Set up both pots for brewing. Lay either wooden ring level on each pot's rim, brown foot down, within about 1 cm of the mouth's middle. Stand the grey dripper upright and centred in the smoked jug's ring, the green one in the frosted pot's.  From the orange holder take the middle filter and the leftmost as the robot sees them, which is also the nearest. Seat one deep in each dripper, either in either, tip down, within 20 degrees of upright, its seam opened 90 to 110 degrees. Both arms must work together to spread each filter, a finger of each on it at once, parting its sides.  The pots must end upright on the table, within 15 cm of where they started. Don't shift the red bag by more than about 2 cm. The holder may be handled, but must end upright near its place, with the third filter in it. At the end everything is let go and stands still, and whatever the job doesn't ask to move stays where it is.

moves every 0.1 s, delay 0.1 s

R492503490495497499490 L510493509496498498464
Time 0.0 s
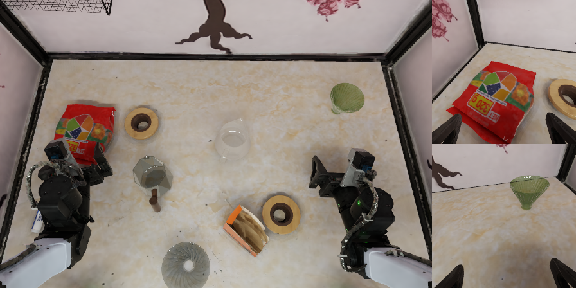C570 R575675304498533594599511498095 L411668307478535591597502523094

R484505479490495497490 L520487517492495496464
R482505476489494496494 L522481521492494496480
R480507471486493495489 L521483522491490495487
R480516467482493494489 L519497519487487494487
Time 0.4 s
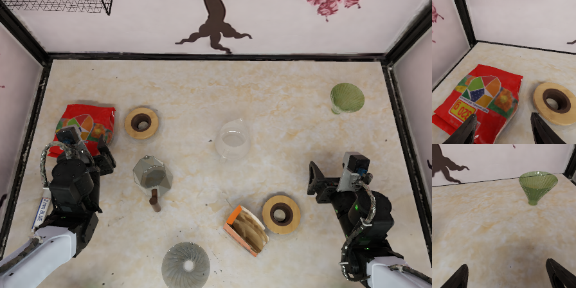C570 R570673299494538592599510503084 L420664314480540589598501522057

R484519470482494494494 L513506513486487495493
R484519469482494494489 L515517513485488495500
R485520468481494493489 L515524512484487496500
R484514470483494494494 L515523514485488496500
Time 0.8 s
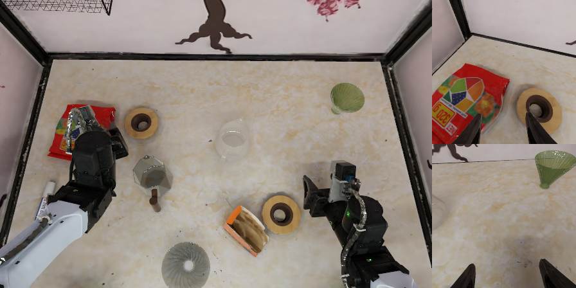C570 R564677290488551585599507509068 L428664321476551583596498529047

R484509472484494495490 L519521516486488496500
R484507473484495495490 L519520516487487496500
R484505475486495495494 L517519515488487496500
R484505474486495495489 L518521514487488496500
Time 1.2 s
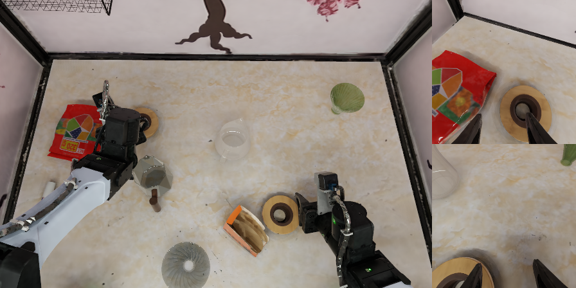C570 R557680280484565575598504518057 L437670329474563573593497536047

R486505474486496495489 L516521512486488497500
R486503475486496495494 L515520512486488498500
R491500483490498497500 L509515503489490500500
R498497492494501498500 L505514498490491500500
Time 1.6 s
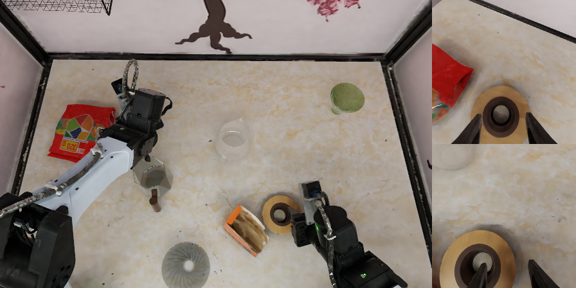C570 R551683272482575563597502525046 L445675336472572564590496544047

R502496497498502499500 L503512497491492501500
R501494501 L504510503492493501500
R499492503 L505510502493494501500
R499492503 L503510499493495501500
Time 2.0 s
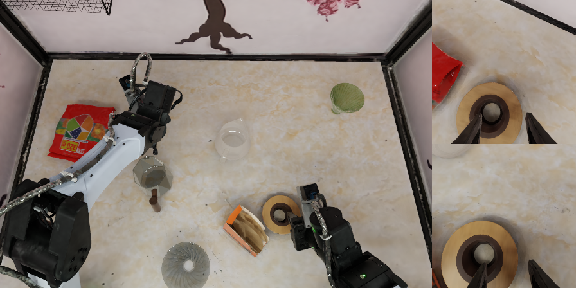C570 R551684270483578560597502524046 L449678339471576558587497549047

R498493503 L502508498493496501500
R498495503 L502507499494496501500
R499498502 L503507499494496501500
L504508498494497501500
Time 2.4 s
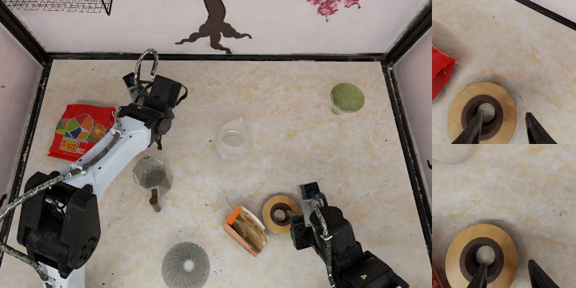C570 R551682271483577561597502524046 L450680340470578554586498551047

L503508497494497501500
L501507495495498501500
L500505495496498501500
L499503494497499502500
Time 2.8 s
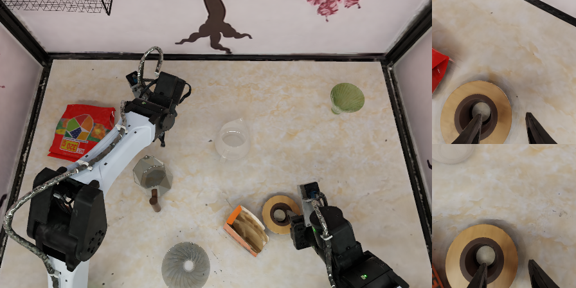C570 R551682271483577561597502524046 L452681341469580552585499553047

L499503495497499502500
L499503496497499502500
L499503496497499502500
L499502497
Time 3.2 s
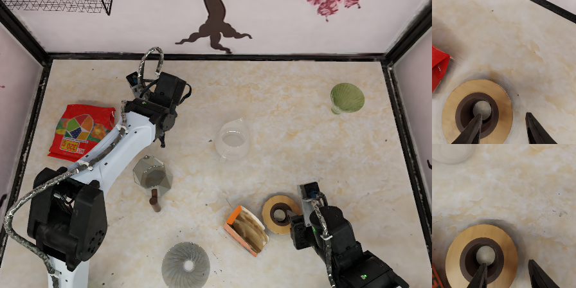C570 R551682271483577561597502524046 L452681341469581551585500553047

L498502497
L498500498
L498499500
L498499501
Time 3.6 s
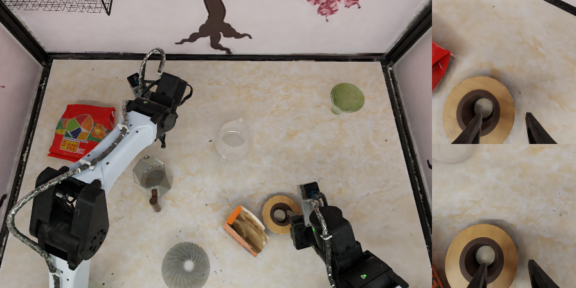C570 R551682271483577561597502524046 L452682340468581549585501553047

L498499501
L498499501
hold
hold
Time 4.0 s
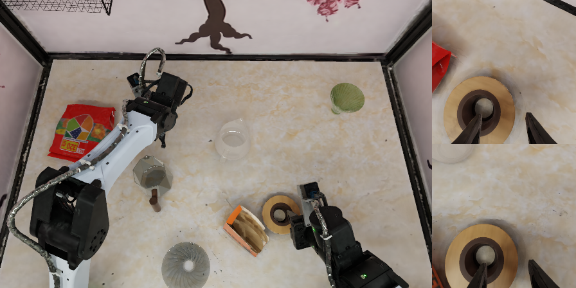C570 R551682271483577561597502524046 L452682340468581549585502553047

hold
hold
hold
R500509503 L497510504501499499500
R500519507500501500500 L494519506
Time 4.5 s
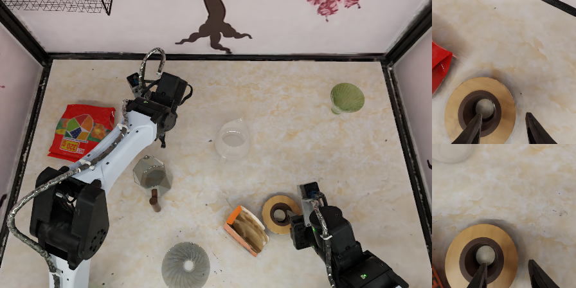C570 R551682271483577561597502524046 L451682340467581549585502553047

R500523507 L494523507502499498500
R501524505 L494525505
R502518502 L493520503
R502513501 L495515502
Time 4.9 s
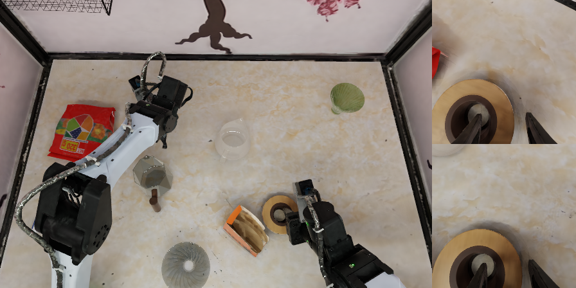C570 R550688273484578560597502523046 L451687341468580550584500554047

R502508500501500500460 L497510501500500499460
R503506498500500500460 L497508499499501499460
R503507495499500499473 L497507498499501499472
R504509493498500499475 L497508498498501499472
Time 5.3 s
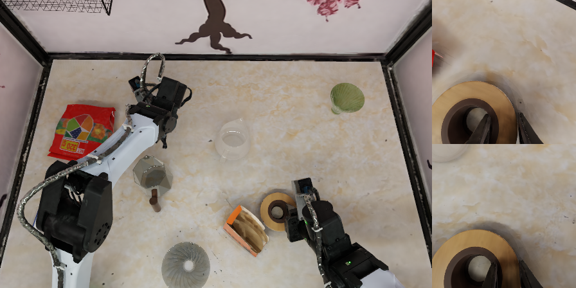C570 R550689275483577562597502523025 L451688342468580551584499554029

R504508493498500499475 L497508497498500499472
R504508494498500499475 L497508497
R504496493 L497496497
R504485493497500498490 L497485497
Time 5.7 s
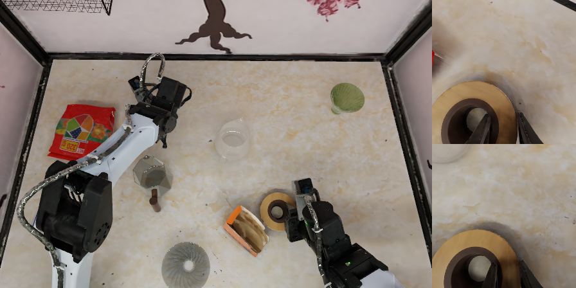C570 R550689275483576563597503523025 L451688343468580551584499554029

R504478494497500498490 L498477497
R501470500 L498470497
R491467515501495500490 L502459490500505499490
R484468526501491500490 L507449484502510499490
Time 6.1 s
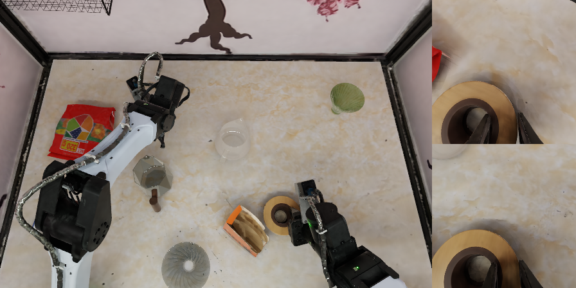C570 R551684273484578560597501523025 L449688341467581548584502555029

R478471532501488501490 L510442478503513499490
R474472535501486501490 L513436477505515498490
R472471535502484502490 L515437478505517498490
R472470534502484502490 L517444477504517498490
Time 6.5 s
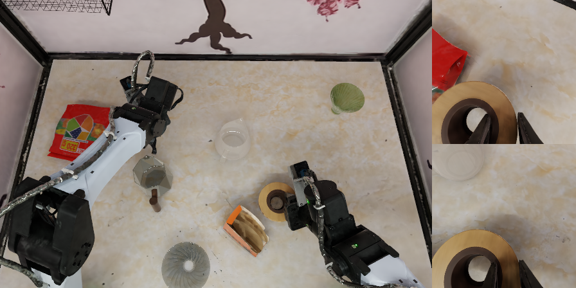C570 R546678282480579558595501532013 L448677334471582549588503547029

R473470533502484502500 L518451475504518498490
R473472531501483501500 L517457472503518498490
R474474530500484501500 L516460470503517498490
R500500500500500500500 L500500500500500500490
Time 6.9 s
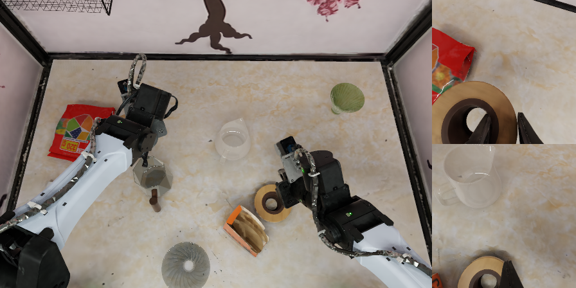C570 R539670294471577557589501545000 L450667324479583552594503534029

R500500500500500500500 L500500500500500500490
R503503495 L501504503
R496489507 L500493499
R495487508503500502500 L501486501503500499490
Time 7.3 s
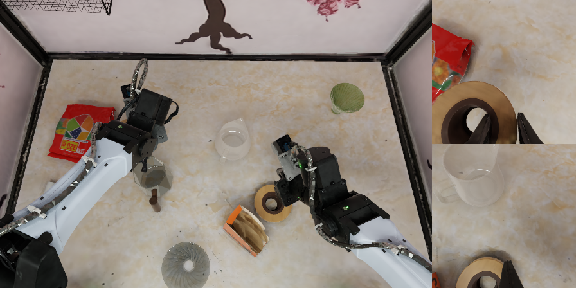C570 R539673294471579554589500546000 L451670322479584550595505531029

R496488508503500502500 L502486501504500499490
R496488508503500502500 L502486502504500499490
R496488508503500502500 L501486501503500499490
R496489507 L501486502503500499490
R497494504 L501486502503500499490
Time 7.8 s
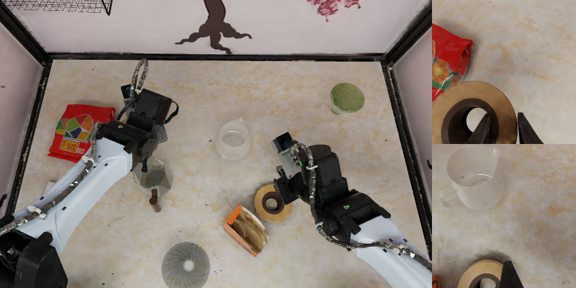C570 R539671295471578556589500546000 L451670322479584550595505531029

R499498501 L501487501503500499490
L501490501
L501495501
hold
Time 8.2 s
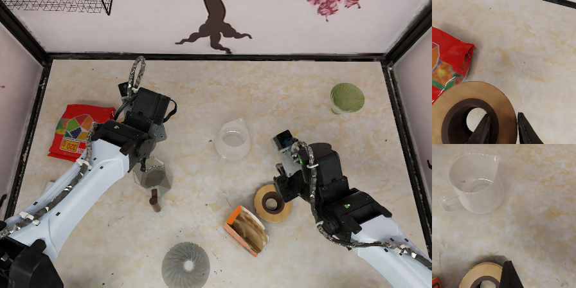C570 R538670296470577556589500546000 L451667323480583552595503532029

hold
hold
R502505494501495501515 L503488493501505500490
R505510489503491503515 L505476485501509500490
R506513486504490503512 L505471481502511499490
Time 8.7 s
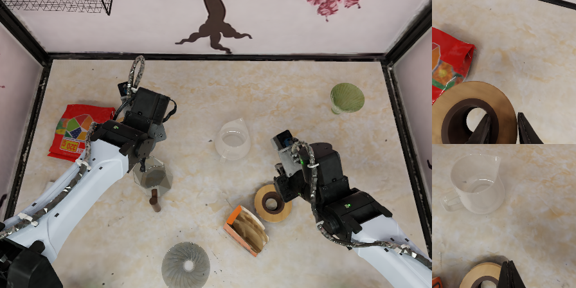C570 R538670296469577556588501547008 L451665322481583553595503531029

R507515481506487503517 L508474471501514499490
R504511482508484505516 L512485463499517500490
R503507486508486504509 L512498466497516501490
R502507486509485504516 L514505464497516500490
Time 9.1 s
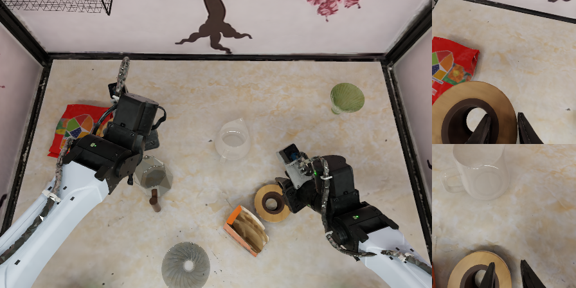C570 R542676291461575554583503555029 L451653314487580559598500521029

R500507485509484505516 L514508462498517500490
R501509484509485505509 L515509462498516499490
R499505488507488503500 L517505463500517498490
R495499493506491502500 L518504466502516498490
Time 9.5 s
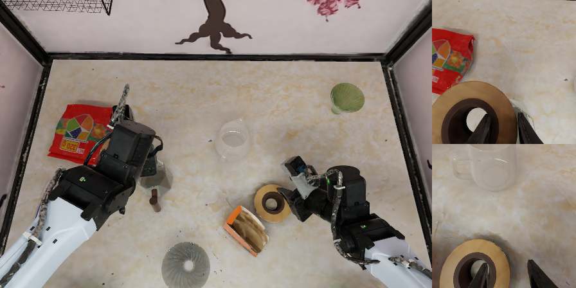C570 R544680287453570553577503564045 L453654301495581558600501508029

R494496496504494502500 L517507466501515498490
R497498496503496501500 L514507477500512499490
R498499495502497501500 L513506483500510498490
R499500495 L511508484500509499490
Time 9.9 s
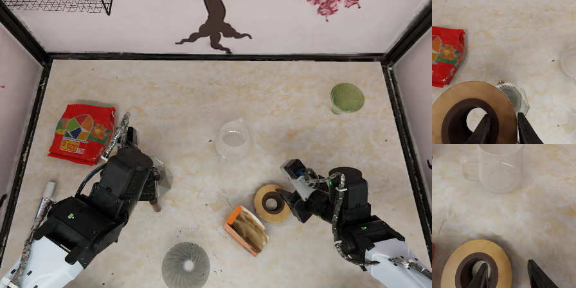C570 R543679287449567553573502568045 L456653291502580560600500496029

R500501495 L511510482500509499490
R500502496 L510508484500509499490
R500502497 L509507488500508499490
L509508490500507499490
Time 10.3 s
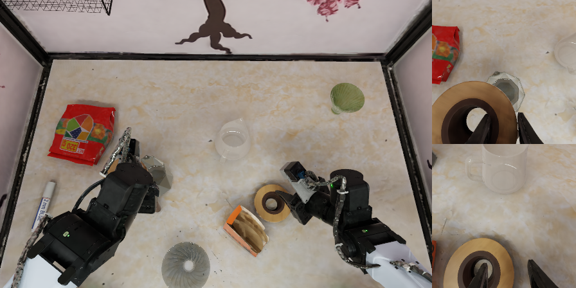C570 R543679286448567553572501569045 L457653285506579561599500490029

L509509491499506499490
L509509491499506499490
L508508491499506499490
L508509492499506499490
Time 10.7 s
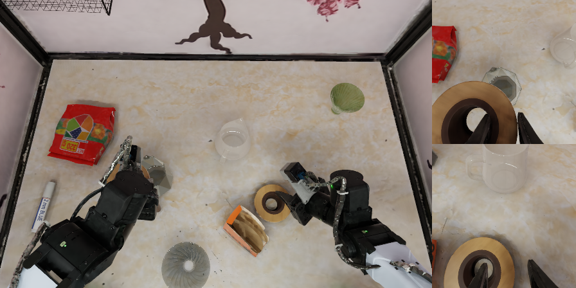C570 R543679286448567553572501569045 L458653283508579561599500487029

L507509494499505499490
L506509497498504500490
L506509498498504500490
L506509498498504500490
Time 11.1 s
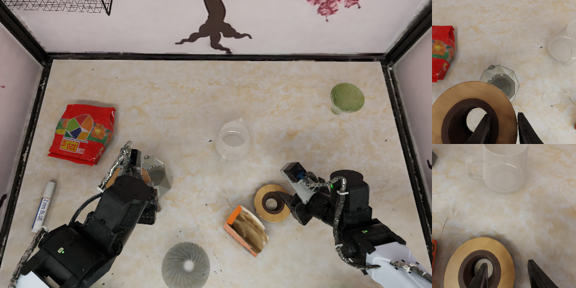C570 R543679286448567553572501569045 L458653281510578561599499485029

L506509498498504500490
L505508499499503500490
L504506500
L503503502
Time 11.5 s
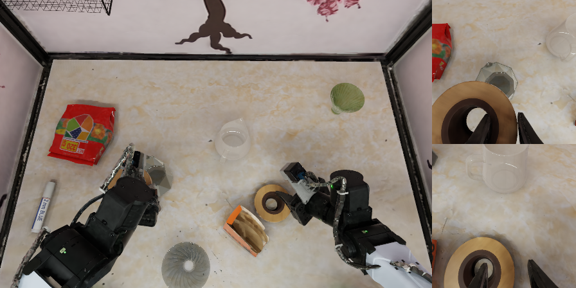C570 R543679286448567553572501569045 L459654280511579560598499483029

L502502502
L501501502
hold
hold
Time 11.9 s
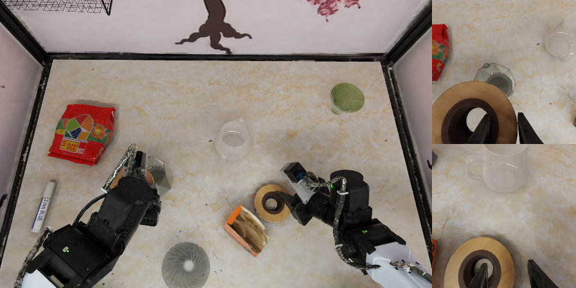C570 R543679286448567553572501569045 L460655281512579560598499482029

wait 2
R499509500499500499500 L504503513
R499518499 L509506526502499501490
R499524500 L513508534503499500490
R499527500498500498500 L514501537506499499490
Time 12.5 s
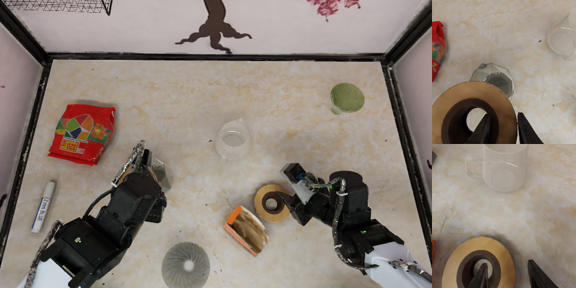C570 R543681286448567553572501569045 L461660283510581557598501481029

R498520503 L512494534508499497490
R497513506 L510494529509499497490
R498509506 L506498521507499497490
R499508505 L503501515506499498490
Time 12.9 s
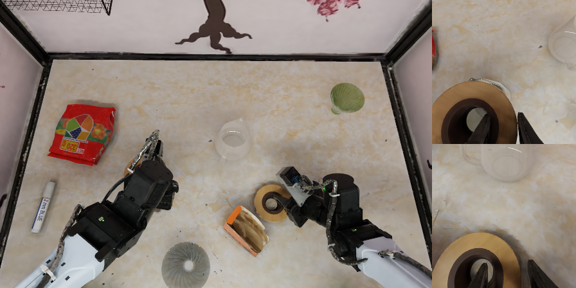C570 R542687285448568552571502570045 L465664290510580559598502481029

R500507503500501499460 L501505509504499498490
R501507501499501499460 L499509505503499499490
R501506500499501499475 L498507504
R501507500 L499502504
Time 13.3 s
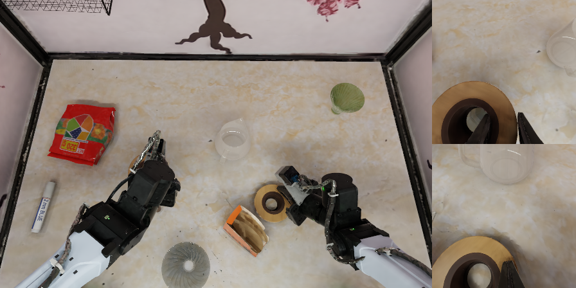C570 R542688286447567553571501570001 L466667292512578561598501480029

R501507500 L499498505
R501507500 L499497504
R501494499 L498498503
R501482498 L498499503
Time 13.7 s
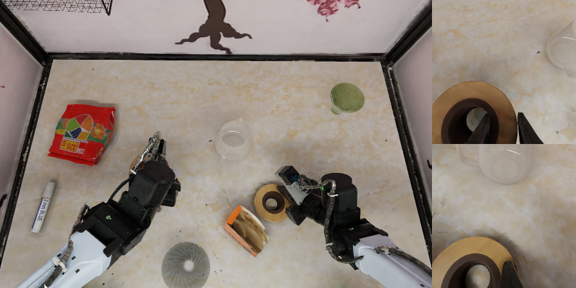C570 R542688287448567553572501570000 L466667292512577562598500480029

R501474498 L498499502
R500469501 L497499502
R494466510 L497499502
R489466516 L497499501
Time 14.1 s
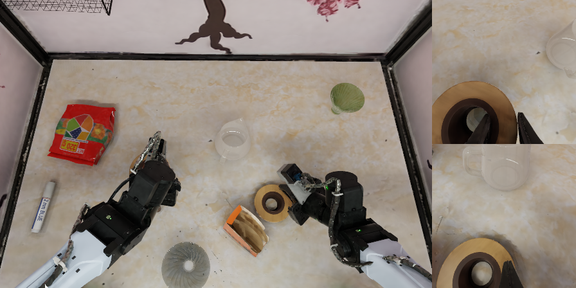C570 R542682287448567553572500570000 L466667293512577562598500481029

R485464521 L498499501
R485463524
R486468523496501499500
R486472521496501499500
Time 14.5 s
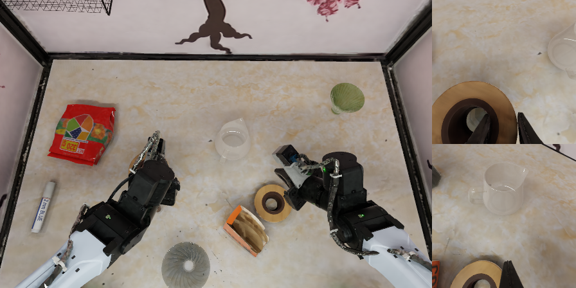C570 R537669295447565554571499570000 L466667293512577563598500481029

R484477524496501499500
R482481526496501499500
R483484527497501499500
R489489518497501499500
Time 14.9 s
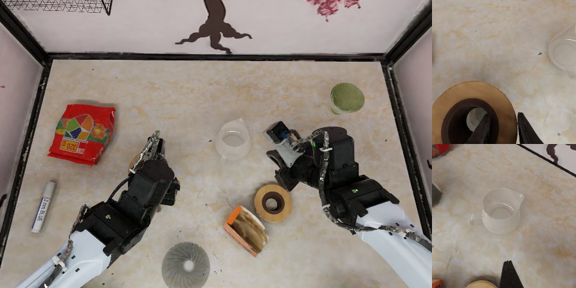C570 R531662304447566553571500570000 L466667293512577563598500481029

R491492515
R491494515
R490495517
R491494516
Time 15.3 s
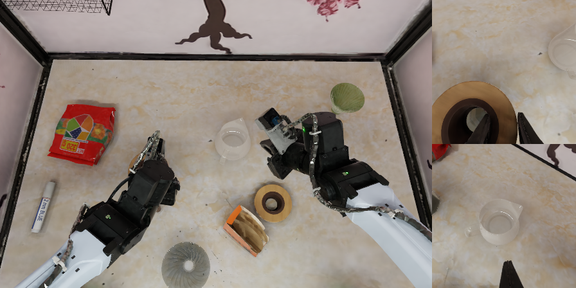C570 R527661309448568552571501570000 L466667293512577563598500481029

R492493514
R493492512
R494492511
R494492510
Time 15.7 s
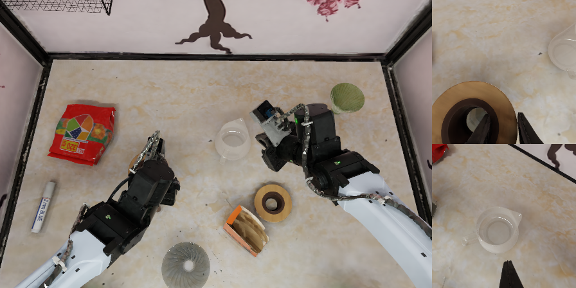C570 R525661313448568552571502570000 L466667293512577563598500481029

R494493510
R494493510
R496493507
R498493505
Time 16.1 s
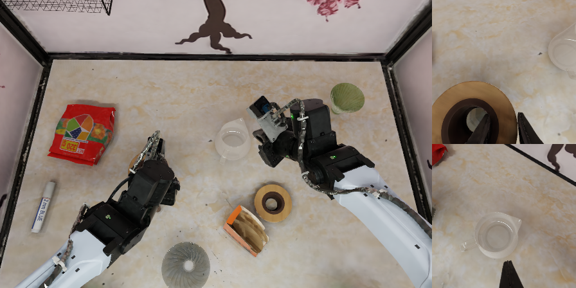C570 R524661315448568552571502570000 L466667293512577563598500481029

R499493504
R499493504
R499493504
R499494503
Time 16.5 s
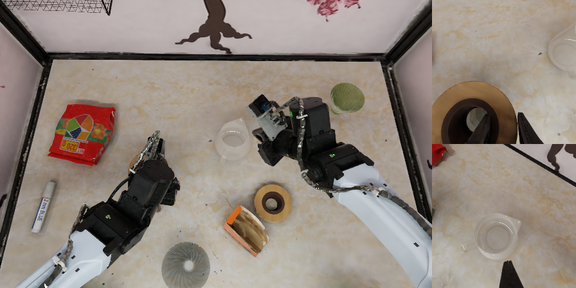C570 R523661316448568552572502570000 L466667293512577563598500481029

R500497501
hold
hold
hold
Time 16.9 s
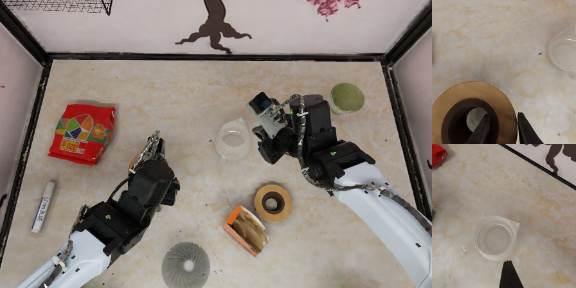C570 R523660316448568552572502570000 L466667293512577563598500481029

hold
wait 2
R507507490501503500514 L499501500
R515515479501505500512 L498503501
R521521468500507500509 L497505501
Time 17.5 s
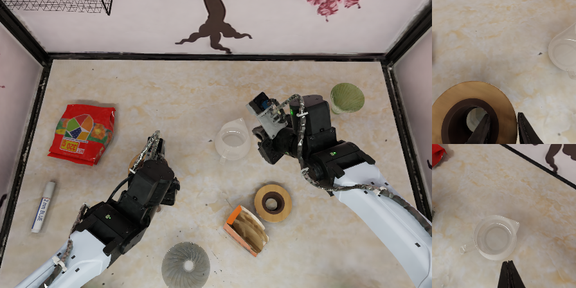C570 R524661315449569552572502569007 L466667293511577563598501481029

R517510475502506501500 L498505501
R516501481506506502511 L500504500
R517501482507507502511 L501503499
R522510473505508502507 L501503499
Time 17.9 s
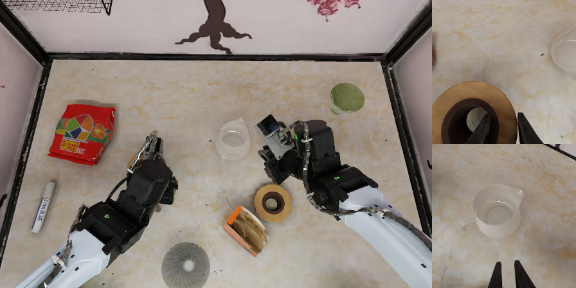C570 R530669305453571552576503565019 L465667294511576564598501482029

R518507480505507502500 L501503499
R518507481505507502512 L501503499
R519508480506508502512 L501503499
R522512473505509501507 L501503499
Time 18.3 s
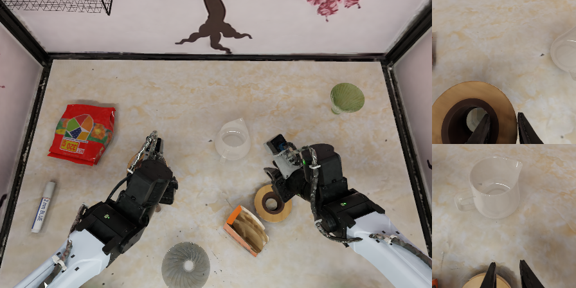C570 R535674296457571555580503560030 L465667294511576564598501482029

R517508480504507501500 L500503498
R518508482505507501512 L500503498499500500518
R520510481505508502512 L500503498499500500518
R524517472504509501507 L500502498498500500517
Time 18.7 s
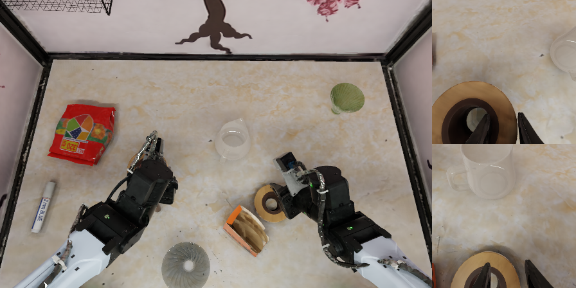C570 R540679288461571558584502554042 L465667294511576564598501482037

R519512480504507501500
R512503493504505502500
R506496502505503502500 L500498500
R504495503505503502500 L500498500
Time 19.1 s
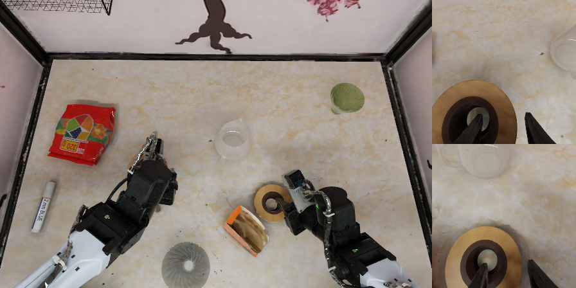C570 R544683281464571560586502550045 L465668293512577563598500481046

R504497501504502501500 L500497500
R504498500503502501500 L501484501
R503499500503501501500 L501472501
R503499500 L502463502
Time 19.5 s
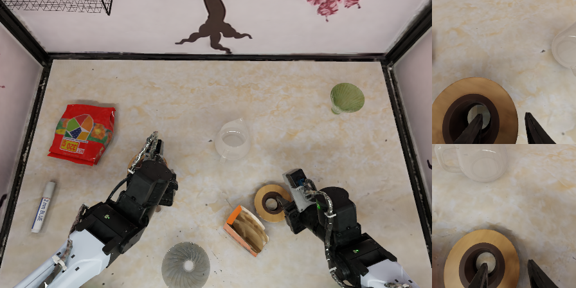C570 R545682282464570562587501549045 L465667293511578562598501481046

R502499500 L501459501
L500462498
L498467496
L499481482497500496500
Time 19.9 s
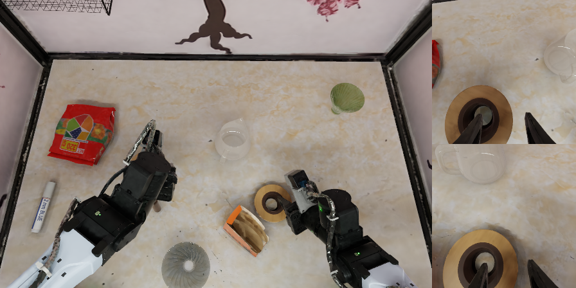C570 R545682282464568564587501549045 L466658294511577562598501481046

L499492468494501493500
L501501456491501489500
L500505463491500491500
L503510460490501491493
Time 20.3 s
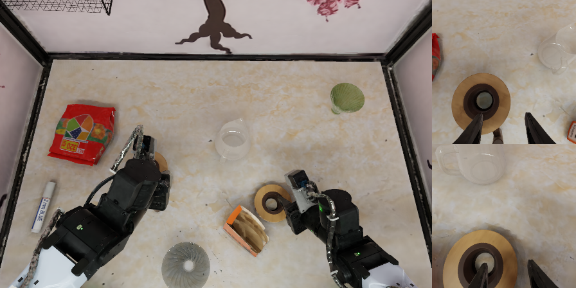C570 R545682282464568564587501549045 L464655287517579559598494481046

L503513458489501490493
L503515450487502488500
L502509462490501490500
L504508463490501490500
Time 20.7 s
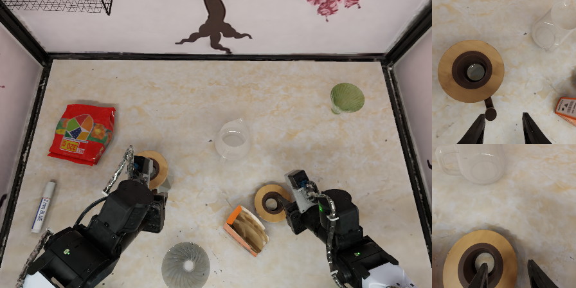C570 R545682282464568564587501549045 L464658275525582551597483481040

L504511459489501489500
L503515451487502488500
L502510461490501491500
L503509462489501490492
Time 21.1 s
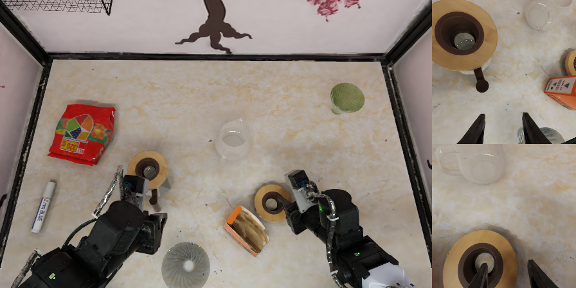C570 R545682282464568564587501549045 L464661264534583544594472481040

L504511459488501490492
L502514454487501489500
L502511461489501491500
L501510467489500492500
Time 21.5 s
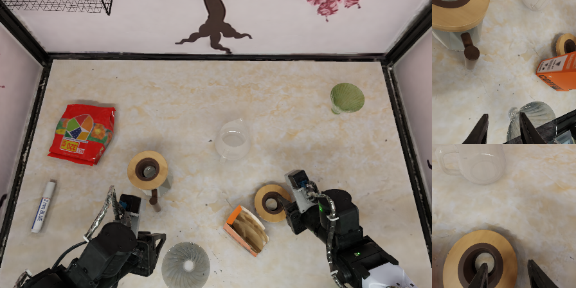C570 R545682282464568564587501549045 L465663253543583536590460482033

L501510471490500494500
L501510471490500495500
L501508474492501495500
L500507478493500496500
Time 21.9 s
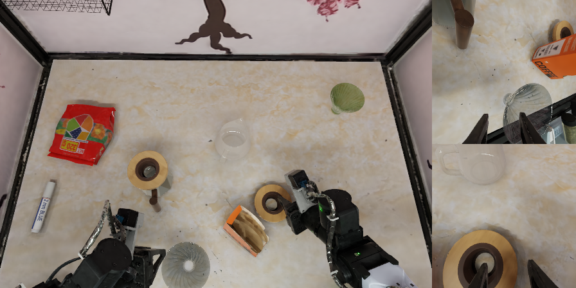C570 R545682282464568564587501549045 L465665245549582530587453485033

L499507482493500497500
L499506484494500498500
L499506485494500498500
L499507484494501498500
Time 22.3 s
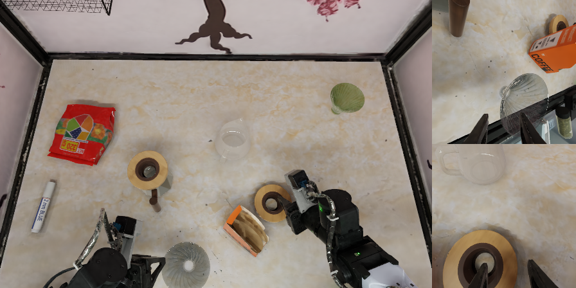C570 R545682282464568564587501549045 L465666241553580528585449486033

L499506484495501498500
L500505487496501499500
L500504490496500500500
L499504493497500500500
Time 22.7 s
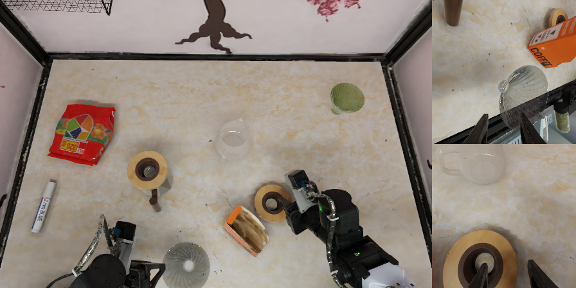C570 R545682282464568564587501549045 L465666238555580525584447487033

L498504495
L498504495
L499503495
L499502496
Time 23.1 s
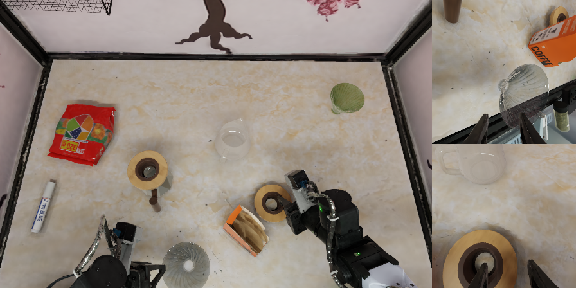C570 R545682282464568564587501549045 L465667238555580524584447487033

L499502497
L499501498
hold
hold
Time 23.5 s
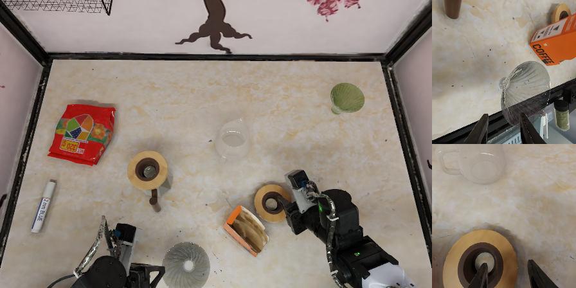C570 R545682282464568564587501549045 L465667237554581523584447488033

hold
hold
R499511502 L505508502
R497522504 L509516503
R496525505 L512520505500501499500
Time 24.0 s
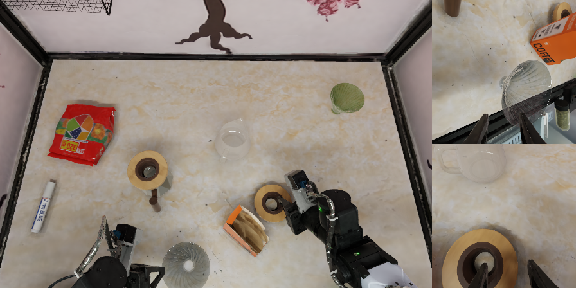C570 R545684281464569562587501549045 L465669236554581522584447488033

R494517509502500501500 L514517509
R493503512505500503500 L515509512503499497500
R494502509504500502500 L515504512504499496500
R495501505503499501500 L512501510504500496500
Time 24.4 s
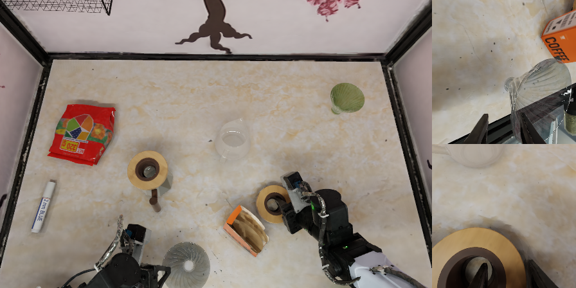C570 R545691282465571561588502548045 L467676236553583519585448489033

R496500503 L509500509504499497500
R497500502502499501460 L507499508504499497500
R497500501501500501460 L505498507503499498500
R498503498500499500467 L504498506503499499468
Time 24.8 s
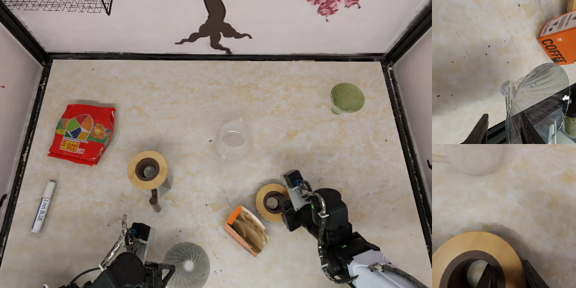C570 R545690284464568564588502547033 L469677237555581520584447488033

R499505497499499499468 L503497506502499499468
R500505497499499499468 L503498505502499499487
R500505497498500499468 L503497505
R500493497 L503497504
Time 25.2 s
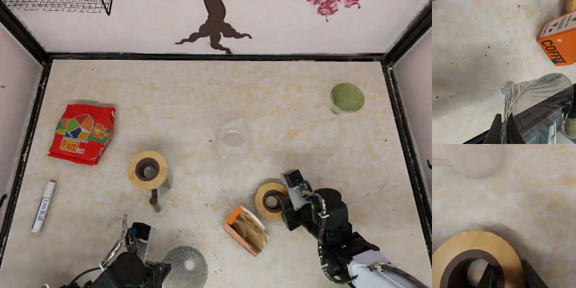C570 R544690284464567565588502547032 L470677237555581520584447488005

R500481496 L502497504
R500473497 L502486504
R498465502 L501474504
R491457516503500502490 L502469504
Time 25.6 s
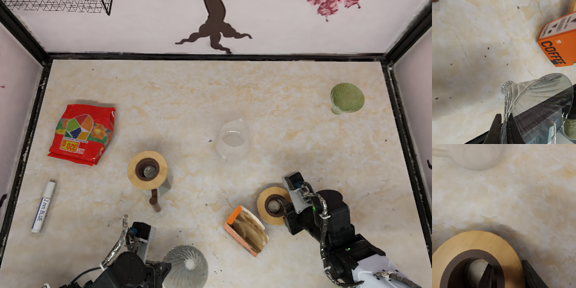C570 R546689281466571561588502547032 L470677238554581520584447488005

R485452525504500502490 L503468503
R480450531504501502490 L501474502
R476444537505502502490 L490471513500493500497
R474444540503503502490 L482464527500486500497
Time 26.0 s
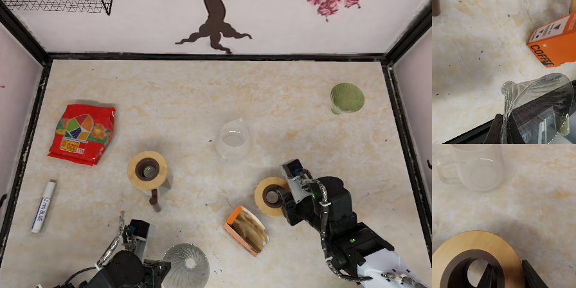C570 R542678287466571562588501548032 L470670239554581521584447489005

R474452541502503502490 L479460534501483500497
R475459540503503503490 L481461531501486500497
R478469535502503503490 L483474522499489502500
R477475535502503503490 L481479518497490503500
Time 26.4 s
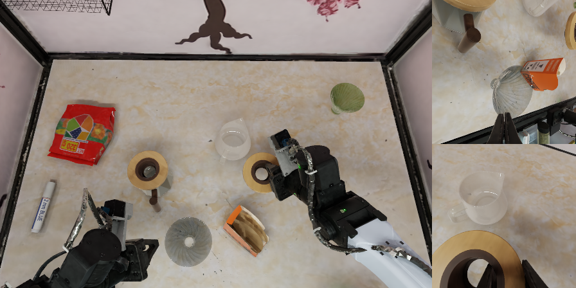C570 R534668299467571562589501546032 L465657251551579535583444504000

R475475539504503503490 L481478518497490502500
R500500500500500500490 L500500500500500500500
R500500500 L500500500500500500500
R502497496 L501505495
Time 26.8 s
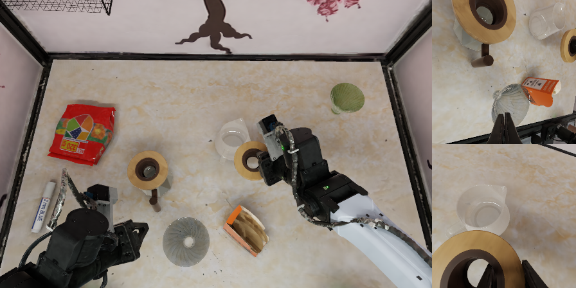C570 R531670304469575559589501545032 L462654257546580539583446513000

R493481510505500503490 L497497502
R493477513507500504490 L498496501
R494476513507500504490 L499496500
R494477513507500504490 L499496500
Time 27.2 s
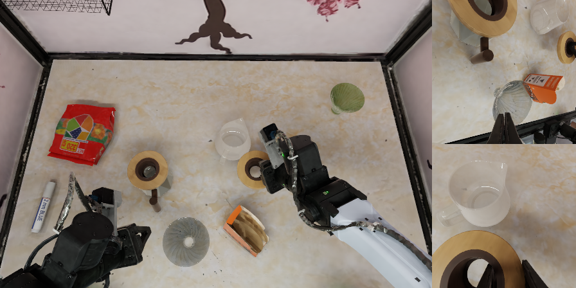C570 R532673301471577556589501545032 L462655256546580538583446513000

R488466521509501505490 L503507492499503500514
R484459527511501506490 L506516486499505500514
R484458528510501507490 L508523482499507500511
R489474518506501505490 L505520485499505500500
R491483513504501504490 L504516489500504500515
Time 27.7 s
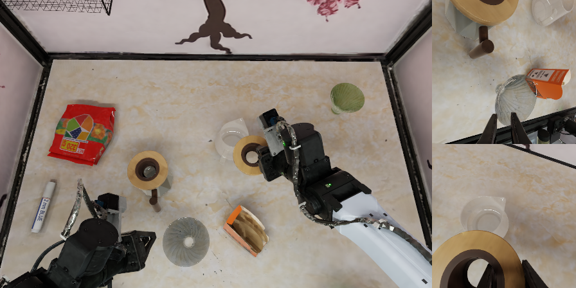C570 R529663309468570563589500545032 L463659253547581535584447510013

R492486511503501503490 L505513492500504499515
R491482512504501504490 L505515491500504500508
R490480512505501504490 L504514491499503500500
R491482511504501503490 L504511492500503500500
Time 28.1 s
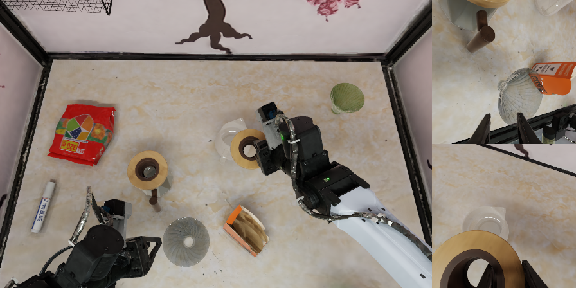C570 R527661312467569565590501544032 L464663250549581533584447506027

R492485510504501503490 L503510493
R493485510504501503490 L502510493500502500500
R494485509504501503490 L501511493
R493484509504501503490 L501511494500502500500
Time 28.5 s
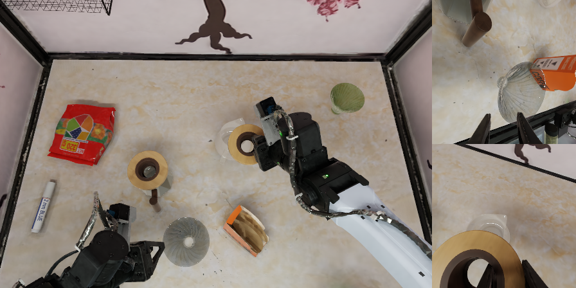C570 R526659313466567566590501544032 L465665248550581532584446504027

R494485508504501503490 L500508495
R495488506503501503490 L500506497
R496490505503500503490 L500504498
R496490505503500502490 L500505498
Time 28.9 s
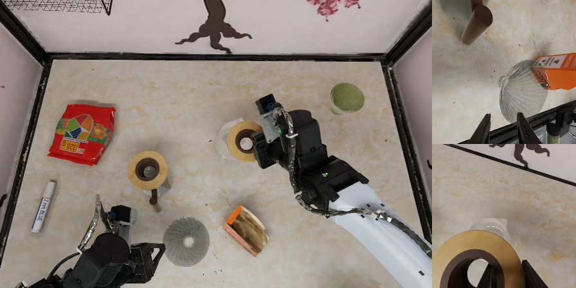C570 R525657314466566567590501544032 L465667248551580532584446503027

R496490505503500502490 L499505497
R496490505503501502490 L499505497
R496491505502501502490 L499504497
R497492503 L500502498
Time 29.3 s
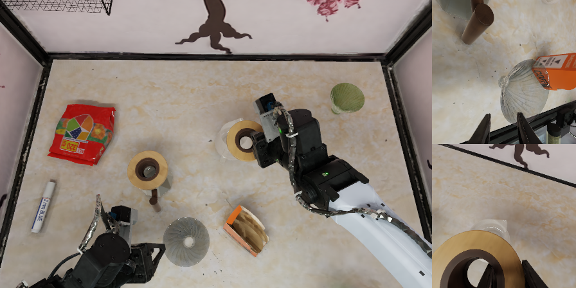C570 R525657315466566567590502544032 L465667248550580532584446503027

R498495502 L500501498
R499498501
hold
hold
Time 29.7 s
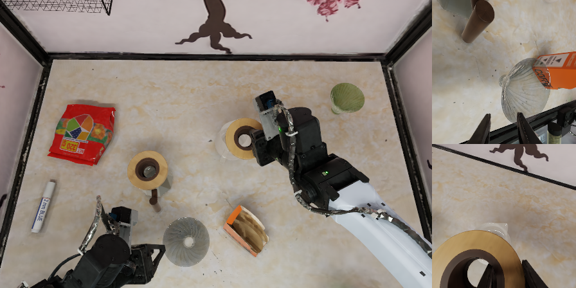C570 R524655316465565568590502544032 L465668247551580531584446503027

hold
R494508511498496498490 L504508503
R488516522494492497490 L508516506500501501500
R490517520494493496490 L508514506
R491524514491491495490 L508514509
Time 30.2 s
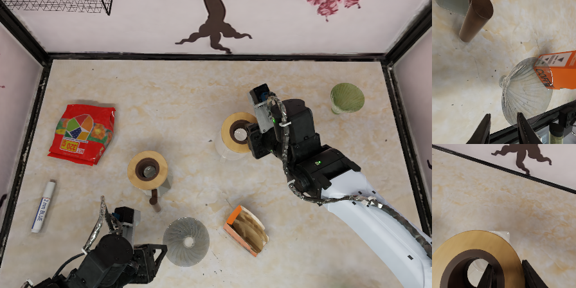C570 R521656321464565567589502546032 L466671247550581530585447502027

R495527511490491494490 L509511511503500499500
R496529513490491495490 L509509511504499498500
R498532509491492495490 L509508510503499499500
R502532498492494496490 L507504510503499499500
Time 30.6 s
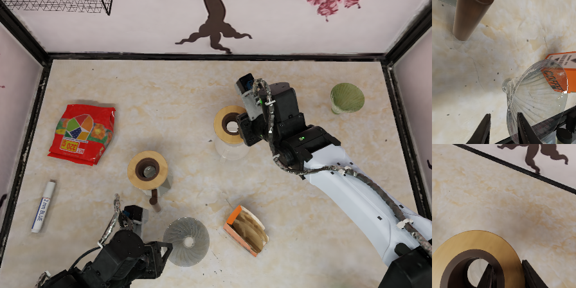C570 R517662328462570561586502552032 L468676248550582529585448501027

R504529494494495497490 L506502509503499499500
R504524493495496498490 L503501507
R505525494496497499490 L501500504
R505523494496498499490 L500500503501498500473
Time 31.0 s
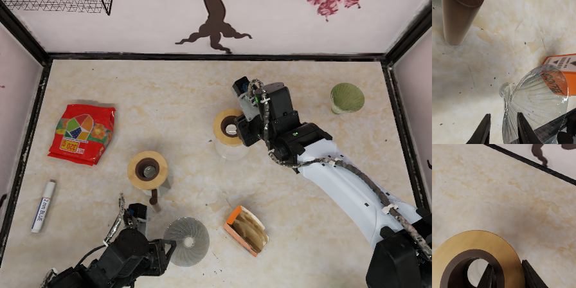C570 R516667329462572558584501554032 L470677250551581530585447500027

R506521493496498499490 L499500503500498500473
R507517493496498499490 L499500502500498500489
R507515492496498499490 L500499502
R507515492496498499490 L501499502
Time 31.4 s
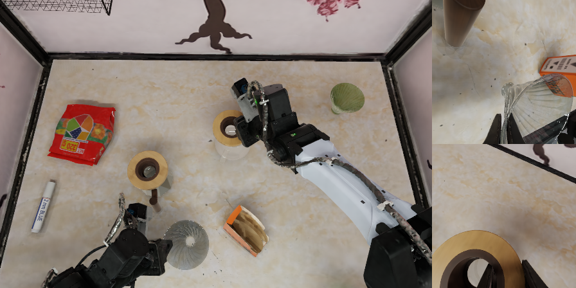C570 R516669329461572558584501554032 L470677250550581531585447500005

R507516492496499499490 L500499502
R506513493496499499490 L500487502
R503507496 L500475502
R501502498 L500468502
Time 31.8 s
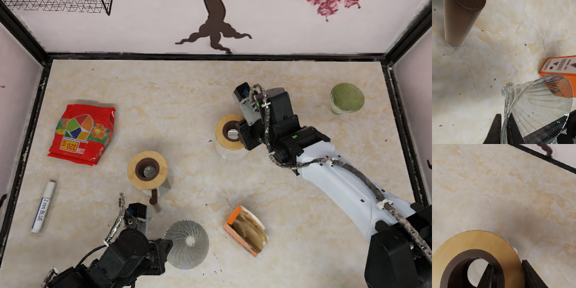C570 R517672328461574555584502555032 L470677250550581530585448501005

R500502498 L502462503
R500502498 L495460510502495499496
R501502498 L487459515501490499496
R501502499 L484460518501488500496
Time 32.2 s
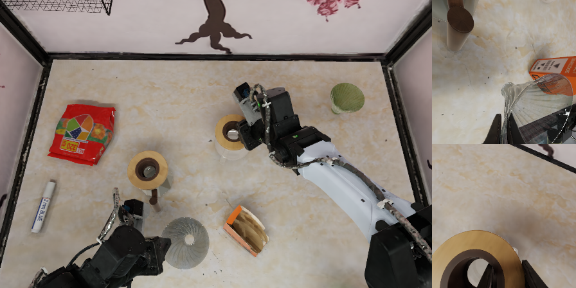C570 R517672328461574555583503556032 L470668252549581532585447503005

R501502499 L483459519501487500496
R501502499 L482458518500487500496
R501502498 L482461518500487500496
R501502499 L480464520499486500496
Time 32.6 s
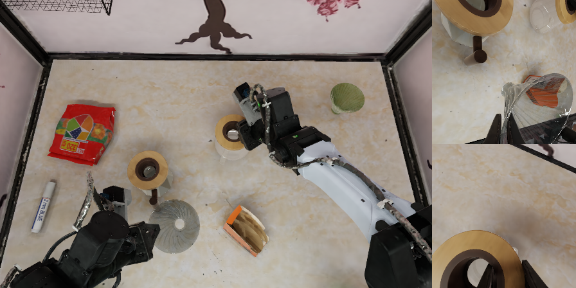C570 R517672328461574555583503556032 L465656259544581539584447514005

R501502499 L479466520499485500496
L480470519499487500496
L478473522500486500496
L477478524501487500496
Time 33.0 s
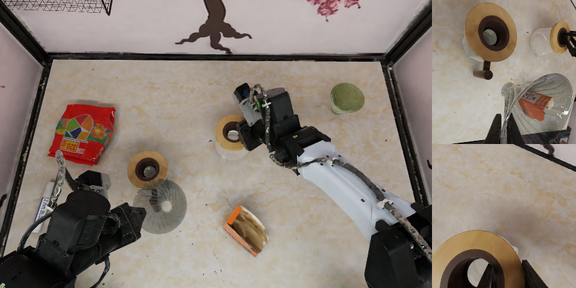C570 R517673327461574555583503556032 L459648266537581545581448528005

L477481524501487499496
L480484522502490499496
L484486519502492499496
L488487516502494499496
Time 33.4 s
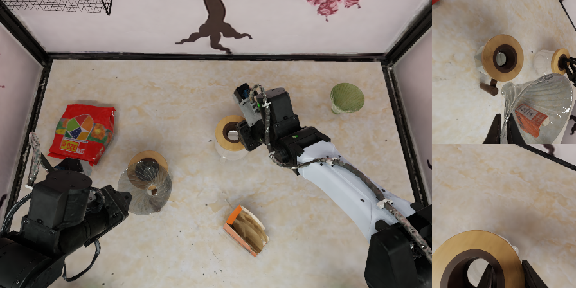C570 R518673327461574554583503556032 L452645273530582548576449540005

L491487514503496499496
L493486513503497499496
L495486512504497499496
L495485513504498498496
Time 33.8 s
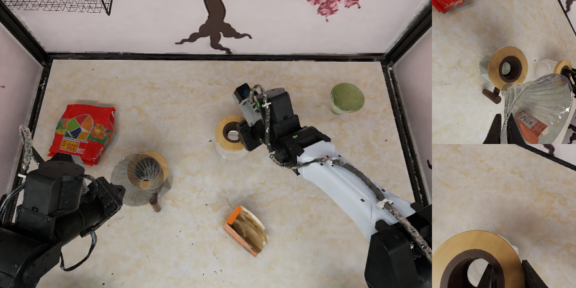C570 R518673327461574554583503556032 L449646276527583549574450545005

L495486512504498498496
L495485514505497498496
L498484512505499498496
L500484510505500498496
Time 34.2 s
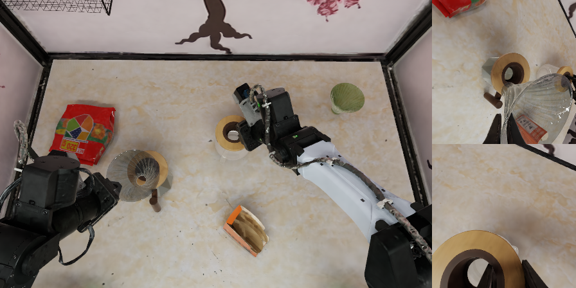C570 R518673327461574554583503556032 L447646278525584549572451548005

L501483510506500498496
L502484508506501498496
L502484508506501498496
L502484508505501498496
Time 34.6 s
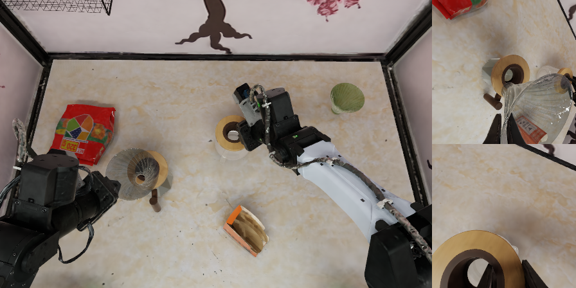C570 R518673327461574554583503556032 L446646279524584549572450549005

L502486507505501499496
L502490505504501499496
L502497502
hold
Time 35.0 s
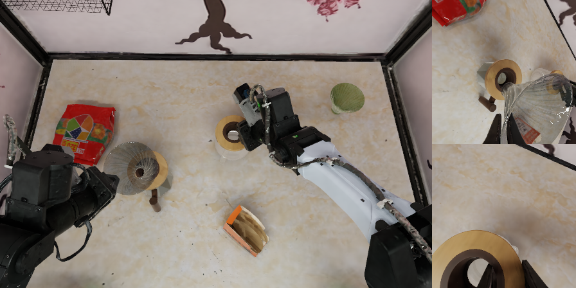C570 R518673327461574554583503556032 L446642281525581553571447547005

hold
hold
hold
R500499500500500500514 L501506508494500500496
R500499500500500500514 L502512517489500500496
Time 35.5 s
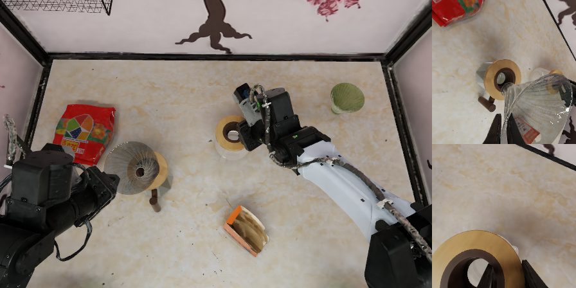C570 R518673327461574554583503556032 L447642281526581553571447546005

R500498500500500500513 L502519520487500500496
R500497500 L501524514487501500496
R500497500 L500525502490501500496
R500496500 L500522498494501500496
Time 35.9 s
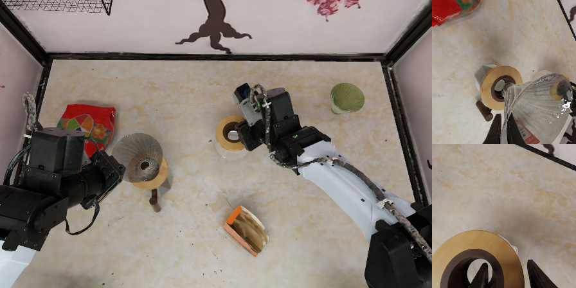C570 R518673327461574554583503555044 L448647288526586545572452551005

R500484499 L500522497497500500496
R500472498 L500527496497500500496
R500463499 L499530494496500500496
R499453501 L499526495496500500496
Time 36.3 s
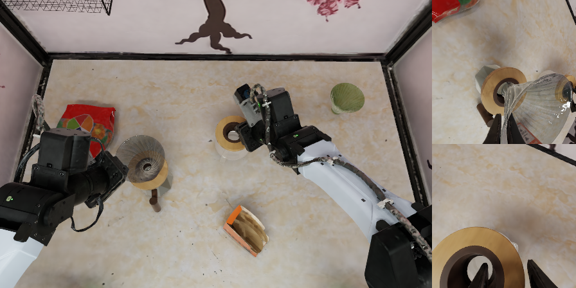C570 R518673326462576552583504555044 L448652288526586543572453551005

R499449501504500501500 L500519496
R500448500504500501500 L499514496
R514459502505501498500 L499513495497499501496
R529471506506502496500 L499513494496499501496
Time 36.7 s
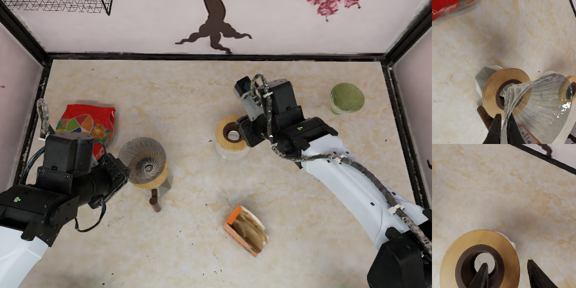C570 R518666327462577552583504555044 L448654289527586544572452550005

R542481508506503493500 L498513494496499501496
R533484506505502494500 L498513493495499501496
R531488504505501493495 L499511494496499501496
R531489503505500492495 L499508495497499501496
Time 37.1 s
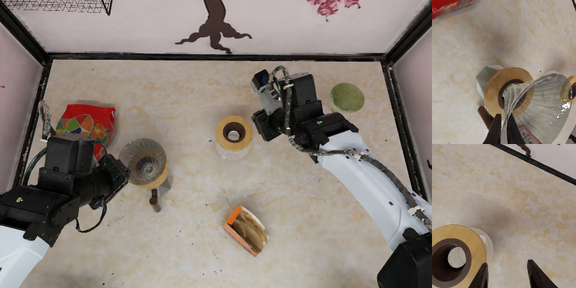C570 R530664330469577555586498551044 L448655288526586543572452551005

R538491504506500490500 L499505497
R530487504506500493500 L499503498
R532486506507501492500 L499502499
R532485508507500492500 L499502499
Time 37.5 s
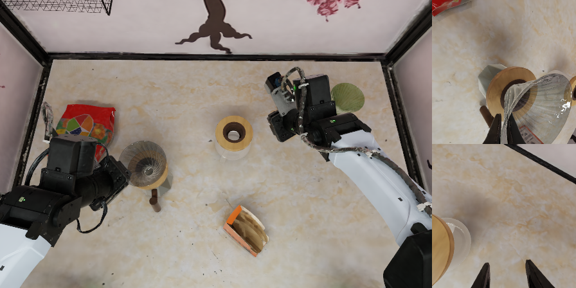C570 R541668331476580555586492550040 L448657288526587542572453552005

R538486509508501491500 L499501499
R530484509508501493500 L499501499
R531485509508501492493
R530484510508500492493 L499501499
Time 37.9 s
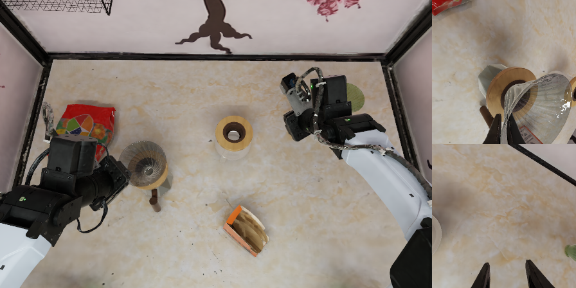C570 R552670332484581557587485547039 L448657288526587542572453552005

R537486512509500491500
R530486510508500493500
R531487510508501492500
R531488511508500491500
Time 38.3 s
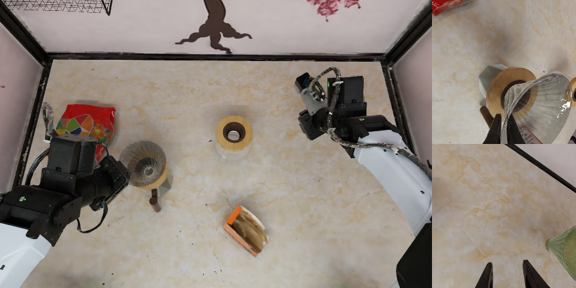C570 R563671334490580559586477545034 L448657288526587542572454552005

R534490512507500490500
R529490511506501492500
R526492510506501493493
R520494509505500493493
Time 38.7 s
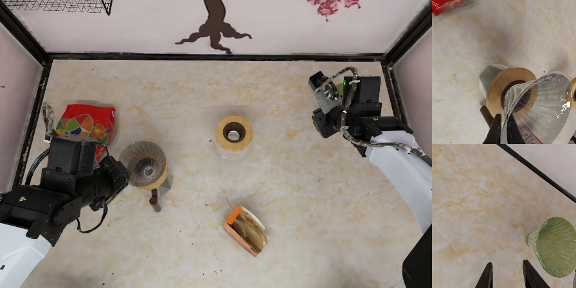C570 R573670336497579562585469543033 L447657288526587542572454552005

R518496509504499494500
R518498508504500494500
R515500507503500495500
R512500507503500496500
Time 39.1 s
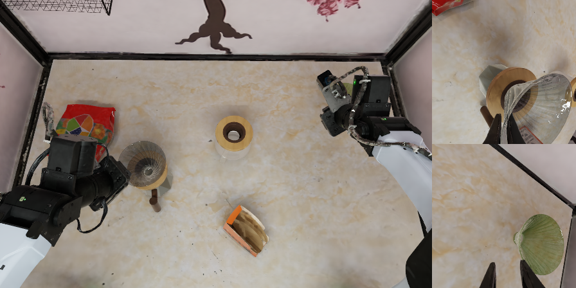C570 R580670338501577564584464541028 L447657288526587542572454552005

R509500506502500496500
R509500505502500496500
R509500505502500496500
R510499505502500497500
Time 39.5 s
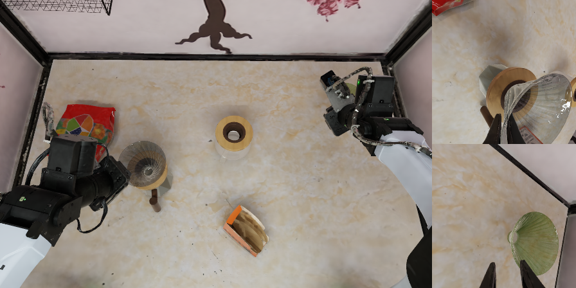C570 R583670338503577564583462541028 L447657288526587542572454552005

R507499505502500497500
R504499504
R501498504
R500498503
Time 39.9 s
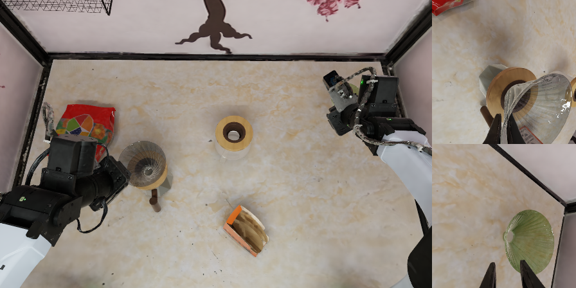C570 R585671339505576565582460540028 L447657288526587542572454552005

R500498503
R500499503
R499499502
hold
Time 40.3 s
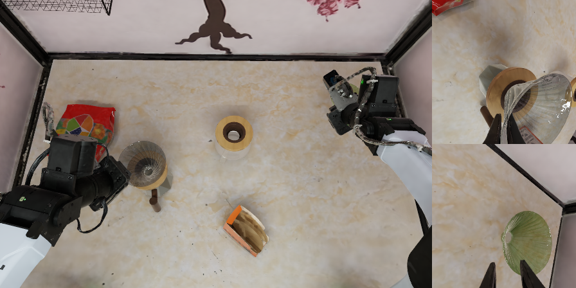C570 R585670339506575565582459540028 L447657288526587542572454552005

hold
hold
R498506506 L502500498
R497513511 L503500496
R498518515 L503500496
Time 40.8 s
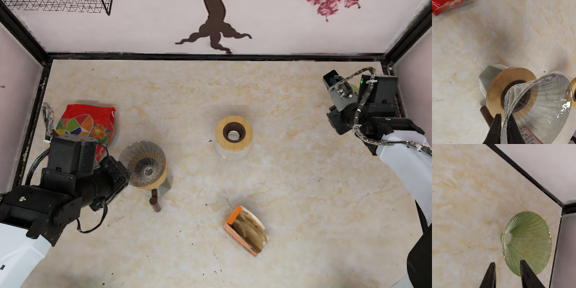C570 R585672340506575565582459540028 L448657288526587542572454552005

R499515517 L503500497
R499503518 L501500497
R500496518504500500500 L501500498
R500492515504500500500 L501499498500501500524
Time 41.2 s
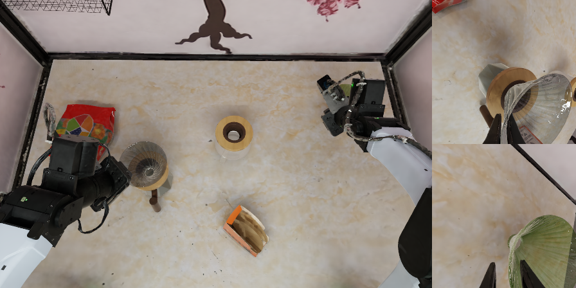C570 R586680342506578563582460541028 L448657287526587542571454553005

R500493512 L501499497500501500524
R499494509 L501499498500501500518
R499494507 L500498499
R499493506501500501472 L500497500
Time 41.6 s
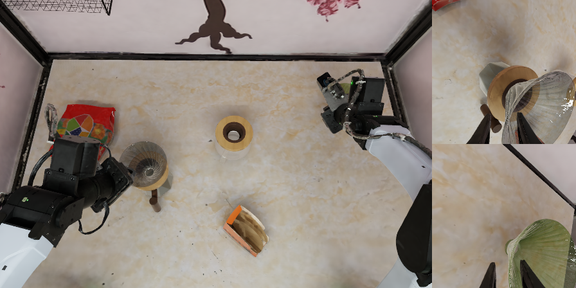C570 R586680344506577564582459541028 L448658287526588541572454553027

R499492506501500501472 L500497500
R499493506501500501489 L497486495
R497500500499500502494 L494476490
R498497501500500501494 L493468487
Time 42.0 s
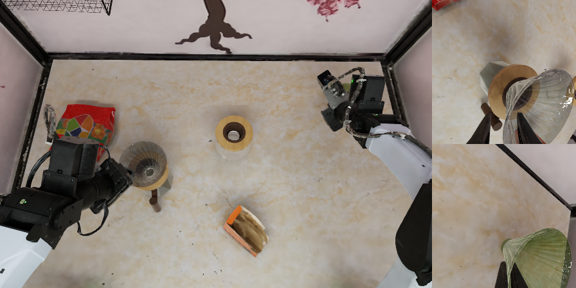C570 R586679346507576565581458540006 L448656285526588540572455553027

R498497501500500501494 L493463489
R498485501 L493467491
R498473501 L493473490
R499467502 L495477493505505503506
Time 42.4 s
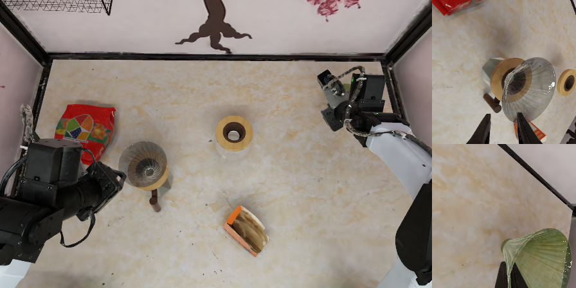C570 R586679345506577564582460541006 L446647282526587542572454552027

R500462502 L497478496511509506506
R488462494504497500494 L499478500514511508509
R475462486504494500494 L499482502515511509506
R465460482505491500494 L499488505514511510500
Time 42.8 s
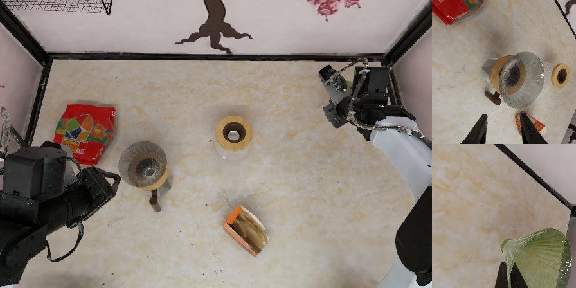C570 R585675345505579561582461543006 L445640279526584548576452543036

R459460478505489500494 L499490507514510510506
R460465476505489500494 L499487509515510510506
R464470476504490499494 L500485509516510509500
R466472475504490499494 L499484510517510509506
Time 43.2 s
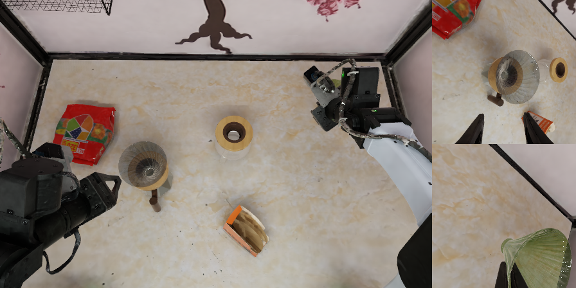C570 R571667340498578563577462550006 L445638277525580554584454529043

R465471476504490499494 L500483510517510509506
R466471476504490499494 L500483510517510509500
R465470476504490499494 L501482511518511509507
R465471475504489499494 L501482511518511509506
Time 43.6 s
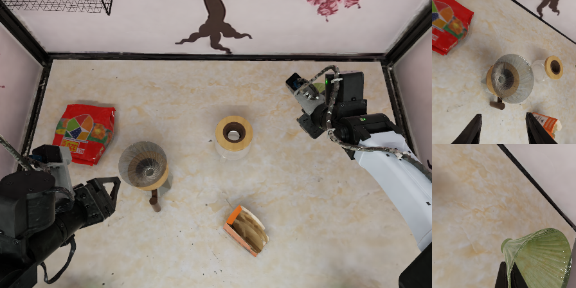C570 R559662334491578562572462558006 L445635277526574562589457515049

R467472474504489499494 L501481511518510509500
R467473473504489499494 L502480511518510509506
R467474473504490499494 L502479511518510509506
R467474474503490499494 L502479511518510509500
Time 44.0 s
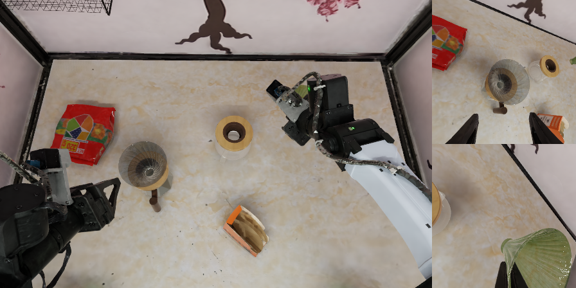C570 R546657328484577561565461566006 L445632277528568568593462500057

R467475474503490499494 L502478511519511509506
R468474475503490500494 L502478510519511509506
R468471477505491500494 L503477510519511508500
R467468478506491501494 L504476510519511508506
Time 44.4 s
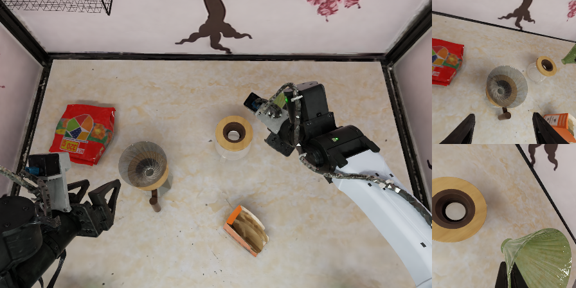C570 R534655320478579557556463574006 L445629276530561574595471486064

R465466479507491501494 L503476510519511507506
R466466481507491502494 L503476510519511507500
R470469484507493502494 L503476510518510507507
R476472486507494502494 L504477509517510506506
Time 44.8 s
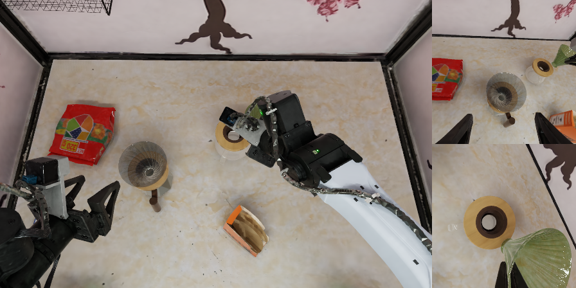C570 R521653313471580553547463580006 L445626276533553578594480474070

R481475489507496502494 L504478509515509505500
R485475492507497502494 L503480509514507504500
R488475495507498502494 L504481509513506503500
R490475497507499503494 L504482508512505502500
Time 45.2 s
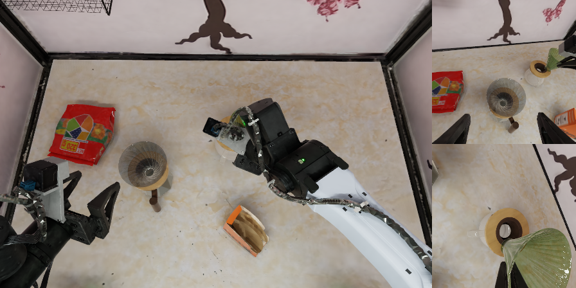C570 R513652309467580551541464584006 L445624277536548580593487465074

R492476498507499503494 L503483508510504502500
R496478500507500502494 L502483508509503501500
R498478501507501502494 L501481508511505502506
R500478503507501502494 L501478508514507503506
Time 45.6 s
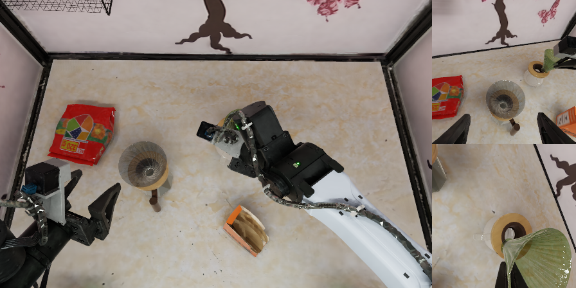C570 R511651307466580550539463584006 L446623277538546580592491462075

R501478503507501502494 L502476507517508504500
R501478503507501502494 L504477506516509505500
R501478503507501502494 L505479506514507503500
R500479503507501503494 L504481507511505502500
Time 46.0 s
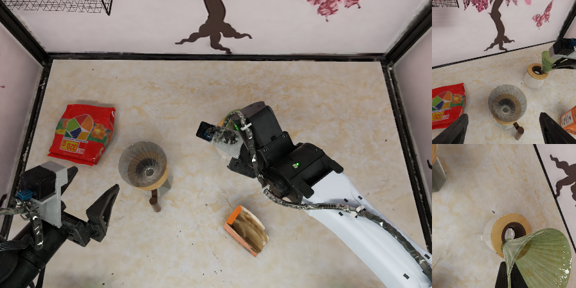C570 R511651307466579551539463584006 L445620277541540582590497456079

R500481503506500503494 L503485507509503501500
R499488503504500502494 L502486507507502500500
R498496503 L501487507507502500500
R498501503 L501488507506501500500
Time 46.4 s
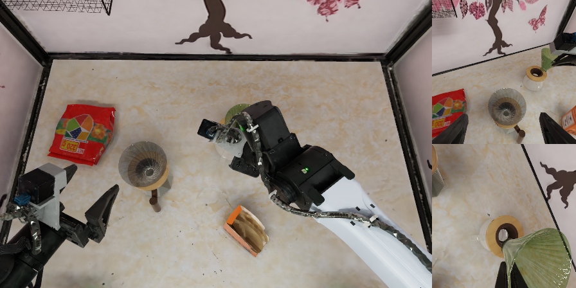C570 R511645307465576555541460582006 L446618277543537582589500454079

R498502502 L501491505505501500500
R498503501 L501494503
R499503501 L501496501
R499503500
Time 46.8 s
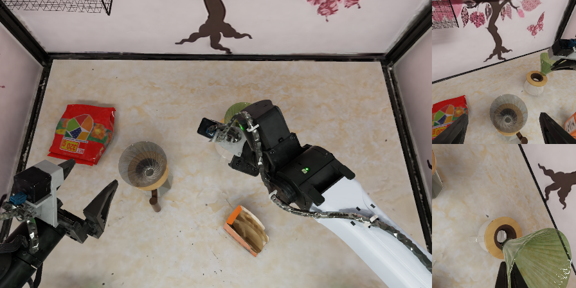C570 R511645308465575556541459581006 L446616278544533583588502453079

R500504500
R500504500
R500504500
R500504500
R500504500
R496511508497500493494
R491518516494500487494
R490524517493500485494
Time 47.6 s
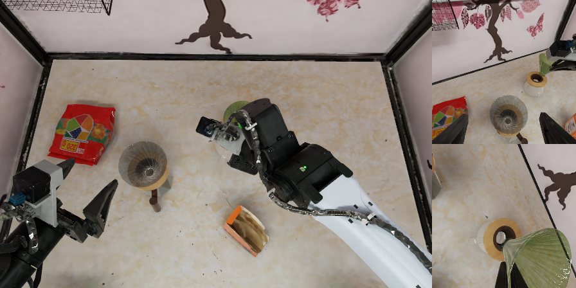C570 R509645310466576556540458581006 L446616278544532584588502452079

R497529510492501485494
R506531498492501488494
R509528495494501491494
R508520495496501494494
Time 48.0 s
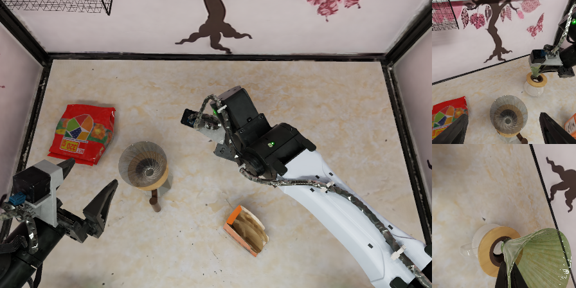C570 R506652315474581552536458583006 L446616278544532584588502452079

R507521494496500495494
R507524494496500495494
R506527494496500495494
R506525495496500496494
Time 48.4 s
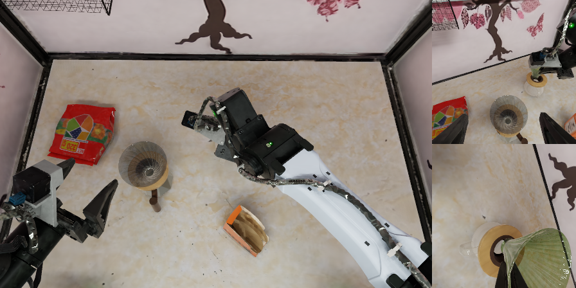C570 R506654315475582552536458583006 L446616278544532584588502452079

R505524495497500497494
R505523495497500497494
R506525494496500497494
R507525492495500496494
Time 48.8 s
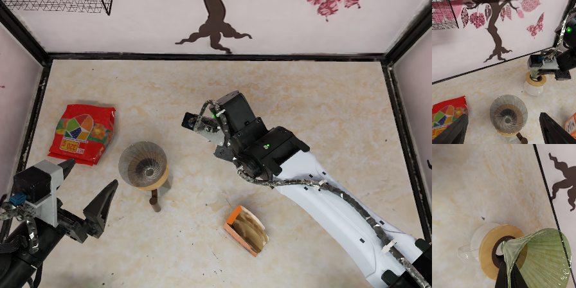C570 R506656316475580554536456582006 L446616278544533583588502452079

R508525490494500495494
R509524489493500495494
R509524488493500495494
R509524488493500495494
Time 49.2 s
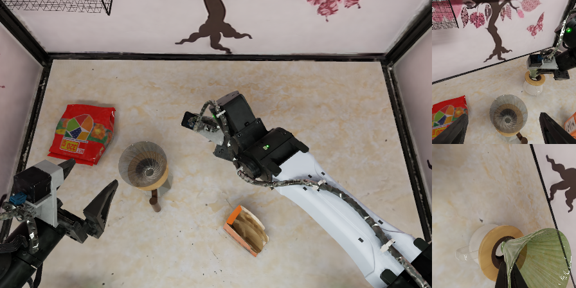C570 R505656317474579555536455582006 L446616278544533583588502452079

R509524488493500495494
R510524487492500494494
R510523486491500494494
R510523486491500494494
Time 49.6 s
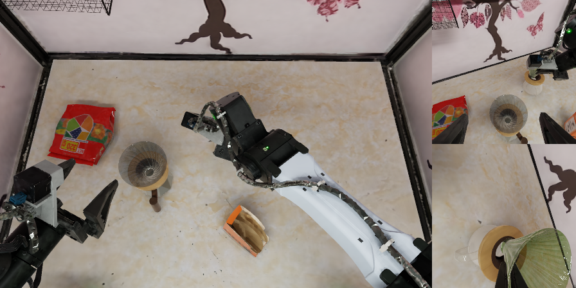C570 R505656318474578557536454581006 L446616278544533583588502452079

R509522487491500494494
R510522487491500494494
R509522487491500494494
R509522487491500494494
R509521488492500495494
R509521488492500495494
R508521488492500495494
R508521488492500495494
R508521488492500495494
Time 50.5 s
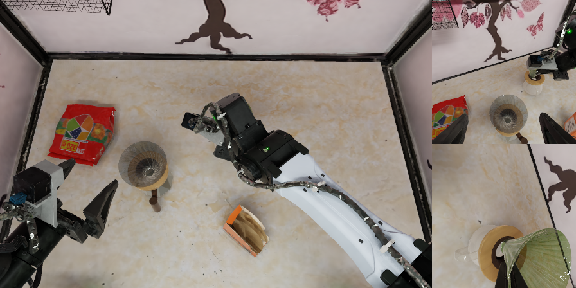C570 R505656318474578557536454581006 L446616278544533583588502452079

R508521489492500495494
R508521489492500495494
R508521489492500495494
R508521489492500495494
R508521489492500495494
R500500500500500500494
hold
R501502499
R501502499
R501498498
R502494498498500499494
R503491498496500498494
R504489498495500497494
R503486499493500497494
R500477504496501499494
R498477504
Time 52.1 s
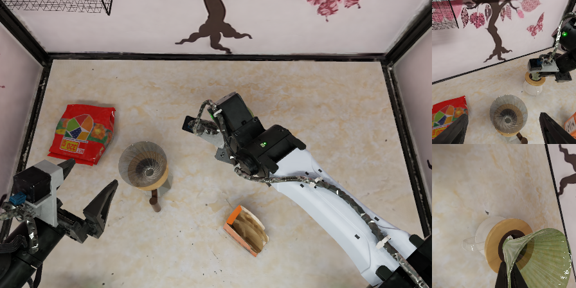C570 R507658314479585548533460585006 L446616278544533583588502452079

R498477506
R497477508504501504494
R496477510505501505494
R495477511505501505494
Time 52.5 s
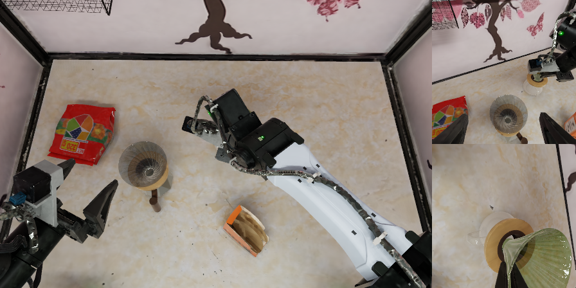C570 R508658313481588544532463587006 L446616278544533583588502452079

R495477511505501505494
R495478512506501505494
R496481511506501505494
R497487509505501504494
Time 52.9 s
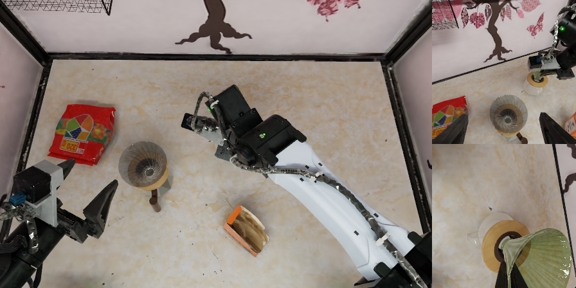C570 R508656314480587544532463587006 L446616278544533583588502452079

R496489507504501503494
R495489506504501503494
R496491504504500502494
R498495502
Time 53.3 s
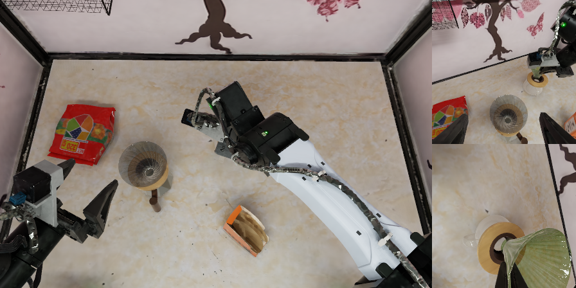C570 R507654315479586547534462586006 L446616278544533583588502452079

R500497500
R500498499
R501499498
R501499498
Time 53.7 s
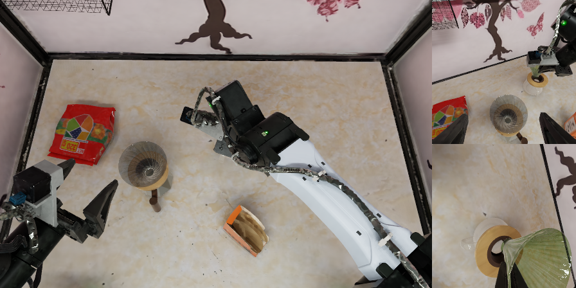C570 R506653316478585548534461585006 L446616278544533583588502452079

R501499498
R501499498
R501499498
R502499498
R502499498
R501500499
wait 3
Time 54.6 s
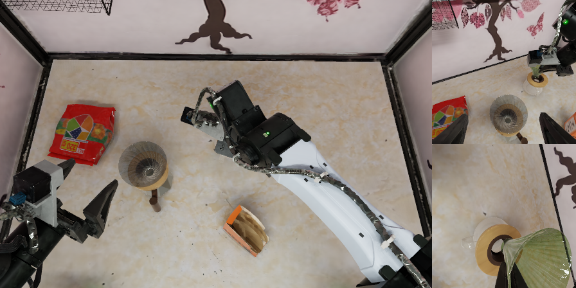C570 R507653316478585548534461585006 L446616278544533583588502452079

R501502496
R502502493
R503501490
R501498490501500502494
R499497493
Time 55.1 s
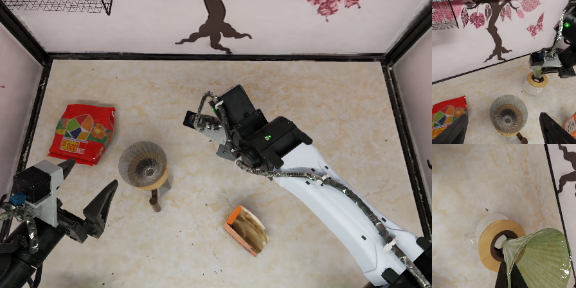C570 R509654314479586547534461586006 L446616278544533583588502452079

R496497497
R495504500
R495511501
R496516500
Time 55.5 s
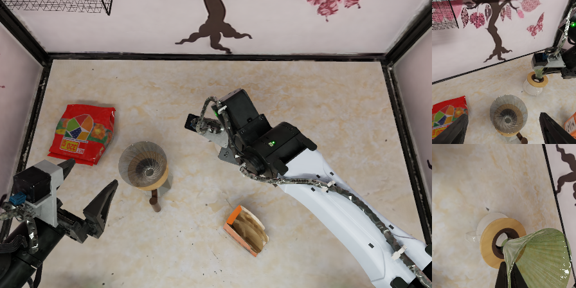C570 R509654313478585548534460585006 L446616278544533583588502452079

R496516500
R495514501
R495513502
R495510501
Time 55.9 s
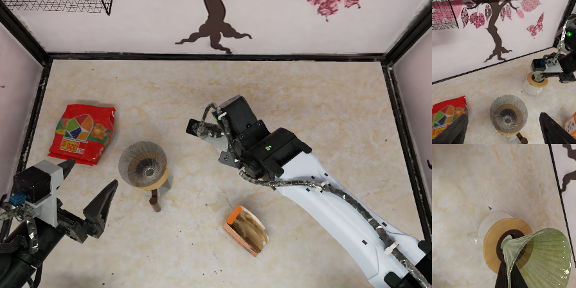C570 R509659312478585548534460585006 L446616278544533583588502452079

R495506503
R495503504
R495503506
R495504507
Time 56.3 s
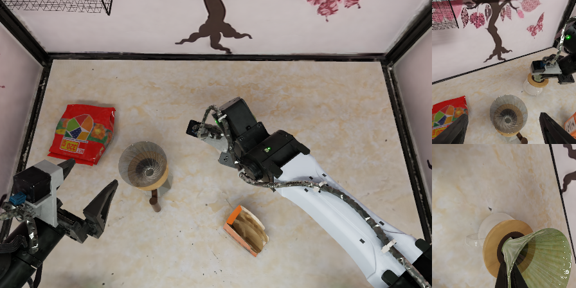C570 R509660313478584549534460585006 L446616278544533583588502452079

R495504509
R493504510
R493505509
R493508507
R495513506
R495514505
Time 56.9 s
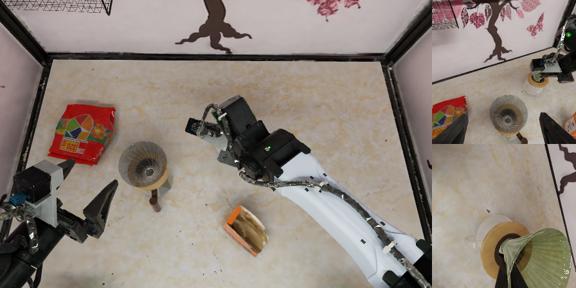C570 R508659313477584550535459584006 L446616278544533583588502452079

R495514505
R495514505
R496515504
R496515504
R496515504
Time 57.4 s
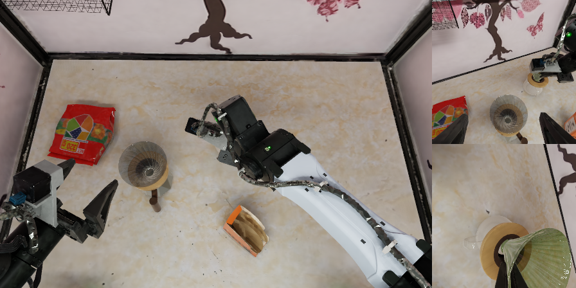C570 R508659314477583550535459584006 L446616278544533583588502452079

R496513504
R497506503
R498498502
R499496501
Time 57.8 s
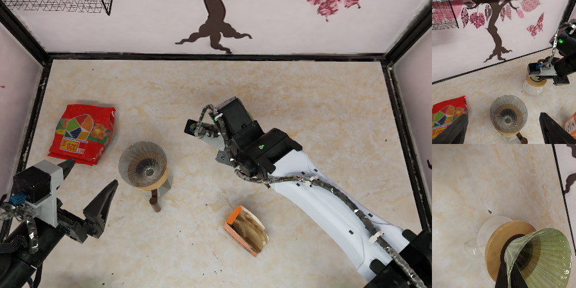C570 R507663314478585549534460585006 L446616278544533583588502452079

R499497501
R499497501
hold
hold
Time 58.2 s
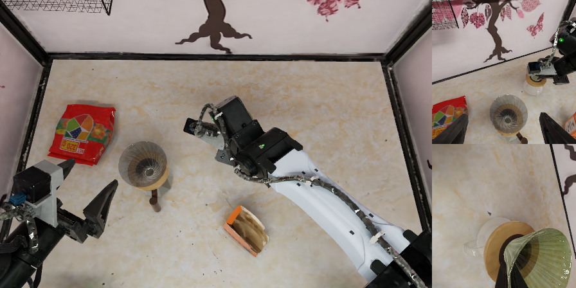C570 R507662315477584549534460585006 L446616278544533583588502452079

hold
hold
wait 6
R501501499500501499522
R501500500500501499522
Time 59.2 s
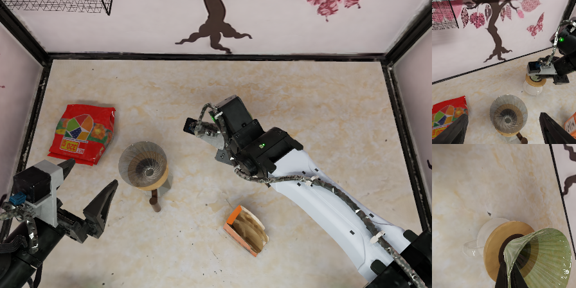C570 R507662315477584549534460585008 L446616278544533583588502452079

R501500500500500499517
R501502498
R502504497
R502504497
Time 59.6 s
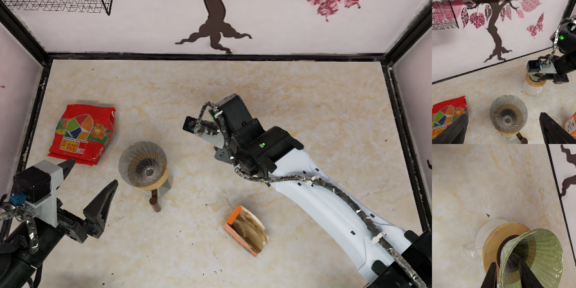C570 R506661315476584549534460585026 L446616278544533583588502452079

R504493491
R507482484
R508474480
R508463478
R507458480
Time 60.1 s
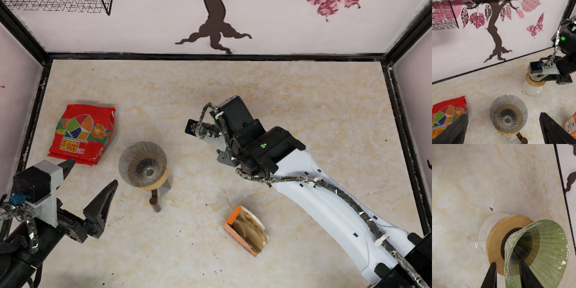C570 R509660313479586547534461586026 L446616278544533583588502452079

R505460481502500502500
R510473474501500507500
R517484466499500512500
R522493460498500515500
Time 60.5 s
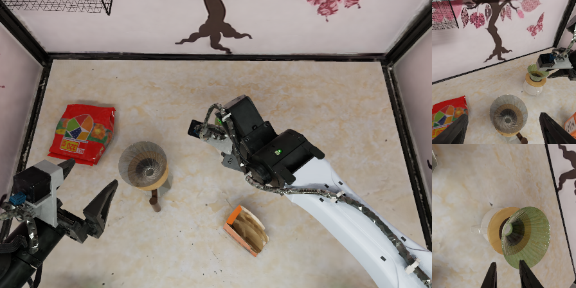C570 R512652307478585547534461586026 L446616278544533583588502452079

R519494462499499519494
R517494467500500522494
R514495469500499522500
R512494468500499523500
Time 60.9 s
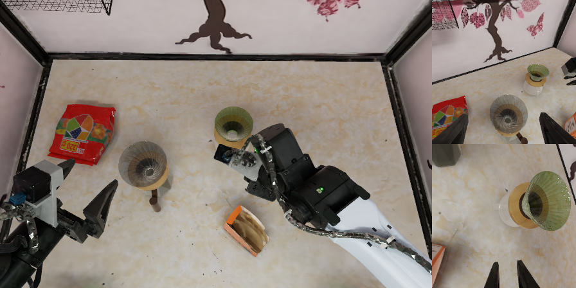C570 R521654293468584544539469587021 L446616278544533583588502452079

R511494468500498524500
R511495467500498523500
R511495466500498523493
R510496465500497523493
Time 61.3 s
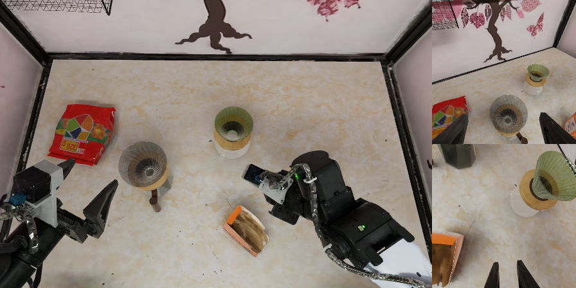C570 R529656282454578544546478586020 L446616278544533583588502452079

R510497466499497522500
R508501464499496522500
R506505462499496522500
R503507462498495521500
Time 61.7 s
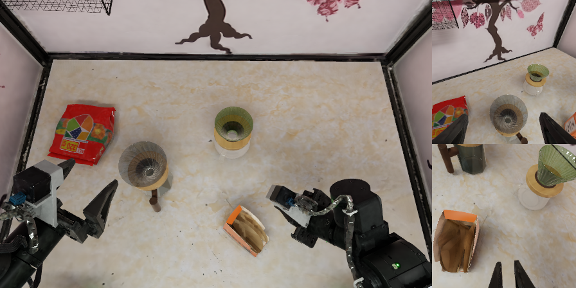C570 R535658271442569544550488586015 L446616278544533583588502452079

R499510463498495522500
R495513463498495522500
R493511470498495518500
R487510478499495516500
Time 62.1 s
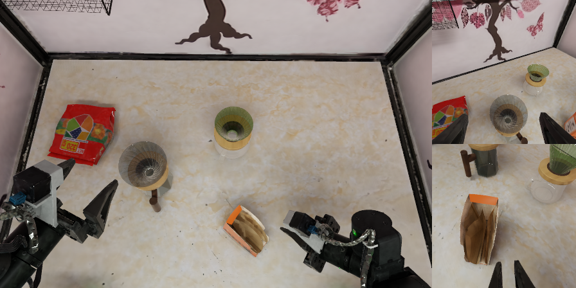C570 R537664260431558542551498586015 L446616278544533583588502452079

R483508485500495515500
R480512492500496512500
R478507497501497509500
R481498503503497507500
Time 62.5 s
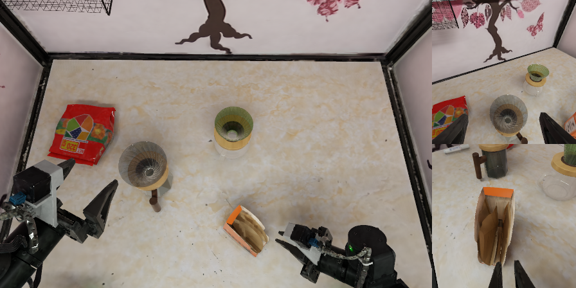C570 R534669255424552540549505587015 L446616278544533583588502452079

R484498507503499506500
R488500508503501504500
R489502506503501503500
R491501504503500503500
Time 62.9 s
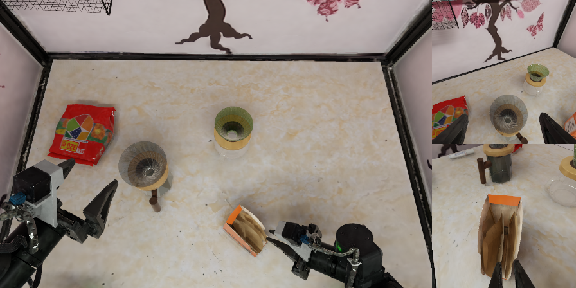C570 R529670256422550538548507588015 L446616278544533583588502452079

R492500505503500503500
R492501504503500503500
R490502503503500503500
R491502502503500503500
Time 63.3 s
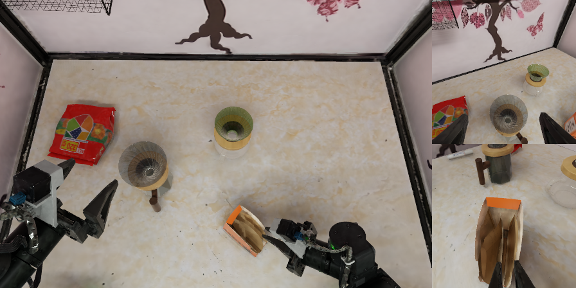C570 R527671258422550538548507587015 L446616278544533583588502452079

R494500502503500503500
R496497502503500503500
R497497501503500503500
R497498499502499502500
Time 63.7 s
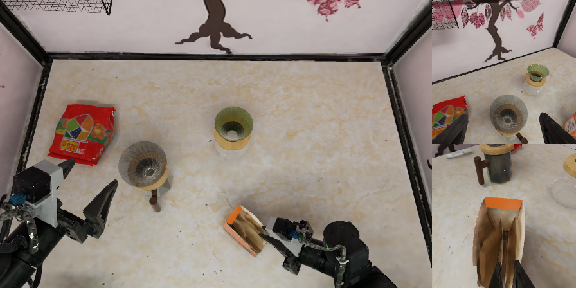C570 R526672258423550539548507587015 L446616278544533583588502452079

R498499499502499502500
R498499498502499502500
R498499498
R498499498
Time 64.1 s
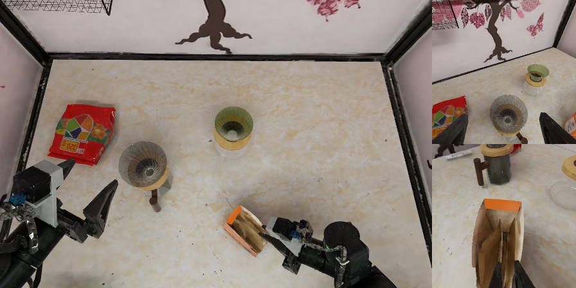C570 R526672259422549539548507587015 L446616278544533583588502452079

R498497499
R499498500
hold
hold
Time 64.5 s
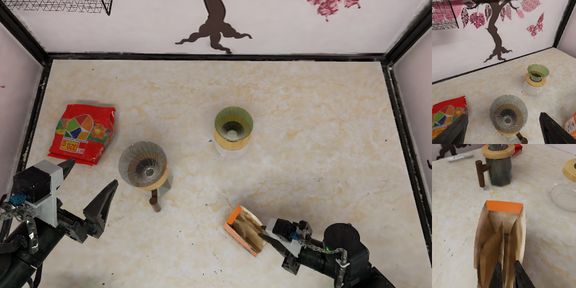C570 R525672259422548540548506588015 L446616278544533583588502452079

hold
R499502498499499500494
R498502497499498500494
R497503495499497500495
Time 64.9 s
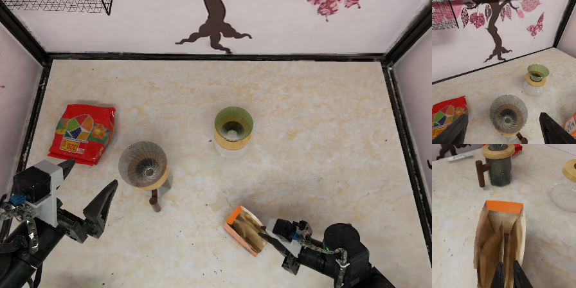C570 R525672259421548540548506588011 L446616278544533583588502452079

R496504494499497500500
R496503495499497500500
R497502497
R498501499
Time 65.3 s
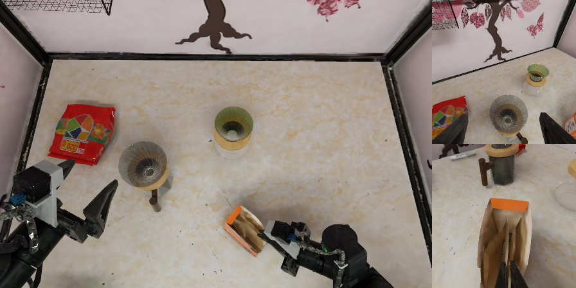C570 R524673257421548538546507588006 L446616278544533583588502452079

R498500499
R499500499
R499500498
hold
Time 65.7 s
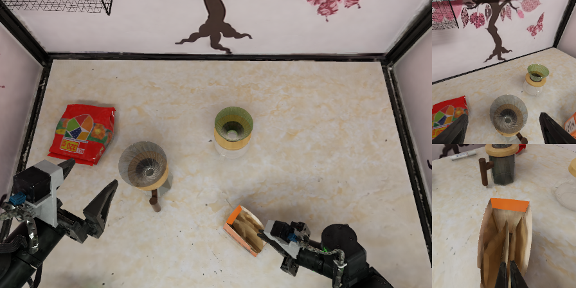C570 R524673257421548538546507589006 L446616278544533583588502452079

hold
hold
R495503502
R491506504
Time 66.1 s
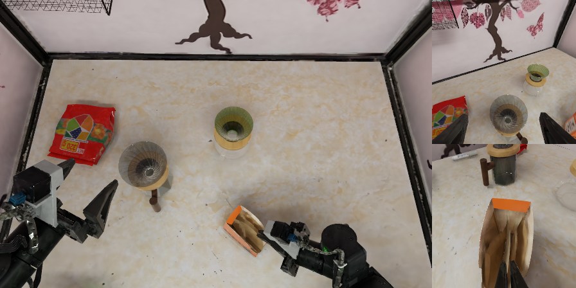C570 R524673257420548537545507589006 L446616278544533583588502452080

R492504507
R498501511502502501500
R500496512504503501500
R499494510504502502500
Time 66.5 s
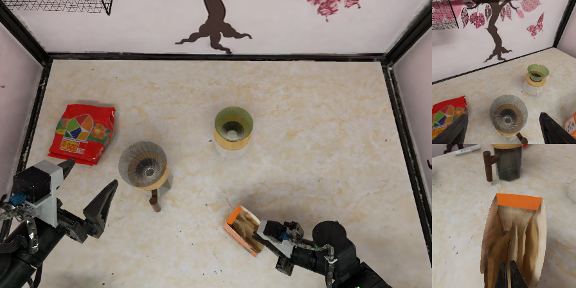C570 R522676257420549533543509590006 L446616278544533583588502452080

R497498508503502501500
R496501508502502500500
R495501508502502500500
R495501509502503500500
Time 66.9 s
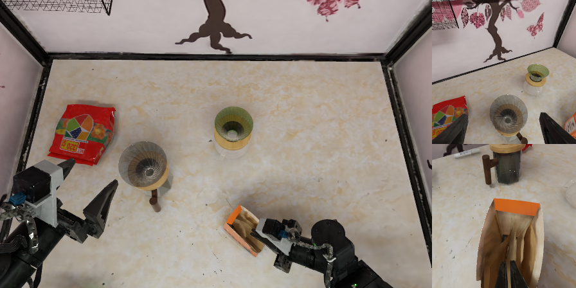C570 R520676258419548534543509590006 L446616278544533583588502452080

R494500510502503500500
R495499510503504500500
R497498510503504501500
R498495510503504501500
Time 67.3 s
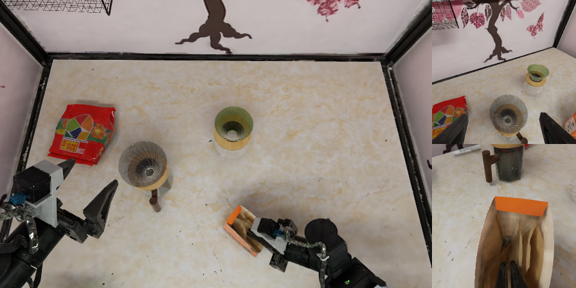C570 R519678258419549533542509590006 L446616278544533583588502452080

R500496509503504501500
R501497507502503500500
R501498506502503500500
R502499506501503499500
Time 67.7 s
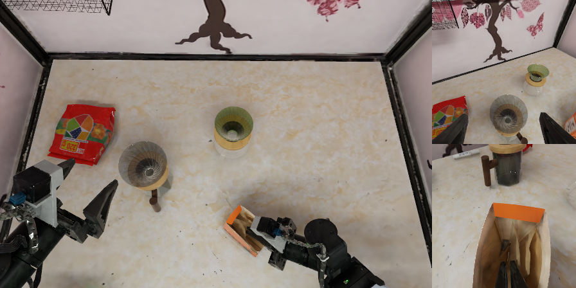C570 R518677259419547535543508590006 L446616278544533583588502452080

R501499505
R501499504
R500499503
R500499501
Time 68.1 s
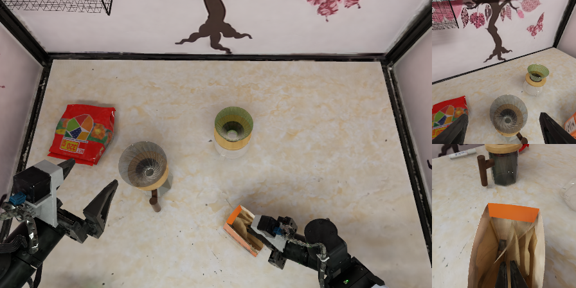C570 R519677260420548537545507589006 L446616278544533583588502452080

R499498501
R499498501
R499498501
R499498500
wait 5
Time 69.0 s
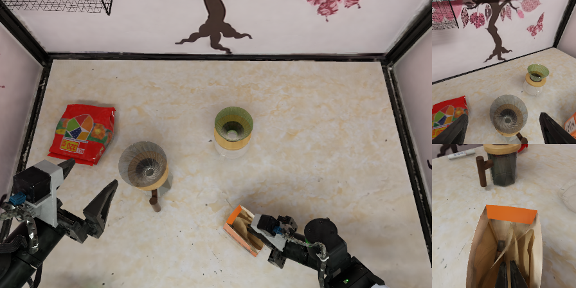C570 R518677261420548537545507589006 L446616278544533583588502452080

R504497498
R508494498
R511492497
R513493495
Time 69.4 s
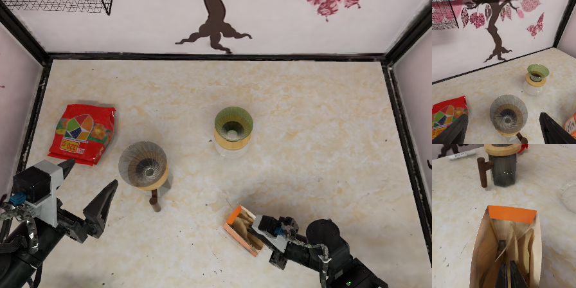C570 R519675260420547538546507589006 L446616278544533583588502452080

R512497495499499499506
R510500495499498499506
R508501495498498499507
R508501496
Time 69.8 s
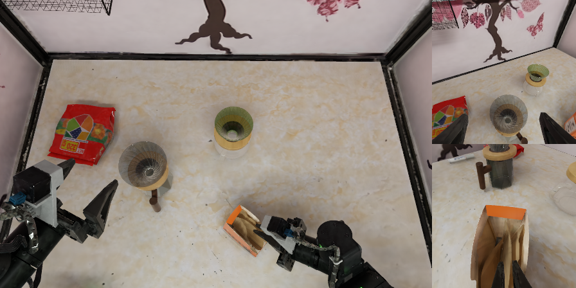C570 R523673260421547539547506588012 L446616278544533583588502452080

R505499497
R503500498
R501501497
R501501498
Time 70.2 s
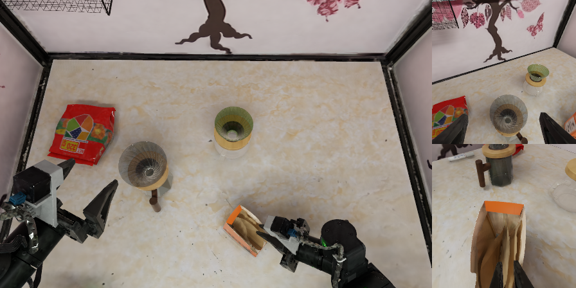C570 R524673259421548538547507588014 L446616278544533583588502452080

hold
hold
hold
hold
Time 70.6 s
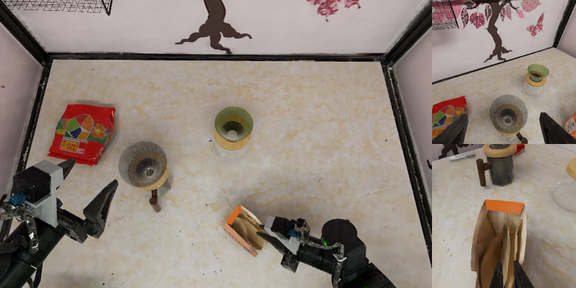C570 R525673259420548537546507589014 L446616278544533583588502452080

hold
hold
hold
R499501501
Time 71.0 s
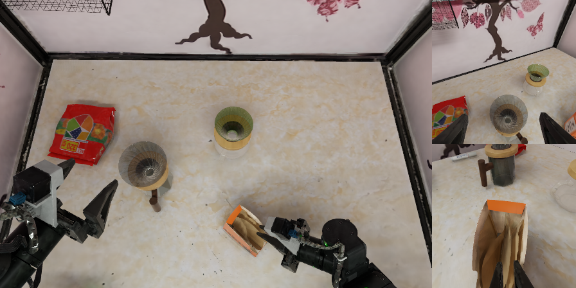C570 R524673259420547537545507589014 L446616278544533583588502452080

R498502503499500501500
R497503504498500502495
R496501506499500503495
R496496506501500503500
R496494505502500503500
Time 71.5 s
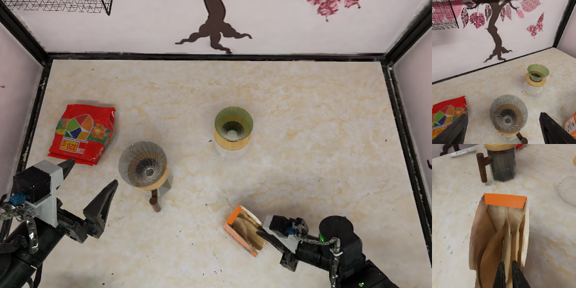C570 R524676259420549535545510589009 L446616278544533583588502452080

R496493504502501503500
R497494504502501502500
R497495503
R498495503
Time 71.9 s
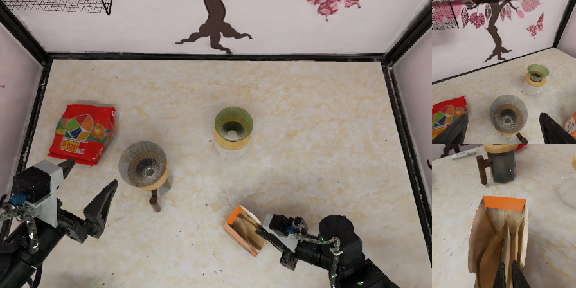C570 R524675260420548535545510589009 L446616278544533583588502452080

R498496503
R499497503
R499498502
hold
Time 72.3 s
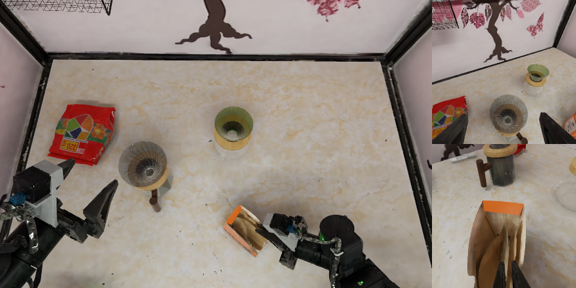C570 R524674260419547536545510589009 L446616278544533583588502452080

hold
hold
hold
hold
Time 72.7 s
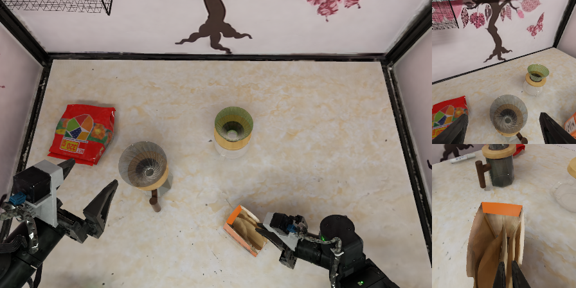C570 R524674261419546537546510588009 L446616278544533583588502452080

R498502500
R495503501
R493504501500499500500
R492504502
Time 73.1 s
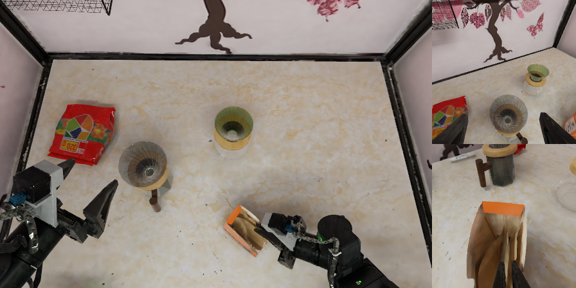C570 R523675260419547536545510589009 L446616278544533583588502452080

R495501503
R494500504
R494501504
R495501503
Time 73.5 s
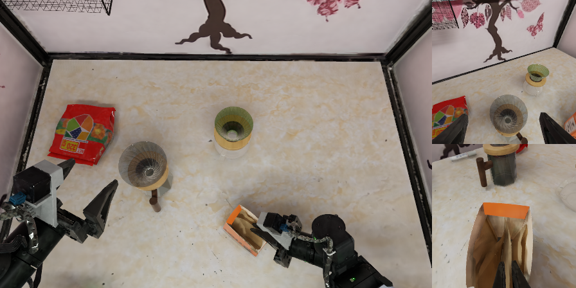C570 R521676261419547535544510589009 L446616278544533583588502452080

R495502503
R495502504
R495501503
R498499503
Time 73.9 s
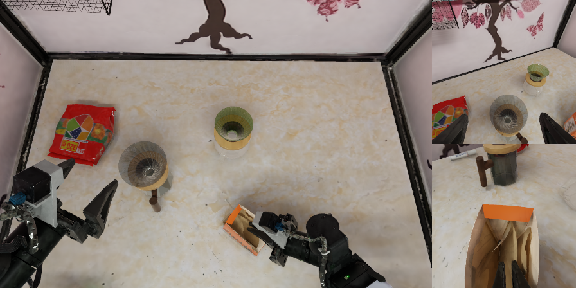C570 R519677261419548535544510589009 L446616278544533583588502452080

R499497502
R500498502
hold
hold
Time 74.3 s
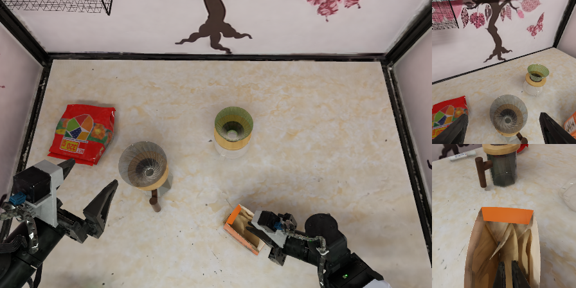C570 R518677262419547535545510589009 L446616278544533583588502452080

hold
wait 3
R503499499
R505498499
R507497498
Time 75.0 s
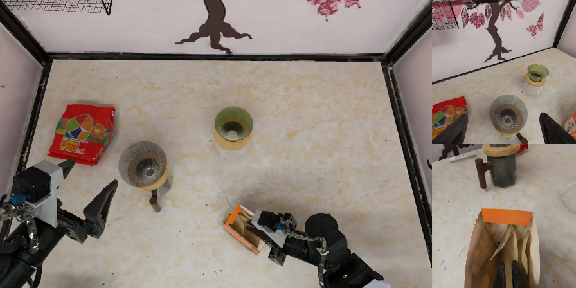C570 R518676262419546536545509589009 L446616278544533583588502452080

R509498496499500500500
R509500494
R508502492497498499500
R509504492496498499500
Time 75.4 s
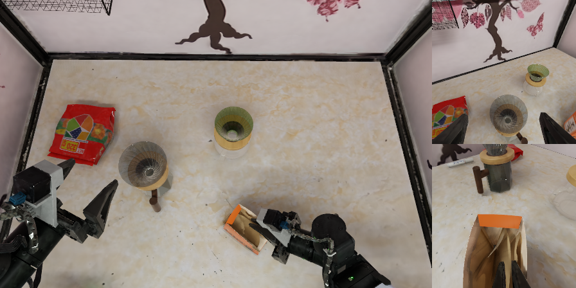C570 R520673264419544539547507588009 L446616278544533583588502452080

R509505491496497499500
R506505491497497499500
R503506491497497498500
R502506491497497498500
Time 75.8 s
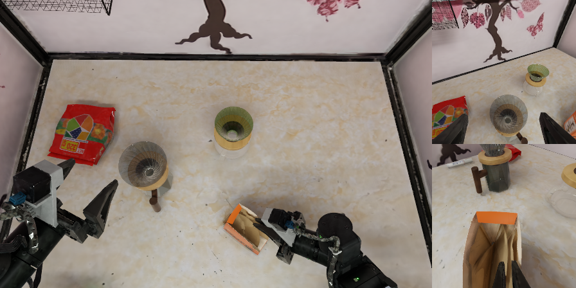C570 R522673264419544539547508588009 L446616278544533583588502452080

R502506492497497499500
R501505493498497499500
R501505493498497499500
R501504494498498499500
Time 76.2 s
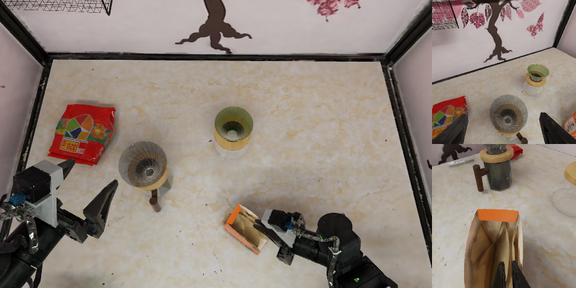C570 R522673263419545538546508588009 L446616278544533583588502452080

R501503495
R501502497
R501502499
R501502499
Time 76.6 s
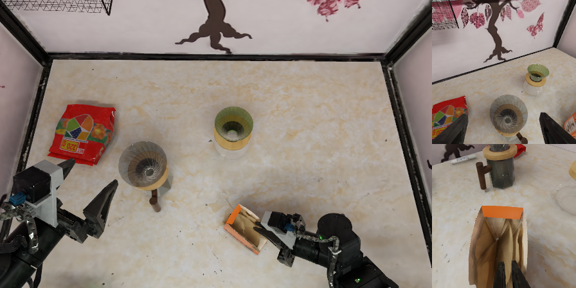C570 R522674261419546536545509589009 L446616278544533583588502452080

R501502500
hold
R500502499
R500502499
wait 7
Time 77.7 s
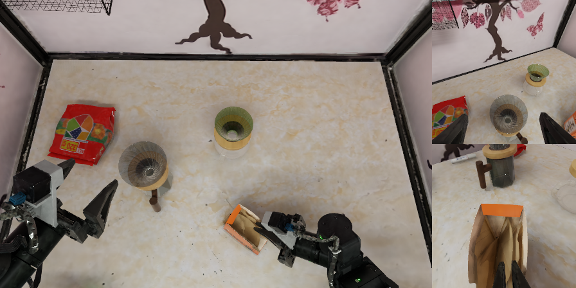C570 R523674261419546536545510589009 L446616278544533583588502452080

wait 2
R501495499494505497500
R501491497489509495500
R500487498484513492500
R499485501482515491500
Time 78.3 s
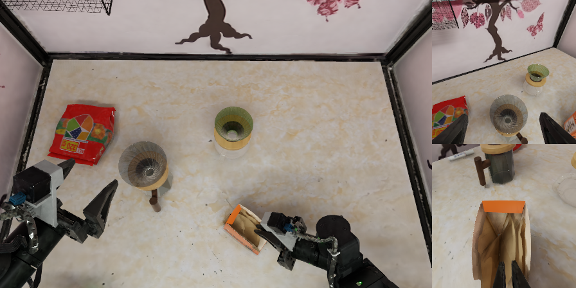C570 R523674260421550536548513587009 L446616278544533583588502452080

R499491502479517489500
R499496500477518488500
R499500500477518488506
R500500501479518488506
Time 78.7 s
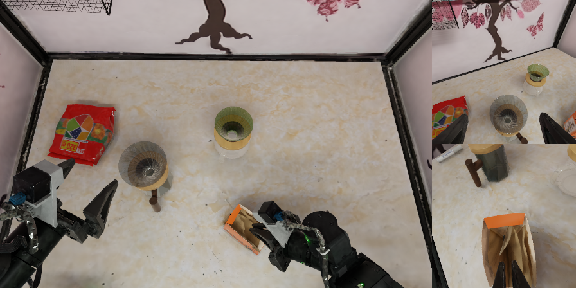C570 R520669259430562535559524577010 L446616278544533583588502452080

R503501502485515491500
R502501502486514491500
R501502502485514491500
R499500502489511493500
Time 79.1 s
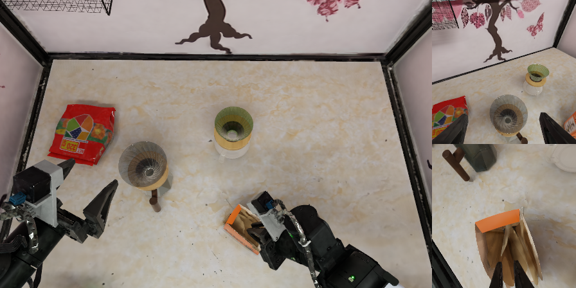C570 R519671259440574531571530564014 L446616278544533583588502452080

R500497502494508496500
R503496501497505498500
R502495502499503499500
R501493503
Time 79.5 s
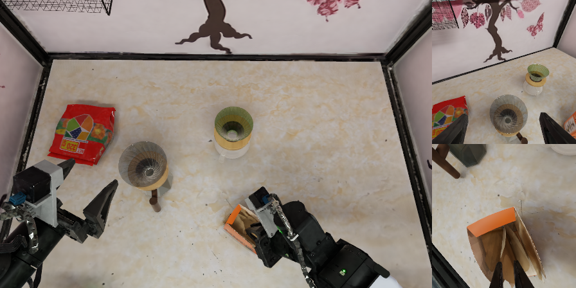C570 R519672258445578529576533556014 L446616278544533583588502452080

R500493503
R500493503
R499494503
R500497501
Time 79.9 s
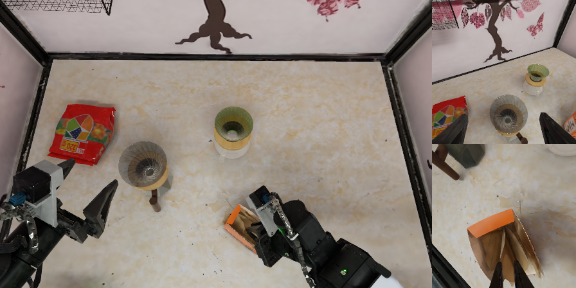C570 R519671259446579530577532555014 L446616278544533583588502452080

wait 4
R497501501
R494503502
R492505503
R491508504
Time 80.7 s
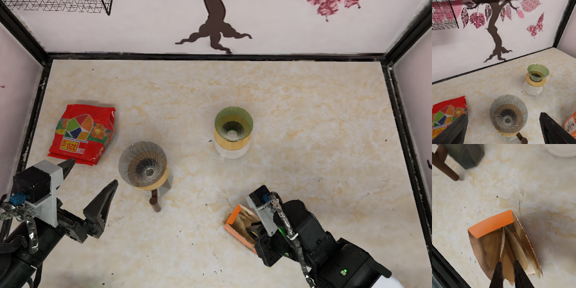C570 R519671259446579530577532555014 L446616278544533583588502452080

R492506505
R493506505
R493507505
R493507504
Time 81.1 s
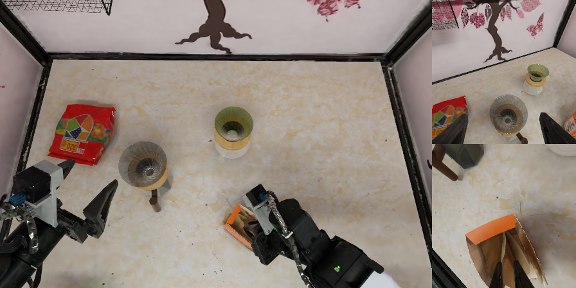C570 R518672260446579530577532555014 L446616278544533583588502452080

R494509503
R494510503
R495509503
R497508501
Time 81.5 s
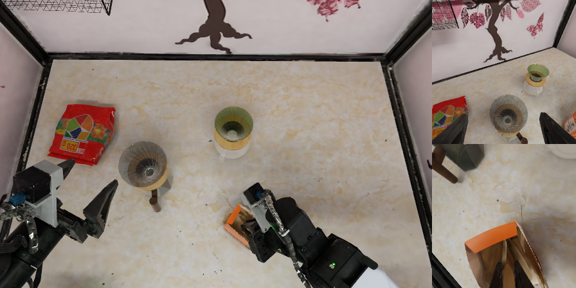C570 R516673261446579530577532555014 L446616278544533583588502452080

R498507500
R498507499
R499507499
R499507499
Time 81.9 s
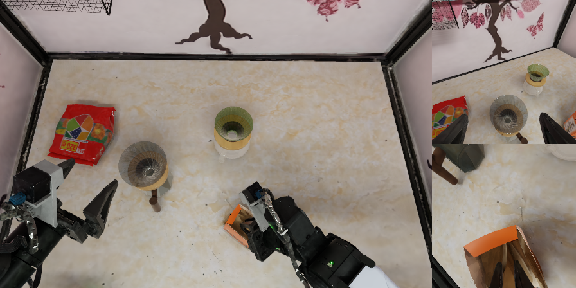C570 R516673261446578531577532555014 L446616278544533583588502452080

R500507498
R501507498
R501504498
hold
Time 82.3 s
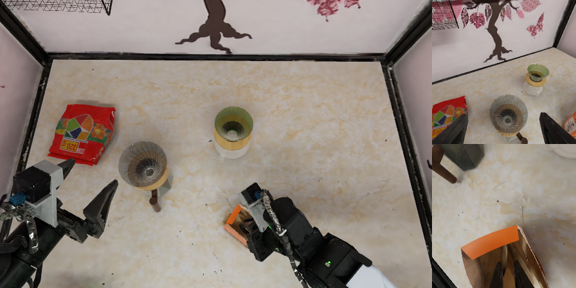C570 R516675261446578530577532555014 L446616278544533583588502452080

hold
hold
R500501500500500500485
R500501500500500500485
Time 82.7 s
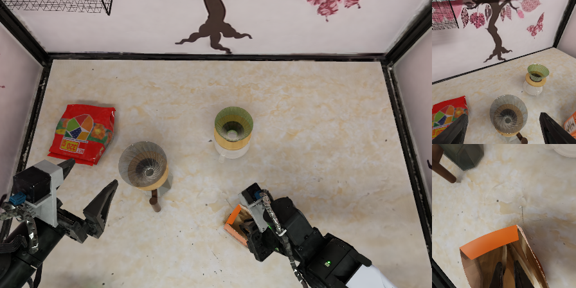C570 R516675261446578530577532555009 L446616278544533583588502452080

hold
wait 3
R504499496
R509497493
R516494487
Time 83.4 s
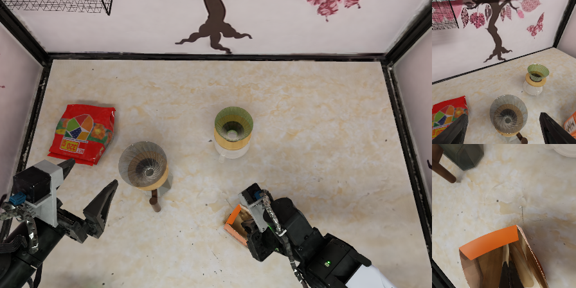C570 R516675261446578530577532555001 L446616278544533583588502452080

R522492483
R528491479
R532492476
R535494474498499497500
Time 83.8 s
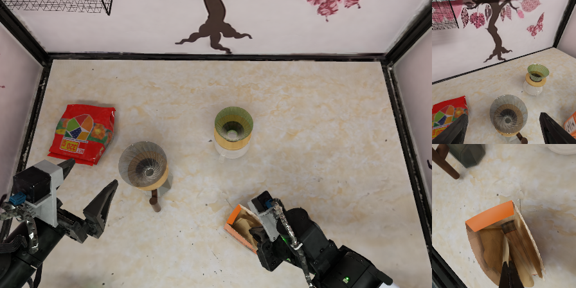C570 R521672256444577532577532556001 L446616278544533583588502452080

R535495472497499497500
R533493473496498497500
R532491474495498497500
R526482476495498497500
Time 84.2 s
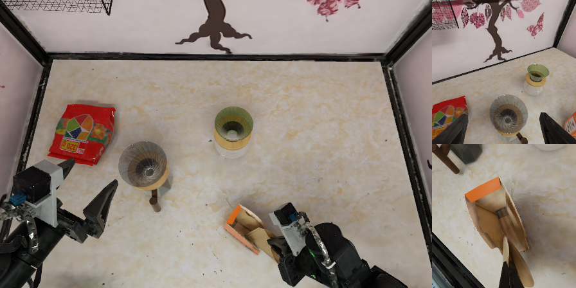C570 R530668251445576535577531555001 L446616278544533583588502452080

R520471478495497497500
R509458487495499500500
R501451494494501502500
R499462495494502502500
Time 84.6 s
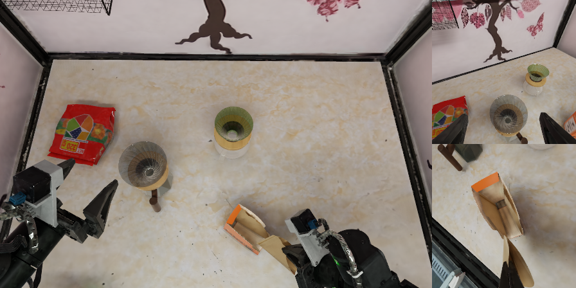C570 R535658247445577534578531554001 L446616278544533583588502452080

R495468499491506502500
R491468502489509504500
R489466505489510505500
R485462509490512507500
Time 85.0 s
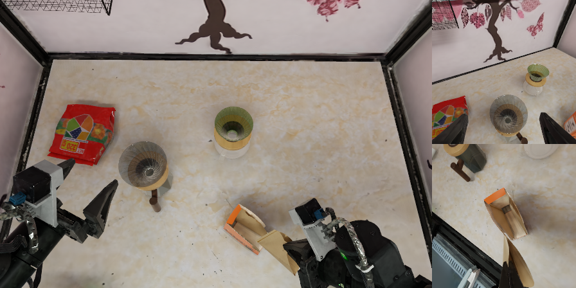C570 R533648249446577532580537547001 L446616278544533583588502452080

R483462510488514507500
R484465509489514507500
R483463512489516508500
R483464513487517508500
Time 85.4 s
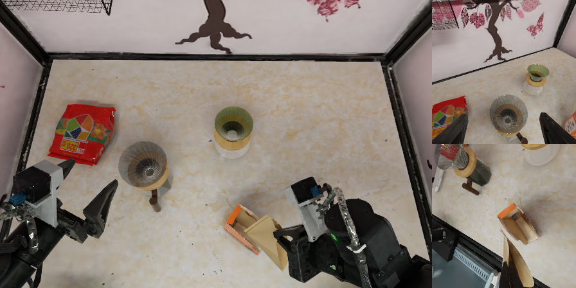C570 R526639254445577531583546532001 L446616278544533583588502452080

R486469511489515506500
R484469513488516507500
R483470513487518507500
R487475511489515506500
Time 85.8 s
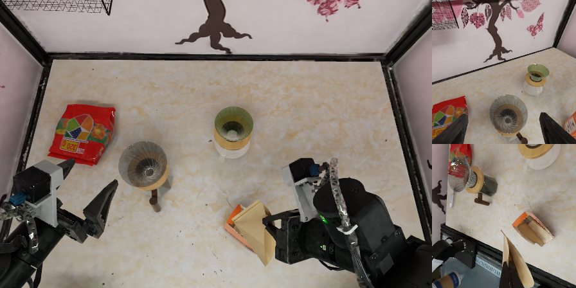C570 R519630259444577531583554514001 L446616278544533583588502452080

R485476513488516507500 L505504495501499508500
R484478515486517507500 L511508490503499515500
R478477520485520509500 L515511486504499522500
R475480521484521510500 L509516486504496526500
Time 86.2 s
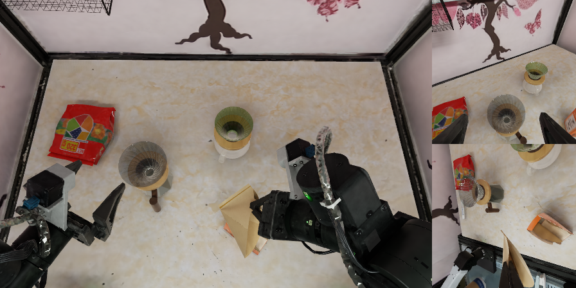C570 R513624265444577531579560494001 L451616276545534583586509450080

R475486520484521510500 L503519488504493528500
R474487521484522511500 L500522489504491529500
R474491523484522511500 L499525490504490530500
R472492525485522512500 L498524491504489531500
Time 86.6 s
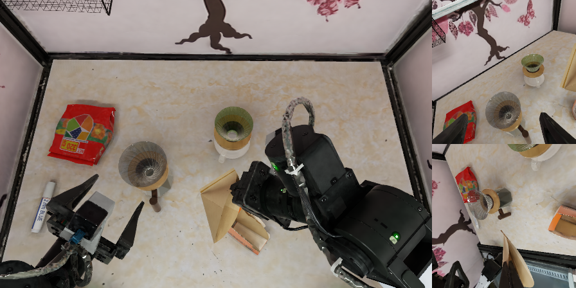C570 R504622272444578529571563467001 L458617270540536584580532449080

R471495526485522513500 L497523491505489531500
R470497526486522513500 L497522492505489532500
R469499527486521513500 L496520491506489532500
R468499528486521514500 L496518490507489532500
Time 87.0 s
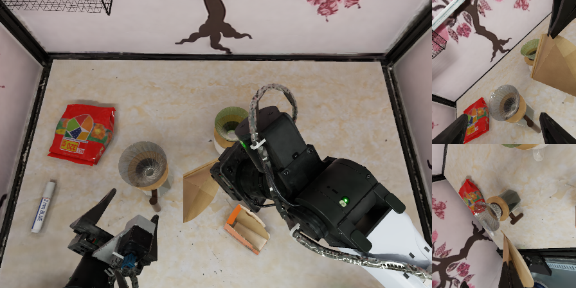C570 R495626280444578528555560443001 L463622265529540587569554452080

R477494520491515511500 L498515490508490531500
R487489511496509509500 L500511491508491529500
R493483504500504507500 L506507495509491527500
R496481502502502506500 L512503499510491525500
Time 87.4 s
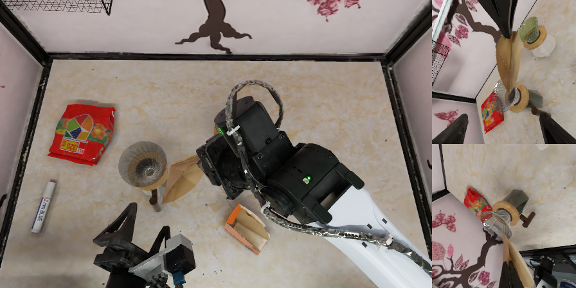C570 R489629286444577529541557429001 L469629261514542590549576457080

R497483501502500504500 L517503503509492523500
R498484500502500504500 L517501505509493520500
R498485500502499503500 L514498506508494516500
R499490499 L505495504507495511500
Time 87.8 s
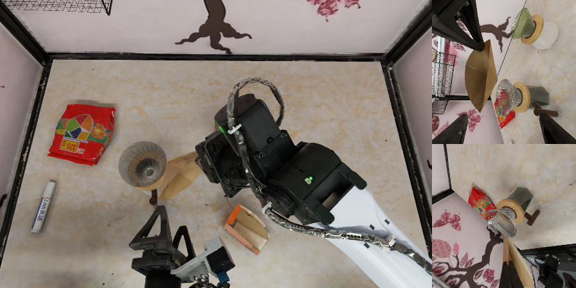C570 R488627287442576530539558428001 L478633261502538592531587463080

R500493499 L503495503506496510500
R501497498 L503495503506497509500
R502500498 L506496503506497510500
R502500498 L505497502505497510500
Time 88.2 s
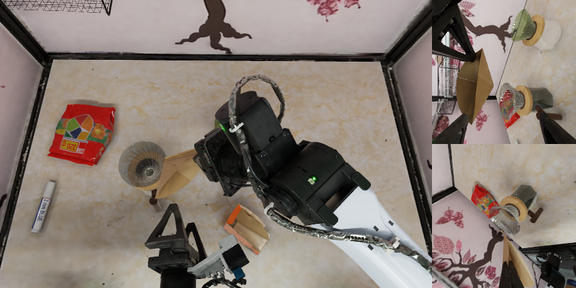C570 R487625287440574531538560429001 L482634262498536593526590466080

R502500498 L504496502505498510500
R502500498 L502496501505498509500
R502500499 L500496501505498509500
R502500499 L502496501505498510500
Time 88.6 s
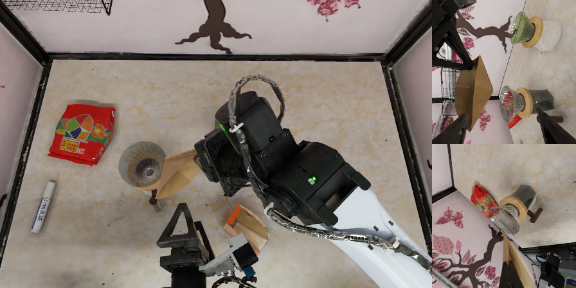C570 R487625287441575530538559429001 L486634263496534594522592467080

L501496501504498509500
L498496501504498509500
L494495500504498508500
L493495500504498507500
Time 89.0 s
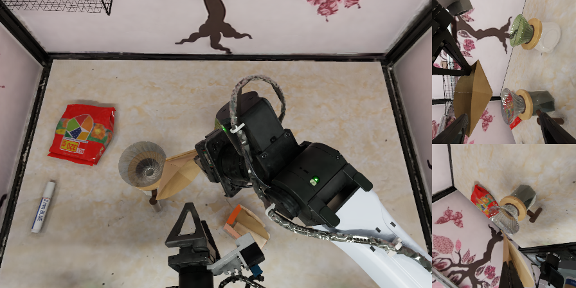C570 R488625286440574530538560429001 L488635263495533594520593468080

L493495500504498507500
L493495500504498507500
L494496500503499506500
L496498500502499504500
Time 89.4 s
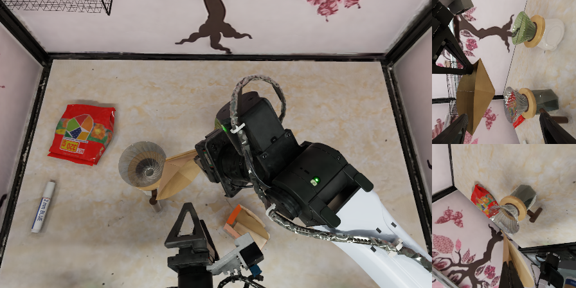C570 R488625286440574530538560430001 L487634263493531595517594471080

L497499500
hold
hold
hold
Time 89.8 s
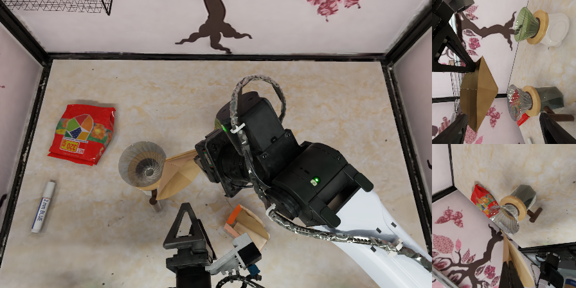C570 R488625286440574530538560430001 L486633263492529595514595472080

hold
L498502510
L496504520
L494507527
L493507529499500498500
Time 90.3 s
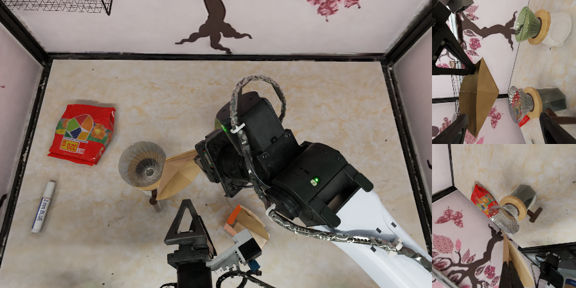C570 R488625286440574530539560430001 L485634266490528595513595473080

L500506527499502497500
L504506525499504496500
L508509516497505497500
L511511509496505497500
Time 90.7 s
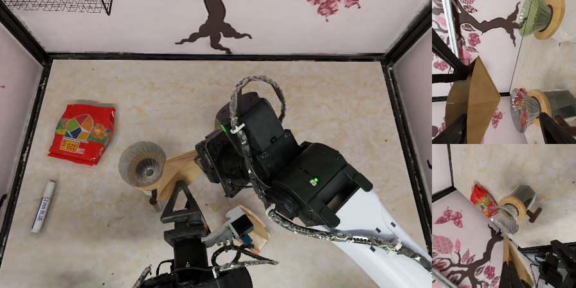C570 R488625286441575530539559429001 L483636275487527595513596474080

L514513503495505497500
L515517502494504499500
L516518504493503498500
L516516505493503497500
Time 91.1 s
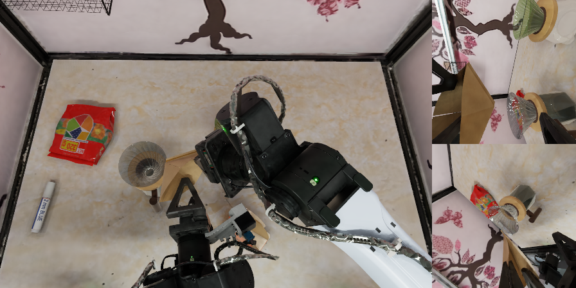C570 R488625286441575530539559429001 L485639276488530595510595472080

L515516507494503496500
L513517509494502497500
L511513508495502496500
L511510510496502495500
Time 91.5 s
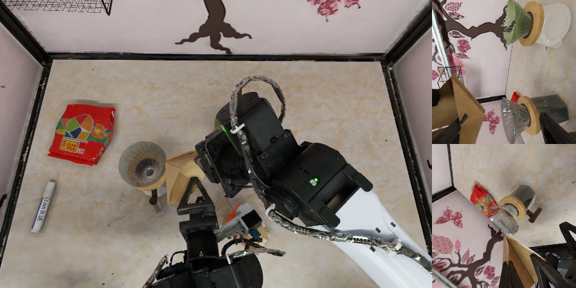C570 R488625286441575530539559429001 L488644277487533594507594468080

L510507509497502494500
L511507510497502494500
L510505509497502495500
L510504509498502495500
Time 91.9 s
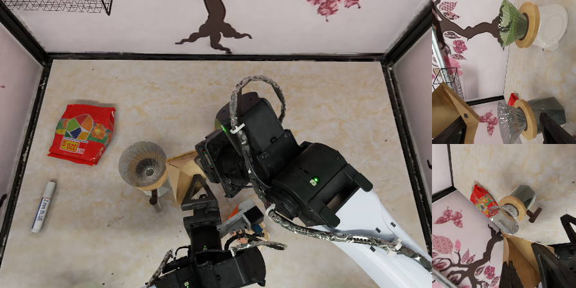C570 R488625286441575530539559429001 L490646279487535593508594466080

L510504510498502495500
L510504511498502495500
L510504510498503496500
L509502507498503496500
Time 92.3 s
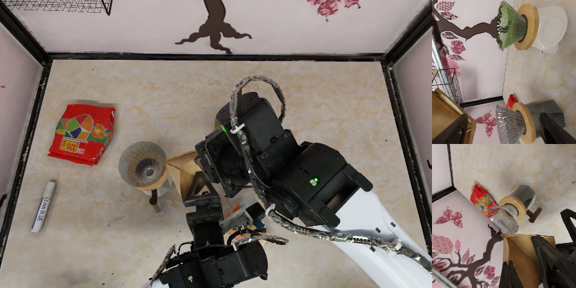C570 R488625286441575530539559429001 L491648281487535593508594466080

L508501505498503495500
L507501504498503495500
L507501504498502496500
L507500505499502496500
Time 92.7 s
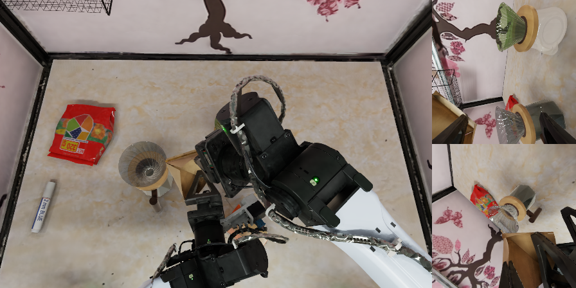C570 R488625286441575530539559429001 L491648281487536593509593465080

L506500504499502496500
L504501502499502497500
L502501501
hold
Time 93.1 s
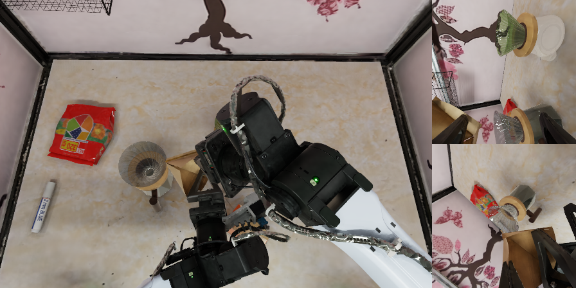C570 R488625286441575530539559429001 L493648282490537592511593464080

hold
L498501500
L498500499
L498501499
L498501499
L498501499
L498501499
L498501499
L499498491
L500495483
L501492475
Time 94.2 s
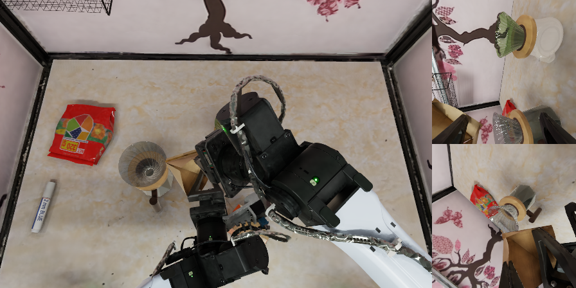C570 R488625286441575530539559429001 L493648282491538592511592463080

L501487471
L501482469
R499498501 L501481467502498498500
R499498501 L499481465503497499500
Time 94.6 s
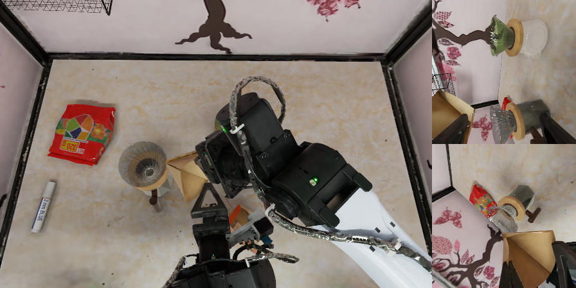C570 R488625286441575530539559429001 L495648273492540591509592461080

R499498501 L498482464503497500500
R499498501 L481482479502498493500
R499498501 L465484494501499487500
R499498501 L465487502501498489500
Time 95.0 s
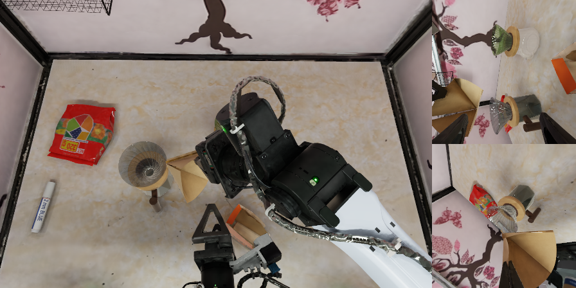C570 R488625286441575530539559429001 L495644263496540591513591461080

R499498501 L469481506500500483500
R499498501 L476484507499503480500
R500498501 L480494505498504487500
R500498501 L480489505498505484500
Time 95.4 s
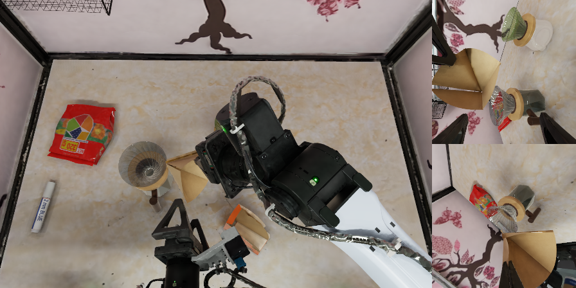C570 R488625286441575530539559429001 L481640265500541591530587461080

R499498501 L481487506498507481500
L484493505497506487500
L482488505498507484500
L483487506498508482500
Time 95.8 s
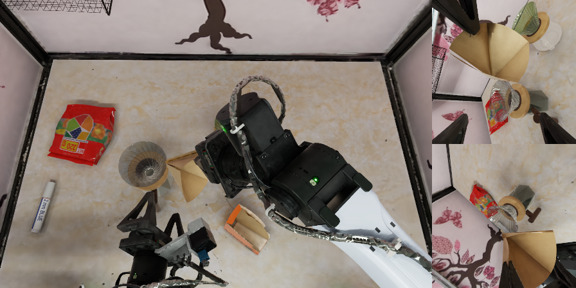C570 R488625286441575530539559429001 L472636268509542590544580459080

L486494504498507486500
L484489503498507484500
L485489504498508482500
L489495504498507486500
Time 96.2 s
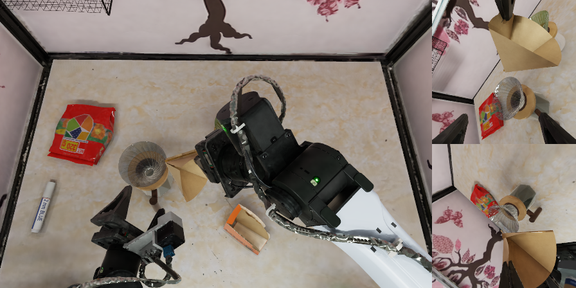C570 R488625286440574530539559429001 L463633270517541590557570457080

R498502500505495497500 L485492502499504485500
R496502499510489495500 L485491501499503483500
R496502499510490495500 L488495502499502487500
R494503499512487494500 L483497501498498486500
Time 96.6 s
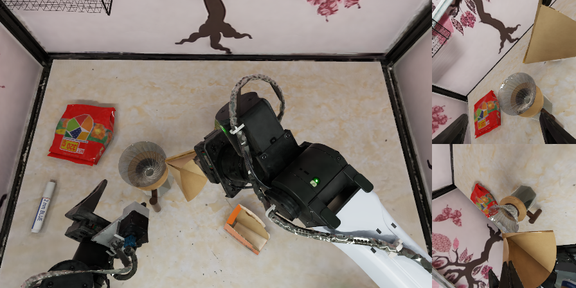C570 R488624286441574531542562434001 L453631272520539590568560459080

R493504499514484493500 L480496500498496485500
R494504500511487494500 L483499501497495488500
R493505500513485493500 L479498500498493486500
R493506500514484492500 L477498500498493484500
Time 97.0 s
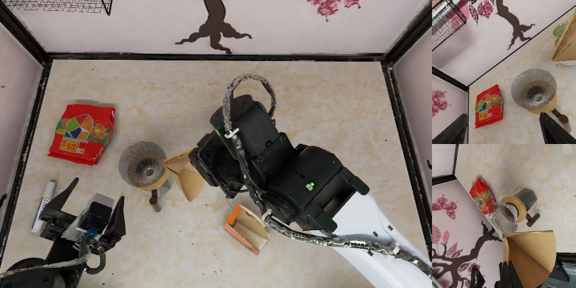C570 R486624285440574532553566446001 L444629273516537592579551466080

R494506500512487493500 L480498501499494487500
R493505500513485492500 L478497501499493486500
R493505500514484492500 L479497501498494484500
R494505500511486493500 L482497501499495486500
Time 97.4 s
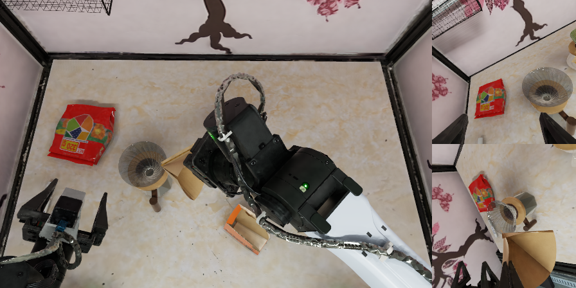C570 R485625285441574533563568462001 L434628274509537593588540476080

R494507499512485492500 L480493501500494485500
R493506499514484491500 L481489502501495483500
R495506499511487492500 L484488502502496486500
R494506499512485492500 L482484504502495485500
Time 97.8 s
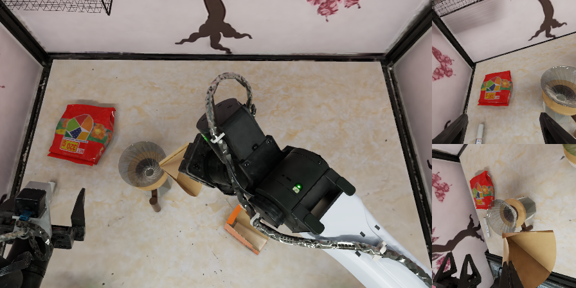C570 R483626285441573533571567479001 L422630274499539592596527489080

R494507499513484491500 L482482505503495484500
R496507499511486492500 L484482505503496487500
R494507498512485492500 L481482505504495486500
R494507498513483491500 L480481506504495485500
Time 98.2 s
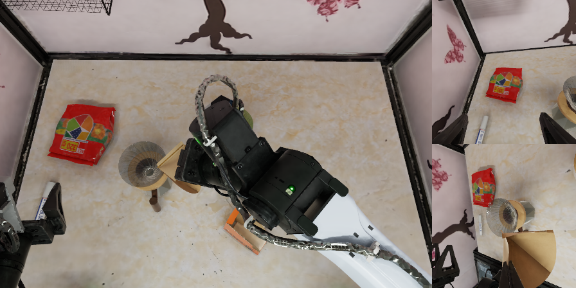C570 R482626285441573534577564496001 L413629275492541591599515502080

R495506499510487492500 L483480506504496488500
R494507499512485492500 L496482506504500492500
R494507498513483490500 L509484505505505496500
R493508498515481489500 L510484503505505498500
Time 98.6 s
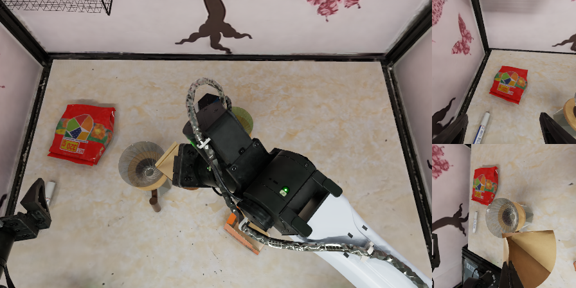C570 R481626285441573535580559513001 L406629276489543590599504511080

R492509498516479488500 L508483503505505499500
R494510497516479488500 L507484503505504500500
R494509497516479487500 L506485503504503500500
R494509497516479487500 L504490502503502500500
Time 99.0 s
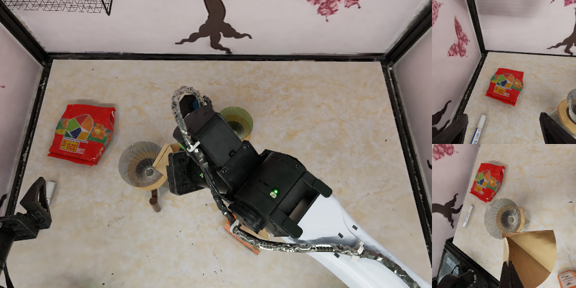C570 R479627285441573535580547537001 L408627276492541591600502508080

R494509497517478487500 L502494501
R495511496516478487500 L500497501
R495511497516478487500
R494510497516478487500
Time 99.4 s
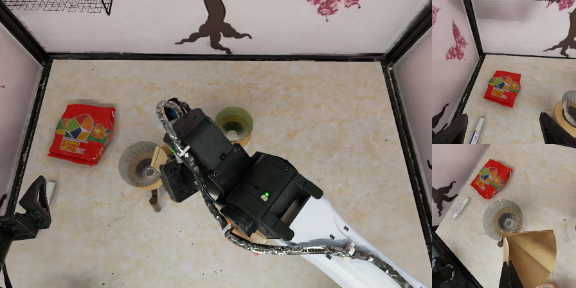C570 R477627285441573536574532559001 L409625276494540592600501506080

R493510497516478487500 L499498501
R494509496516478486500
R494510496515479486500
R495510496515479486500
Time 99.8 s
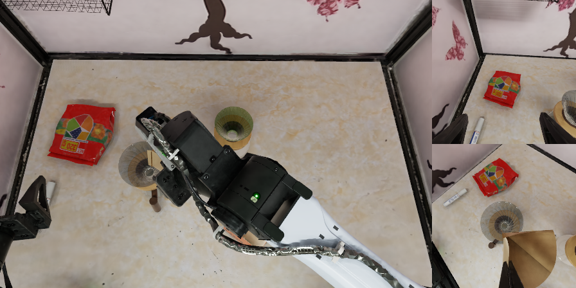C570 R475627286441572536563513577001 L409625276494540592600501506080

R496512496515479486500
R496512496515478486500
R495512496515478486500
R495511496514478486500
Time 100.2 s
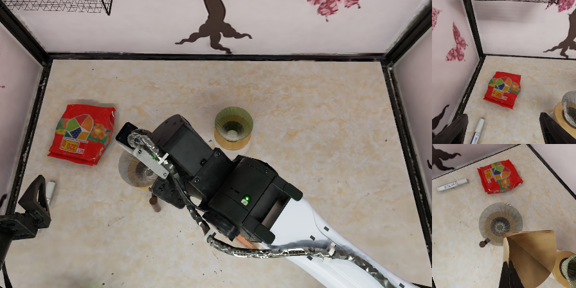C570 R473628286442573536547493588001 L409625277494539592600502506080

R495511496514478485500
R495512496514478485500
R496513495514478485500
R496514495514479485500
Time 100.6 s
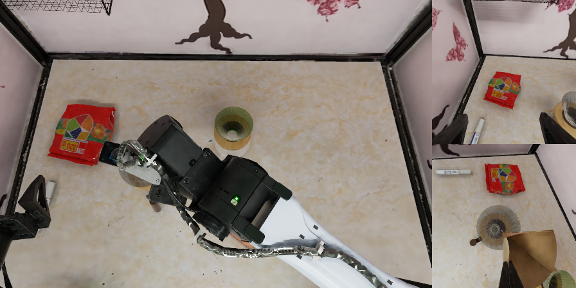C570 R470627287442573536527475593001 L409625277494539592600502506080

R496513495514479485500
R496512495514478485500
R496512495514478485500
R496513496514478485500
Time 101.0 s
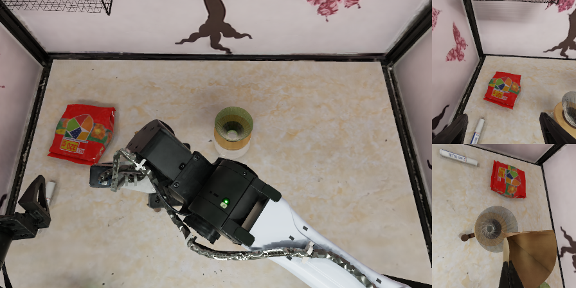C570 R468628287443574536504459591001 L409625277494539592600502506080

R496513495513478485500
R496514495513478484500
R496514495513479484500
R499514495509484487500
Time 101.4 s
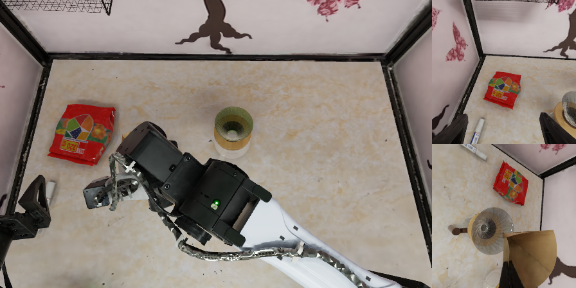C570 R465628287444575536481446582001 L409625277494539592600502506080

R502514495504490490500
R504513496501495493500
R504512497499497495500
R503512497498498495500
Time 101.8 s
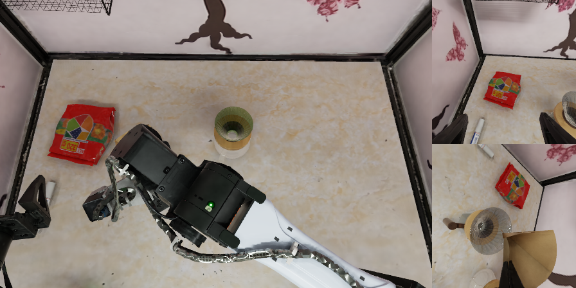C570 R464628287445575536470442575001 L409625277494539592600502506080

R503512497498499496500
R503512497497499496500
R502509498498500497500
R501508498498500498500
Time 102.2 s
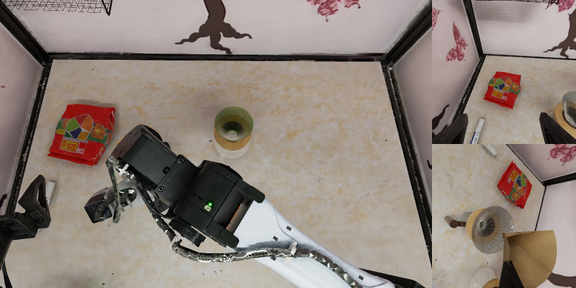C570 R465629286446577535467443575001 L409625277494539592600502506080

R501505499
R500502499
R500502499
R500502499
R500502499
hold
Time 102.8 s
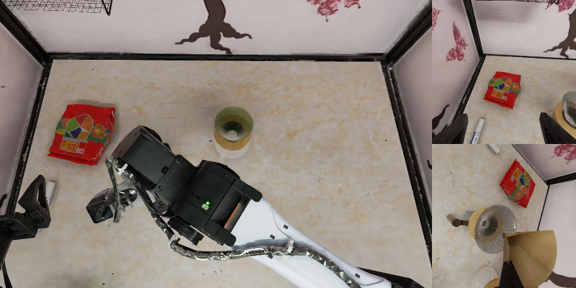C570 R465630286448578534466444576001 L409625277494539592600502506080

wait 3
R500498500
R499498500
R499497500
R499497500
R500497500
R496505501498500497500
R493514503496500494500
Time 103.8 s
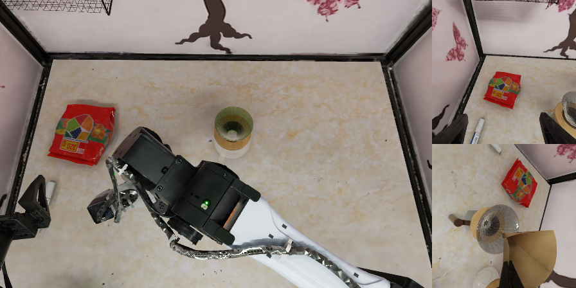C570 R465632286448579533466445577001 L409625277494539592600502506080

R490522504494500491500
R492530503492500488500
R498531499492500488500
R503528496493500490500
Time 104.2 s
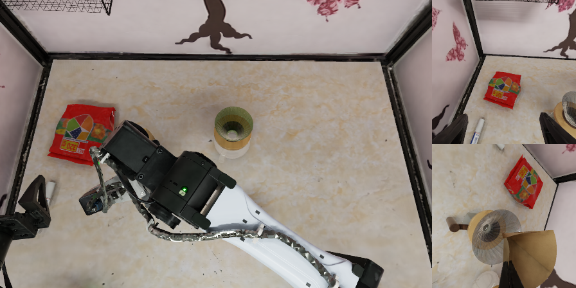C570 R461637289452582530464450579001 L409625277494539592600502506080

R507525494494500491500
R504522496495500493500
R502524498496500494500
R501525499496500494500
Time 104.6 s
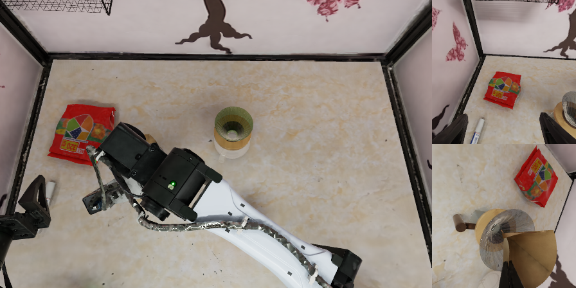C570 R461643288458587526461456581001 L409625277494539592600502506080

R501521498497499496500
R501521498498499496500
R501520498498499497500
R500513500
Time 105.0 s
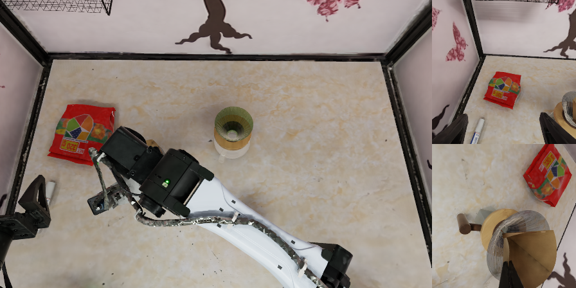C570 R462650288462589524459461582001 L409625277494539592600502506080

R499506500
hold
R502497499
R503497498
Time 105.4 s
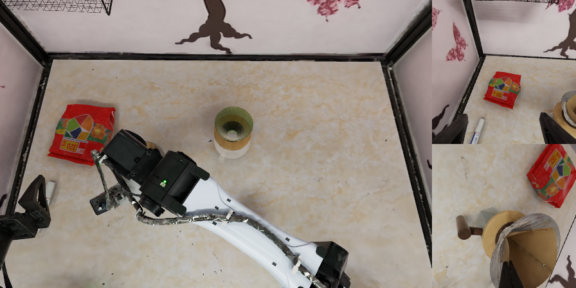C570 R461653288462589523459461582001 L409625277494539592600502506080

R503496498500500499517
R503496498500500499517
R503496498500500499512
R503496499
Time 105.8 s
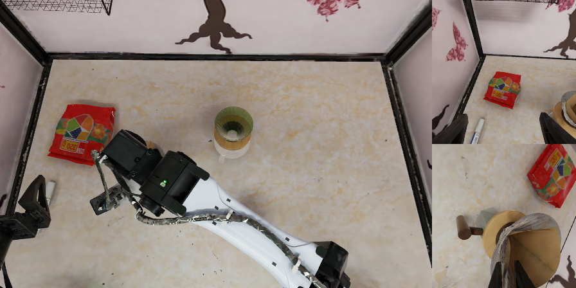C570 R461653288462589523459461583016 L409625277494539592600502506080

R502496499
R502496499
R505488497
R508480495
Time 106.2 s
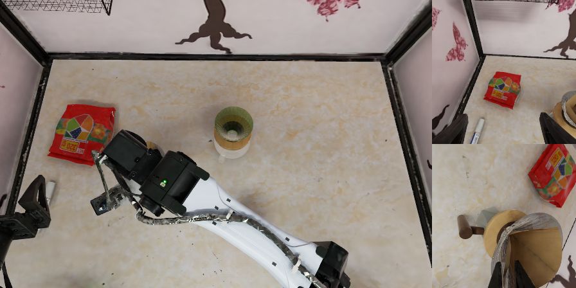C570 R461653288462590523459462583016 L409625277494539592600502506080

R510473494
R510468493
R509467494
R509470495
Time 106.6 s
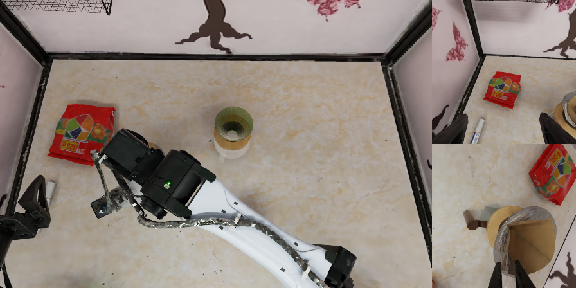C570 R464648286463590522458463583016 L409625277494539592600502506080

R509474496
R509477496
R520488492498507504500
R529498489495514507500
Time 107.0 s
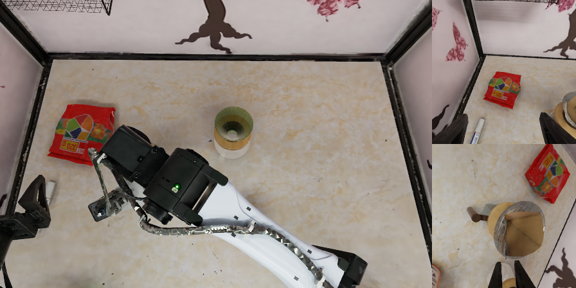C570 R467641284463590522459462583016 L409625277494539592600502506080

R537506487493520509500
R527501493494523516500
R522503498494524518500
R523507500492525518500
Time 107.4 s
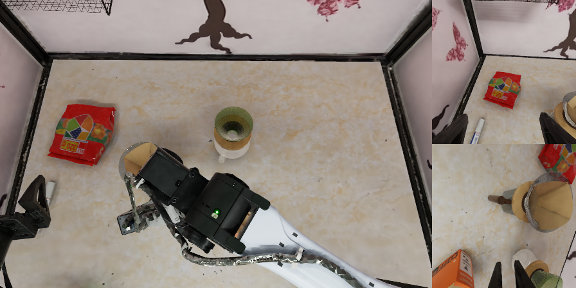C570 R482643274464591520473469591016 L409625277494539592600502506080

R523509499492525517500
R524509497491525517500
R524508495490525516500
R525508495490525516500
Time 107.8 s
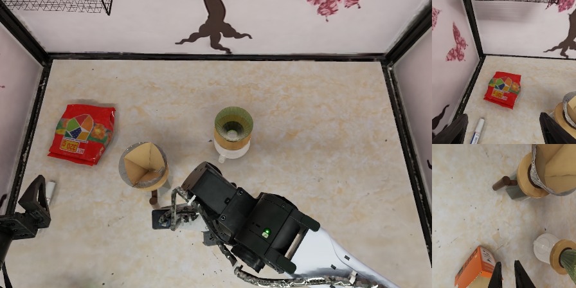C570 R495648269460589521499476597016 L409625277494539592600502506080

R525509495489525516500
R527511494488524515500
R527511493488524515500
R527512492488524514500
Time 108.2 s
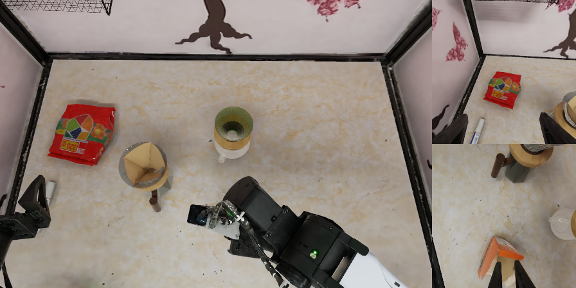C570 R507651263455587522525488596016 L409625277494539592600502506080

R527512491487523514500
R528512492486523513500
R525513493487521512495
R520514494488519511495
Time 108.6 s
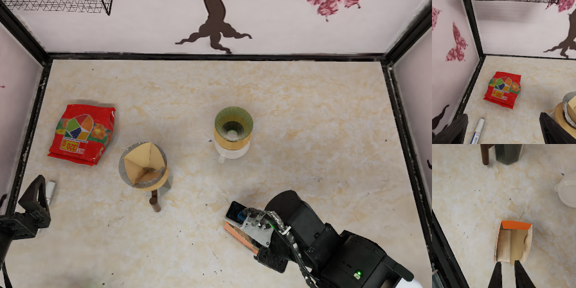C570 R519655257452584523547503588015 L409625277494539592600502506080

R509510497491513509500
R501512501493509507500
R496513504495507506500
R493517506497505505500
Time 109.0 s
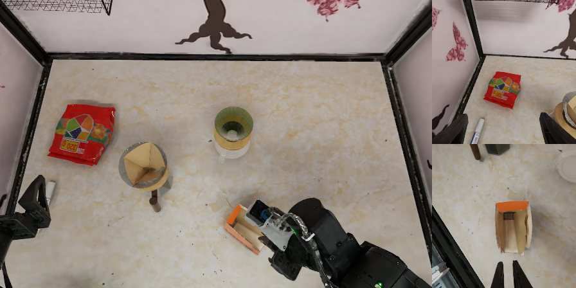C570 R524658254449583522558514580012 L409625277494539592600502506080

R490515508498503504500
R488512510500502504500
R488509510501501504500
R489511509500501503500
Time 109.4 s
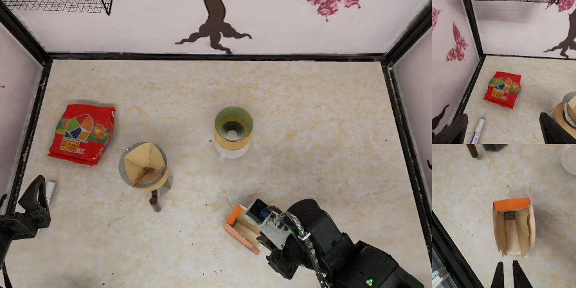C570 R524662254449583522560517578012 L409625277494539592600502506080

R490511508
R489512508
R489513507
R489512507
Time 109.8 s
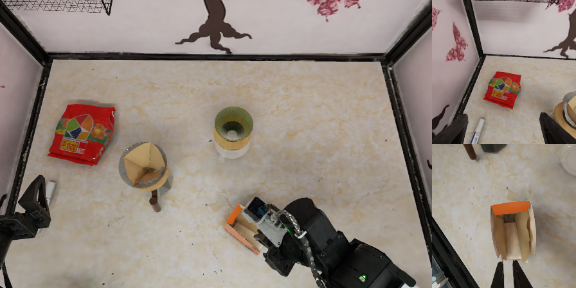C570 R523664255448583522561517577012 L409625277494539592600502506080

R491510507
R493508506
R494507505
R494507505
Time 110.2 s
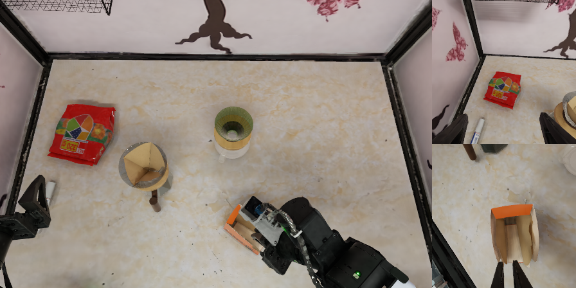C570 R521665256448582522561518577012 L409625277494539592600502506080

R495507505
R495507505
R496506504
R497503503
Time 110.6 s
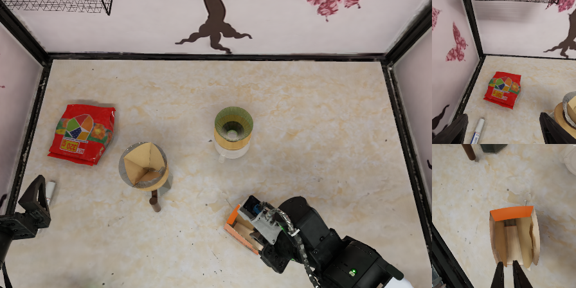C570 R521666256448582522561518577012 L409625277494539592600502506080

R498500502
hold
hold
hold
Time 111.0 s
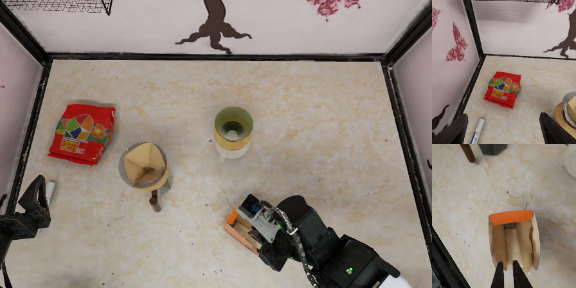C570 R520666257447582523561518577012 L409625277494539592600502506080

hold
R501502500497502507500
R501503500494504514500
R501502502492506521500
R497495504493506525500
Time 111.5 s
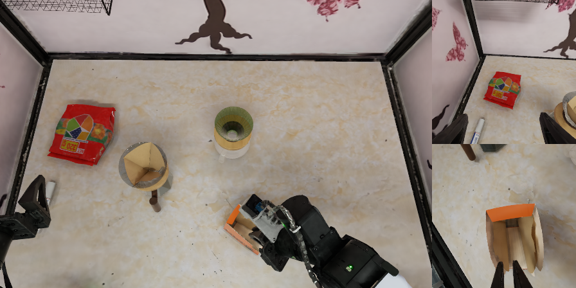C570 R521670256443580520562525574012 L409625277494539592600502506080

R492489505494505528505
R490487505495504529505
R491487505495505530506
R491486505495505530500
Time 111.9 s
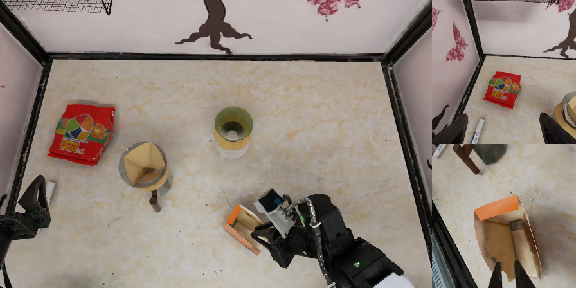C570 R521672256428567519560547565016 L409625277494539592600502506080

R491485506495505530500
R491483508496504530500
R492482508499502523500
R493482507502500515500
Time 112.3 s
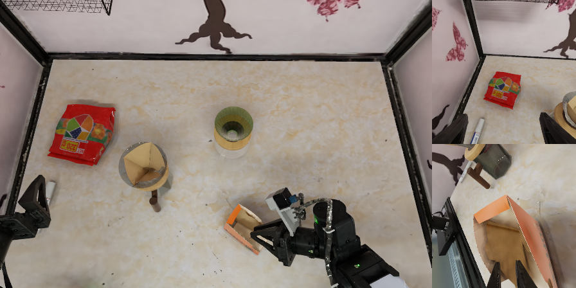C570 R520674256415549520551567554018 L409625277494539592600502506080

R493480506505499510500
R495485505504499506500
R498491503503500503500
R499493502
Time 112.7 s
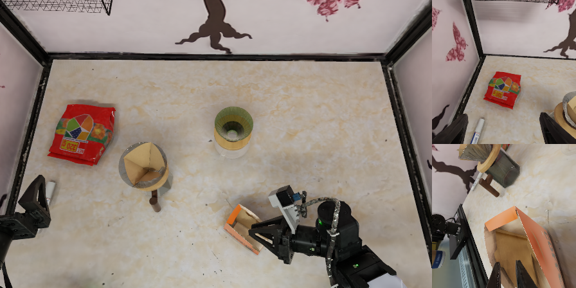C570 R518670258411540521545571555018 L409625277494539592600502506080

R500495502
R500496502
R500497502
R500498501
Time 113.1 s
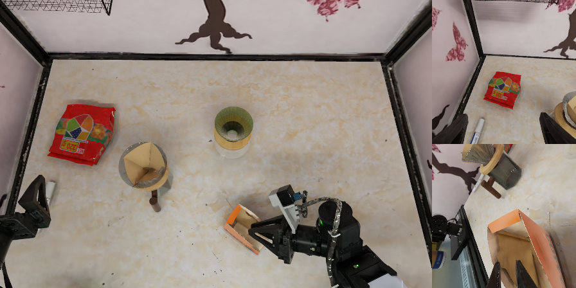C570 R518670258410539521544570556018 L409625277494539592600502506080

hold
hold
hold
hold
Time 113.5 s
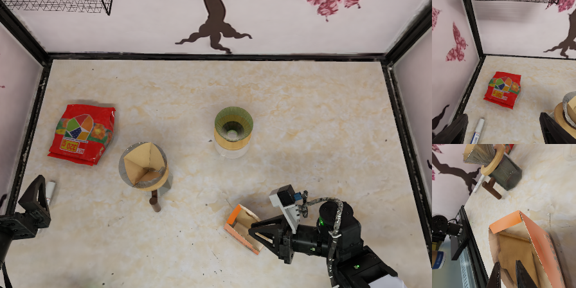C570 R518669258410538522544570556018 L409625277494539592600502506080

hold
R498502501
R496503502
R494505503500499500505
R493507503500500500505
R492507503
R491505503
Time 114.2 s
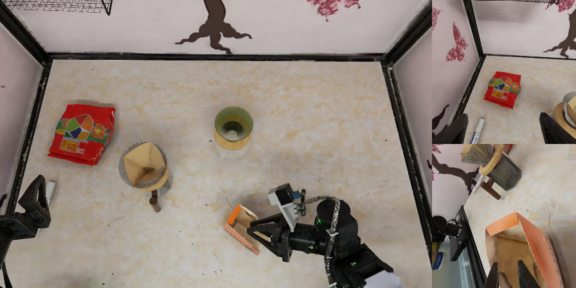C570 R517670259410538521543571556022 L409625277494539592600502506080

R496504505499501501500
R500503506496501502500
R503502507495501503500
R503499507494500504500
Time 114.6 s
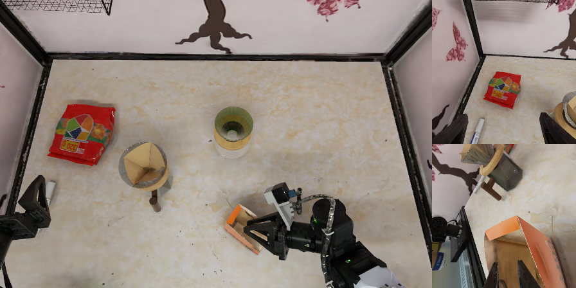C570 R516671260410537521542572555022 L409625277494539592600502506080

R502497507494499505500
R501494507495499505500
R499494505497499504500
R498495503498498503500
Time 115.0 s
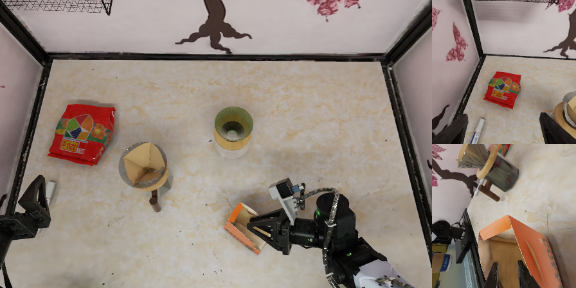C570 R518672261409536520541576550022 L409625277494539592600502506080

R497496502
R498497502
R498497502
R498498502
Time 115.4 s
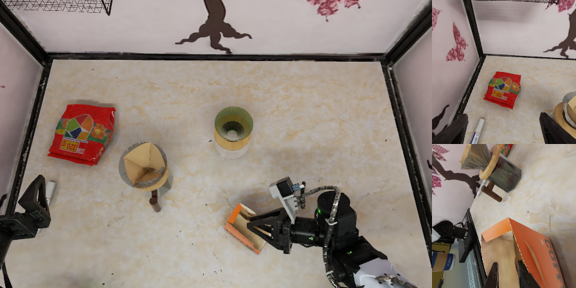C570 R517671261408534518539577550022 L409625277494539592600502506080

R499499502
hold
hold
hold
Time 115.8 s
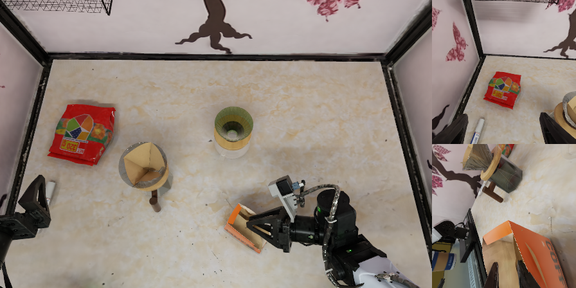C570 R517670262407534518538578550022 L409625277494539592600502506080

hold
R498501499
R497503497
R495503495
R495504494
R495506494504499496500
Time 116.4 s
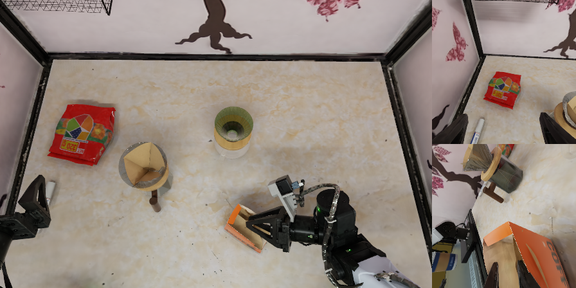C570 R516670262407533517537579549022 L409625277494539592600502506080

R498510495507499491500
R500512495509498488500
R501511497511498486500
R501508499512497485495
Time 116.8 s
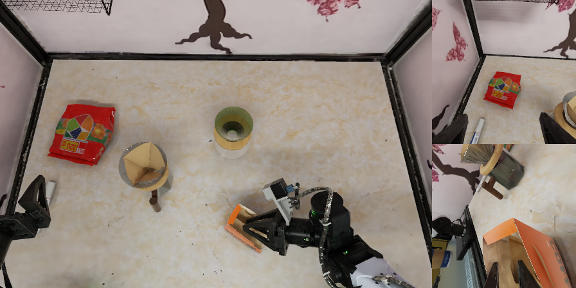C570 R515672260409537516540574554022 L409625277494539592600502506080

R502508499513497484495
R504509498512497483493
R505509498512497483500
R506510498511497483495
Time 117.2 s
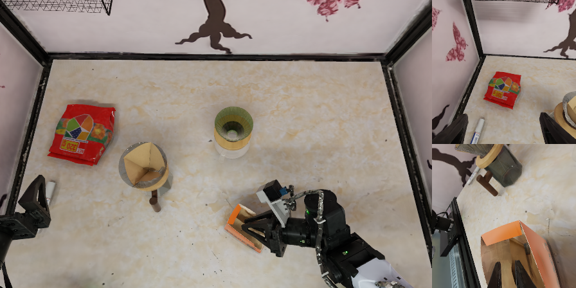C570 R515672261413546517546562563016 L409625277494539592600502506080

R506509498512497483500
R506509498512497483500
R506508498512497483500
R506507500512497483500
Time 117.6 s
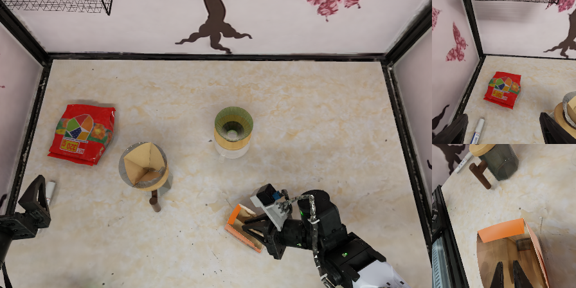C570 R516674260419556519551549571013 L409625277494539592600502506080

R507507501512497483500
R506506500510498487500
R506504500507499491500
R506503500504500494500
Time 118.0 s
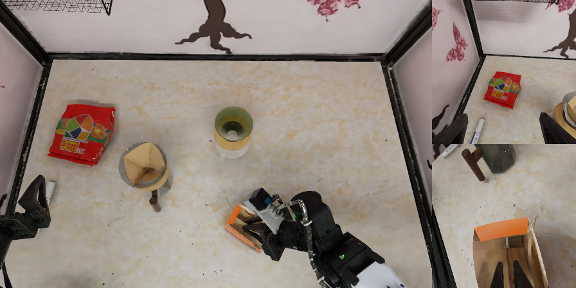C570 R517675261426564521553537576013 L409625277494539592600502506080

R504501500503500496500
R503500500503500497500
R502499501503500498500
R501499500503500498500
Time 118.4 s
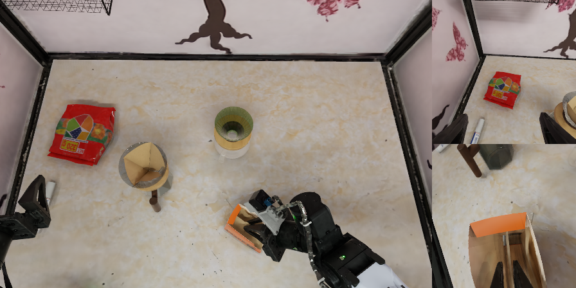C570 R518676261428565522554534577013 L409625277494539592600502506080

hold
hold
hold
hold
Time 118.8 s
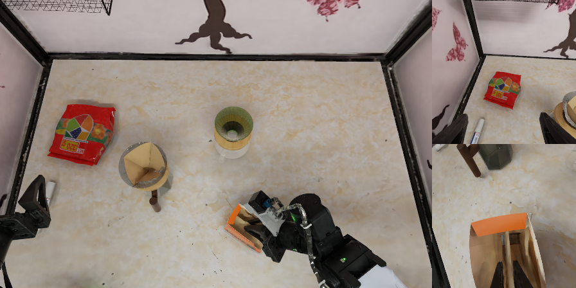C570 R518675261429566523555531578013 L409625277494539592600502506080

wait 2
R501499501
R502498501
R502497502500498500500
R502496502
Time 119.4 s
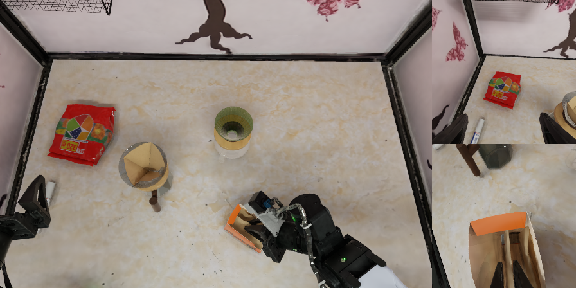C570 R518675261429567523555531578013 L409625277494539592600502506080

R502496503
R503497502500498501500
R502499500
hold
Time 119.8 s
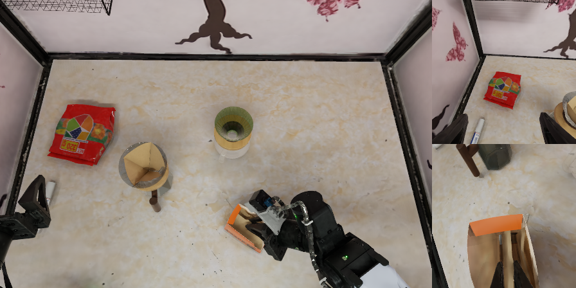C570 R519675262429567524554529579013 L409625277494539592600502506080

R500498499499498501487
R500498500498499501487
R499498500
hold
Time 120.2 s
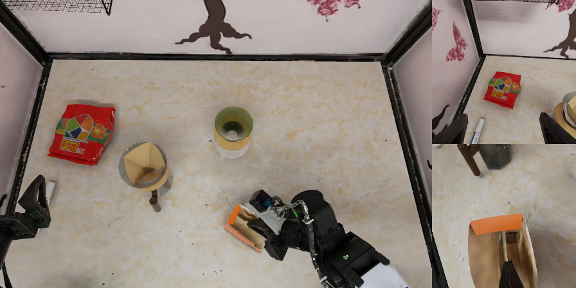C570 R519674262429567523553529580001 L409625277494539592600502506080

R500501498
R500502499
R505501497
R509499495
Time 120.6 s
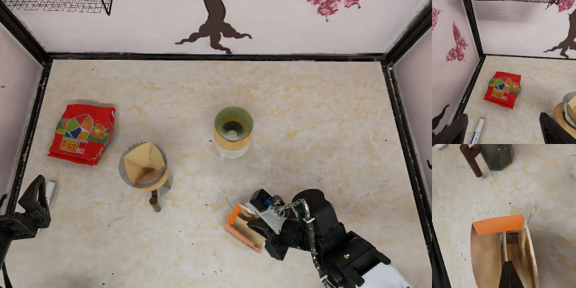C570 R519674261428566522552530580001 L409625277494539592600502506080

R513495493
R515491490
R516483489
R515477488
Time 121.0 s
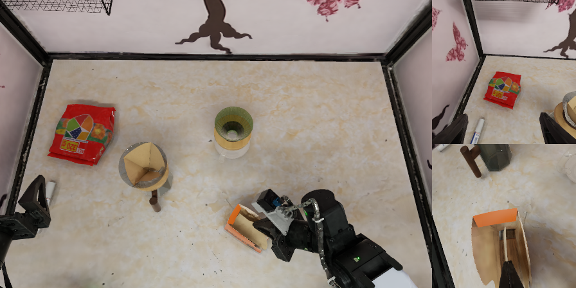C570 R522671261428566523553530579000 L409625277494539592600502506080

R511467491
R507460492
R506468492
R506470491497499498500
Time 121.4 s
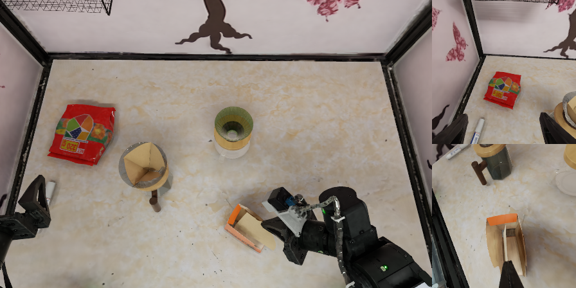C570 R525659261428565524553529580000 L409625277494539592600502506080

R506470491496500498500
R505471492496500498500
R504471496495503500500
R504475498491507500500
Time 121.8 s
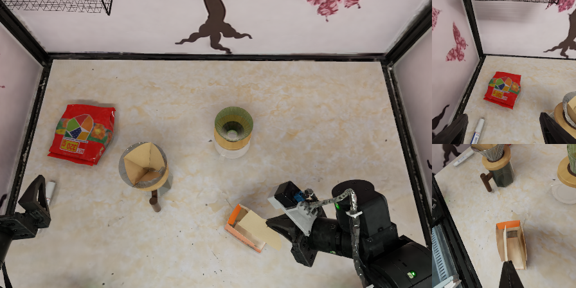C570 R526647260428565524553529580000 L409625277494539592600502506080

R503482502487512500500
R502488507483517501500
R502496509481520501500
R503499512480523501500
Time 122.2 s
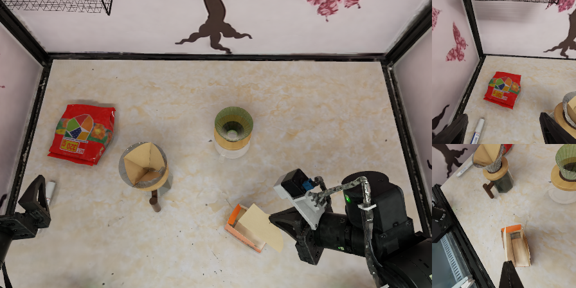C570 R525640261428565524559538571000 L409625277494539592600502506080

R503497514481524501500
R502495516482525502500
R502495516482525502500
R502495516482525502500
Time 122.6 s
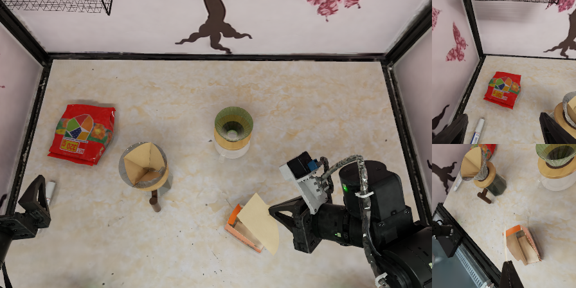C570 R525637265431567527570551550000 L409625277494539592600502506080

R503496515484524502500 L515501499501504505500
R503496514485523502500 L530501498501508510500
R503498512488520501500 L535502498501509512500
R502498513488519501500 L533507497501507514500
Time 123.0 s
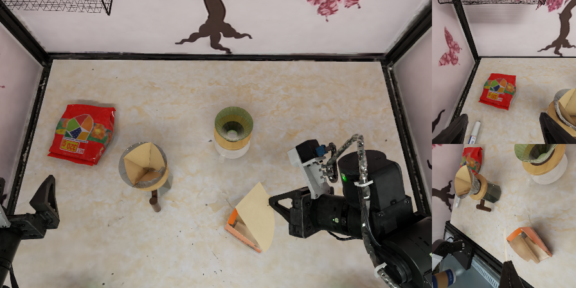C570 R524635268434569530575560526000 L416623277500537593600506498080

R502498513488519501500 L530510497500505515500
R502497512489518501500 L526512498500503515500
R502497512489518501500 L525508498502503516500
R502496512489519501500 L525506499503502516500
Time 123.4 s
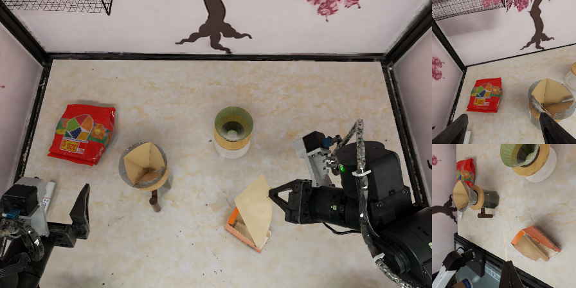C570 R524633272437571532576564507000 L430624275509536593597519483080

R502497512490517501500 L522504500504501515500
R503498512490518501500 L525503501504502515500
R503498512490519502500 L526505503504502516500
R502498511490518501500 L524506503503502516500
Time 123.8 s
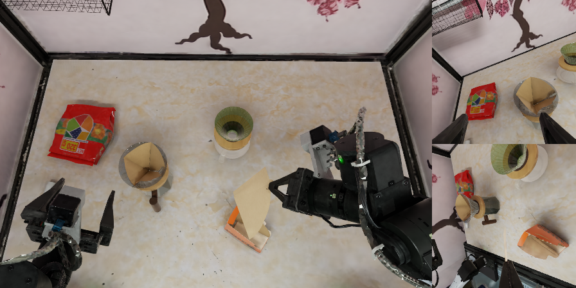C570 R524631275440572534574567488000 L442625274514535593591533474080

R502497512490518502500 L528506502504503516500
R502496513490519502500 L529504502505504516500
R503497512491518502500 L528503502505504514500
R502497512491518502500 L530502502505505515500
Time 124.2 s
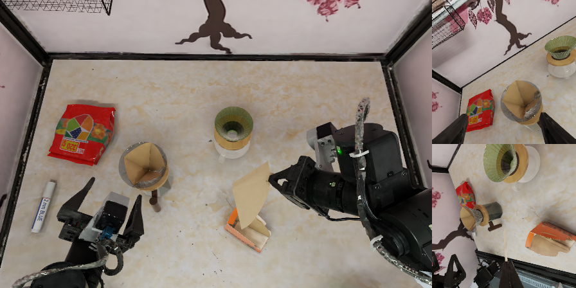C570 R523629278442574536568567470000 L454626273518535592582547466080

R503497513490519502500 L532500501505506515500
R502497512491518501500 L531498500505506513500
R502497513491518502500 L533494501505507512500
R503498512490519502500 L535490501506507512500
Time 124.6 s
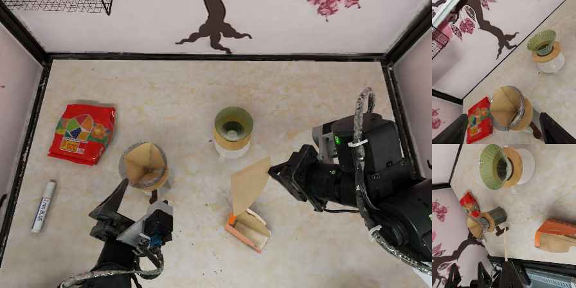C570 R523627281445575537559566454000 L466630273521537590568560459080

R503498512491518502500 L533488501506507510500
R503498512491518502500 L536490501506508511500
R503498512490519502500 L537492501506508512500
R502498511491518502500 L535493500506508512500
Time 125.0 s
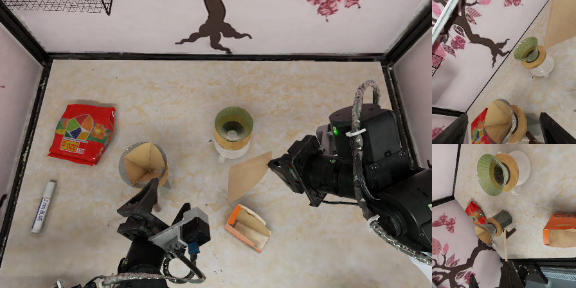C570 R522626284447576538548564440000 L479630272526538589555570454080

R502500508494514500500 L537493500506508512500
R503502505496509499500 L535492500505508512500
R504503503498506498500 L535492500505508511500
R503502503500504497500 L523493500504505507500
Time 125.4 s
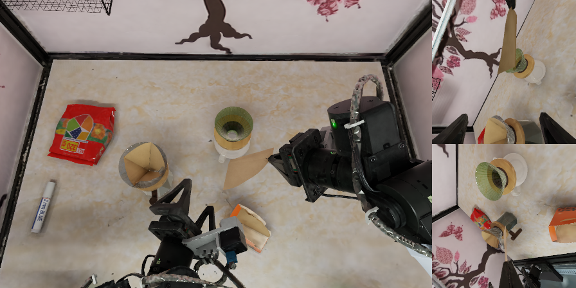C570 R522624286449577539539561431000 L491630271531539587540578451080

R502502503500503497500 L518495500504505506500
R503502503501503497500 L516495500503504506500
R502502502501502498500 L519495500503504506500
R501502501 L518495499502504505500
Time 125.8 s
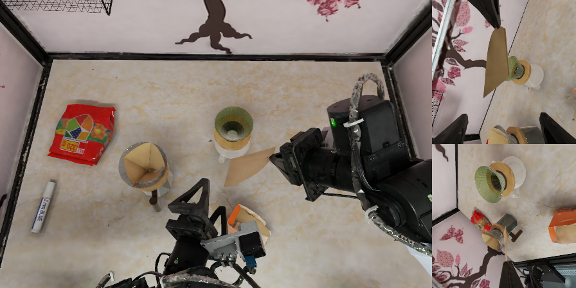C570 R523625287451578540538560430000 L497629271533539586531582452080

L514497499502504504500
L511497500502503503500
L511498499501503503500
L513497499501503503500
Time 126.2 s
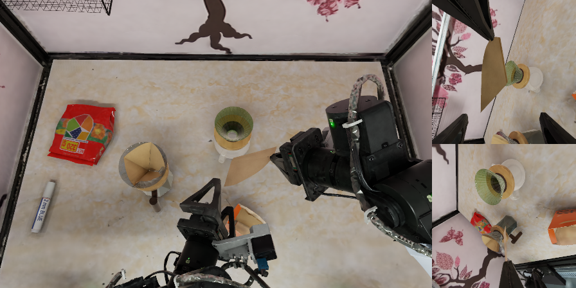C570 R523625287453578541538560430000 L501629271533539586525584452080

L513497499501504502500
L510498498501503502500
L507499498
L506498499
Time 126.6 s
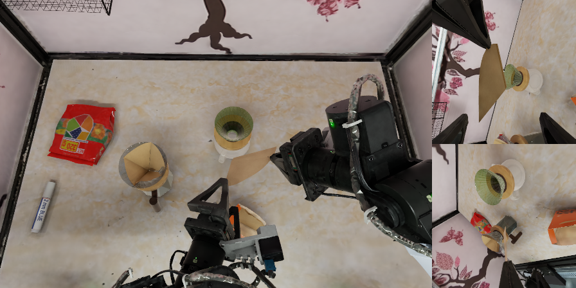C570 R523625287453578540538560430000 L504629271534539585522585452080

L504498499
L504497499
L504498499
L503498500
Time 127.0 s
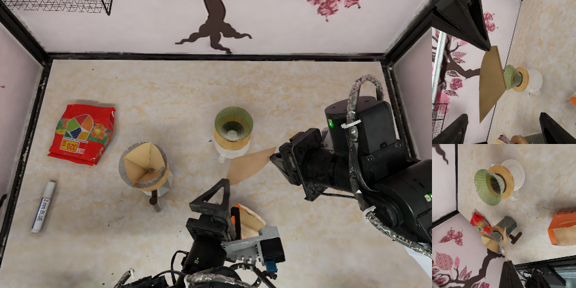C570 R523626287453578540538560430000 L504629271535539585521585452080

L502499500
hold
hold
hold
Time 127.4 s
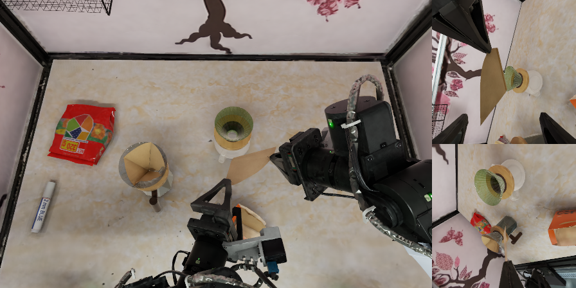C570 R523626287453578541538560430000 L505629271535539585521585452080

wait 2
L502503508
L503506516
L505509522
L504509526500499499500
L504505516
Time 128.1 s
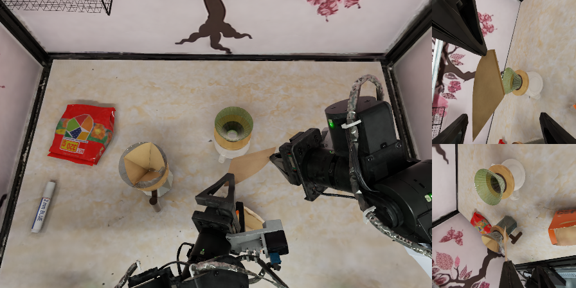C570 R523625287452578541538560430000 L507631275535540585520585452080

L505502505
L505501496
L505503493
L505508492
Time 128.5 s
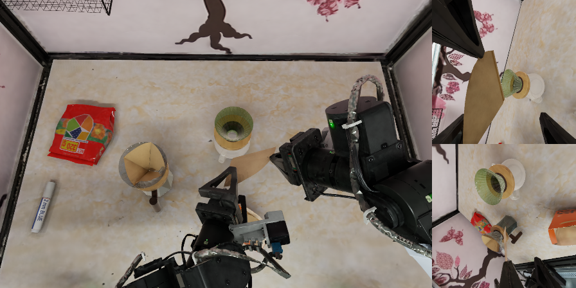C570 R523625287452578541538560430000 L508633277536539585521585452080

L503511491
L502514492
L502516491
L502518493499497500500
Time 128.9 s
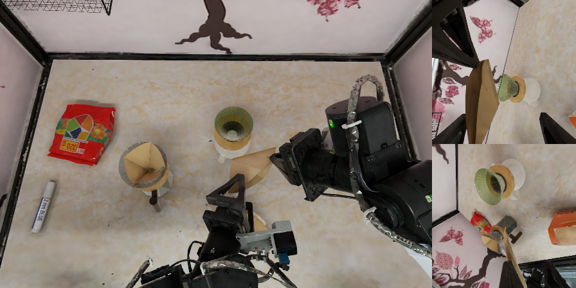C570 R523625287452578541538560430000 L512633274538538584521585452080

L502519494499496500500
L498517497499496501500
L495513499499496501500
L492509501500496500500
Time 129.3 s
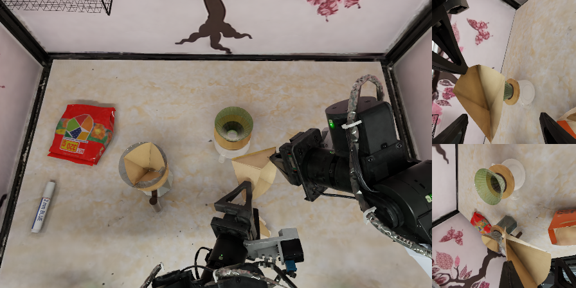C570 R523625287452578541538560430000 L515636271538539584520585451080

L492508502500496500500
L488503494500496500500
L484500486499497501500
L481495479499497501500
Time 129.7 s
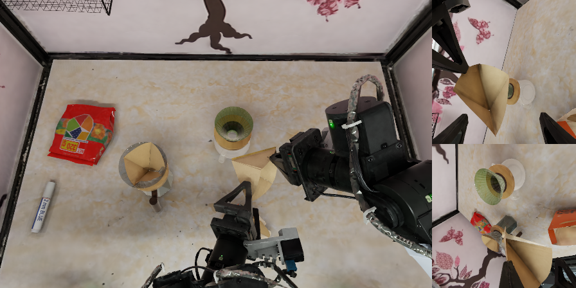C570 R523625287452578541538560430000 L515636271538538584521585452080

L478489477
L485495488501491504500
L493505498503485509500
L502511506505480513500
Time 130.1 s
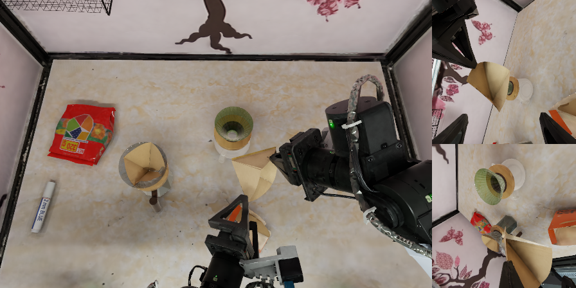C570 R523625287452578541538560430000 L513633265537537585523585453080

L505512509506478514500
L502509508506478514500
L496505508506480512500
L493503506506482511500
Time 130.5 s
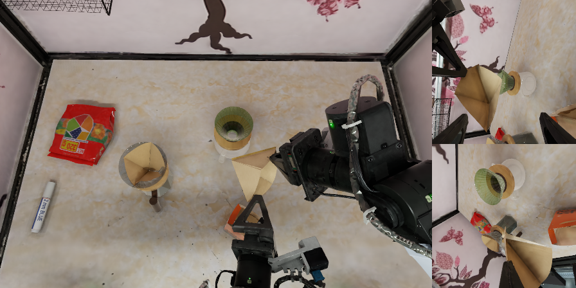C570 R523625287452578541538560430000 L520636266518537591521589460080

L488503504505487509500
L488503503504489509500
L489503502504489510500
L494502503505489510500
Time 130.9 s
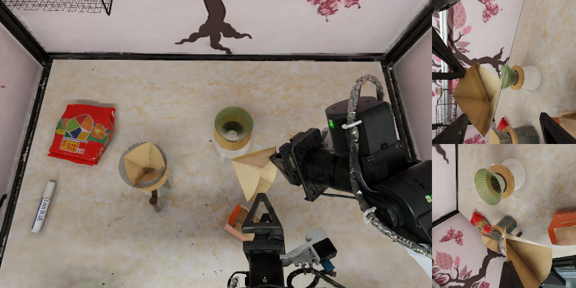C570 R523625287452578541538560430000 L521637268506534594521591465080

L495504502505489510500
L491505501504490511500
L488502501504492510500
L485500500504494509500
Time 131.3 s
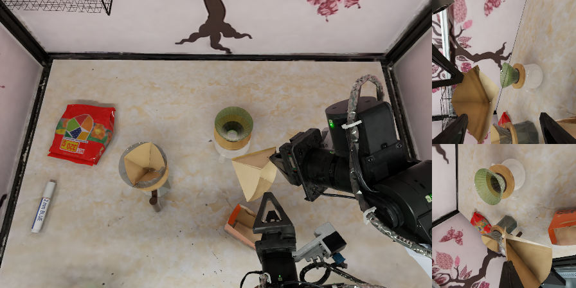C570 R523625287452578541538560430000 L524638268498533594521593468080

L485498500503496508500
L488498500503497507500
L490497500503498506500
L492499500503498506500
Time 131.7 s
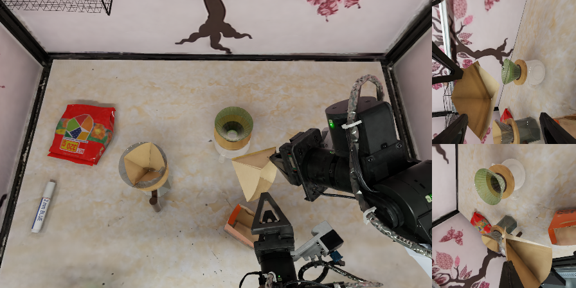C570 R523625287452578541538560430000 L522638268494532595519593470080

L494500500502499505500
L496501500501499503500
L498501500
hold
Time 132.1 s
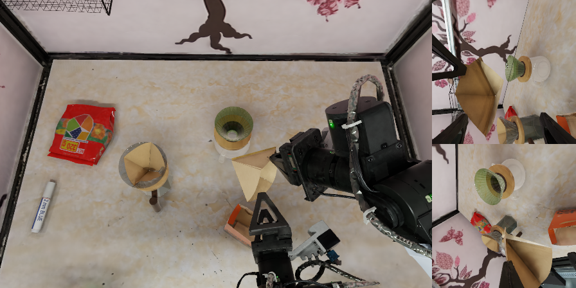C570 R523625287452578541538560430000 L521637268492529595516595473080

hold
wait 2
L502503505
L503506510
L503508515
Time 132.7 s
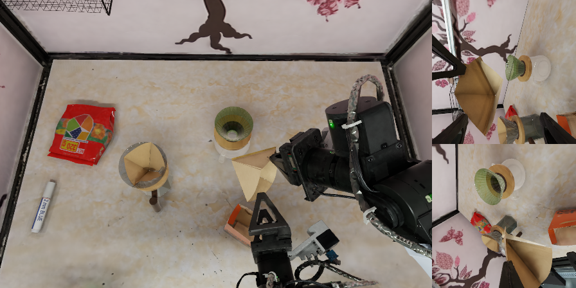C570 R523625287452578541538560430000 L521638268492529595516595473080

L503511517
L501513520
L503513520
L505515518498501502500
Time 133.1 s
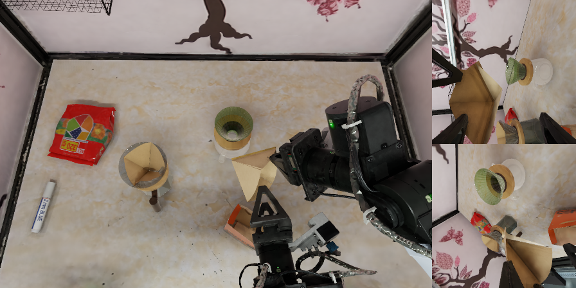C570 R523625287452578541538560430000 L521639273491527596517595474080

L507517516497502502500
L508520514495502502500
L508522512494502502500
L509522511493502502500
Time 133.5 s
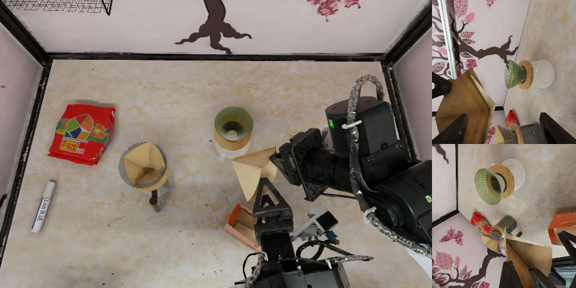C570 R523625287452578541538560430000 L523642277490527596515596474080

L510518510493502501500
L509510508494502499500
L507507509494502499500
L505507509494502500500
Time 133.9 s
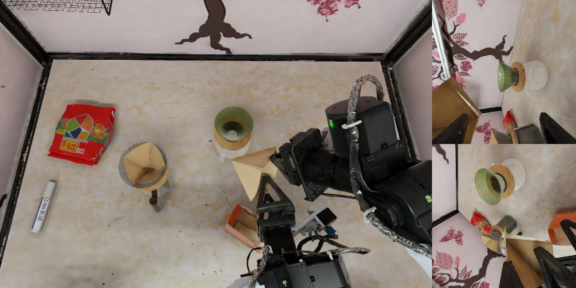C570 R523625287452578541538560430000 L525647279489530595513595471080

L505508510493502500500
L505509511493502501500
L505508511494502501500
L505507511494502501500
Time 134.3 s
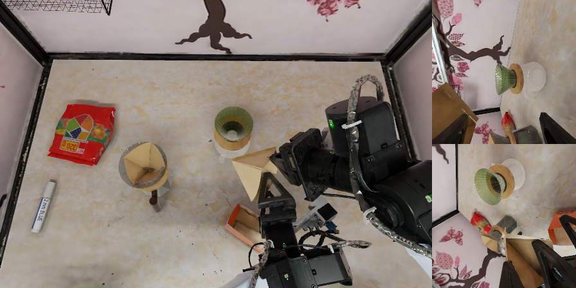C570 R523625287452578541538560430000 L526648281489532594513594469080

L504505509495502501500
L504504506495502500500
L503503504496502500500
L503503503496502500500
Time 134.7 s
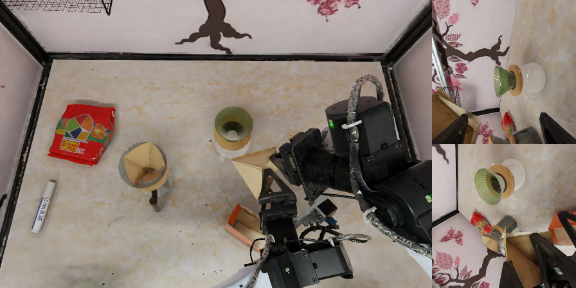C570 R523625287452578541538560430000 L526649282489534593512594468080

L503503503496502500500
L503503504496502500500
L502503503497502500500
L501502503
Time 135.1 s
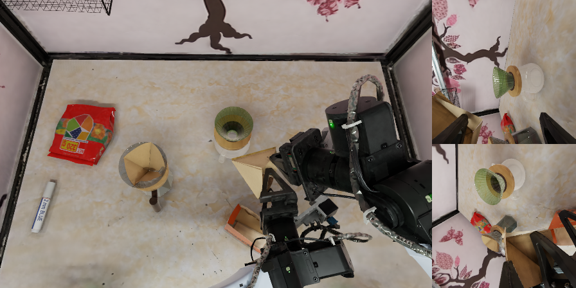C570 R523625287452578541538560430000 L527649283489536593511593466080

L501501501
hold
hold
hold
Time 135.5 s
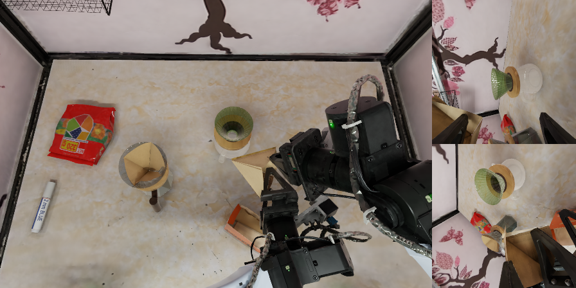C570 R523625287452578541538560430000 L527650283490537592510593464080

hold
hold
hold
hold
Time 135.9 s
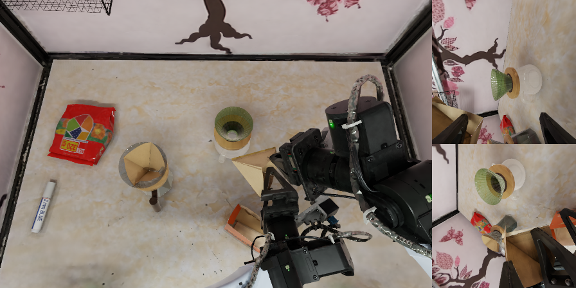C570 R523625287452578541538560430000 L527650283491537592511593464080

L499497491
L501494482
L502491471
L503488465
L505487458
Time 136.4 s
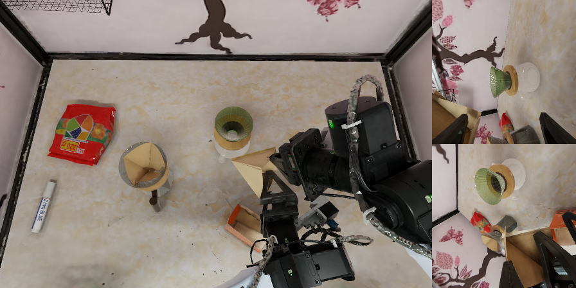C570 R523625287452578541539560430000 L527649280491539592511592462080

L503490456
L500494456502499503500
L498495456502499504500
L480494469502503500500
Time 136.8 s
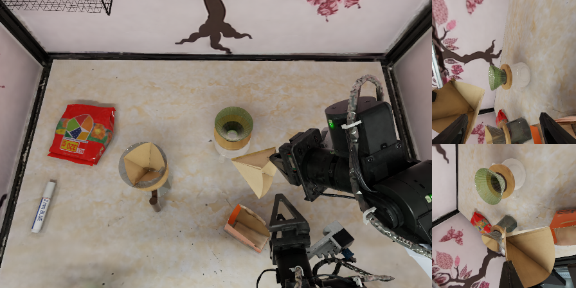C570 R523625287452578541539560430000 L531646267493540591514591461080

L464493482503508496500
L457490491503510494500
L466474498502513485500
L477471500501515479500
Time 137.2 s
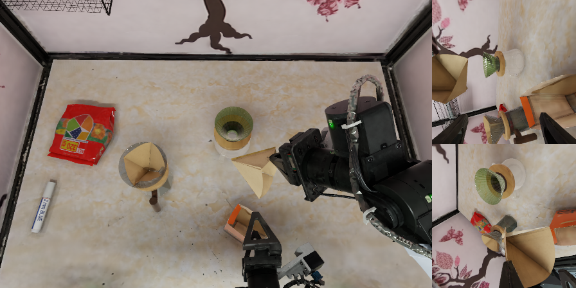C570 R523625287452578541539560430000 L517650260498541591507591460080

L480481499501515483500
R499499502503496497500 L480485499500514484500
R497499503507491495500 L480485499500512483500
R497498505509490494500 L480486499500510485500
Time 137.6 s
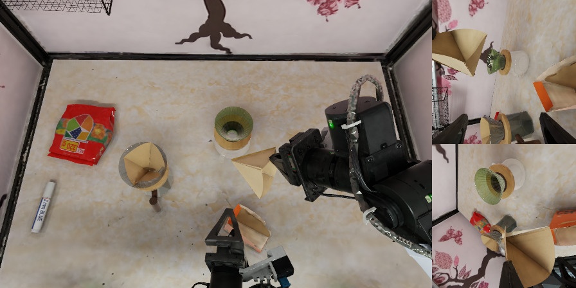C570 R523625287452578540540560431000 L504646261514541590516589457080

R495498506511488492500 L477482500500505483500
R494498508512487491500 L476481501499501481500
R494498509512488492500 L477485501498499483500
R495499511512487491500 L472487502498497482500
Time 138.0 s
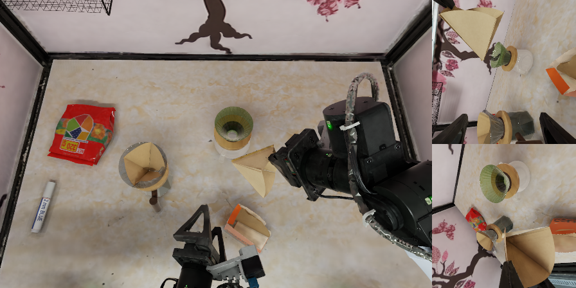C570 R523625287453578542552563442000 L494643262522539589527586456080

R495500512513486491500 L469488503497494480500
R494500512512487492500 L470491502497494482500
R493500512513487492500 L469489502497493481500
R492499513514486491500 L466493502496493482500
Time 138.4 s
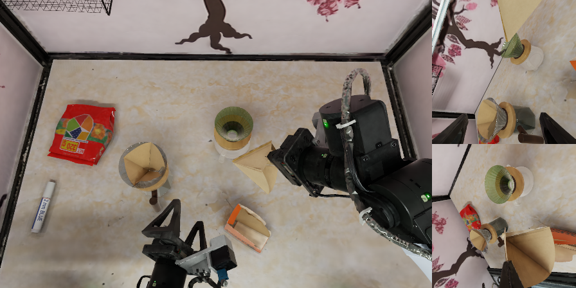C570 R523625288453578543564563455000 L483638265522536591545579458080

R492498513513488492500 L468496502496494485500
R492498514513487492500 L466496502496494484500
R492498514514487491500 L466496501495494484500
R492498514513488492500 L469498501495495486500
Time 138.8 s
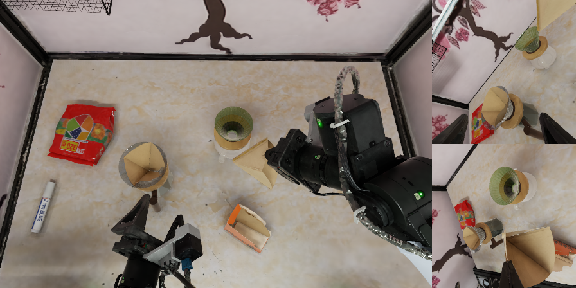C570 R522626289454577544574561470000 L471635267520534592562568461080

R492498514514487491500 L468497501495495485500
R492498515514486491500 L467499501494495484500
R492497514513488492500 L471501501495495486500
R492498514514487492500 L471499500495496485500
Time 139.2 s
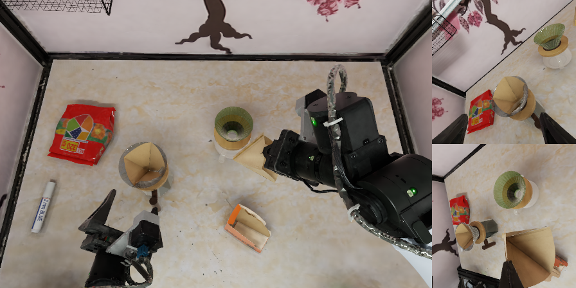C570 R521626290455577545582556486000 L458632269515534593576556467080

R492498514514486491500 L471499501494496484500
R492498514513488492500 L474501501494497486500
R491499514513487491500 L475498501495498484500
R491499514514487491500 L476495501495499483500
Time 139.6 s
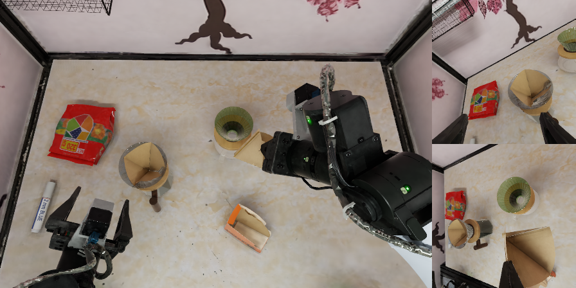C570 R521626292456576547587549502000 L445630271510535593587542475080

R492498514513488492500 L478492501497499483500
R492498514514487492500 L480488501498500482500
R491499515514487491500 L481482501499502480500
R491499514513488491500 L484479502501502481500
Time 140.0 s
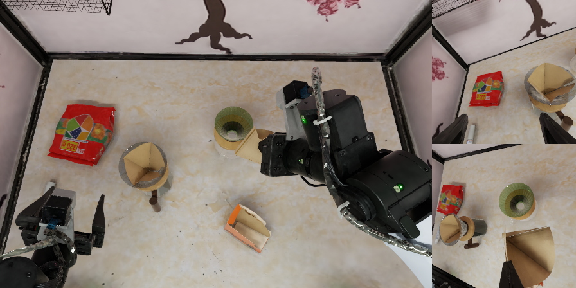C570 R520627294456576549590540519000 L431632272503540592595528484080

R491500514513487491500 L485477502502503481500
R491500515513487491500 L489478504502505481500
R492498514513488492500 L488479505501504482500
R490499515514487490500 L501481505502507487500
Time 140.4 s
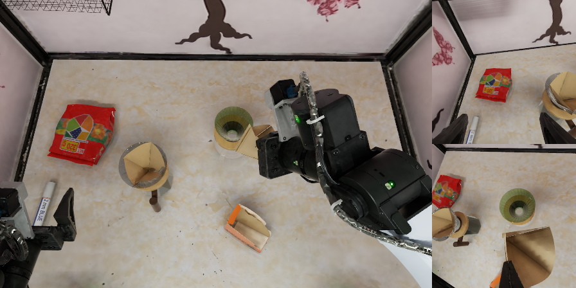C570 R519628295457575550590529534000 L418629273499541591599511496080

R490499515515485489500 L515484503504510492500
R489500516516483487500 L519485501505510496500
R490500517517482486500 L514484501505507498500
R489500517517482486500 L511485501505506499500
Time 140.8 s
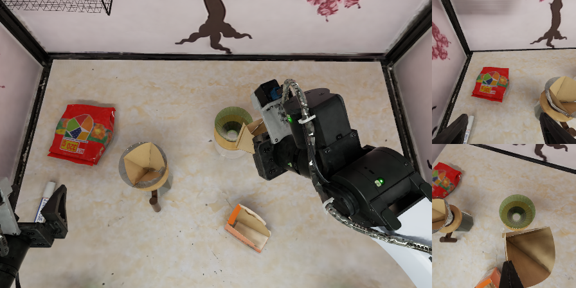C570 R518629297458575551586514550000 L417628274504543590600503494080

R489500517517482486500 L510485501505505499500
R489500517517482486500 L508486500504504500500
R490500517517482485500 L505488500504503500500
R490500517517482485500 L502492500
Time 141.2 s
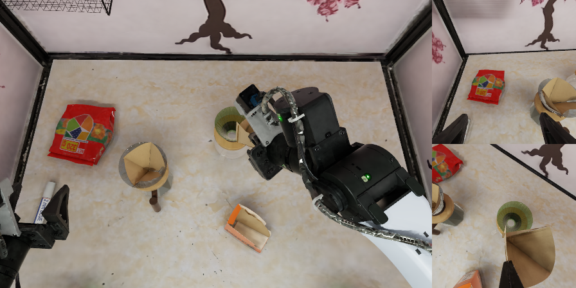C570 R517630300459575553575495566000 L420626274509540591599502490080

R489501516517482485500 L500497501
R489501516516482485500
R489502516516482485500 L499499501
R490503516515482485500 L498499501
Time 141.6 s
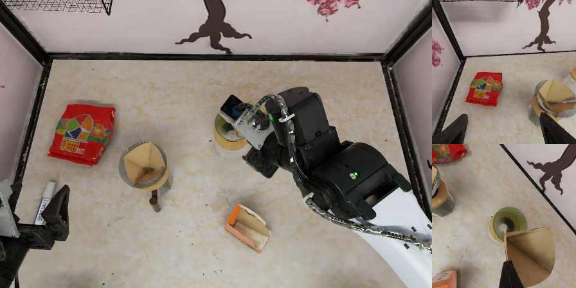C570 R516631303461574554559475577000 L421625274511539591599502488080

R490503516515483485500 L498499501
R491501514512487489500 L499499501
R490502514512488489500
R490502514512487489500
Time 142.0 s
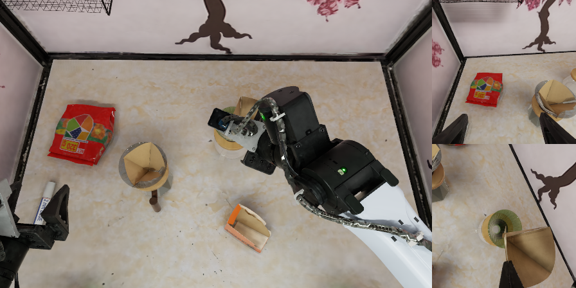C570 R515632305462574555540459582000 L420624274510539592599502488080

R491502513511489491500
R492501512508493494500
R494500510505497498500
R494501508503499499500
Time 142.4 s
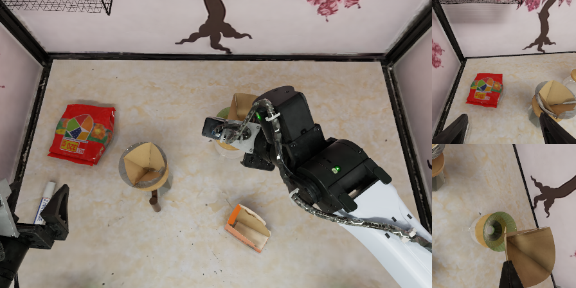C570 R514632307463574557527450582000 L420624274510538592599502488080

R494501508
R494501508
R495500506
R497498504
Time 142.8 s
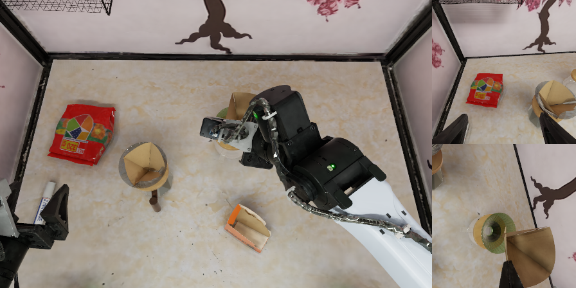C570 R513633309463574557525449582000 L420624274510538592599502488080

R498496502
R499497501
hold
hold
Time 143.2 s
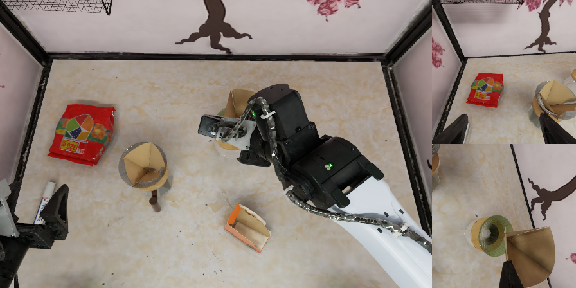C570 R512632309463572558526448581000 L420624274510538592599502488080

hold
R497510502496500498500
R494518504493500496500
R492526505489500494500
R494533502486500492500
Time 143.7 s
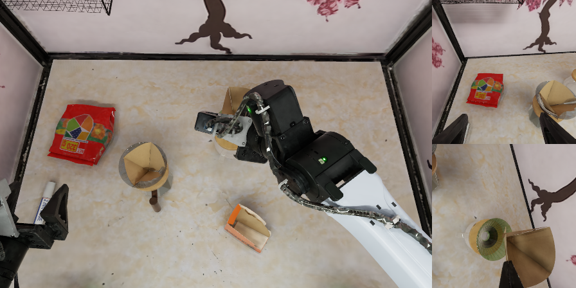C570 R510633312463573557525448582000 L420624274510538592599502488080

R499532498487501493500
R503529496489501494500
R505525494490501495500
R505523495491501496500
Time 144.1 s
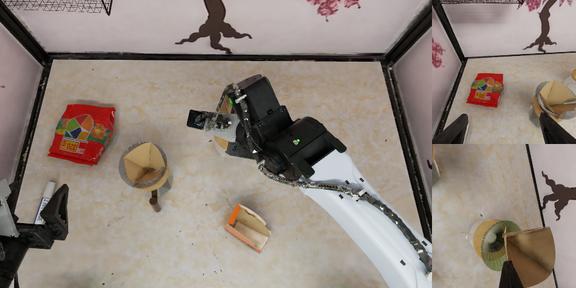C570 R509642314468580551523455586000 L420624274510538592599502488080

R505522496492501496500
R505521496493500497500
R505519495494500497500
R505518495495500498500
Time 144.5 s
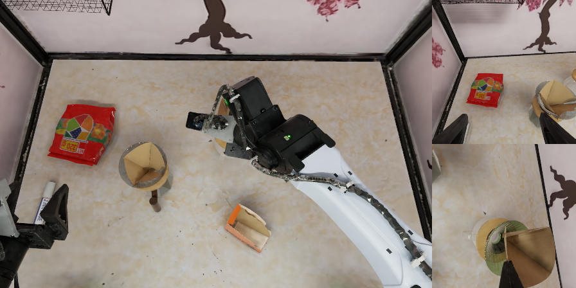C570 R508646314470583548522458588000 L420624274510538592599502488080

R505519494495500498500
R505522494495500498500
R505521494495500498500
R505518494496500498500
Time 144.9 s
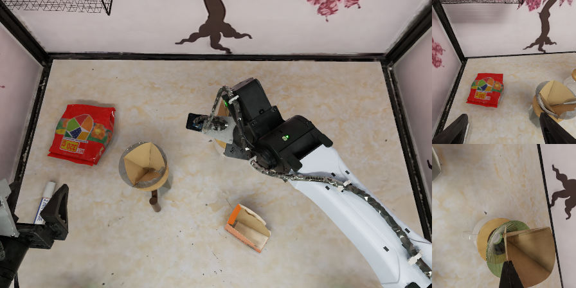C570 R508648314470583547522458588000 L420624274510538592599502488080

R504514495496500499500
R505514495496500499500
R505513495496500499517
R505513494496500498517
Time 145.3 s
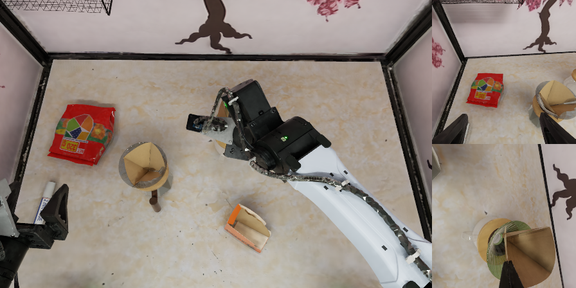C570 R508649314470583547522458588002 L420624274510538592599502488080

R504511494496500499513
R502506496497500499500
R501504497
R501502498
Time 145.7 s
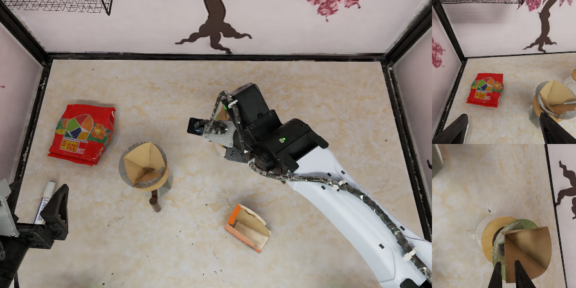C570 R509651313471584545522460589016 L420624274510538592599502488080

R504495494
R505487490
R506479487
R507471486
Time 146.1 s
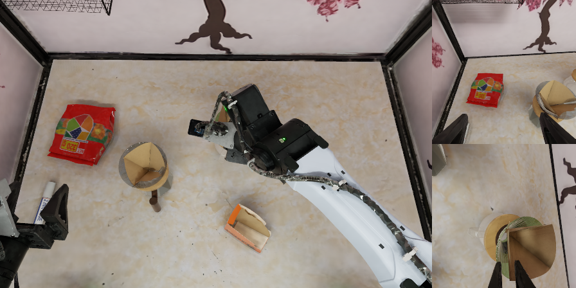C570 R510652311472586543521462590016 L420624274510538592599502488080

R507462487502499502500
R507455488504499503500
R506453489505499503500
R506457488505499503500
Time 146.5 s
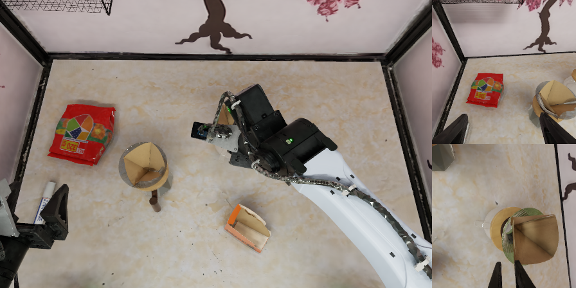C570 R512648308473587541521464591016 L420624274510538592599502488080

R518462485506503508500
R528465481508507513500
R536467477509509517506
R537466483511511520506
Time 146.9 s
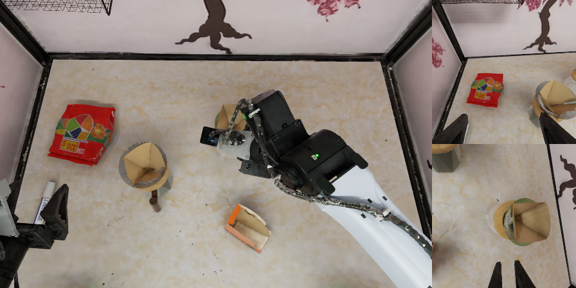C570 R518642301470585543525464590017 L420624274510538592599502488080

R533466489513512522506
R530468490513511522500
R517473496511508517500
R515473497511507516500
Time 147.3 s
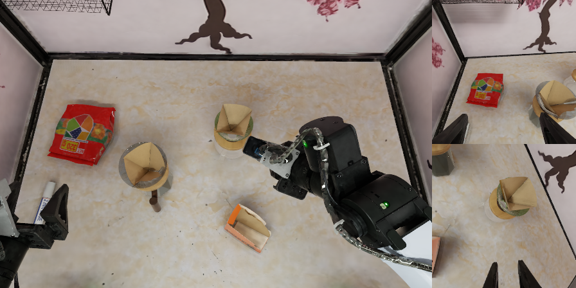C570 R531637294463576553543463582023 L420624274510538592599502488080

R513475498511506515500
R518479495509507515500
R512478498509505512500
R508477499509503511506
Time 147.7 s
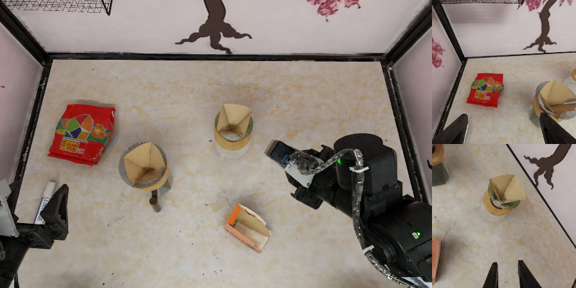C570 R537635291459568560554465577023 L420624274510538592599502488080

R507480500508503509506
R509482499507503508500
R508481499508503508500
R507482499508502507500
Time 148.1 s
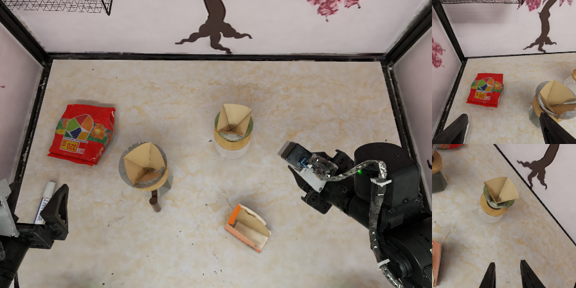C570 R540633290457564564559466574029 L420624274510538592599502488080

R507483499507502507500
R506483500507502507500
R506483500507502507500
R504484500507502505500
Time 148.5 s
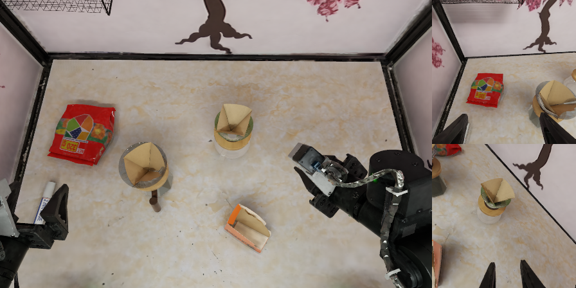C570 R542632288455561566562468571029 L420624274510538592599502488080

R502485502507501504500
R500485503506500503500
R500487503506500503500
R500487503506500502500
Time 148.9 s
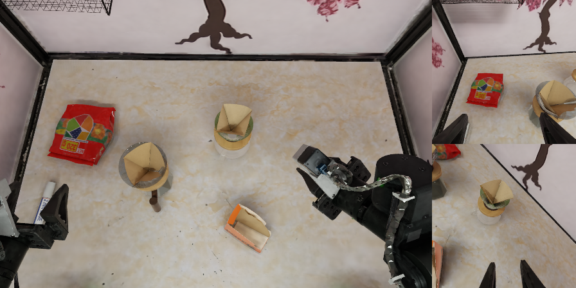C570 R543631288455559567563468571029 L420624274510538592599502488080

R500487503506501502500
R500488503505501502500
R500492502503501501500
R501496502
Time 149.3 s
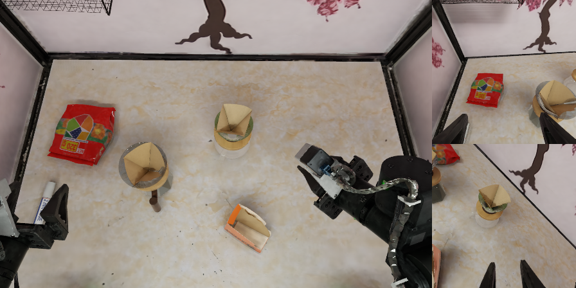C570 R542629288454556569564467569029 L420624274510538592599502488080

R501498501
hold
hold
hold
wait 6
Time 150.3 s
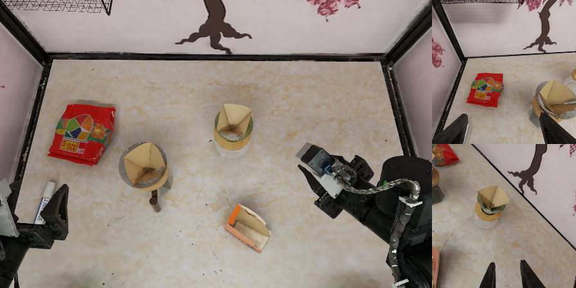C570 R543628289454555570564466569029 L420624274510538592599502488080

hold
hold
hold
hold
hold
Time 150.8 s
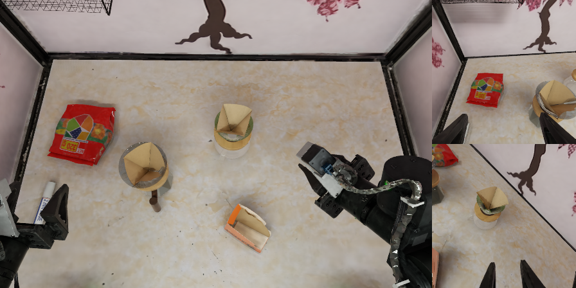C570 R543628289454555570565466568029 L420624274510538592599502488080

done
